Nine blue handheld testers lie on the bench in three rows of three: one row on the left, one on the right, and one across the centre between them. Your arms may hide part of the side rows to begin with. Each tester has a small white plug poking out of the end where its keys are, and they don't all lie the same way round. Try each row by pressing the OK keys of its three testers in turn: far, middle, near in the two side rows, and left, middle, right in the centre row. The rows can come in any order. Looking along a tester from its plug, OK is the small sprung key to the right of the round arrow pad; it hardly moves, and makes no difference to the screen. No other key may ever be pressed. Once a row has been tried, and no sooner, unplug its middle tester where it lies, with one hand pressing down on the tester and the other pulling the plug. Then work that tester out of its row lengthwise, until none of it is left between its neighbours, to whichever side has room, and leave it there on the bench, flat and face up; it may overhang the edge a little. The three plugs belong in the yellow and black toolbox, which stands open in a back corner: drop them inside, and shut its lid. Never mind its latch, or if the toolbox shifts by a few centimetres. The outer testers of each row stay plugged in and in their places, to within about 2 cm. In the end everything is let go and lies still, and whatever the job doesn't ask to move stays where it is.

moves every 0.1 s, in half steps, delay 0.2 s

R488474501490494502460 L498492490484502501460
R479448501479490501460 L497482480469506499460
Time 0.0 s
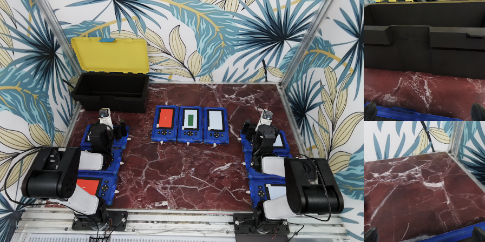C556 R586689379528533590596499471094 L422689385491531595600504509093

R463424506472484501460 L493468474459508501460
R448418504465480502460 L492464473453510500481
R454472494462482500460 L497502471454508501490
R445506485451482499475 L500524462445510501500
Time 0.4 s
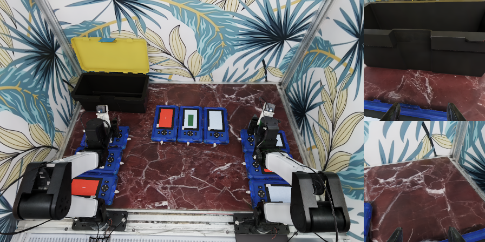C556 R583674382524536590597499475026 L421681384492540591600505507036

R437512483446482499492 L499524454441510501500
R418494493450478501500 L496496455443512502500
R411488498453480500500 L495476457448512500500
R434510488459486501500 L499486459457510500500
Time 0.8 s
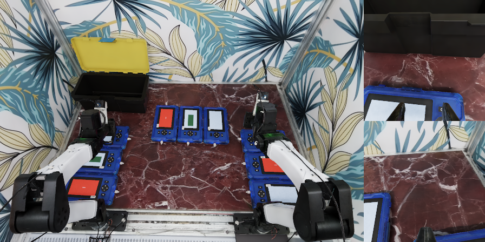C556 R573670383514553583599495486000 L420683381495562578600506502036

R436524485457488500500 L500496453455510499500
R433522485459490501500 L498500452453510500500
R434510493466490500500 L498496461457510500500
R428502496468488501500 L497492462457510500500
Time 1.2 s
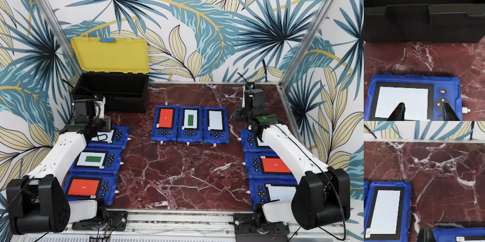C556 R561670384507568573600493496000 L420679376498575566600506497036

R427504493466488500500 L498494456454510498500
R433504494468490501500 L497494458458508498500
R427506493466488500500 L496490455458508498500
R426506491463488501500 L498488452455510499500
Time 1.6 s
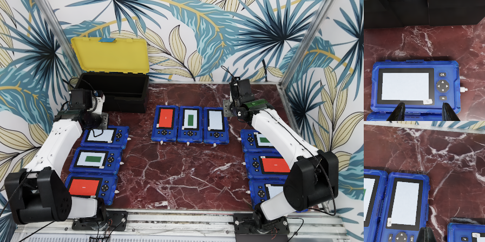C556 R551669386503576565600494504000 L419676374499585553600505493036

R433504490466490500500 L497488458458508498500
R432506487466488500500 L498486456458508498500
R438508481464490499500 L498490452458508498500
R440506485467490499500 L497488453461508497500
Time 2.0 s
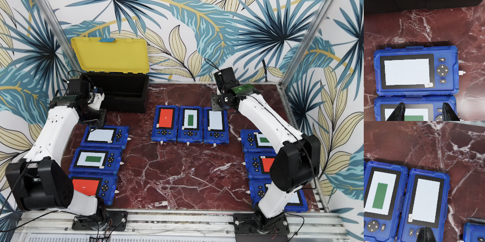C556 R539668388498583555599495511000 L418673371500593538599504489036

R455508479471492499500 L499492459467506499500
R466512473474492498500 L498492461470506498500
R473510474476494499500 L499492463471506499500
R472506481479494498500 L498490470476504499500
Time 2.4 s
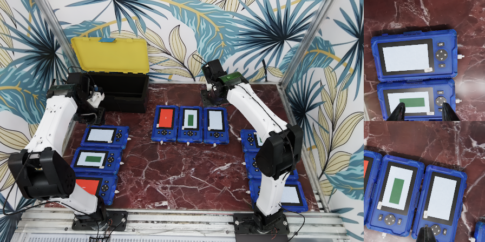C556 R529668389495590544598497517000 L418672367501597522599502486036

R473506483480494499500 L497492471479504498500
R476508481483496498500 L497492471480502499500
R479508480483496498500 L497492476480502499500
R479508480483496498500 L498492478482502500500
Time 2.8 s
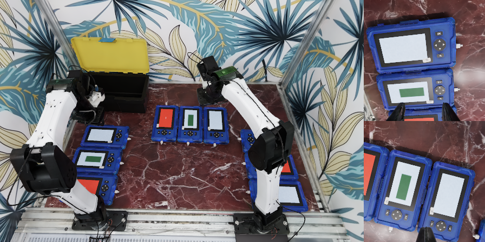C556 R525668390493592539598499520000 L418670365502599514599501484036

R477506483485496499500 L496492478482504500500
R482508482486496497500 L496494478485502499500
R491510479488498498500 L497494480487502500500
R495510479490498497500 L498496483489502499500
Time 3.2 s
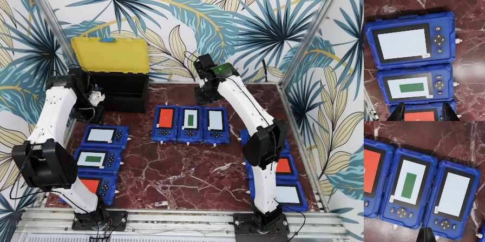C556 R523667390492593536598500521000 L418670365502599511599500483036

R496508482492500498500 L497498485491502500500
R498506483492500498500 L498498487493502501500
R497506485492500498500 L498498487493500501500
R496506487494498499500 L496498491
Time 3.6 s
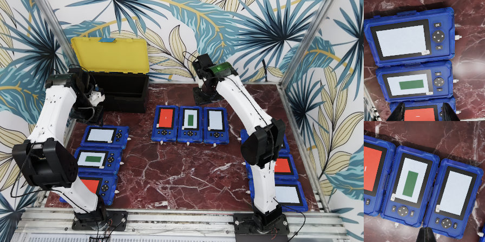C556 R522668389493594534598500522000 L418669364502600508598499483036

R497504494 L497498494
R497502496 L497498496
hold
hold
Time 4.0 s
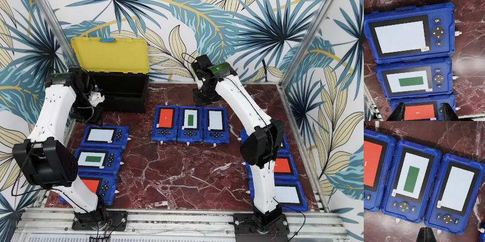C556 R522668387493595531597500522000 L417669363502600505599499483036

hold
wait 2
R475516496500496500500
R452532488500492500500
R446540487500492500500
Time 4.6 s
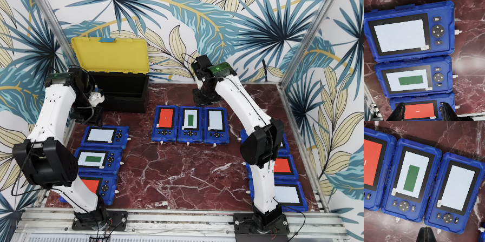C556 R521669387493595531597500522000 L417669362502600505599498483036

R439550486500492500500
R438552493503492499500
R439552495504494500500
R433554494504492500500
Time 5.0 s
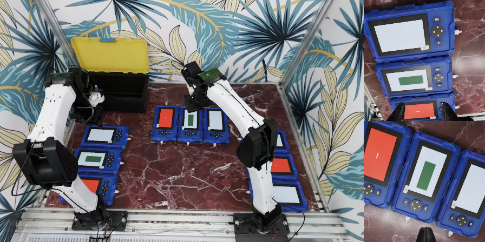C556 R511674383491595529596501529000 L417669362502600505599498483036

R433554494504492500500
R438552497504494500500
R439556495505494498500
R441560496504494497500
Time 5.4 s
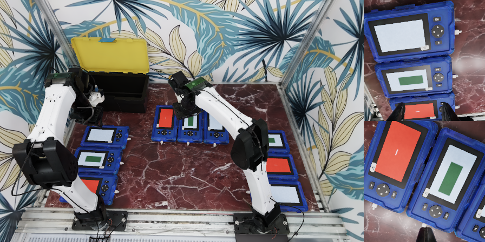C556 R499682380488595528593502536000 L417669362502600505599498483036

R444558495504492497500
R454562498504494497500
R467556503505496498500
R478552504505500498500
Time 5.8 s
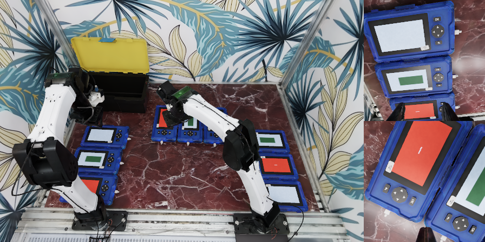C556 R489692377487595527591501541000 L417669362502600505599498483036

R487542507
R494538508
R498536508
R503534508
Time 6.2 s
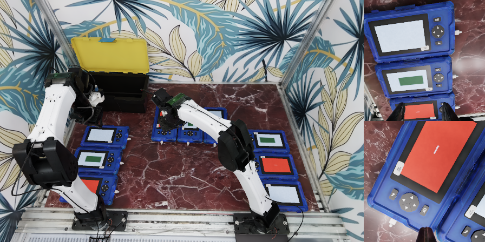C556 R485698376486595527591501542000 L417669363502600505599499483036

R503534508
R503532506
R504530505
R503530504
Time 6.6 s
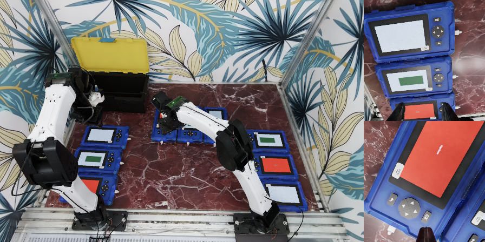C556 R485701377486595528591501542000 L417669363502600505599499483036

R503528504
R504524505
R507518504
R507514504
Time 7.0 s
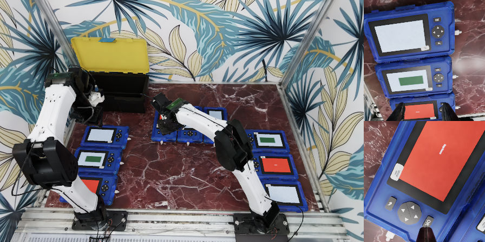C556 R484704377485595528591502542000 L417669363502600505599499483036

R507514504
R508514502
R510514503
R508512502
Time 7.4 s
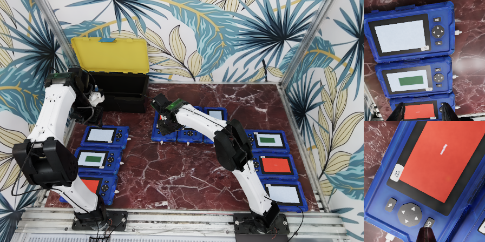C556 R484704377485595528591501542000 L417669363502600505599499483036

R505506503
hold
hold
hold
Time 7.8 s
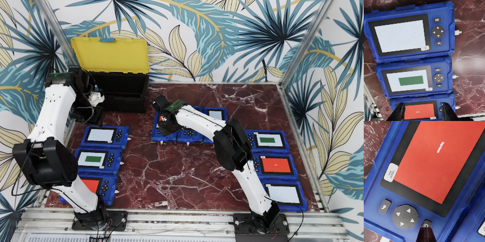C556 R485706377487595529591500541000 L417669363502600505599499483036

hold
R502508501
R502514501
R503520499
R502524501
R504524500
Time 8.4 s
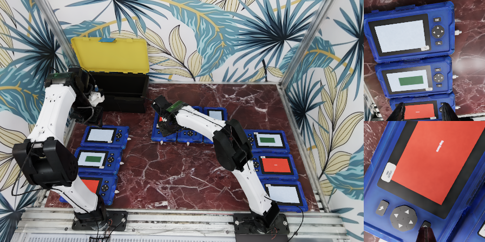C556 R485707377488595529591499541000 L417669363502600505599499483036

R505524498
R507528495
R510536494
R510534494
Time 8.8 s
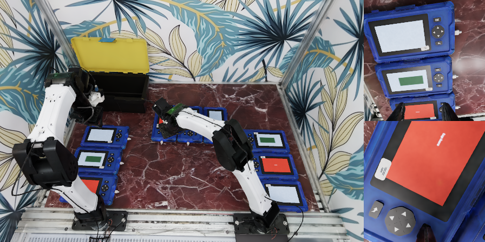C556 R486709377487594530591500541000 L417669363502600505599499483036

R510534494
R503510499496498495500
R496486507496498495500
R503456506496498495500
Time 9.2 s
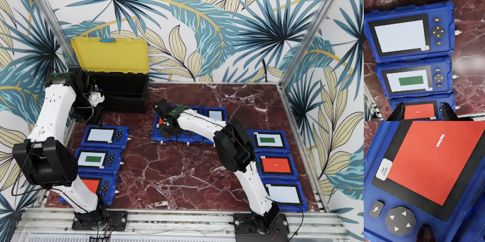C556 R486709377485594531591500541000 L417669363502600505599499483036

R512428504
R547432497
R575442494
R582448493
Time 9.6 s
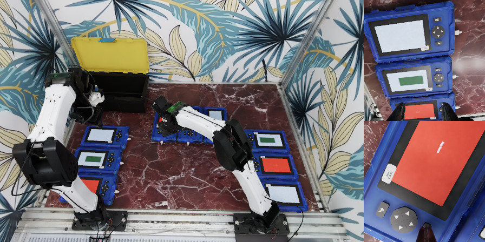C556 R485706377487595530591499541000 L417669363502600505599499483036

R588446501503498506500
R580448506506496510500
R568456504506494510500
R560462506508494511500
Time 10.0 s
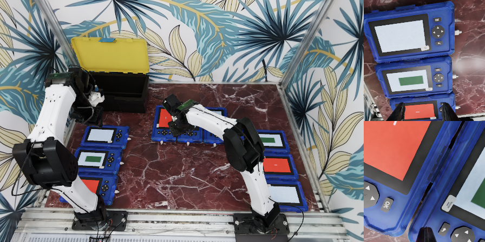C556 R501705375492596526592497540000 L417669363502600505599499483036

R550464508508494511500
R545468505508494511500
R535466507508494511500
R519462507508494511500
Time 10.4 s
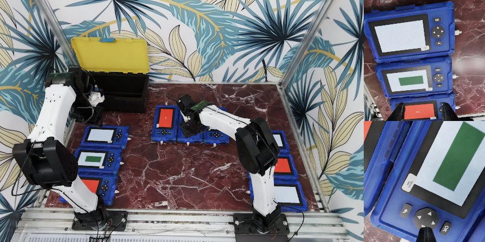C556 R511705374492596526592497540000 L417669363502600505599499483036

R507470508508494511500
R500476509508494511500
R502484505506494510500
R501482507507496508500
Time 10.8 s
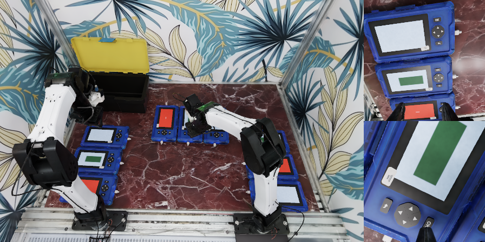C556 R516706374491596526592497540000 L417669363502600505599499483036

R502482510507496508500
R502482510507496508500
R502484510507496508500
R503482508507498508500
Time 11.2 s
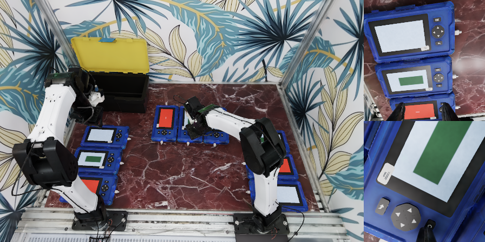C556 R516709374491596527591497541000 L417669363502600505599499483036

R500478509506498510500
R500476509504498509500
R500476509505498507500
R500476509505498507500
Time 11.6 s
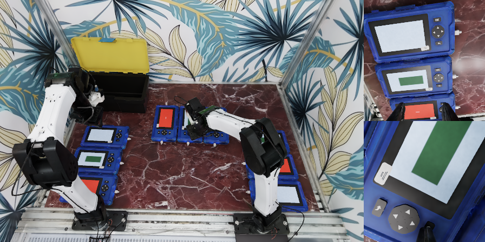C556 R516709374490596527591498541000 L417669363502600505599499483036

R500476509505498507500
R500478509503498506500
R499478506504498505500
R498484504
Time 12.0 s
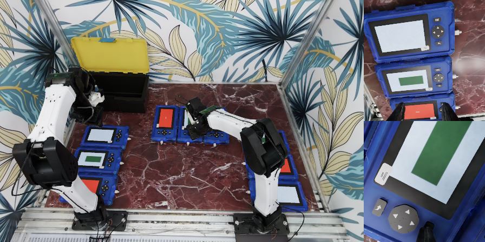C556 R517709375488595528591499541000 L417669363502600505599499483036

R496488500
R496494498
hold
hold
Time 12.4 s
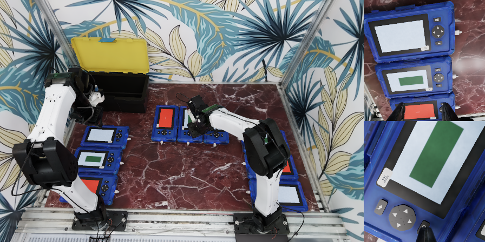C556 R517706375487595530591500542000 L417669363502600505599499483036

hold
R499510502
R498518504
R501526498
R504536493
R508544484
R508544484
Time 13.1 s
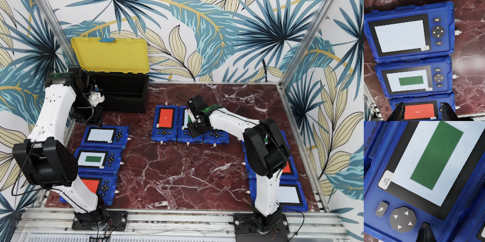C556 R517707376486594530591500542000 L417669363502600505599499483036

R506532489
R506530489
R500508500495500497500
R495488509493500496500
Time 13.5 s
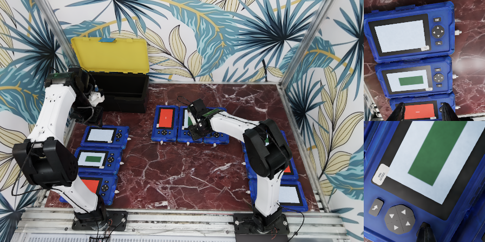C556 R517709375485594532591500542000 L417669363502600505599499483036

R503458508493500496500
R509436505495500497500
R544460489491506495500
R575476481491512495500
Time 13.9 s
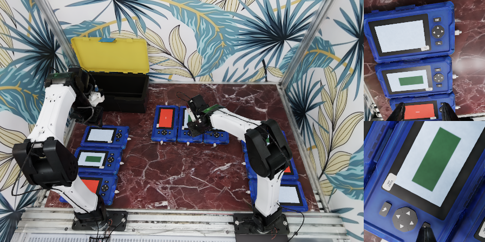C556 R516703377484593533591500542000 L417669363502600505599499483036

R583486485493512496500
R586500482493512496500
R584510481494510495500
R575514481495510497500
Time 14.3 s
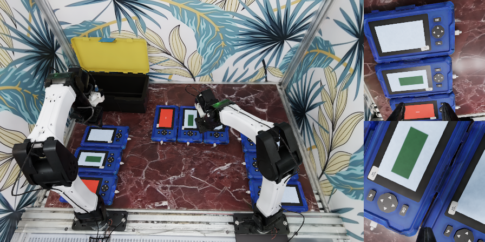C556 R528697376487594532593500536000 L417669363502600505599499483036

R573514486496510498500
R563512492498508499500
R553512494500506500500
R543512495500506500500
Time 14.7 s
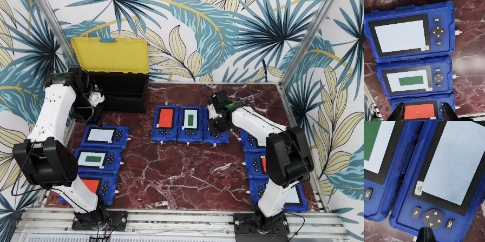C556 R539699374491595531595500530000 L417669363502600505599499483036

R524508497
R513516500
R506522501
R505528498
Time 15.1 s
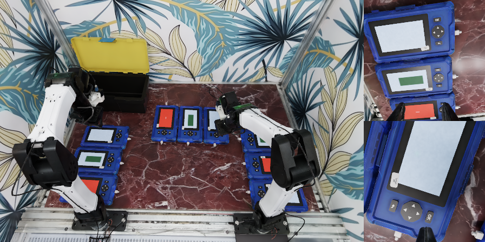C556 R546700373492595531596499526000 L417669363502600505599499483036

R506526501
R506526501
R506528501
R504530500
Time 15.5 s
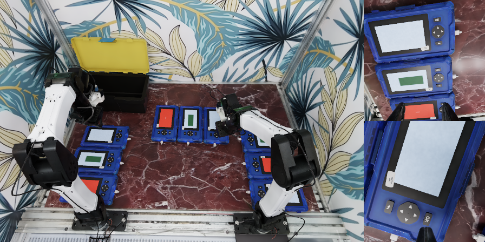C556 R547702373492595531596500526000 L417669363502600505599499483036

R504528500
R502522501
R503522499
R501520498
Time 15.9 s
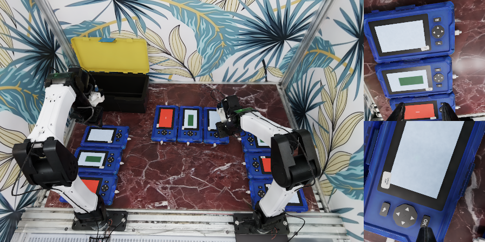C556 R547704373491594532596500527000 L417669363502600505599499483036

R502522496
R502522496
R502522496
R502520496
R502518496
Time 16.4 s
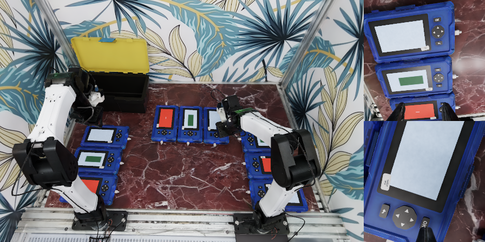C556 R547704374491594533596500527000 L417669363502600505599499483036

R502512496
R501504498
hold
hold
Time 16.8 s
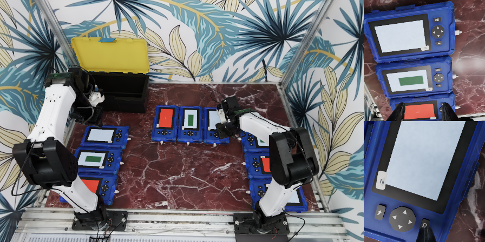C556 R548706373492595531596500527000 L417669363502600505599499483036

hold
R500508504
R499516506
R500526500
R501528494
R503528486 L529510497508500497500
R504528484 L557518494515498497500
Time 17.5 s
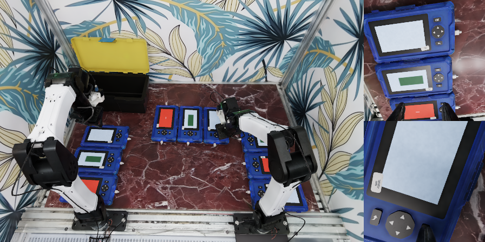C556 R548709373492595531596500527000 L417669363502600505599499483036

R504528484 L557516491515498497500
R504528484 L566506494522496498500
R504528484492500498500 L568506499527490496500
R504528484492500498500 L559510499524490497500
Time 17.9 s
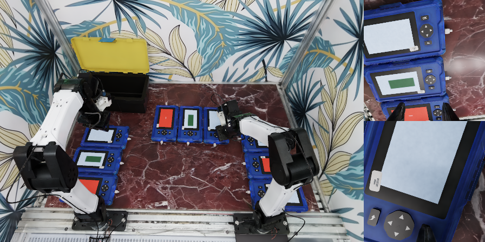C556 R548709373491594534596500526000 L424673360503600507598499481036

R501510494492500498500 L568512499525490495500
R498494504492500498500 L570512505530488495500
R498488508492500498500 L561512505526488498500
R492460511 L565510505527488496500
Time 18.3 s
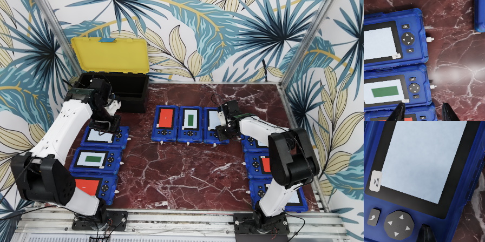C556 R548709373491594534596500526000 L435675359504599517598499481036

R487434516 L568510508530486495500
R485430515500498500500 L558510506527486496500
R468450526502496501500 L558508506528486494500
R452474531500494500500 L555504511528486494500
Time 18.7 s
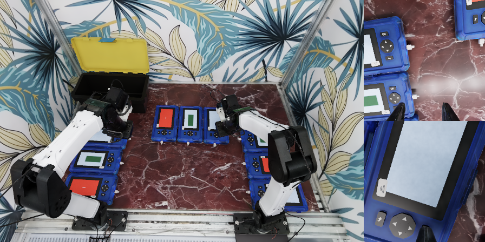C556 R547704376491594532596500527000 L447679357505597526598500481036

R437484544502492501500 L557508507528486494500
R428490551502490501500 L564508507528488494500
R429490553504492502500 L563508506530486495500
R430488556505494503500 L562506507531486493500
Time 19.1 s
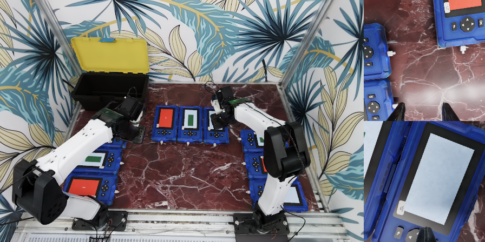C556 R539700384489594533595500531000 L459682356505593535598501482036

R430488556505494503500 L562506507531486493500
R428490555506494501500 L561508509529484492500
R428490555506494501500 L562512510528484494500
R428492555504494500500 L562518510528484494500
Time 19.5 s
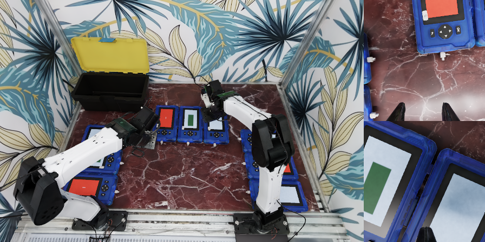C556 R530700393486592536594500535000 L469683355506589545599501483036

R428492555504494502500 L561522509527486496500
R429492553504494502500 L559518508528486494500
R441512539 L566516507529486492500
R452532527501496498500 L571518506531486493500
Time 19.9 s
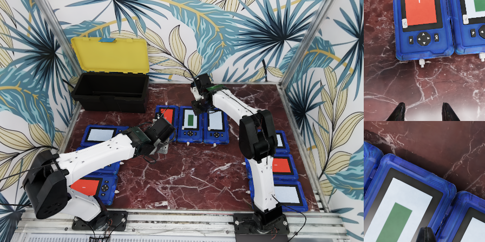C556 R518699406482590539592501540000 L481687354507583555599502485036

R467538512 L560514506526486493500
R478540502 L561514509529486492500
R483532502 L568506513532486490500
R487520504506500501500 L563500513530488491500
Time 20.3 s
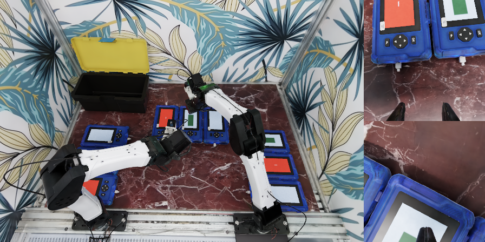C556 R513707408483591537591501542000 L492692352506578562599503487036

R489526499 L567504515531488489500
R491526495 L566506521531488489500
R491528491 L560518527528488490500
R497540480 L550526529523490490500
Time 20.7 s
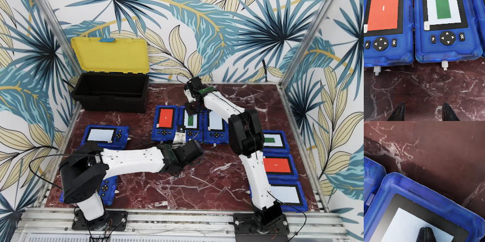C556 R512710409481590539591501542000 L502696352505571571599503489036

R498540478 L529512526519490490500
R500548473493500496500 L520508526516492490500
R502554470489500494500 L516506526512494490500
R505560464488500494500 L513512527510496494500
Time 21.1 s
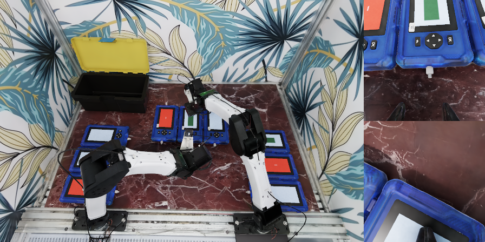C556 R512709410479588543591501542000 L507702354504567574600503491036

R505560464486500493500 L507510522509496496500
R507564461484500492500 L505508521508496497500
R508568459482500491500 L500508522508496497500
R510572455481500490500 L498512521507496499500
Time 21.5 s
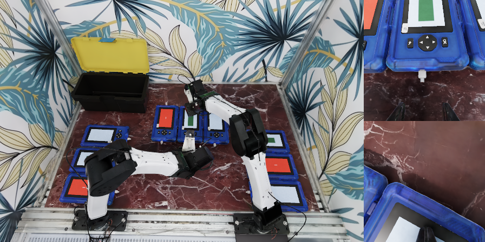C556 R512709411478586547591501542000 L510704356506565576600500492036

R510574455481500490500 L495512522506498501500
R510578451479500489500 L494514520
R511580449477500488500 L494516520
R511580449475500487500 L495514513
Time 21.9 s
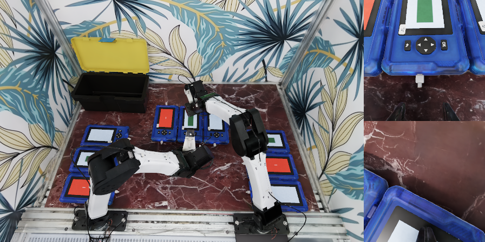C556 R511709412477584549591501542000 L510706358507564577600499492036

R512580447475500487500 L493512510
R512580447475500487500 L495508506
R512580447475500487500 L492506507
R512580447473500486500 L492506507
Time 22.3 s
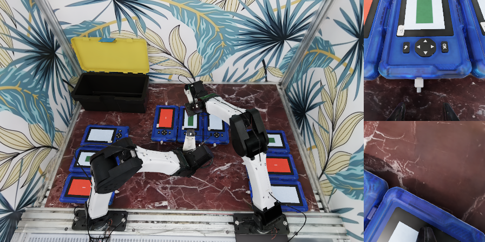C556 R511709412477583550591501542000 L511707359507563577600499492036

R513580446473500486500 L490506506
R513580446473500486500 L491508504
R513580446473500486500 L490506502
R513580446473500486500 L493504501
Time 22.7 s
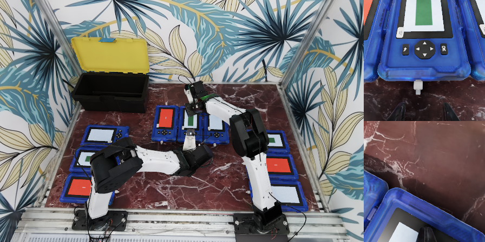C556 R511709412476583550591501542000 L511707360507563577600499492036

R513580446473500486500 L496500500
R513580446473500486500
R513580446473500486500
R513580446473500486500
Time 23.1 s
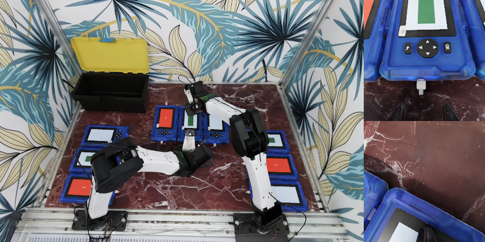C556 R511709412476583550591501542000 L510708360506563578600500492036

R513580446473500486500
R513580446472500485500 L499508511
R513580446472500485500 L497516523
R513580446472500485500 L498522530
R513580446473500486500 L499522531
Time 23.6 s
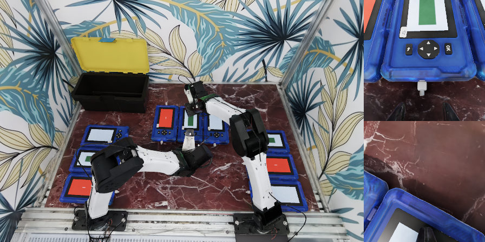C556 R511709412476583550591501542000 L509708361505562578600501493036

R513580446473500486500 L509516523
R513580446472500485500 L515512519498504495500
R513580446472500485500 L517506511497504494500
R513580446472500485500 L519502507497504494500
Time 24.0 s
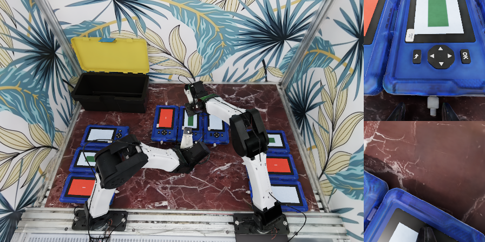C556 R511709412476583550591501542000 L507712365502562579600503495036

R513580446472500485500 L521496504497504494464
R513580446472500485500 L521492502499504493464
R513580446472500485500 L514492503500504496485
R513580446473500486500 L512492504499502497491
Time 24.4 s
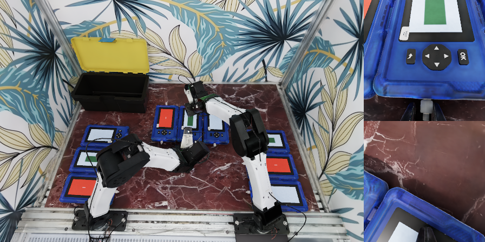C556 R511709412476583550591501542000 L508713366504563578600501494010

R513580446473500486500 L510494503499502497491
R513580446472500485500 L510494503499502497491
R513580446472500485500 L511494497
R513580446472500485500 L510494489
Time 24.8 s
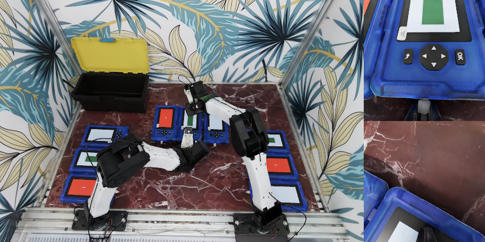C556 R511709412476583550591501542000 L508713366503563578600502494010

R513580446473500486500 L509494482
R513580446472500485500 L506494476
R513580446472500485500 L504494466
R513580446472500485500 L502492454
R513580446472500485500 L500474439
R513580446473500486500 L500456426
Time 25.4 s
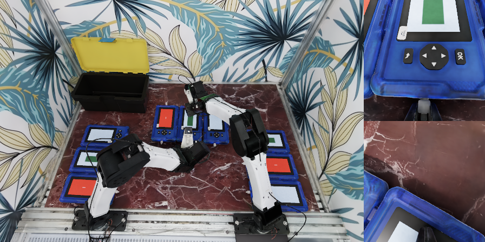C556 R511709412476583550591501542000 L508713366503563578600501495010

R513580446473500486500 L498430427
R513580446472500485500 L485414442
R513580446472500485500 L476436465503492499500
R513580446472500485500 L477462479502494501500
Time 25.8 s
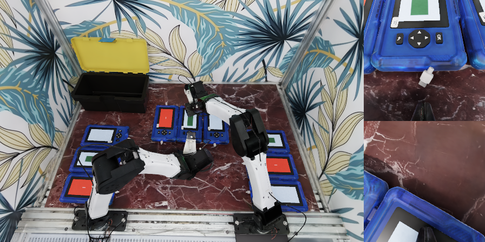C556 R511709412476583550591501542000 L511707356507563577600500490000

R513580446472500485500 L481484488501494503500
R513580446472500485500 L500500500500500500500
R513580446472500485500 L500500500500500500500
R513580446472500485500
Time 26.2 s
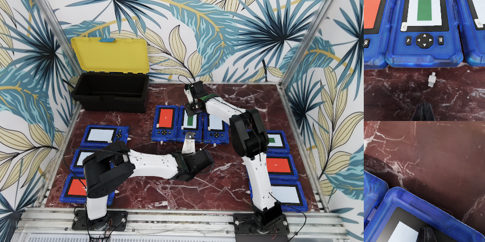C556 R511709412476583550591501542000 L509703354506564577600501492000

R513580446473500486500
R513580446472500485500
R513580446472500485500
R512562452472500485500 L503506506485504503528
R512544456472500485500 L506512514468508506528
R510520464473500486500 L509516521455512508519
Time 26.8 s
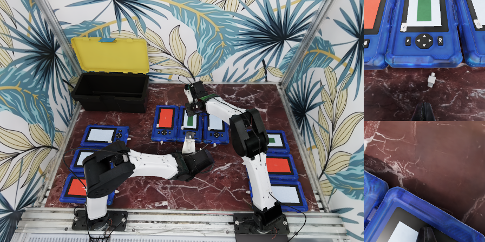C556 R511709412476583550591501542000 L510703354507564576600500491008

R509500471475500487500 L501528519449516512500
R507498474479500489500 L493534501457516514500
R501484485486500493500 L492540489459516514500
R498472495491500495500 L492536485460514515500
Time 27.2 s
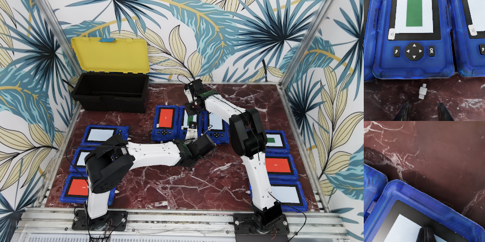C556 R512709410479588544591501542000 L513701360510575565599497489027

R496464503495500497500 L497530492462514512500
R495466504 L494522495468510510500
R500476500 L488522494470510509500
R501484498496502495500 L489522490472508510500
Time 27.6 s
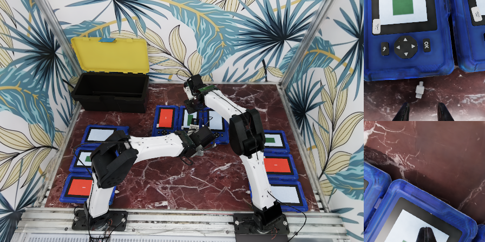C556 R512704411480589541591501542000 L514705361510586551598499483027

R501488498496502495500 L491522491475508509500
R499486502 L493520492476508508500
R499482502 L490518493476508508500
R499482502 L490516493476506508500
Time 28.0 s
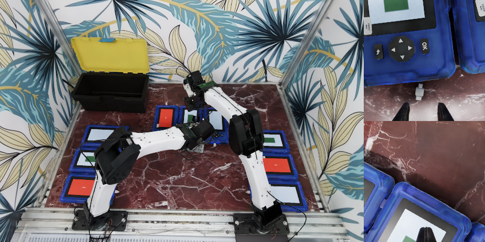C556 R512702411481590540591501542000 L515706362510590542598499480027

R500486500 L490516493480504508500
R500492500 L490514488486504506500
L488514485490504506500
L489512487493502505500
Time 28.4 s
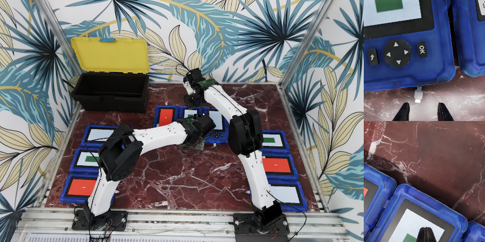C556 R511699411481590540591501542000 L515707363510593535598498478027

L489512490493500505500
L489512490494500503500
R499496502 L491510491494500503500
L494508495
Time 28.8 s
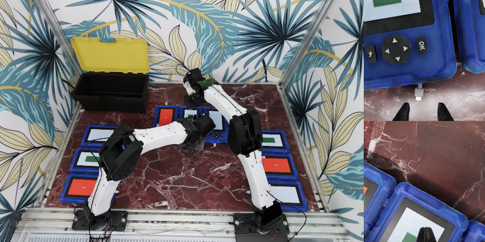C556 R512699411481590539591501542000 L514708362509594533597499477027

L493506496
L496504500
hold
hold
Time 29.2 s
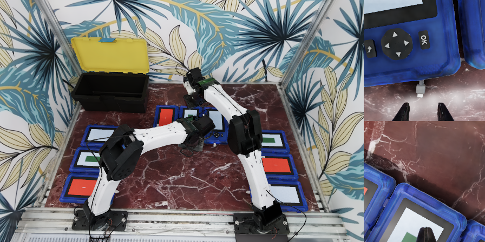C556 R512699411482590539591500542000 L514708361508595531597499477027

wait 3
L500512504
L500526509
L500534513
L500536513
L502532510
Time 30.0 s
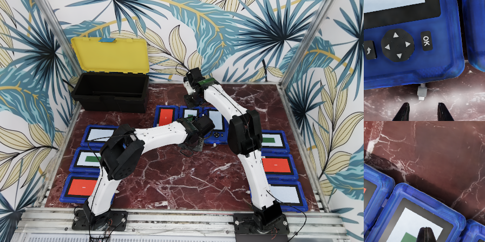C556 R512699411482590539591500541000 L513711362507595531597500477027

L503526508
L504516505
L503510504
L501506503503502499473
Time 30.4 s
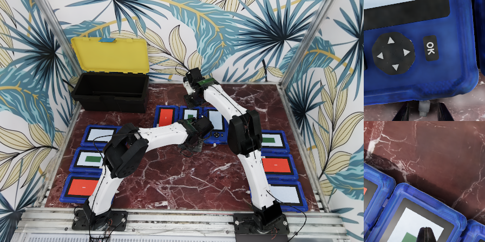C556 R512699411482590539591500541000 L513715363507595530597500477027

L502504501503500499473
L500504500501500498489
L500504500500500500491
L500502500500500500491
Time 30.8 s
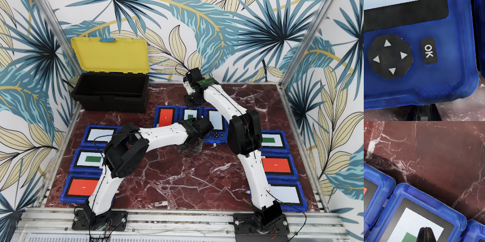C556 R512699411482590539591500541000 L513715364508595531597500477010

L500502500500500500491
L497484492
L495466484
L494448477
L491430470
L492414469
L497404467505500496491
L500422473505498496491
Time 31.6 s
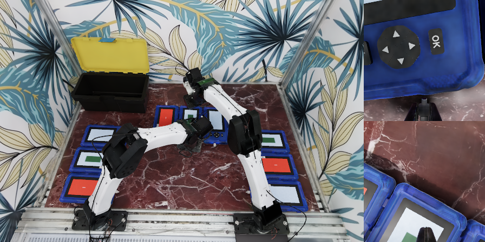C556 R512699411482590539591500541000 L511712361506595529597501477010

L500444482505498496491
L500460491504496497491
L502466496504496497491
L504464497505496496491
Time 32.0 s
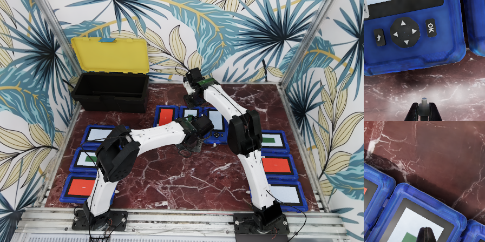C556 R512699411482590539591500541000 L511707359506595529597501476010

L505464498505496496491
L507464499505498494491
L508466502507498495491
L507478504505500496491
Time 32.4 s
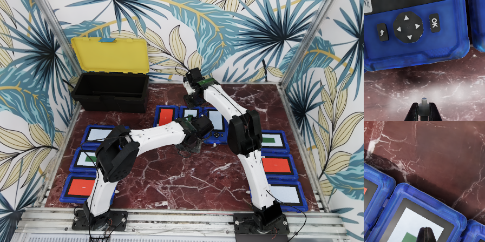C556 R512699411482590539591500541000 L511706358505596529597501477010

L503492504
hold
L497506501
L497506501
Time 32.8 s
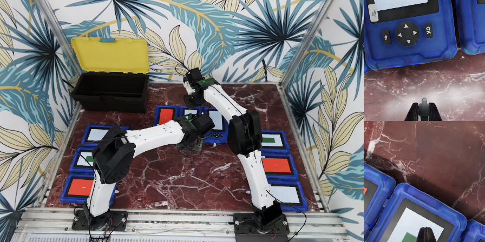C556 R512699411482590539591500541000 L512701358508595531597499477010

L497506501
L497506501
L497506501
L497506501
L498506499
L498506499
L498506499
L498506499
L499506497
L501506498
L499506497
L498504499
L474494511502498501491
L448484522504496500491
L436474527507496499491
L432452539512496495491
L437440544515498492491
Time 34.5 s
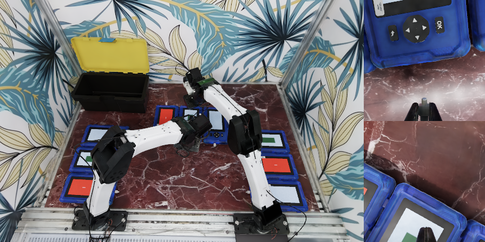C556 R512699411482590539591500541000 L505704359504595530598502478010

L436444541514498494491
L431450541513498496491
L429454540513498496491
L430454538513500496491
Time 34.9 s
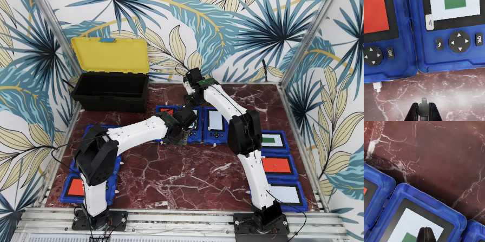C556 R512699411482590539591500541000 L494697365506594535598501481010

L430452538513500496491
L432450539512500495491
L435454538512500495491
L434456535512502495491
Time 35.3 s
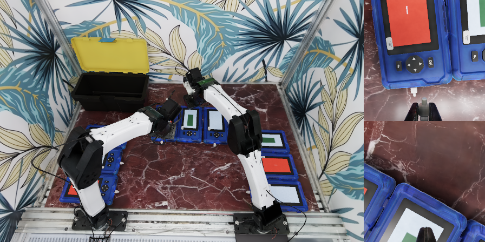C556 R512699411482590539591500541000 L482693370505592539599502484010

L435456534512502495491
L437456535510502494491
L438454537513502493491
L436454536513504493491
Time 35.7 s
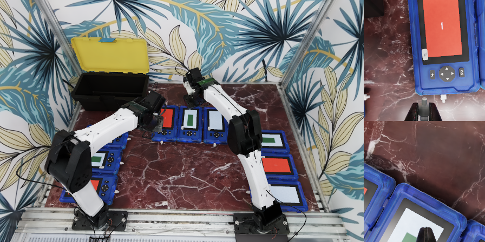C556 R512699411482590539591500541000 L468687377503590543599503487010

L439454534513504493491
L439452536513504493491
L439452536513504493491
L440450536513504493491
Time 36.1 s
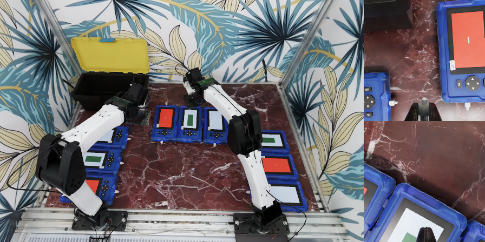C556 R512699411482590539591500541000 L456683382503589546599502489010

L442446546515504492491
L446438555520504492491
L449438559520504492491
L453446568520504492491
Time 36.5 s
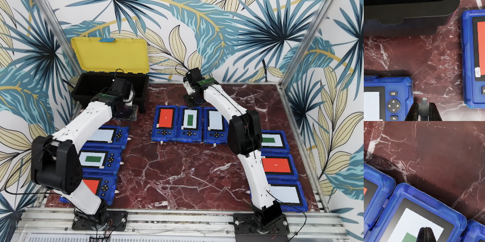C556 R512699411482590539591500541000 L443680387502588548600502492010

L459458578519504494491
L463472584516502495491
L471484591516502495491
L477486596516502495491
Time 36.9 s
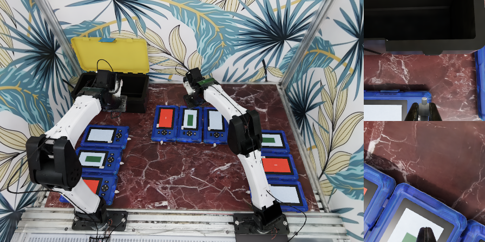C556 R512699411482590539591500541000 L433674396502584554600502494010

L482484599519502494491
L492488606519502494491
L498492607519500494491
L503496606519500494491
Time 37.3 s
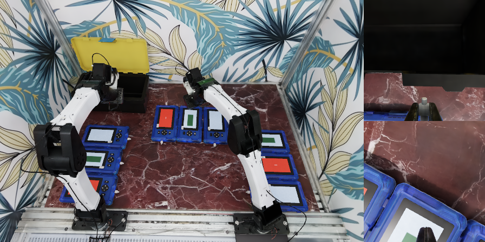C556 R512699411482590539591500541000 L429676407501583556600502495010

L504500604517498493491
L504500604517498493491
L504496592517498493491
L503492563514498494491
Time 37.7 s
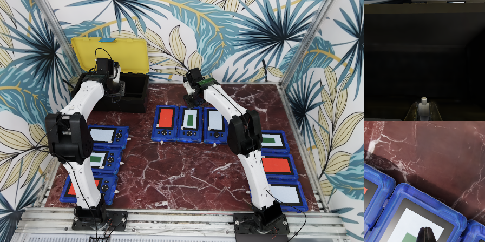C556 R512699411482590539591500541000 L429678421501580560600502495010

L502486535510498494491
R497502471508508502540 L501480523510498494491
R497502442516516504540 L501478523510498494491
R496494439516516504535 L501484519508498493491
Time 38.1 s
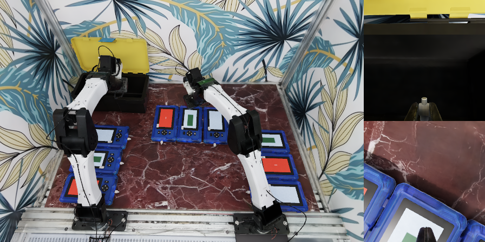C556 R512700411482590540591500541015 L429680428502578562600502495010

R486452454531520510511 L501486519508498493491
R483430468544524514506 L502488517507498495491
R496440464539526511500 L502494513505498496491
R496450455538528509500 L503498508
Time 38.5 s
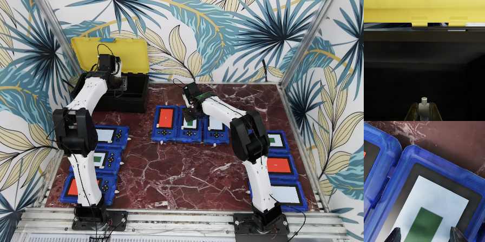C556 R511706396486589543594498535049 L429678430502577564600500496010

R495456454540532510500
R502462454534530509500
R501460451536532510500
R504456450539534511500
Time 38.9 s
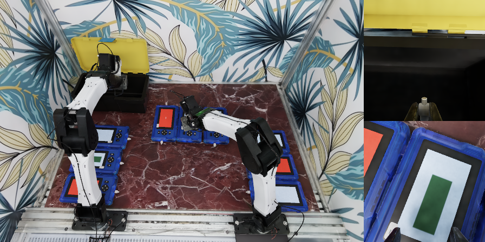C556 R509705384490584554596495526049 L429678431503576565600499497010

R507460452536532510500
R506464445536534510500
R508466446539536511500
R513470453534534509500
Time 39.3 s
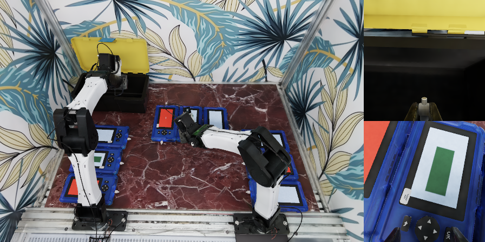C556 R507704374494576565599495515049 L429678431503576565600499497010

R515480454533534510500
R516486461533534510500
R520486470528528508500
R519498485521522507500
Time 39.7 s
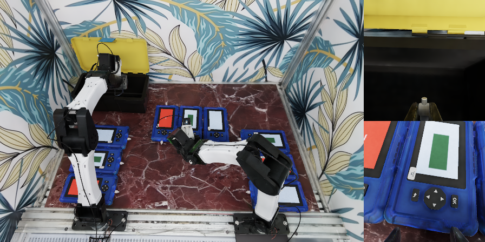C556 R506706365500568574600496504049 L429678431503576565600499497010

R520508501517518507500
R520524501512514504500
R519524499507510499500
R517524498506506497500
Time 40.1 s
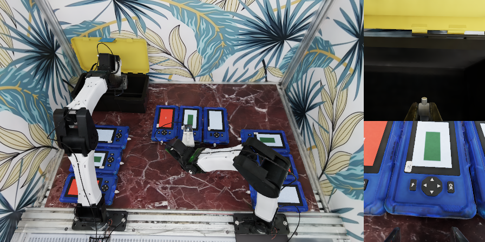C556 R506707363502563578600500497049 L429678431503576565600499497010

R514518498508506497500
R514520498506506497500
R514522498505504496500
R514518498505504496500
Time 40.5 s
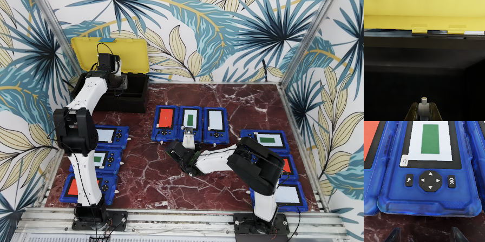C556 R506711363503562578600501496049 L429678431503576565600499497010

R517518498505504496500
R517520498505504496500
R517516498505504496500
R517510498505504496500
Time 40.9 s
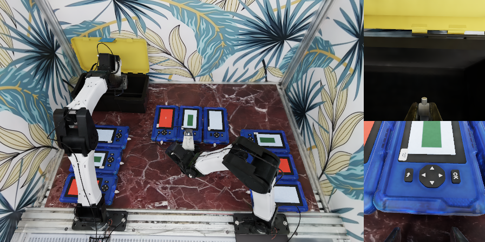C556 R506714363502562579600501496049 L429678431503576565600499497010

R517502498505504496500
R517502498503504495500
R517502498503504495500
R518502496503504495500
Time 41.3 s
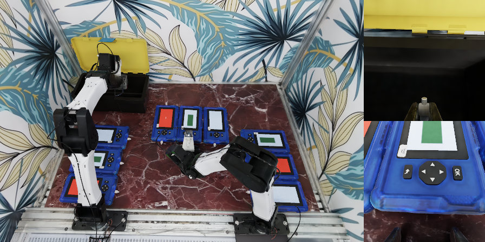C556 R506715363502561579600502496049 L429678431503576565600499497010

R517502498503504495500
R512500499502504496500
R506498501
hold
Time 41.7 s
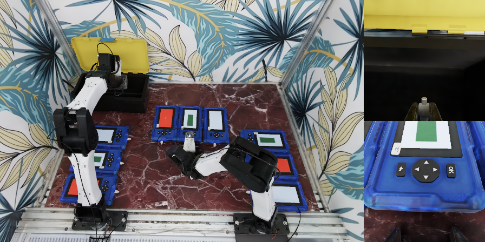C556 R508716362504560580600500495050 L429678431503576565600499497010

hold
hold
hold
R502502510 L500500500500500500523
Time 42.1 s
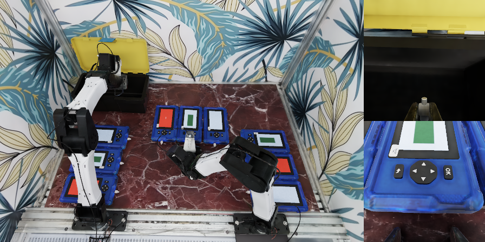C556 R508715363505560580600500494050 L429678431503576565600499497010

R501504521 L500500500500500500523
R503506533 L500500500500500500518
R499508545
R499506558 L499488472496500500500
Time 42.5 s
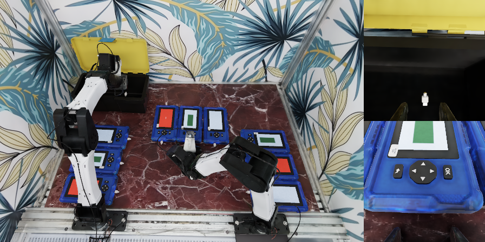C556 R509716363505560580600500493050 L429678431503576565600499497031

R495506565498494499500 L497476444493502501500
R495506552496494500500 L498476447493500501500
R497506557496494500500 L496456430493500501500
R499506558496494500500 L497442424495502502500
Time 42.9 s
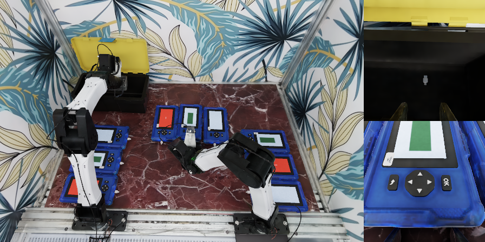C556 R509716371507559580600499492050 L429679427503579561600499497031

R498506555 L498452427493502501500
R501506559 L495454419491502500500
R502506562 L496462412488502501500
R500506556 L496476417488502501500
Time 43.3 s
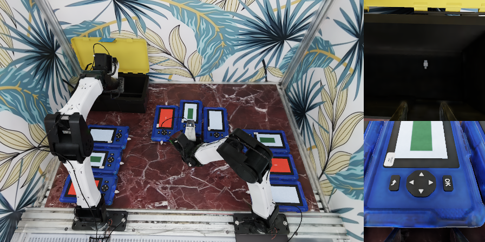C556 R510716378506560580600499493050 L429672419503580560600499497031

R500506561 L497480410486502502469
R502506564 L496486403486502502469
R500506556 L498492418487502500487
R503506558 L497508415486502502500
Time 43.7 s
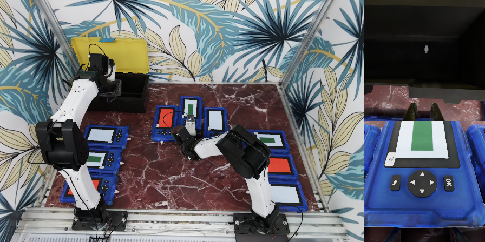C556 R509716385506560580600499493050 L428669407502584555600499497000

R504506561 L498522418486502502500
R503506556 L497530424486502502500
R504506561 L499540434488502501500
R504506561 L498548443491502500500
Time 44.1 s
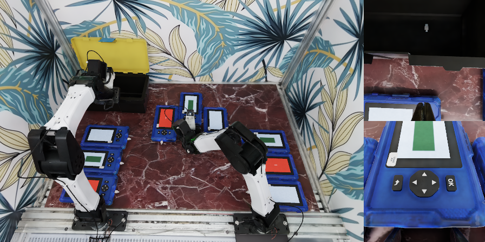C556 R510716392506560580600499493050 L428672398502587549600499497000

R504506556 L498546452493502501500
R505506564 L500550462496504500500
R507506569 L498552470497504501500
R506506557 L499536477
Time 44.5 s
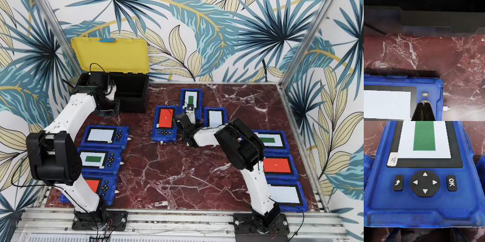C556 R510716399506560580600499493050 L427682389502592540600499497000

R509506561 L499538479
R508506563 L501538485504502500500
R506506557 L499534484
R509506557 L499532488
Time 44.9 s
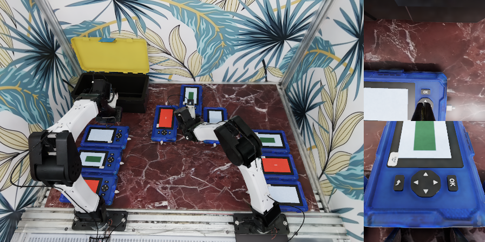C556 R510716407506561579600499493050 L427692384502593537600499497000

R509506552 L500528496507502499500
R507506556 L499534493507502499500
R508506545 L499524493
R508506540 L500520496
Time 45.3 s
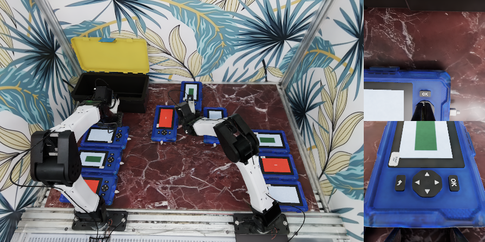C556 R510716414506561579600499493050 L427698383502593537600499497000

R508506536 L501518498
R508506540 L501520494
R507506538 L500524491
R507506533 L501526489
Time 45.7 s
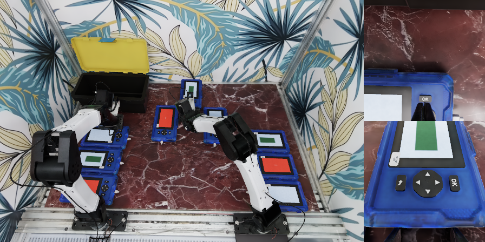C556 R511716417506561579600499493050 L427700383502592539600499497000

R504506531 L500528491
R504506531 L501530489
R502506526 L501526489
R501506519 L499520488
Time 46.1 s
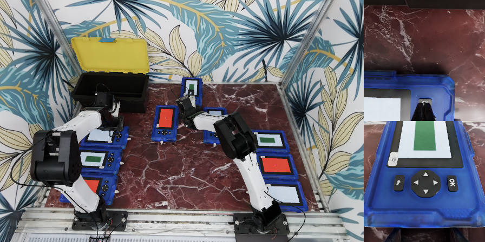C556 R511716421507561579600499492050 L427702384502591540600499497000

R502506514 L501516489
R502506514 L500514487
R501506512 L500516487
R501506507 L501516485
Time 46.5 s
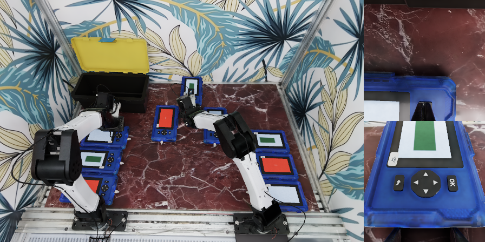C556 R512716422506561579600499493050 L427703384502591541600499497000

R499506502 L500512487
R498506499 L501506494
R498506499
R498506499
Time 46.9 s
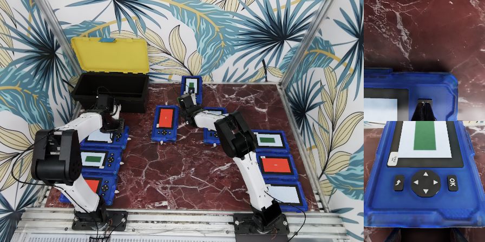C556 R512716423505561579600499494050 L427705382502592539600499496000

R498506499
R499506497
R499504497
R498482486496498498500 L499506502
R497458471492494498500 L500512504
R502430462484490496486 L500518504
R506404454477486492486 L501522503
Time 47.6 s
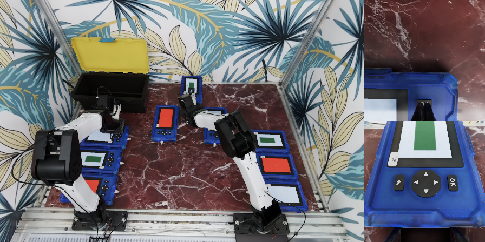C556 R512716423505561579600500494050 L427705382503592540600499496000

R508392459480486494492 L500520500
R515382454482484495500 L501520498
R526382446483484498500 L500520496
R530396443483486498500 L499518493
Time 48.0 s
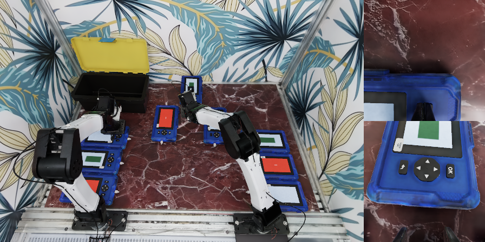C556 R512710417502571570600495503036 L427708382503592539600499496000

R536408431483486498500 L499522488
R541426418480484494500 L499528484
R543440414480486494500 L499532481
R544436415480486494500 L500532482493500501500
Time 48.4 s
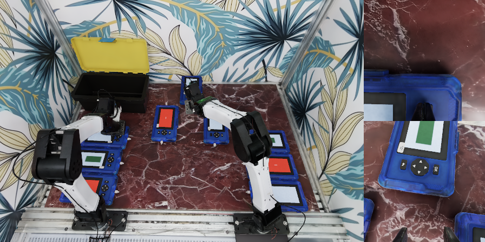C556 R517700411498577564599494510036 L427708382503591541600499496000

R544432415481484497500 L500532482490500502500
R543434418483486498500 L499532481488500501500
R544436415484484496500 L500516491488500501500
R546438411482484495500 L500500500488500501500
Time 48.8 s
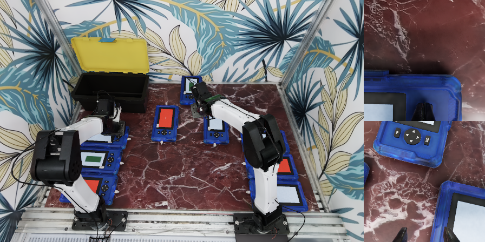C556 R524696398496585553598493519036 L427708382503590543600499496000

R544442412482484495500 L501490507488500501500
R546442411482484495500 L500468500490500502500
R546442407479484496500 L499446493493500501500
R545448409480484494500 L498438486
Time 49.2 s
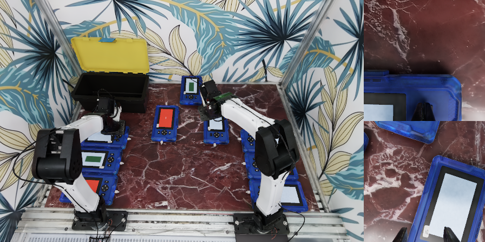C556 R531690388494590544596493526036 L427707383503592540600499496000

R547448405480484494500 L496442460487500500500
R548450399479484493500 L494450438479500501500
R546452402478484495500 L492464428472500501500
R549450402478484495500 L491476414468500501500
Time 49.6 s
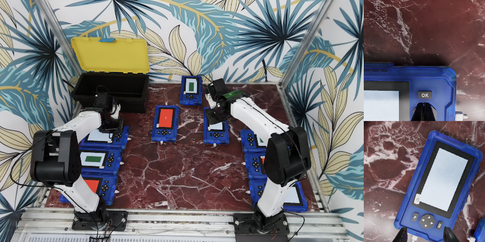C556 R538685377494594534594493534036 L427702379503594534600499496000

R551452398478482495500 L490482407465500502500
R547452401479484493500 L490482407467500503500
R548450396479482493500 L490488402465500502500
R545454397478482495500 L489494404465500502500
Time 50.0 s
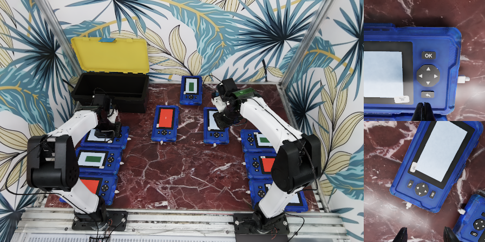C556 R545680367495597524591495541036 L425701367502598519600499497000

R544456403479484496500 L490500407465500502500
R535460421486488497500 L494500425472500501500
R526462428488490496500 L497506444481500501500
R523464435490490497500 L497508462487500502500
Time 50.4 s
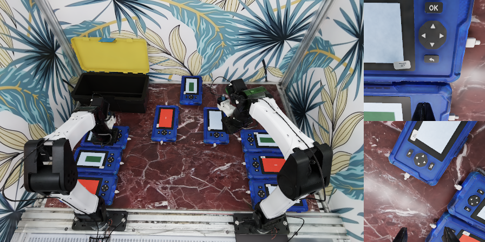C556 R551677357496599514588497547036 L424702356502600505600499497000

R523464440492492498500 L497510471492500503500
R522464446494494499500 L497508480
R519464451496494500500 L495508484
R515466454496494500500 L495506488
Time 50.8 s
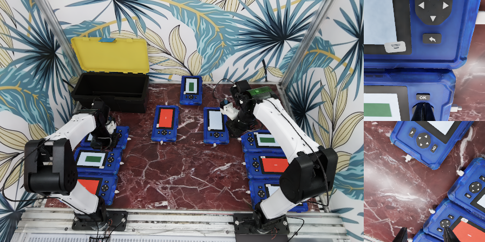C556 R553676352497600508586498551036 L424704352502600500600498497000

R513464457 L496504491
R513464457498496499500 L496504491
R513462457 L496504491
R511464463 L496502491
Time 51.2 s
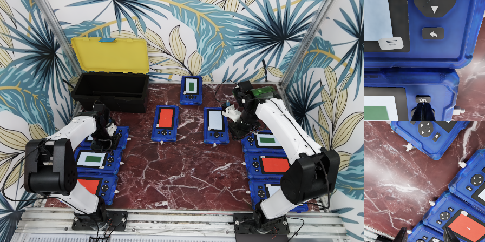C556 R555675349498600504585500553036 L424706351502600500600498497000

R508468468 L497498494
R508470472 L497494494
R507472474 L497494494
R507472474 L496494491
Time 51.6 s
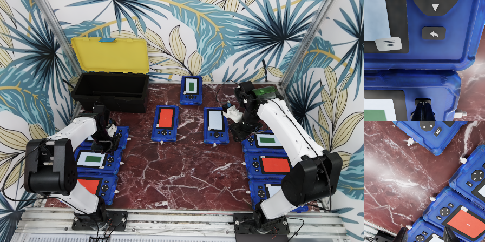C556 R556674347498600503584500554036 L424707351502600500600498497000

R504472475 L496494491
R505474478 L497494492
R503484486 L497494492
R501496494 L497494492
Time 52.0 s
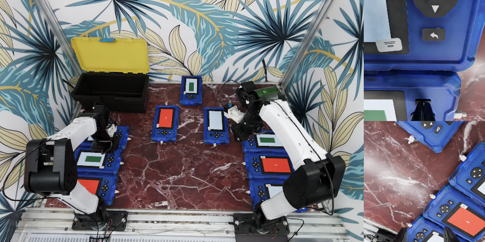C556 R557671345497600505584500554036 L424707351502600500600498497000

L498496495
hold
hold
hold
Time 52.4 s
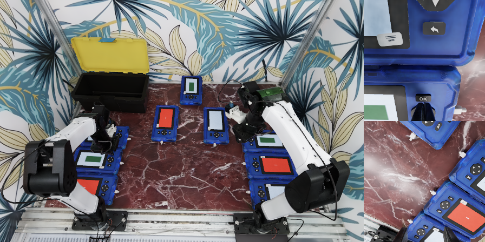C556 R557670344497600505584500554036 L424707350501600499600499497000

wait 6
L501506503
L500512504
L499520506
L500526504
L501532503
L500538500
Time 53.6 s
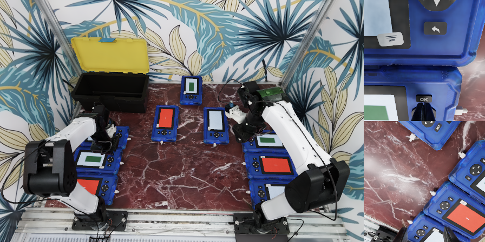C556 R557670344497600505584499554036 L424707350501600500600499497000

L499530502
L501522503
L499506502
L501490503
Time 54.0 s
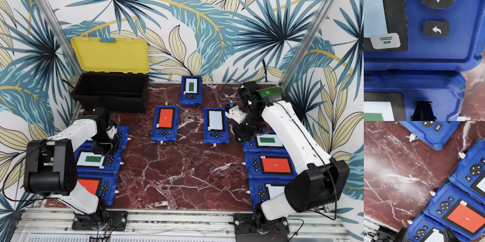C556 R557670344497600505584499554036 L424709350501600500600499497000

L499460497
L499430493
L501434464
L500450435
L501476421
L501496408491500500500
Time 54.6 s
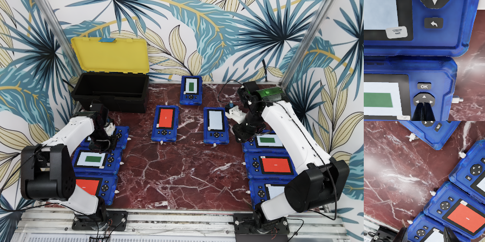C556 R557670344497600505584500554036 L424701348501600502600499497000

L501504408491500500500
L501506417494500499500
L500506423
L499510432
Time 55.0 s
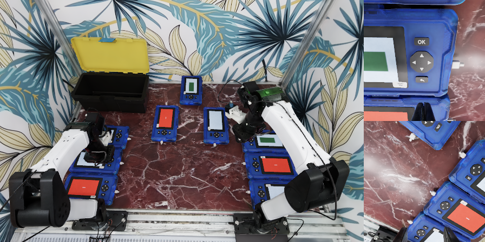C556 R557670344497600505584500554036 L424699335501600501600499497000

L499512436
L501510446
L501508467
L501516480
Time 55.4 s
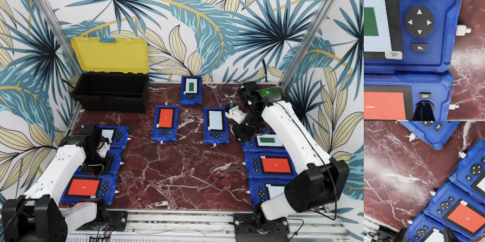C556 R557670344497600505584500554036 L424700324501600501600499497000

L500522487
L500524491
L499522497
L501520503
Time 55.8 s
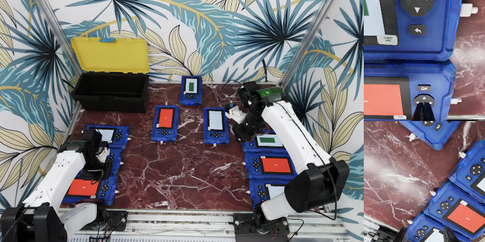C556 R557670344497600505584500554036 L424703319501600498600499497000

L501520503
L501520503
L501514503
L500508504
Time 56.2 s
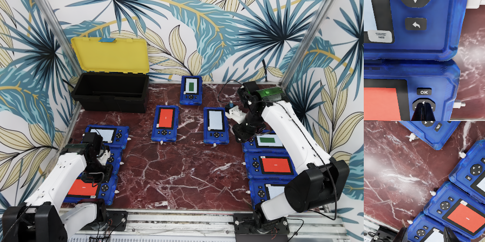C556 R557670344497600505584500554036 L424706318501600498600499497000

L501504507
L501504507
L500504504
L501504503
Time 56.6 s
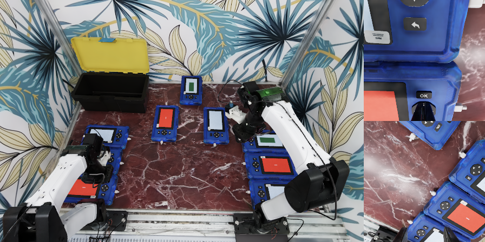C556 R557670344497600505584500554036 L424706319501600499600499497000

hold
hold
hold
hold
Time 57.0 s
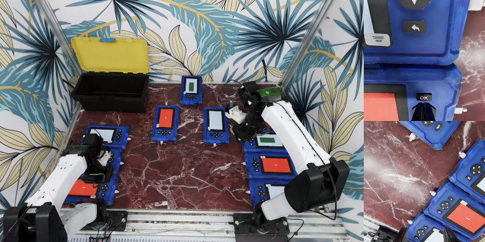C556 R557670344497600505584500554036 L424707319501600499600499497000

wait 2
R470504498502492505500 L500506500
R441510496504486509500 L501510503
R429512497505482512500 L500510504
R415512498508482515500 L500512504
R410510503510482516500 L499512506
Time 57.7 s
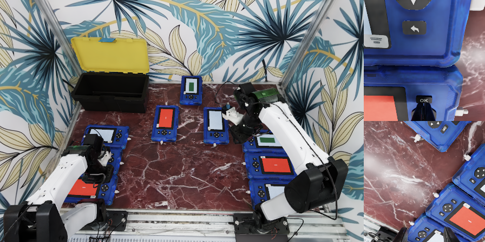C556 R553672343497600505582500557036 L424708319501600499600499497000

R409510502511482517500 L500512504
R403510504510482519500 L499514502
R403512504510482519500 L499516502
R405512505510482519500 L499520497
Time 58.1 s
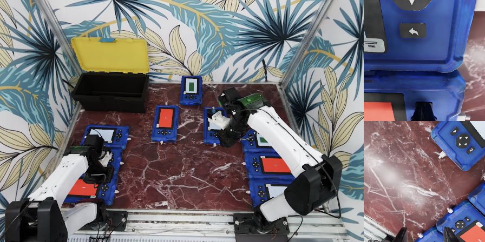C556 R539674342490599507574503567036 L424709319501600498600499497000

R402512503509482521500 L499520497
R399510504509482521500 L499520497
R401508504509482521500 L501518498
R399510504509480521500 L500506500
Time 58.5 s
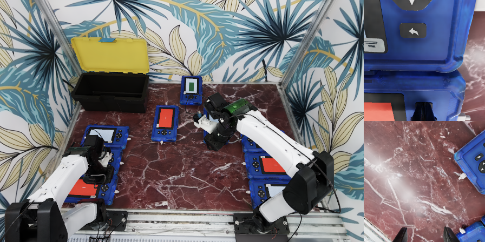C556 R528677341484598509568504574036 L424709319501600499600499497000

R399510504509480521500 L501496503
R402508503509480521500 L500488504
R398508501509480521500 L496466507
R395506502511480522500 L491444513
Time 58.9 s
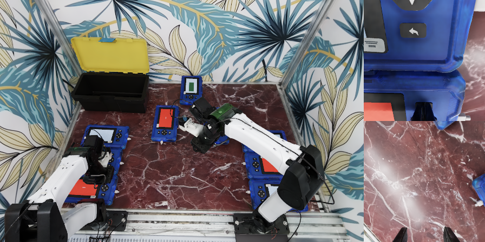C556 R513681340476597510558506581036 L424709319501600499600499497000

R397502503510480523500 L487432516
R393500503512480524500 L471446525
R389496505512478524500 L456466529
R389492505512478524500 L449480532
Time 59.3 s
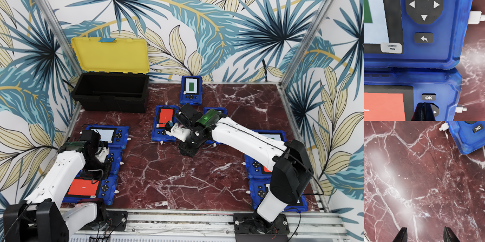C556 R501685339470595509549507587036 L421702323501600501600499498000

R386488506513478527500 L447486540498508499500
R386488506515476528500 L443484549502510501500
R389486505513476527500 L444486552504508500500
R385488503513474527500 L443488558506508501500
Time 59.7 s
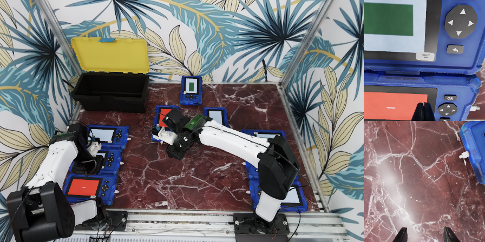C556 R489688338464593509542508590036 L414701326502600497600498500000

R382486501513474527500 L442488560506508501500
R386486502514474525500 L442488560506508501500
R384486498513472527500 L443492558506506501500
R384486498513472527500 L444496556506506501500
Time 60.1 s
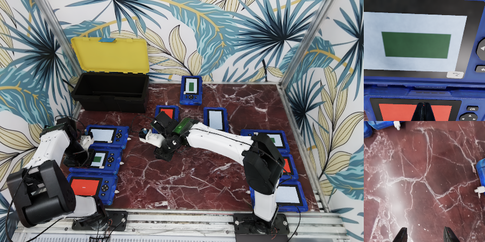C556 R476691338457590508532507594036 L404701333502600496600498499000

R388486498513474527500 L448498552506506501500
R387492495513472527500 L455506547506506501500
R387496495513470527500 L462512543506504501500
R395496495513472527500 L469516538506504501500
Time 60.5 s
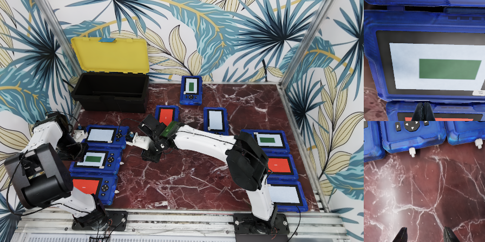C556 R462694338450586506521505598036 L396702340502600497600498498000

R403504495512476524500 L477528531
R413508493509482521500 L484536526506502501500
R430498495509486518500 L490528519
R441502496508490515500 L497528510
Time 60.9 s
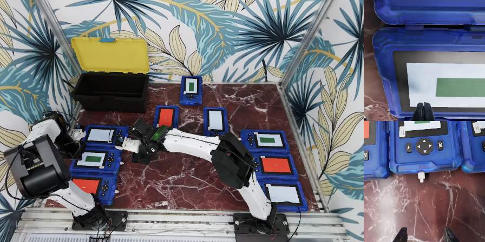C556 R451699338444583504511503599036 L391706343502600497600498497000

R449504498506492514500 L499522506
R448504500506492514500 L500520504
R455500499504494513500 L501516503
R459498497505494512500 L502518501
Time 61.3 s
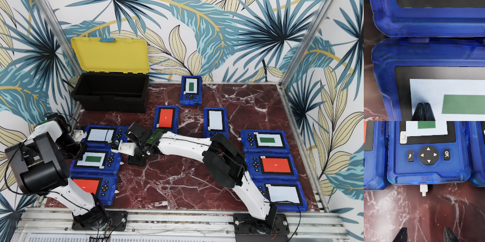C556 R446704338443582503509502600036 L391709344501600498600499496000

R459492497504494513500 L503520499
R459492497504494513500 L503524499
R461494497505494512500 L503526499
R463496497505494512500 L503528499
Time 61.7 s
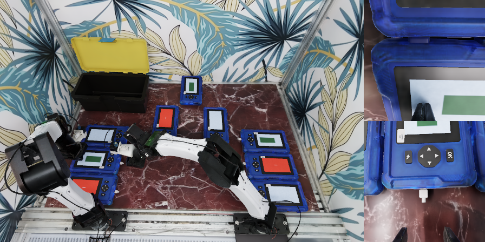C556 R444708338442582503509502600036 L391710344501600499600499496000

R462494496505494512500 L503530499
R463494497505494512500 L504532497
R465490498505496512500 L504532497
R468484497505496512500 L504532497
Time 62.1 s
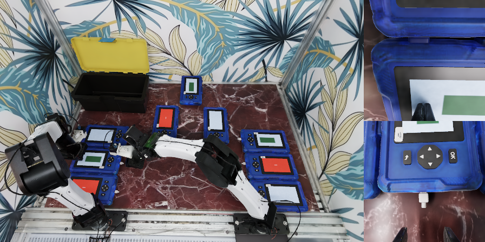C556 R443710338442582503508502600036 L391710344501600499600499496000

R470480498505496512500 L504532497
R470478498505496512500 L504532497
R472480497503496511500 L504532497
R472480497503496511500 L504532497
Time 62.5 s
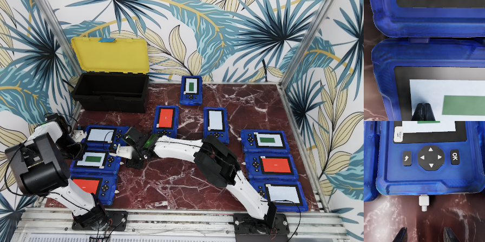C556 R442711338442581503508502600036 L391710345501600500600499496000

R477484497504496509500 L504532497
R483490498501496507500 L504532497
R492496498 L504532497
L504532497
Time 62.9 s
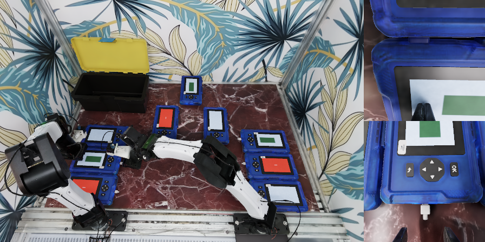C556 R439708338439579504507500600036 L391710345501600500600499496000

L504532497
L504532497
L504532497
L504532497
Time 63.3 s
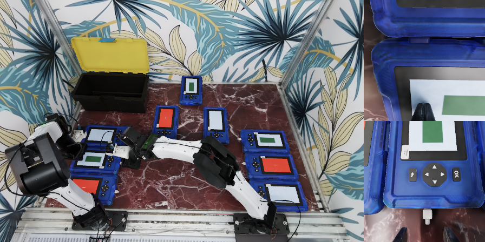C556 R438708337438578503506501600036 L391710345501600500600499496000

L504532497
R493516505 L504532497
R482530504 L504532497
R478536504 L504532497
R479534501 L504532497
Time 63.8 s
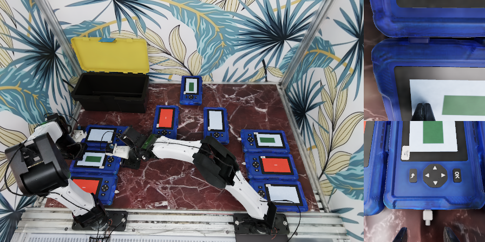C556 R437710338437578503506501600036 L391710345501600500600499496000

R487518500 L504532497
R490502497 L504532497
R493494496504500502464 L504532497
R493492496504500502464 L504532497
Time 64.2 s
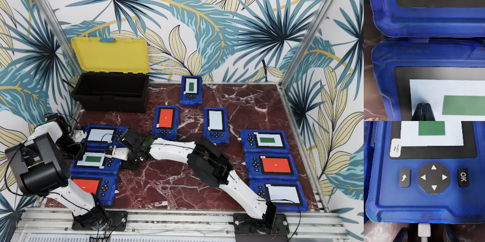C556 R435715338439579502506502600036 L391710345501600500600499496000

R496494495502502501486 L504532497
R495494497503502499491 L504532497
R495494497503502499491 L504532497
R495494497502500501491 L504532497
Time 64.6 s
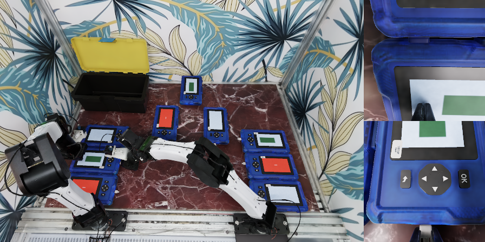C556 R435715338438579502505502600010 L391710345501600500600499496000

R502494496 L504532497
R508494497 L504532497
R517496498 L504532497
R524496497 L504532497
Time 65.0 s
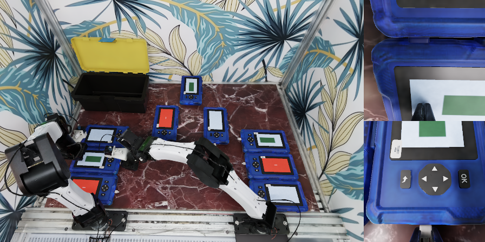C556 R435715338439579503506501600010 L391710345501600500600499496000

R536494496 L504532497
R548492494 L504532497
R565474493497500494491 L505532498
R576454492496500491491 L504532497
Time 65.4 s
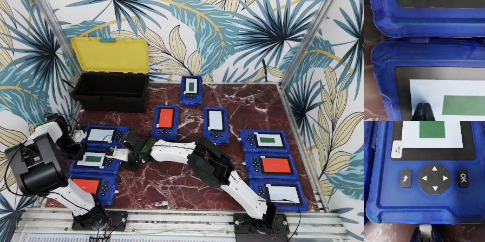C556 R435715338435576505506498600010 L391710345501600500600499496000

R578430493495498493491 L504532497
R568412499 L504532497
R550428504 L504532497
R540456505 L504532497
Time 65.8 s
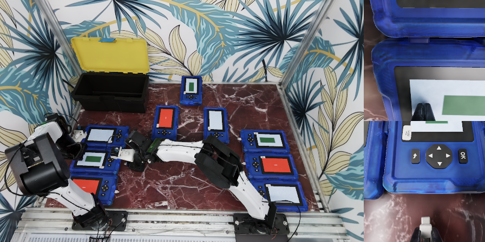C556 R444708336437578504506499600010 L391710345501600500600499496000

R532486503496500495491 L504532497
R530502500495500493491 L504532497
R529500501494500495491 L504532497
R526498502496500495491 L504532497
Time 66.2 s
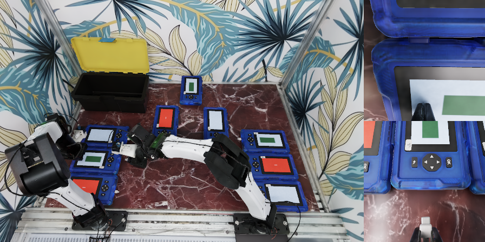C556 R446703337437577505506499600010 L391710345501600500600499496000

R521494499 L504532497
R512488502 L504532497
R504484502 L505532498
R500488500 L504532497
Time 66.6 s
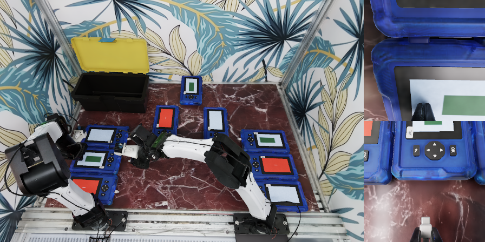C556 R448705336439579503506501600010 L391710345501600500600499496000

L504532497
L504532497
R500506500 L504532497
R500504500 L504532497
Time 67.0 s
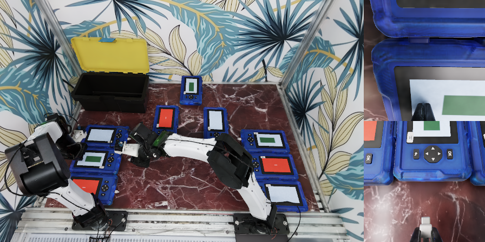C556 R449702337438578503506501600010 L391710345501600500600499496000

L504532497
R500504500 L504532497
L505532498
L504532497
L504532497
L504532497
L504532497
R507486526502506505491 L504532497
R513472552505512512491 L504532497
R514462564508516515491 L504532497
R513442574509518521491 L504532497
R506428575512518524491 L504532497
R505424577513520527491 L504532497
R505426577513520527491 L504532497
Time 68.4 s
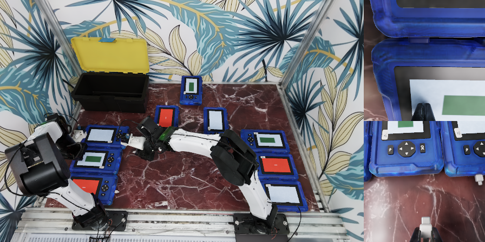C556 R453699348435575511514498599010 L391710345501600500600499496000

R507430578511520526491 L504532497
R508430579511520526491 L505532498
R513420592514524530491 L503506499
R513406604516526533491 L503480499
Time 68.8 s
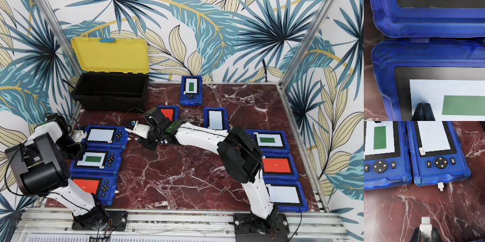C556 R455693358430569520523495597010 L391710345501600500600499496000

R512402603516526533491 L491468500
R509400599516526533491 L479454505
R502400591517524532491 L471448508
R497408593519524533491 L466460505
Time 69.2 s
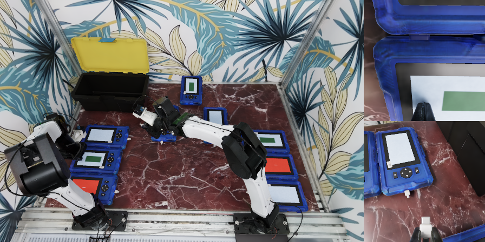C556 R459686372427560532536494593010 L390708344501600499600499497000

R491418595519524533491 L462474498
R489432598517526532491 L460484499496502495500
R482456603515528528491 L462498500
R477480608513530527491 L463506506
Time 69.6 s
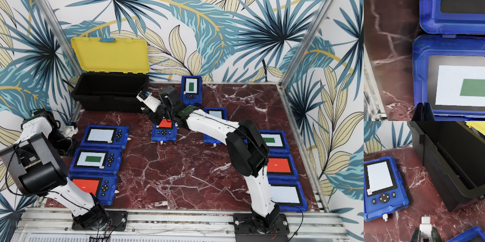C556 R459673385423546543545493589010 L383702345500600500600500498000

R474492606511532526491 L464512504
R467500602510532528491 L471522508
R463500596512530529491 L478526511
R463498589513528527491 L485526515
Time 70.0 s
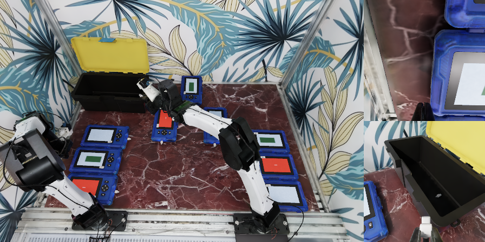C556 R455670401424534556557494582010 L377705344502600497600498498000

R472498571511524522491 L489524512
R478500559509522518491 L495526506
R479500548507520517491 L498526504
R478502543507518517491 L501524503
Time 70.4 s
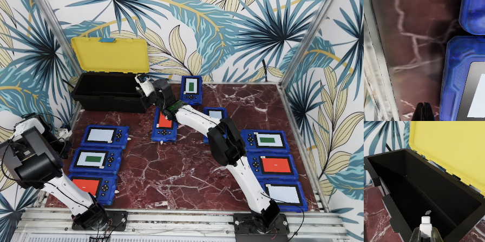C556 R450671411427525564565496576010 L375708345501600498600499497000

R478510534504514513491 L500522504
R479516527503512511491 L500518504
R480516521503510508491 L500518504
R479516518503510508491 L501516503
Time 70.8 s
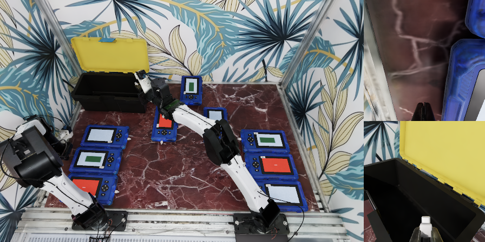C556 R448670417430518569570497572010 L374711345501600499600499497000

R479520514501510507491 L503516504
R477524513499510506491 L504516502
R480528508498508504491 L504514502
R485528503496506503491 L504510502
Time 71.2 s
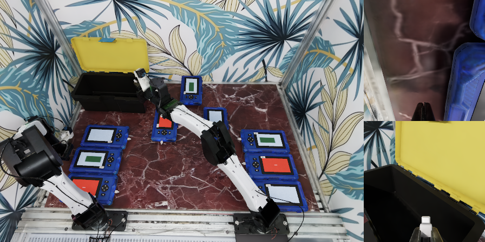C556 R446669420431514571572498570010 L374712346501600499600499497000

R488528501496504503491 L504508502
R488524501 L504506502
R488522501 L504506500
R488522501 L504506500
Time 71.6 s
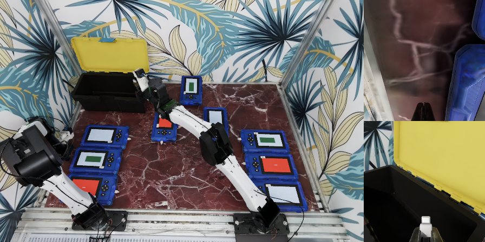C556 R445670421432514572573498569010 L374713346501600499600499497000

R491520500 L504506500
R494512499 L504504502
hold
R500488500
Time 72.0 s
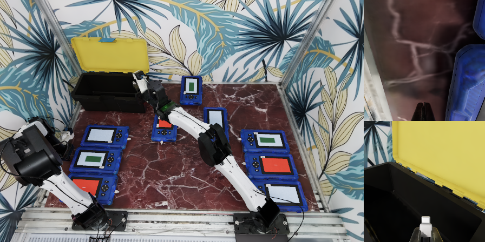C556 R444674421433515572573500568010 L374714345501600498600499497000

R502486501
R502490501
R500492500
R500494500
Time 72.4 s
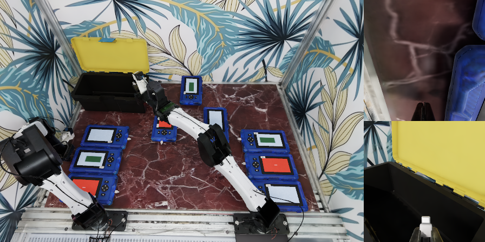C556 R444674421433514573574500568010 L375714345502600499600498497000

R500496500
hold
hold
hold
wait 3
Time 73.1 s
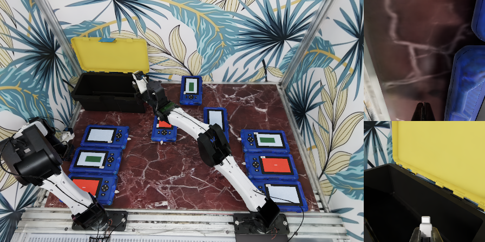C556 R444673421433513573574500568010 L375714346502600499600498497000

hold
hold
R500502500499500497523 L505500498
R500502500499500497523 L512498499
R500504500499500497518 L519498499
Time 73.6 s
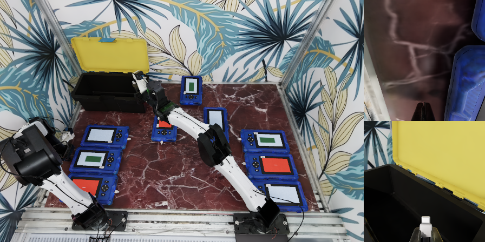C556 R444673421433513573574500568012 L375714346502600499600498497000

R501510498 L526498498
R520498479491504495500 L530498495501498498500
R539488460483508493500 L529494497
R545468453483508493500 L521488499
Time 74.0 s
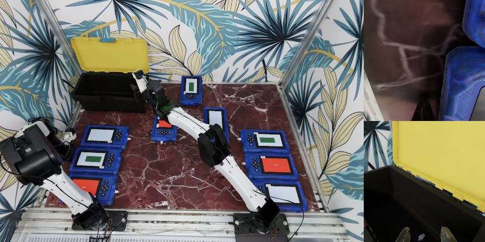C556 R444674421433515573574500567031 L378715345504600497600496496000

R551408450488512501500 L527486500504498497500
R557400446487512502500 L535488498
R566420442482514500500 L541490494501500494500
R573442443477516497469 L548492494500500491500
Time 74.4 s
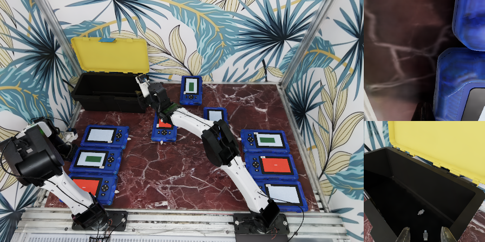C556 R451675414437527573576502565031 L378715346502600498600498497000

R579460444475516496469 L554492492500500487500
R581474445472516492488 L557494489498500486500
R588486449472516492500 L561494487498498483500
R592488453472516492500 L566496485499498481500
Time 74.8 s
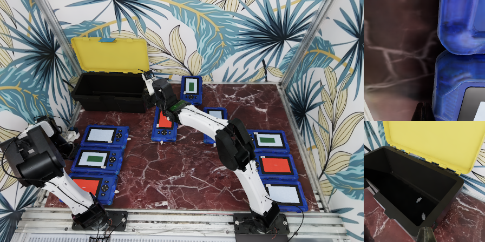C556 R462667404443538573580507559000 L381714346501600499600499496000

R596494458472516492500 L566496485497498480500
R601500462472516492500 L570494482497498480500
R607504468472518492500 L570494482498498478500
R607510468472518492500 L572496479496498478500
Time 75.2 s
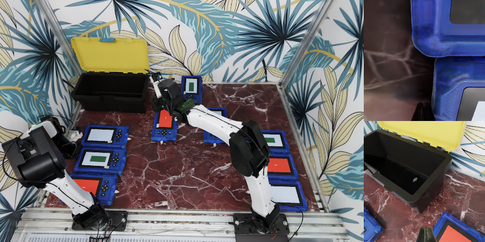C556 R473667397449550570584510554000 L385714347503600500600497496000

R604510464472516492500 L574496480496498478500
R602512461472514492500 L574496480496498478500
R599512462474514493500 L576494479496498478500
R598512459474512493500 L575494478496498478500
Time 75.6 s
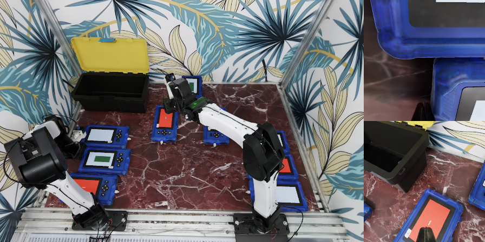C556 R488670393458562567589512545000 L390714347507600500600493496000

R598514459472512492500 L574494480496498478500
R595514457471512494500 L574494480496498478500
R596514455471512494500 L572492479496498478500
R597518452471512494500 L572492479496498478500
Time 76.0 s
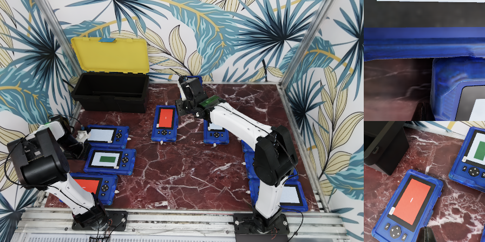C556 R500672390465570562592512538000 L396714346511599499599489496000

R596518451471512494500 L572492479496498478500
R596518451470512493500 L572492479496498478500
R595518448470512493500 L572492479496498478500
R593520447471510491500 L572492479495498479500
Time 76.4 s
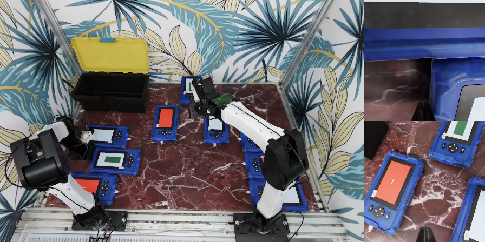C556 R515675385473580554595513529000 L402714346516599499599484496000

R594522445471510491500 L571490481497498480500
R592520444471510491500 L569490480496498482500
R592520444471508491500 L567490481498496483500
R591520442471508491500 L566490482497496485500
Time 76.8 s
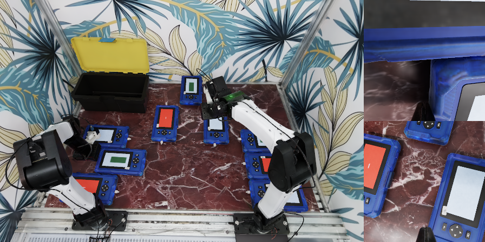C556 R529678381480587544597512520000 L409714345520598498598480496000

R592520440470508493500 L565492484498496486500
R590520441470506493500 L562490485499496488500
R590518441470506493500 L559492486499496488500
R589518438469506490500 L558490488501496489500
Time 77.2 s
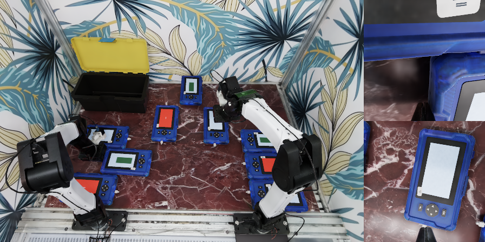C556 R543681376486593534599510512000 L415714344522597497597478496000

R585518436469506490500 L557492489501496489500
R585520436468506492500 L557492489500496491500
R587520437468506492500 L555492490500496491500
R586522439468506492500 L552492491500496491500
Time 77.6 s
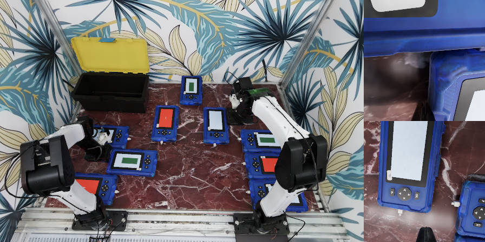C556 R555684372492597524600507506000 L421714344523597497597477496000

R581534441466508491500 L552492491502496492500
R575548442462508491500 L555492490502496492500
R569556446460508490500 L552492491502496492500
R556564448468504492500 L552492491502496492500
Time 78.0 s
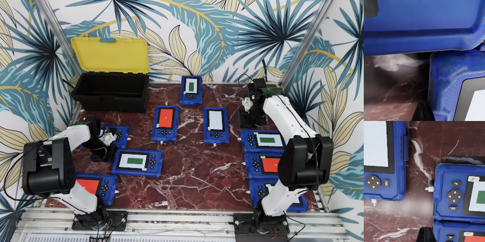C556 R568686368496599514600504499000 L427714343523597496597477496000

R544560455478500495500 L551492493502496492500
R532556460486498497500 L548492494502496492500
R523540474492498498500 L537492494502496492500
R517536480494498499500 L532492494502496492500
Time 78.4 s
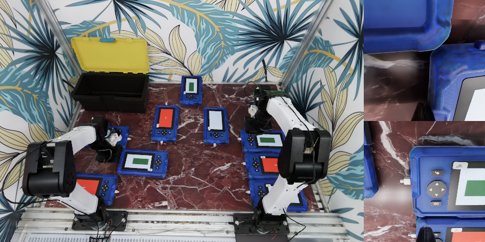C556 R576695363499600502600501495000 L433714343523597496597476496000

R513534484494498499500 L530492495504496493500
R510536481494500499500 L532492494504498493500
R508536480491500500500 L531492496504498493500
R509532478491500500500 L529492497504498493500
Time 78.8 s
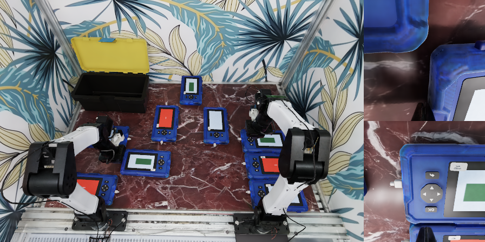C556 R578700362499600502600501496000 L436714342523597496597476497000

R510530481491500500500 L527492496504498493500
R509530478491500500500 L527492496504498493500
R510530476491500500500 L527492496504498493500
R509524475491500500500 L524492497504500493500
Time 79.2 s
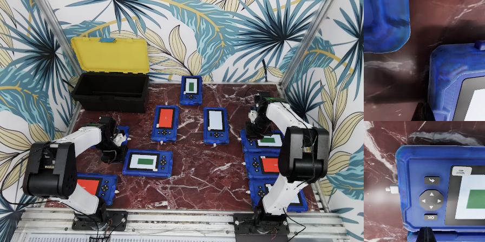C556 R578702363500600502600501497000 L438714342523597496597477497000

R508518477491502500500 L520492497504500493500
R508514477491502500500 L517492498504500493500
R506514476491502500500 L515492497504500493500
R507514474489502499500 L515492497504500493500
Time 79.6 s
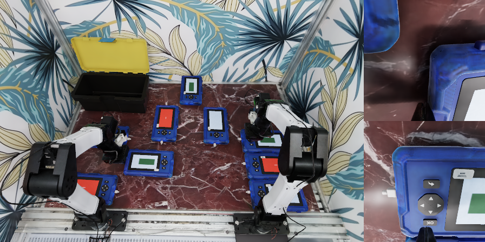C556 R578704363500600503600501497000 L439714342523597496597477498000

R507514474489502499500 L514494498504500493500
R506510476491502500500 L512496499501500494500
R505506482493500501500 L509498500
R502502488 L506498501
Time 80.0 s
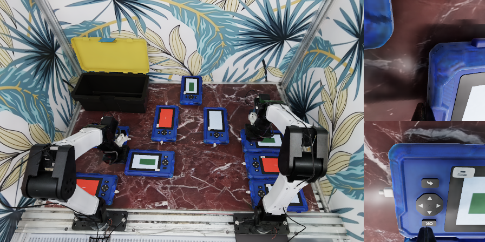C556 R579705361500600501600500496000 L440713342525597497597475497000

R499500493
R497500496
hold
hold
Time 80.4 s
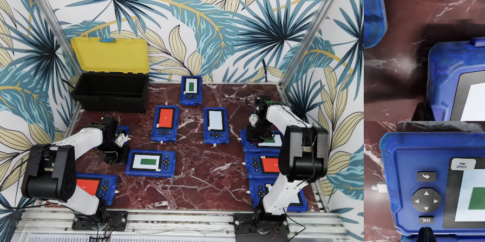C556 R579706360500600499600500496000 L441713342526596497596474498000

hold
R500506500 L488480501504504500500
R502514501 L477462501506508501500
R502522501 L476436503510516503500
R502526505 L477416506513524505500
R503528508 L488418505516530508535
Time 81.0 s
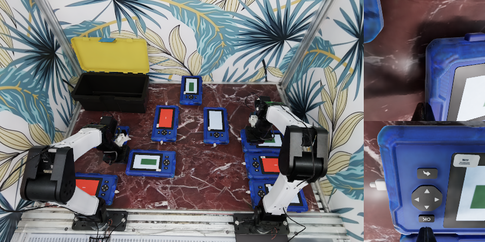C556 R579707358500600497600500497000 L441709342529596498596471494000

R503528508 L499426497514534512535
R503520511 L523444494513536514523
R503520508 L545456496515538515500
R502504510 L555468504517534516500
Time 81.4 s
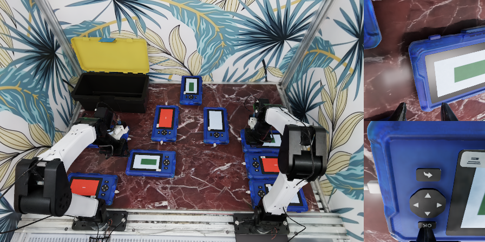C556 R579709358500600496600500497000 L445696344530595504593471477034

R503490511 L555476511520528517500
R503488511 L531482518518516516500
R503460508 L532484526520512517500
R502434501 L539482534523512517500
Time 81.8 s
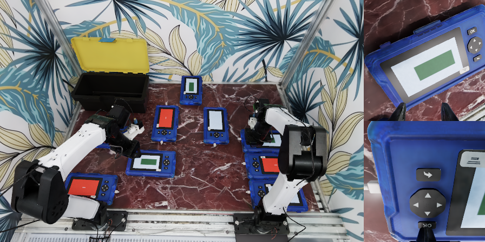C556 R579709358500600496600500497000 L459692340531595501585473455034

R503432499 L531484536521510516500
R501438471507502499500 L535488536521510516500
R500452444507502499500 L534492538521510516500
R499466432 L534492538521510516500
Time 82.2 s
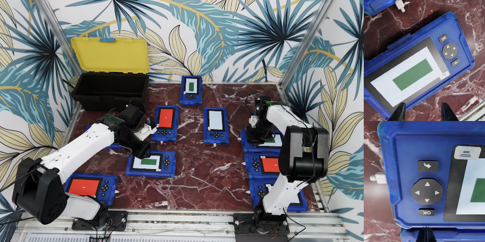C556 R579704357500600496600500497000 L468689341530595504581477445034

R500476423 L542488540523512512500
R501484424 L543488543525510513500
R500488430 L541488542525510513500
R501492433 L543488543525510513500
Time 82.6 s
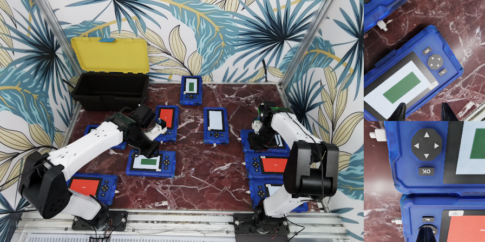C556 R579701344499600496600500496000 L477687341530595506574481435034

R501496442 L539488545525508513500
R501500446 L536490544525508513500
R502498462 L523492542523506512500
R501504480 L517494541521504511500
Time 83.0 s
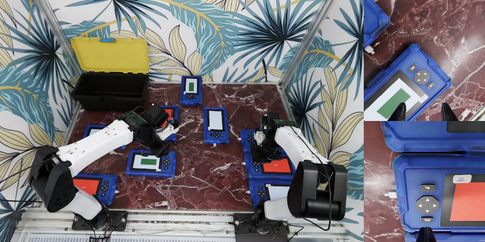C556 R579701333499600496600500496000 L486685342530595509568485428034

R502510492 L514494543519502510500
R503514499 L514494541519504510500
R503510506507500499500 L511496540519502510500
R503508511510500498500 L507496538519502510500
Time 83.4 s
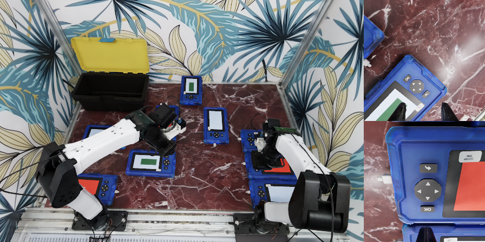C556 R579703328499600495600501496000 L491684342530595510565488425034

R502508513510500498500 L506496539519502510500
R502510510510500498500 L506496541519502510500
R503508511510500498500 L506496539519502510500
R502502513510500498500 L500498538518500509500
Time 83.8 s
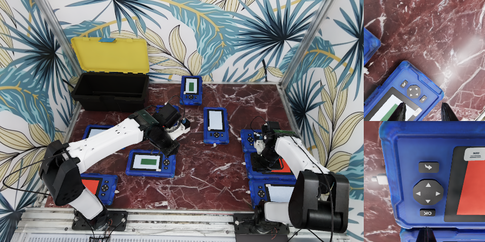C556 R579706327499600494600501497000 L495683342530595511562489422034

R503498515510502498500 L496500538518498509500
R503494515510502498500 L491500538516498508500
R502494513507502499500 L491502538516498508500
R503494511507502499500 L491502538516498508500
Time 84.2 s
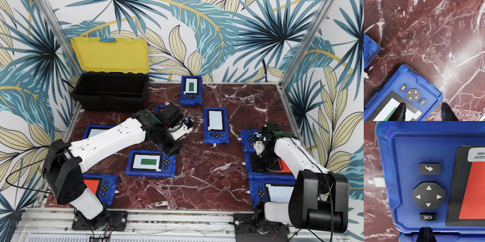C556 R579707327499600495600500497000 L496683343530595512561490421034

R503494511507502499500 L491502538516496508500
R502494510507502499500 L491500534514496507500
R503496508505500498500 L491498527512496506500
R502496505 L493498517507498504500
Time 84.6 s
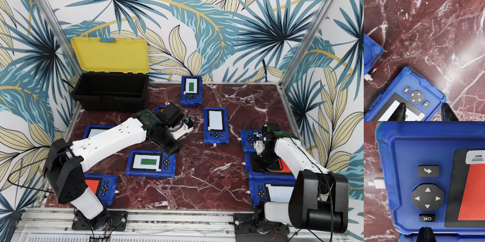C556 R579707327499600496600500496000 L496683344529595514560493420034

L495498509
L495500504
hold
hold
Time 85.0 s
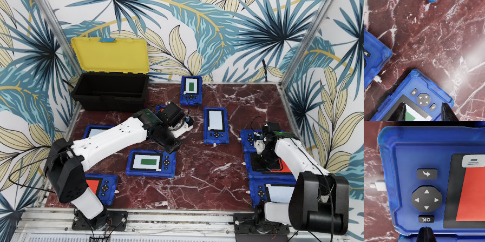C556 R579706328500600498600500496000 L496683347527594519561498420034

hold
hold
L500502496
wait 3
R499506502
R500512504
R500518504
R501524503
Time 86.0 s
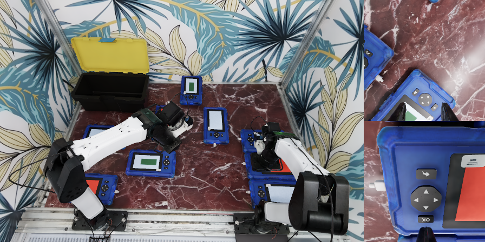C556 R579706328500600499600500496000 L496683347527594519561498421034

R500532496
R498536490
R498530490
R499520493
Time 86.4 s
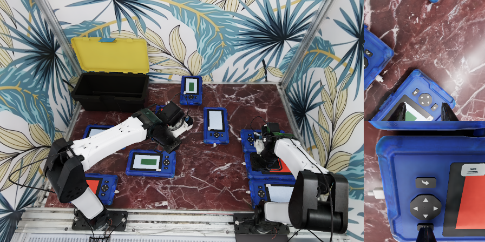C556 R579709329500600500600500496000 L496683347527594519561498421034

R500502496
R501488498
R500456491
R499428484495502502500
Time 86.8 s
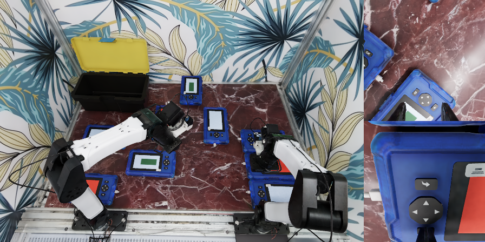C556 R579709329500600500600500496000 L496683347527594519561498421034

R496436451487508504500
R494458416472516506500
R492486403465518507500
R491498396462520507500
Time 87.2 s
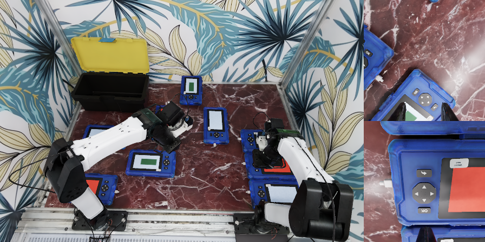C556 R580699327500600500600500494000 L496683347527595519561498421034

R490502393464522508500
R491504392464522508500
R488506394464522508500
R487508403466520509500
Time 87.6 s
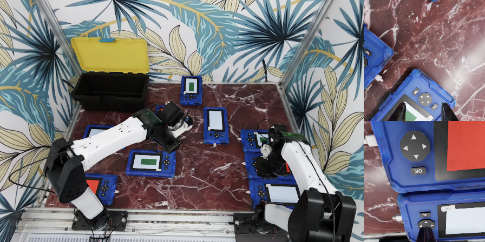C556 R580698316498599488599500486000 L495683347527595518561498421034

R487508412469518508500
R488506424471516508500
R488504444478510507500
R490512459483506507500
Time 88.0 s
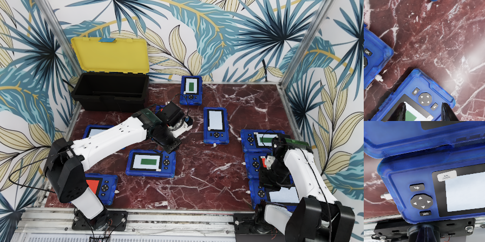C556 R579699304495597476597500476000 L495683347526595518561498421034

R490518468486504506500
R490522472488502505500
R491522477491502504500
R493522483494502503500
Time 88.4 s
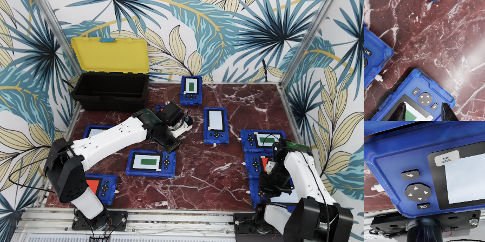C556 R579701299493595471596499473000 L495683347526595518561498421034

R494522486494502503500
R494522486494502503500
R494518486495502504500
R493514487494502503500
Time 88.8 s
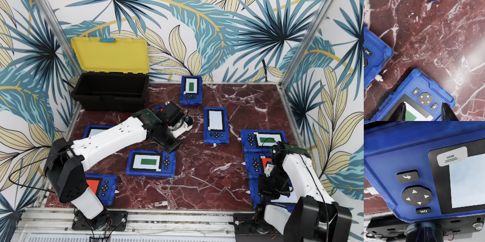C556 R578704298492595470596499473000 L495683347526595518561498421034

R495508488494502503500
R494506490494502503500
R493506487493502505500
R493506487493502505500
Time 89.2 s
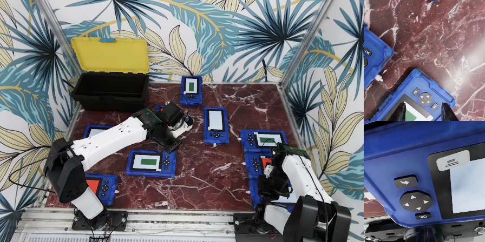C556 R579705298492595471596499473000 L495683347526595518561498421034

R493504487494502503500
R495502493
R496500495
R497500496
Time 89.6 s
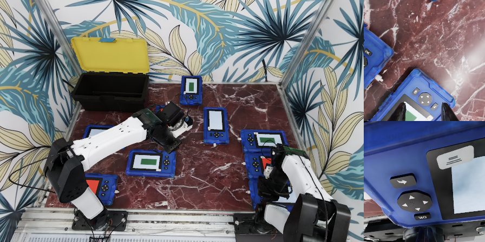C556 R578706297492595469596499472000 L495683347526595518561498421034

R497500496
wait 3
R498508499
R497516501
R498526508
R503530520
R504524522507498499500
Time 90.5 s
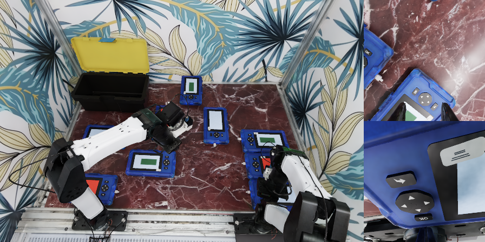C556 R577707295490593465596500471000 L495683347527595518561498421034

R505514521508498497500
R503500515510498498500 L530502498502508496500
R502488513510498498500 L559506495504518493500
R502486510510498498500 L564508498505518491500
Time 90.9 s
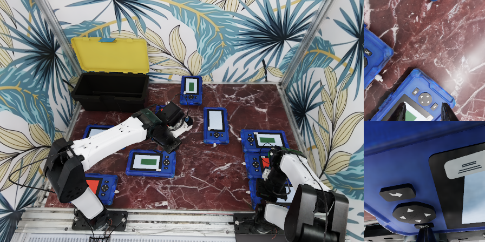C556 R577709295489593464596500471000 L495683347527595518561498421034

R506462514510498498500 L584506499505524487500
R510440519507496499500 L595498504509526482500
R512432520505496498500 L596492507510526481500
R528450533508492497500 L600494503510528481500
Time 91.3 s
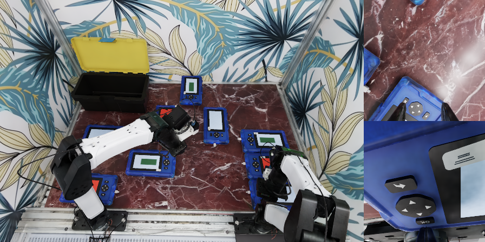C556 R578706296490594467596500471000 L503686345529594515555496416034

R544468541510488498500 L602496504510530481500
R553480550513484498500 L599494504510530481500
R562488562518480496500 L603496502510530481500
R568494572522476493500 L604496500510532481500
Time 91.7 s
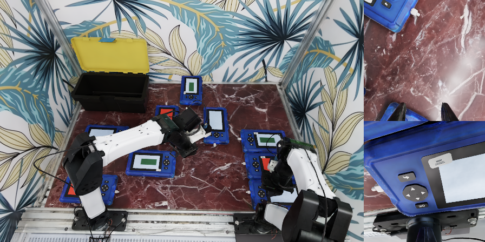C556 R582699302489595471596502471000 L517688344538592512542494410034

R569496575523478491500 L602494499508530480500
R573498581525476491500 L603496497508532480500
R575496585526476489500 L603496497509532478500
R573496581525478491500 L601496496510530481500
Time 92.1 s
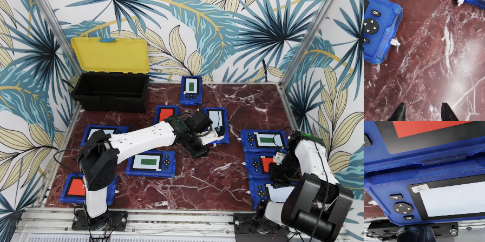C556 R589699310490597476597504476000 L528689343545589509531494405034

R575496585526478489500 L602498495508532480500
R575496585526478489500 L605500494509532478500
R572496583523480490500 L598500495508532480500
R574502584525480491500 L597506492508532480500
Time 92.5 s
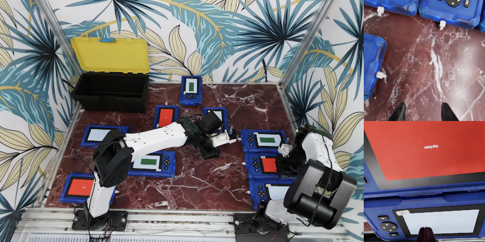C556 R599699320494599485599504485000 L542691342553585504517494402034

R575508585525480491500 L599510491508532480500
R561508573523482491500 L583508492507526481500
R545528557520486492500 L573518493507522486500
R528542542517490493500 L565524493506516488500
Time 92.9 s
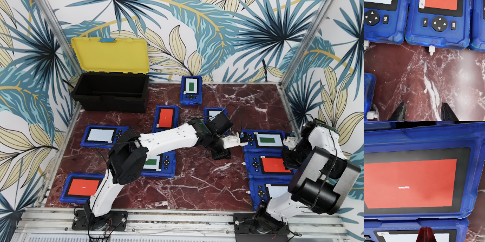C556 R608701328496599490600503491000 L553694341558582499505495400034

R520540531513494493500 L554516497506512488500
R516536522509494496500 L547524495506510489500
R516526522510496494500 L542522497505508491500
R514522521510496494500 L543524500505506491500
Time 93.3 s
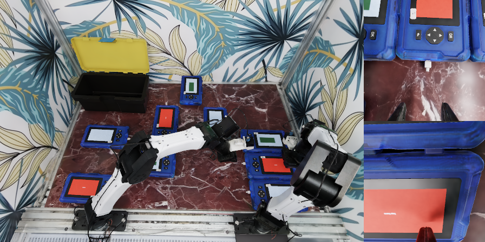C556 R610708332497600494600502494000 L559699340559580496499495400034

R511516517509496496500 L538516500505506491500
R511514517506496497500 L535512498505506491500
R510514515506496497500 L534508500505506491500
R510516515506496497500 L534508500505504491500
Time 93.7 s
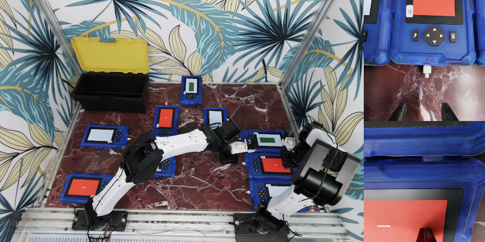C556 R611710332498600495600502495000 L561704340559580495499495400034

R510520515506496497500 L532512499505504491500
R509524514506496497500 L530514498504504493500
R508526511506496497500 L530514498504504493500
R508528511506496497500 L528514499503504495500
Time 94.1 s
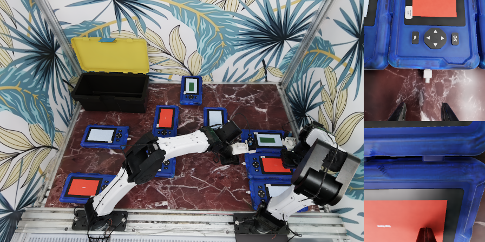C556 R611710332498600495600502495000 L563705340560580496498496400034

R508526511506496497500 L525508500504504493500
R508526511505496498500 L525500500504504493500
R508526511 L524496501504504493500
R508526511 L522496500504504493500
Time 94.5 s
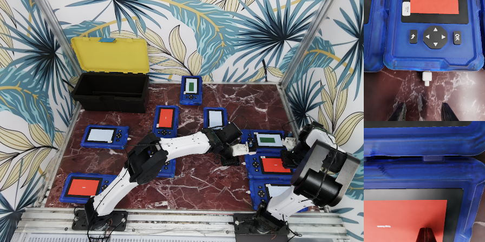C556 R611710332499600496600501495000 L564707340560580495498496400034

R508526511 L522498498504504493500
R508526511 L520500497503504495500
R508526511 L517500498503504495500
R508526511 L512498499
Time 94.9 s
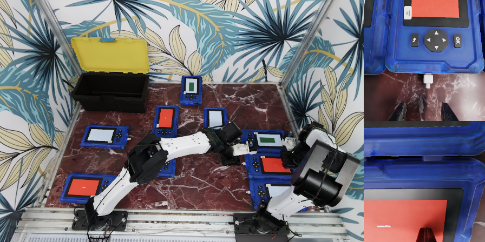C556 R611710332499600496600501495000 L565707340561579496498496400034

R508526511 L507498499
R508526511 L504496502
R508526511
R508526511
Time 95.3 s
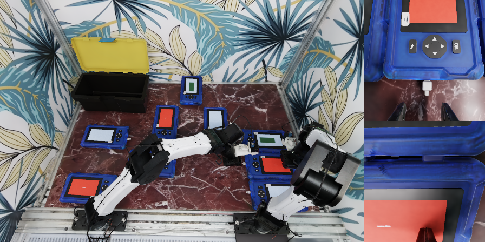C556 R611710332499600496600501495000 L567707340562578495496497400034

R507526513
R508526511
R508526511 L506514497
R508526511 L513524493
R508526511 L518530491
R508526511 L519532490
R508526511 L518522496
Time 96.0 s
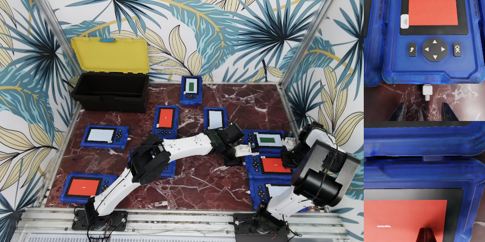C556 R611710332499600496600501495000 L568710339562578495495497400034

R508526511 L518514500
R507526513 L512504504
R508526511 L506500505
R508526511 L503498504500496500466
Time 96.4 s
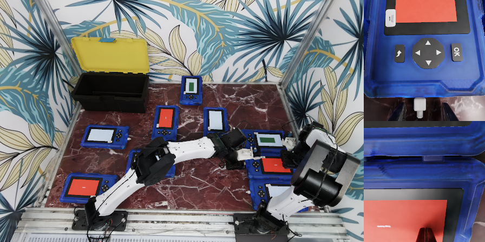C556 R611710332499600496600501495000 L570713338562578494494497400034

R508526511 L500498504500496500466
R508526511 L501500503500496500485
R508526511 L500500500499496502491
R508526511 L500500500499496502491
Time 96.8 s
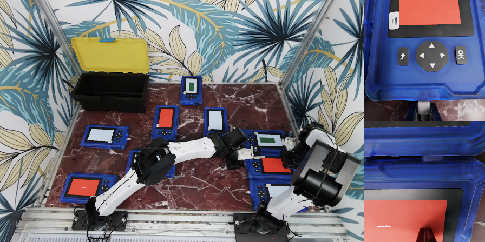C556 R611710332499600496600501495000 L571713338562578495494498400010

R508526511 L500500500499498502491
R508526511 L494500499
R508526511 L487500500
R508526511 L479500501
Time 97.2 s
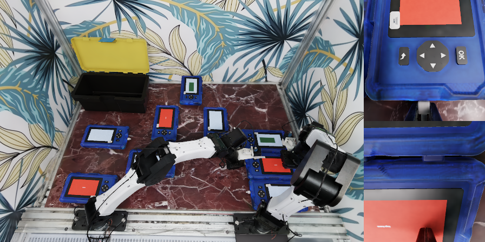C556 R611710332499600496600501495000 L571713338562578495495497400010

R508526511 L472500501
R508526511 L459500501
R508526511 L447498502
R508526511 L434478501497500505491
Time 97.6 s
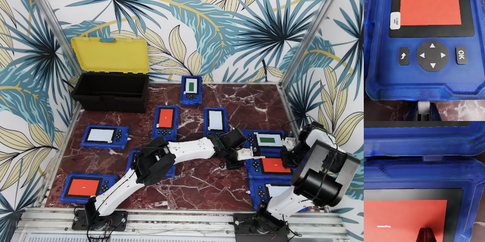C556 R611710332499600496600501495000 L571713338564577496495499400010

R508526511 L422458498495500509491
R508526511 L418434498495502509491
R508526511 L433406503
R508526511 L456412506
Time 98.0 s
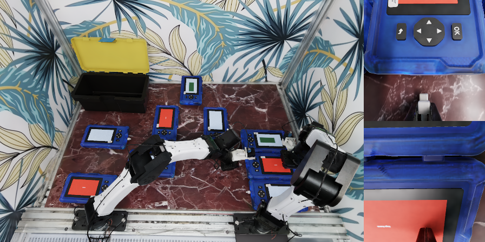C556 R611710332499600496600501495000 L564714337562578495496497400010

R508526511 L469436507
R508526511 L476468503
R508526511 L478488500
R508526511 L478488502
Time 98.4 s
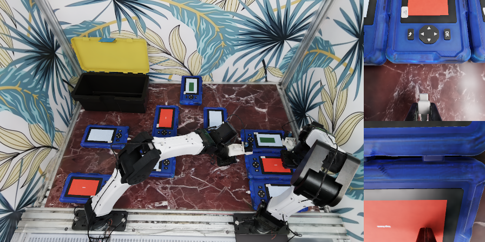C556 R611710332499600496600501495000 L560703338563577496496498400010

R508526511 L483484502
R507526513 L491480504
R507526513 L498480504
R508526511 L502488501
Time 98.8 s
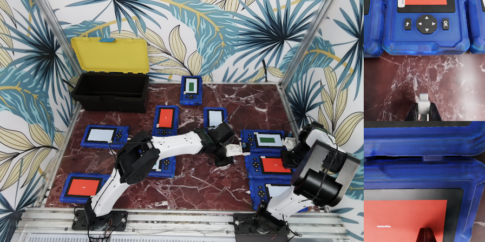C556 R611710332499600496600501495000 L557703338562579494495497400010

R508526511
R508526511 L500504500
R508526511 L500504500
R508526511 L500504500
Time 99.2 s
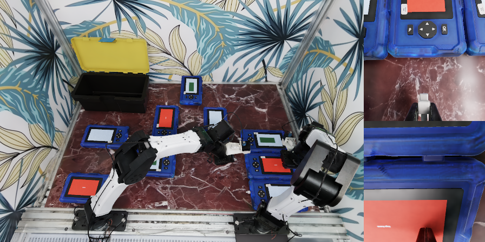C556 R611710332499600496600501495000 L557701338563578495494497400010

R508526511 L500504500
R508526511 L500504500
R508526511 L500504500
R508526511
R508526511 L500504500
R508526511 L500504500
R508526511
R508526511 L500504500
R507526513
R508526511
R508526511 L474496511499492502491
R508526511 L447488524500484500491
R508526511 L434480531502478501491
R508526511 L433454546505474494491
R508526511 L439442552509472491491
R508526511 L437448548507472490491
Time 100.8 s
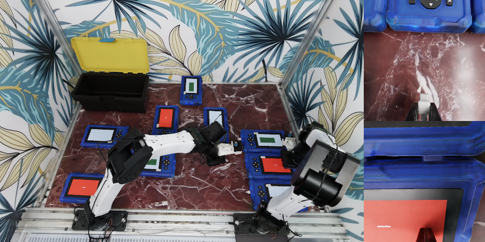C556 R611710332499600496600501495000 L546703340560580497502495400010

R508526511 L432456548505472494491
R508526511 L430462547505472496491
R508526511 L430464547506472497491
R508526511 L428464546506472497491
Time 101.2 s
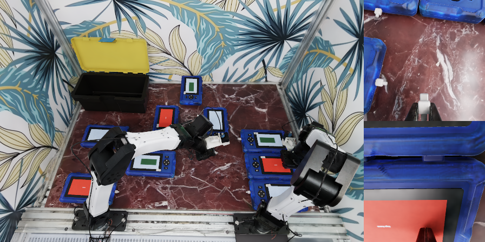C556 R611710332499600496600501495000 L534698346561579505514496401010

R508526511 L427462545506472497491
R507526513 L428464546506472497491
R508526511 L427464545506472497491
R508526511 L425466544506472497491
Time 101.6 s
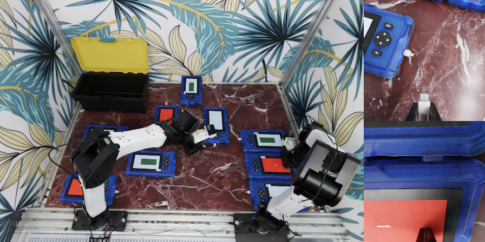C556 R611710332499600496600501495000 L523695352560579513525497403010

R508526511 L425468544504474497491
R508526511 L425468544504474497491
R507526513 L421470542503472499491
R508526511 L421474535502474501491
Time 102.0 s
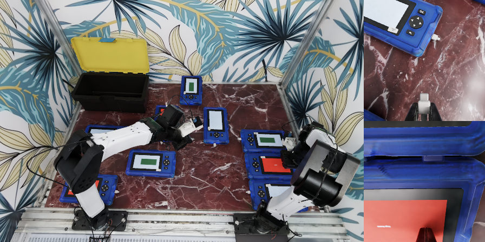C556 R611710332499600496600501495000 L511690358559578522538498407010

R508526511 L420476533502474501491
R508526511 L417476533502474501491
R508526511 L417478533501474503491
R508526511 L417478533499474502491
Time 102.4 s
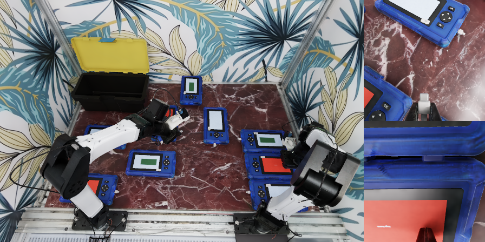C556 R611710332499600496600501495000 L497686365556577532551498414010

R507526513 L417478533499474502491
R508526511 L419480530499474502491
R508526511 L417480529499474502491
R508526511 L417480529499474502491
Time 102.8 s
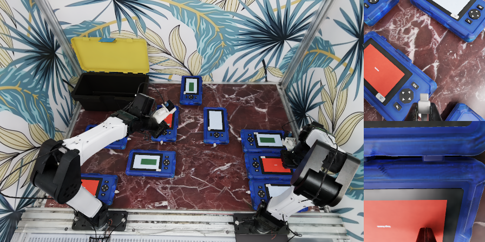C556 R611710332499600496600501495000 L485683371552576538561499421010

R508526511 L417480529499474502491
R508526511 L419478530499476502491
R508526511 L421474531500476500491
R508526511 L422468532501476498491
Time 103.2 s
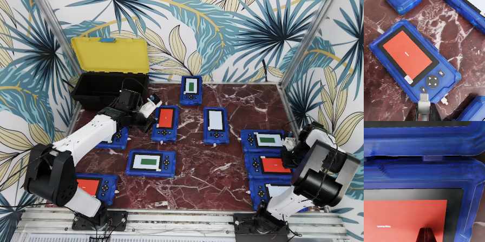C556 R611710332499600496600501495000 L470680377545577545572499431010

R506508510 L424458537504478497491
R505490507 L425452540505478498491
R503474506 L428452539505480498491
R517462507505498498500 L430458543505478498491
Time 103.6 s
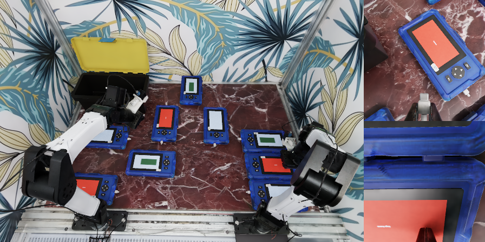C556 R611710332499600496600501495000 L456678382538578550581498442010

R528448508505498498500 L431466545503478499491
R539442511507498495500 L432474548501476498491
R546452511507496495500 L434486561498474499491
R551464506506494497500 L438496567498472499491
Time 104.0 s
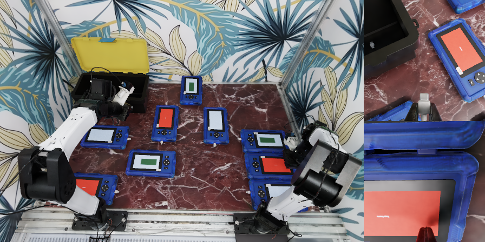C556 R613705332498600496600502493000 L444672389532576557588500452010

R555474506504494497500 L442498571498470499491
R554492508503492499500 L449502580500468500491
R551506511503492499500 L455502590500466500491
R547514509503492499500 L460504594502466501491
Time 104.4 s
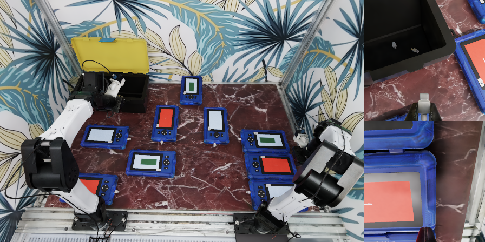C556 R620701332499600497600501493000 L437672397526576559592498462010

R541520512505494496500 L467510598502466501491
R535524519507494495500 L473512594502466501491
R530526520508494493500 L478512590504468502491
R525524517507494495500 L485508571504474502491
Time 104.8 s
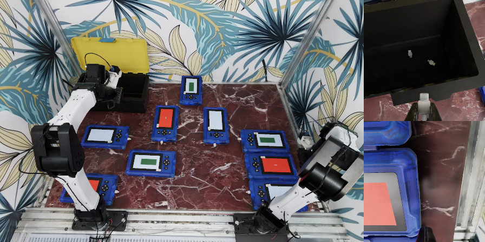C556 R625705331497600495600503494000 L432674412517577562597498477010

R519526515507496495500 L489506560504478502491
R516524513506496497500 L497504553504482502491
R514524512506496497500 L501504550504484502491
R514520512505496496500 L501510541501486503491
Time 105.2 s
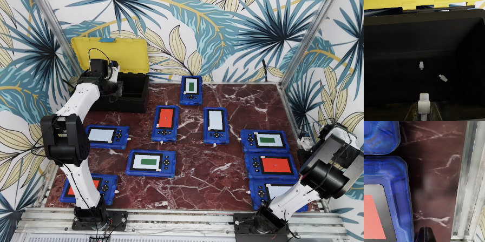C556 R627708331498600496600502495000 L429676420511576564599498486010

R514518512505496496500 L500512534499486502491
R512514511505496496500 L500512530499488502491
R512514511505498496500 L501510528499490502491
R511514510505498496500 L501510528499490502491
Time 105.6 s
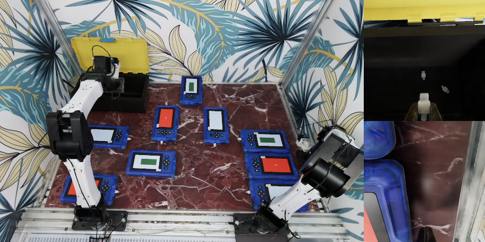C556 R627711332498600496600502495000 L429676426508576565600498491010

R511516510505498496500 L501512528499490502491
R511512510505498496500 L502512522499492502491
R511508510505498496500 L503512515498494504491
R512506511505498496500 L503510511498494504491
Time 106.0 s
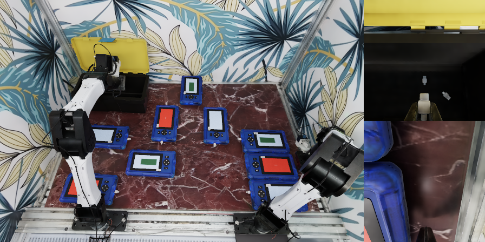C556 R627713332498600496600502495000 L429676429506575566600497494010

R511504510504498497500 L503508511
R511504510 L503508511
R511504510 L503508511
R509502509 L502508510
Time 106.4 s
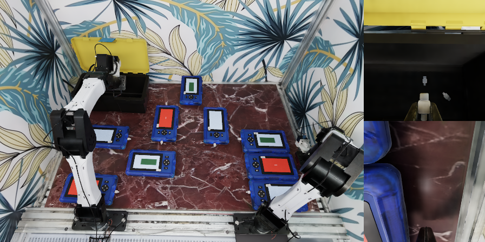C556 R627713332498600496600502495000 L429677429505576565600498495010

R509500509 L500506504
R508498506
R504498505
R503498504
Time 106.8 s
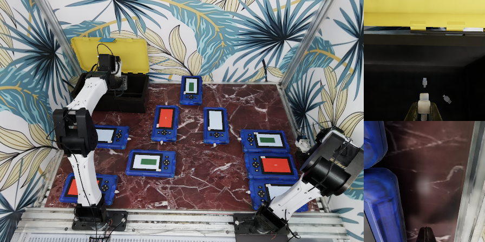C556 R628714332499600497600501496000 L429678430503576565600499497010

R503498504
R502496501
R502498501
hold
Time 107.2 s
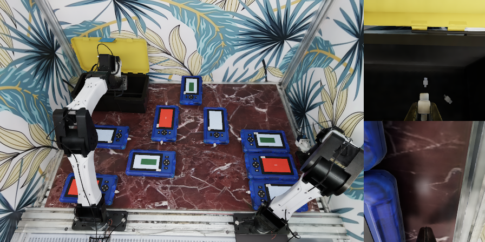C556 R628714333499600498600501496000 L429678430503576565600499497010

hold
hold
R488498501 L500498500501502498523
R477498501 L500498500501502498523
R463498501501500503500 L500498500500502500518
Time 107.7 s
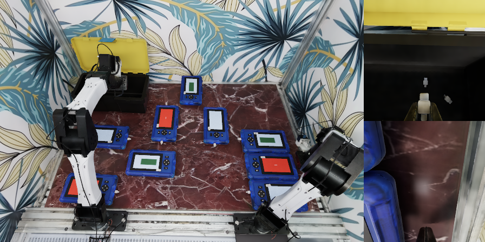C556 R628714333499600498600500496000 L429678430503576565600499497013

R453498500
R438494502503500508500 L499478497509502500540
R430488504504502509500 L499460493519502499540
R418490502503502515500 L497442492526502498540
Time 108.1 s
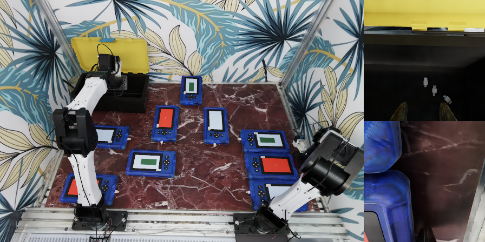C556 R624714333498600497600502497000 L429678430503576565600499497049

R400494497500502522500 L498418490535502498523
R387498495499502529500 L495394502542502497514
R379498491497502532500 L493388505547504497500
R369498488498502535500 L486396513544504498500
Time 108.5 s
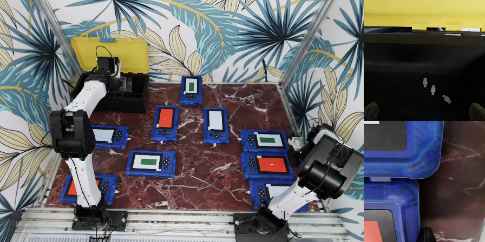C556 R618713335498600500600502497000 L429674428503570572600499496093

R365498486497504537500 L479406514544504498500
R362498484496504538500 L474412520543502500500
R366496484496506538500 L474412520543504500500
R366496484496506534500 L474408525543504500500
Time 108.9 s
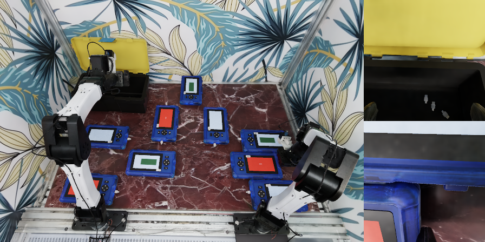C556 R606713336490600501600510499000 L428663430505557582600498496093

R367494482494506529500 L474404525545504501500
R369494483495506522500 L471402525545504501500
R375494484495506518500 L471404525545506501500
R409494484496508516500 L480426517533506501500
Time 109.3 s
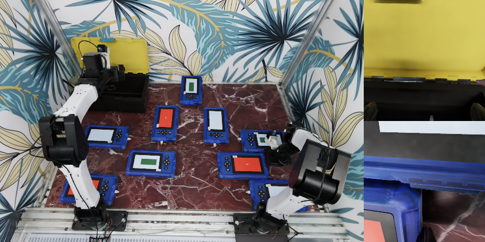C556 R588713337481598500598519500000 L423654436505541591600497495093

R421494488497508514500 L482432518531504501500
R430496491498510512500 L486440518529504501500
R424496490499506511500 L485442519529504501500
R438496490499506511500 L484454517524504501500
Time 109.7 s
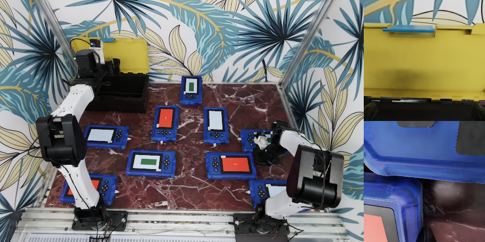C556 R579713337479598500598521498000 L420646438506530595600497494093

R447496490499506511500 L485462515520502501500
R453496491499506511500 L488470514517502502500
R452496493500504509500 L490472515515502501500
R455496492502502510500 L488472514515502501500
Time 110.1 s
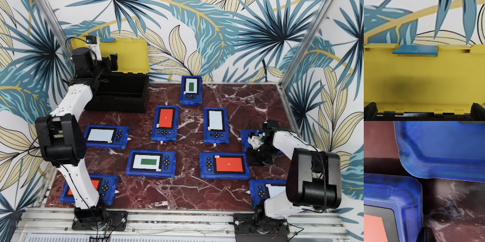C556 R572713337478598499598521497000 L418641440507521598600498493093

R457496491502502510500 L487474511515502501500
R459496492500502509500 L488476510513502500500
R457496491500502509500 L488476510513502500500
R459496492500500509500 L490478511513502500500
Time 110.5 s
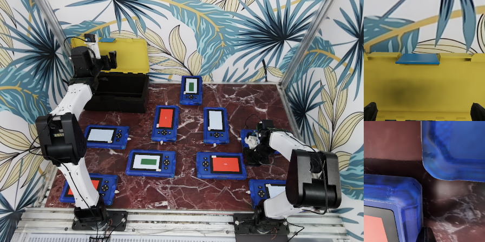C556 R569713337478598499598522496000 L417639441507517598600498493093

R468496492502502510500 L492482507511502501500
R472496492503502508500 L493486505509500500500
R477496492503500508500 L494488503506500501500
R477496492503500508500 L494488503506500501500
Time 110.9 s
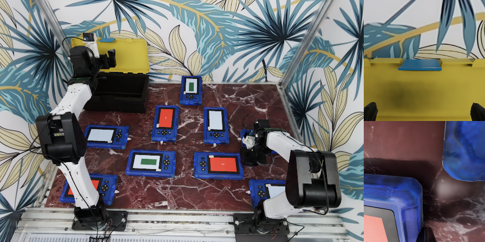C556 R566712337478598499597522496000 L417637442508514599600498492093

R477498492503500508500 L494490503
R477498492503500508500 L494492503
R479496493501498507500 L496494503
R484496496499500506500
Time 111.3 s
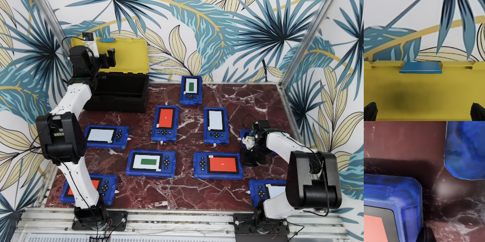C556 R566712336478598500597522496000 L416636442508512599600499492093

R490498497
R495498497
hold
hold
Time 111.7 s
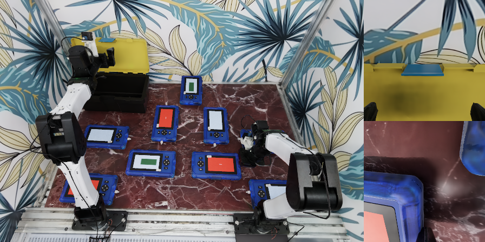C556 R564712336476597500597524496000 L416635443508511599600499492093

hold
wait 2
R514478498501500498507 L500504525
R529456497505500496500 L501504550
R533428501510500489500 L501508559
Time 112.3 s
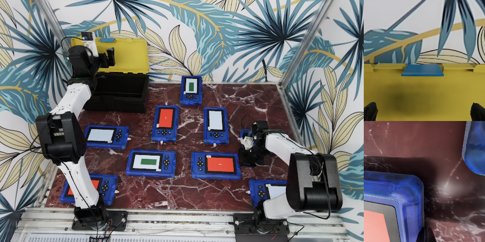C556 R563712336475597500597525495000 L416635443508510599600499492093

R536410510514500482500 L502522548494502499500
R537418511515500476500 L505526534489502499500
R547426518510504472540 L508520529492502498500
R555432524510504467540 L508516527492500498500
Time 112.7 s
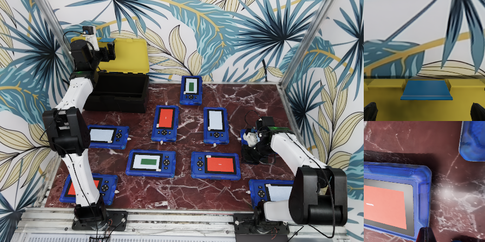C556 R563701337473596507596527497000 L415634452508508599600500492093

R556436531509506466540 L509518525492500498500
R558436540511506465540 L508524527492500498500
R562436546512506464540 L506526528492500498500
R561440548514506464526 L508526527491500500500
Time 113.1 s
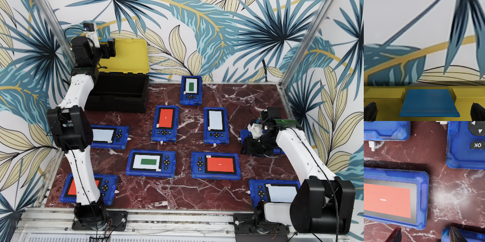C556 R567688341480597514598520498067 L414633457508507599600500492093

R563442553512506464511 L510526516491500500500
R564444554512508464500 L510522507492500498500
R559456547508508468500 L511520501492500498500
R551474531506506471500 L509516500494500499495
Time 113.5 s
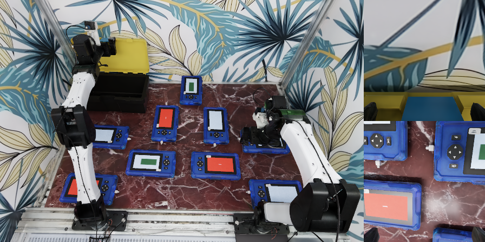C556 R570679347487597521599513498093 L414634460508508599600500492093

R545492517501506476500 L509516500494500499495
R540502510499506479500 L511516501494500499493
R538500513499504479500 L509514500494500499493
R537500515501504480500 L509510500496500500493
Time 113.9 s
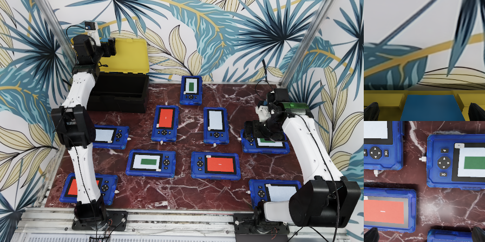C556 R572675350492597523600509498093 L414635460508509599600499492087

R537500515501504480500 L503506499498500499493
R536498514502504483500 L497504501500498500493
R529496513503504486500 L497502501500498500493
R519496510504502488500 L497502501500498500493
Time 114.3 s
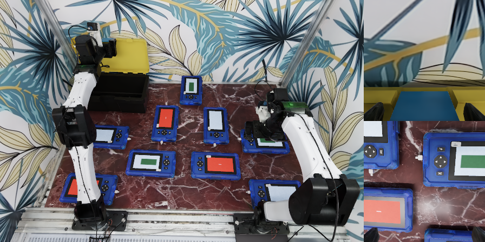C556 R574676351496597522600505498093 L416637460509511599600499491076

R514498507504502493500 L497502501500500500493
R507500504 L498502499500500500493
L498502499500500500493
L498502499500500500493
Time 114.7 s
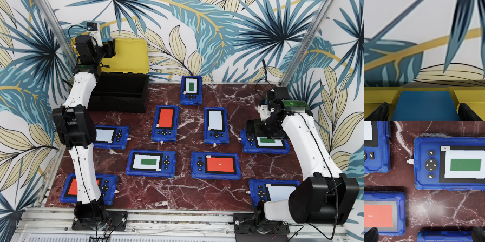C556 R576675352501597524600500497093 L416637460509511599600499491066

L500502500500500500493
L497502501500500500493
L497502501500500500493
L497502501500500500495
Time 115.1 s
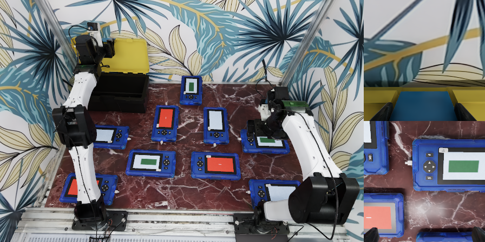C556 R577675352501597524600500497093 L416637460509511599600499491060

L500502500500500500495
L499496472500500500507
L497490446
L495490419
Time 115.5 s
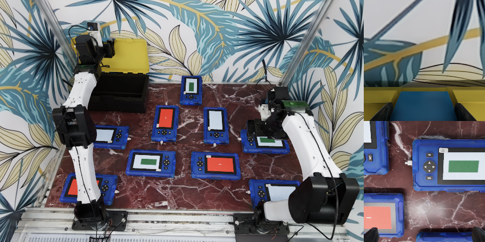C556 R577675352501597524600500497093 L416637460509510599600499491060

L495488407494500499500
L495494402494502499500
L494500404494502499500
L494508404
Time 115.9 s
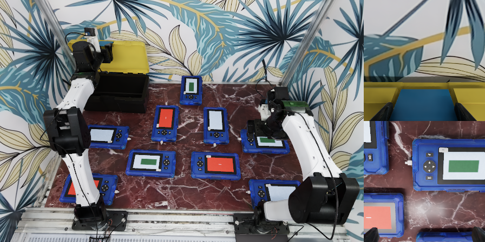C556 R577675352501597524600500497093 L415636450507509599600500493060

L493514406
L494522409
L493530410
L493536415501502498500
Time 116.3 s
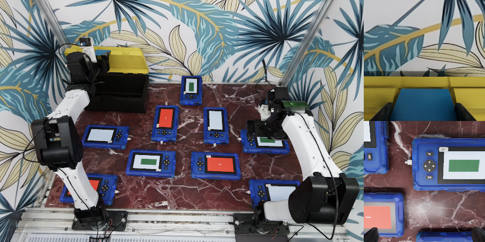C556 R577675352501597524600500497093 L414638433507510599600500493060

L493542419504502497500
L493548427508502497500
L493552431510504498500
L494558438511502497500
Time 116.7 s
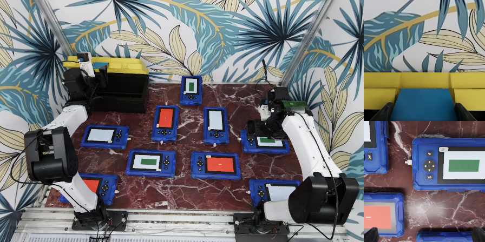C556 R577675352501597524600500497093 L414645420507508599600500493060

L494562443513502498500
L495556453513502498500
L496546460514502498500
L496528473517502498500
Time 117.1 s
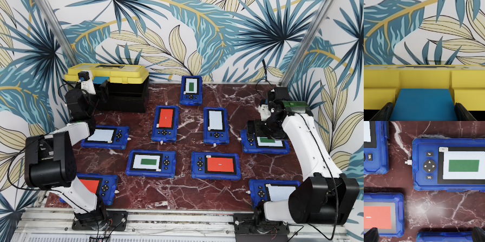C556 R577675352501597524600500497093 L413656411507505600600500493060

L498518478517502498500
L498512483517502498500
L497510485518502496500
L497512485517502498500
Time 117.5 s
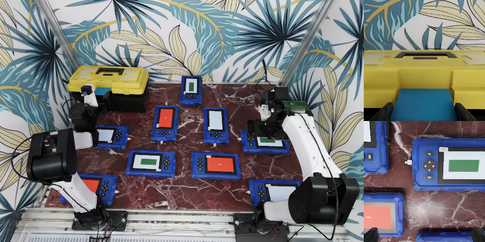C556 R577675352501597524600500497093 L413667407507503600600500493060

L498520483515502497500
L498508486513502498500
L498496490510502498500
L498482495508502497534
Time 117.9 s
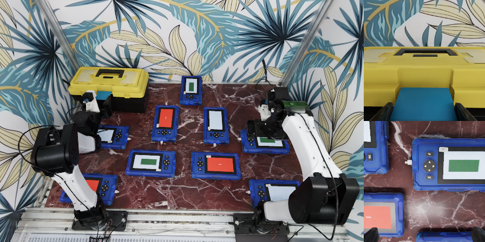C556 R577675352501597524600500497093 L412672405507497600600499493060

L497480496507502499534
L497482496505502498520
L497486496
L499490497
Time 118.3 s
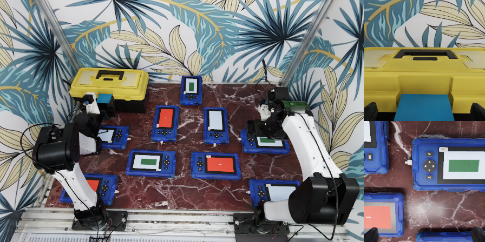C556 R577675352501597524600500497093 L412672404508495600600499492092

L501490498
L500478478492502503500
L497466458483500502500
L497450446471500503500
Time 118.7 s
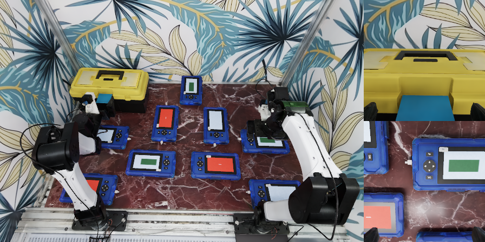C556 R577675352501597524600500497093 L412672403508495600600498491093

L497448449463500506500
L499474459453500505500
L500500470444500503500
L499514481446500503500
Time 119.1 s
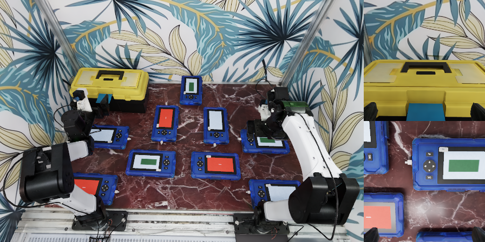C556 R577675352501597524600500497093 L411657395508499600600499492093

L498526486456502502500
L499526484461502502500
L499516484467502503500
L501494485475502505500
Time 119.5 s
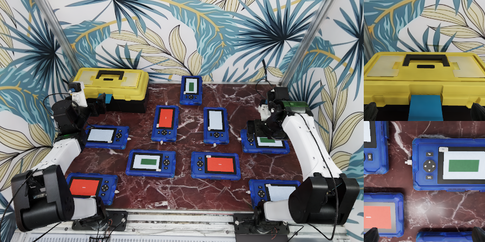C556 R577675352501597524600500497093 L411656392508520598600497492093

L500480487484502505500
L500480487484502505500
L500482487484500505500
L500480487486502506500
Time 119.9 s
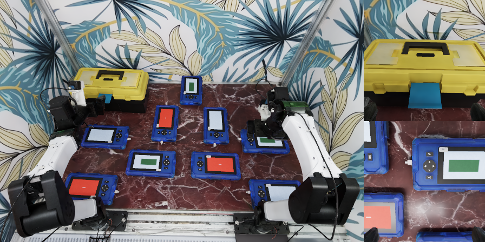C556 R577675352501597524600500497093 L411655391508530595600496492093

L501480489490500506500
L500484491493500505500
L498488495495500504500
L499486497497500505500
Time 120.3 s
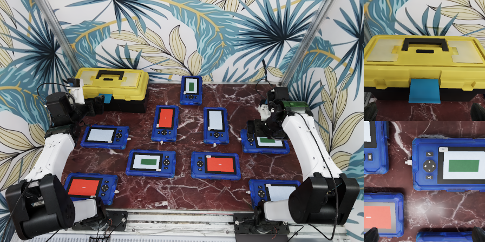C556 R577675352501597524600500497093 L411654390509535593600496492093

L498482499501500507500
L498480499501500507500
L498482499503500506500
L498488499
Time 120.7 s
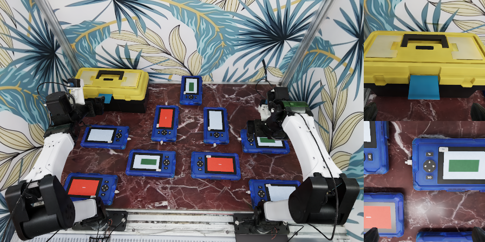C556 R577675352501597524600500497093 L411654389509537593600496492093

L500496500
hold
hold
hold
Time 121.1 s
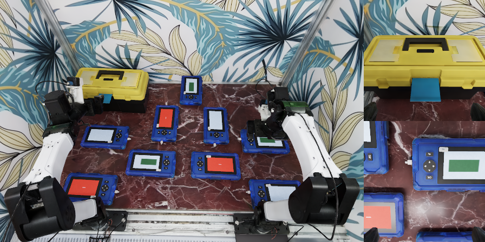C556 R577675352501597524600500497093 L411652389508536593600498492093

hold
hold
hold
hold
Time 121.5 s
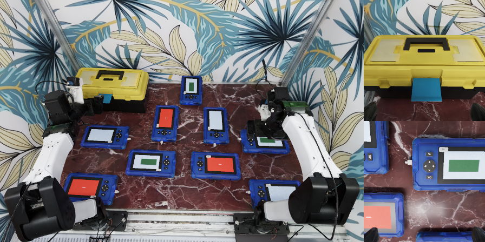C556 R577675352501597524600500497093 L411652389507536593600499493093

hold
hold
hold
hold
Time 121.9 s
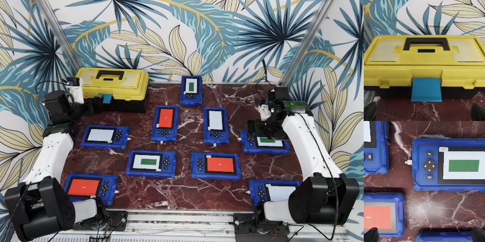C556 R577675352501597524600500497093 L411652389507536593600499493093

hold
hold
hold
hold
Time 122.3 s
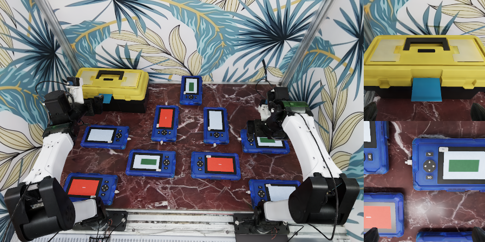C556 R577675352501597524600500497093 L411652389507536593600499493093

done
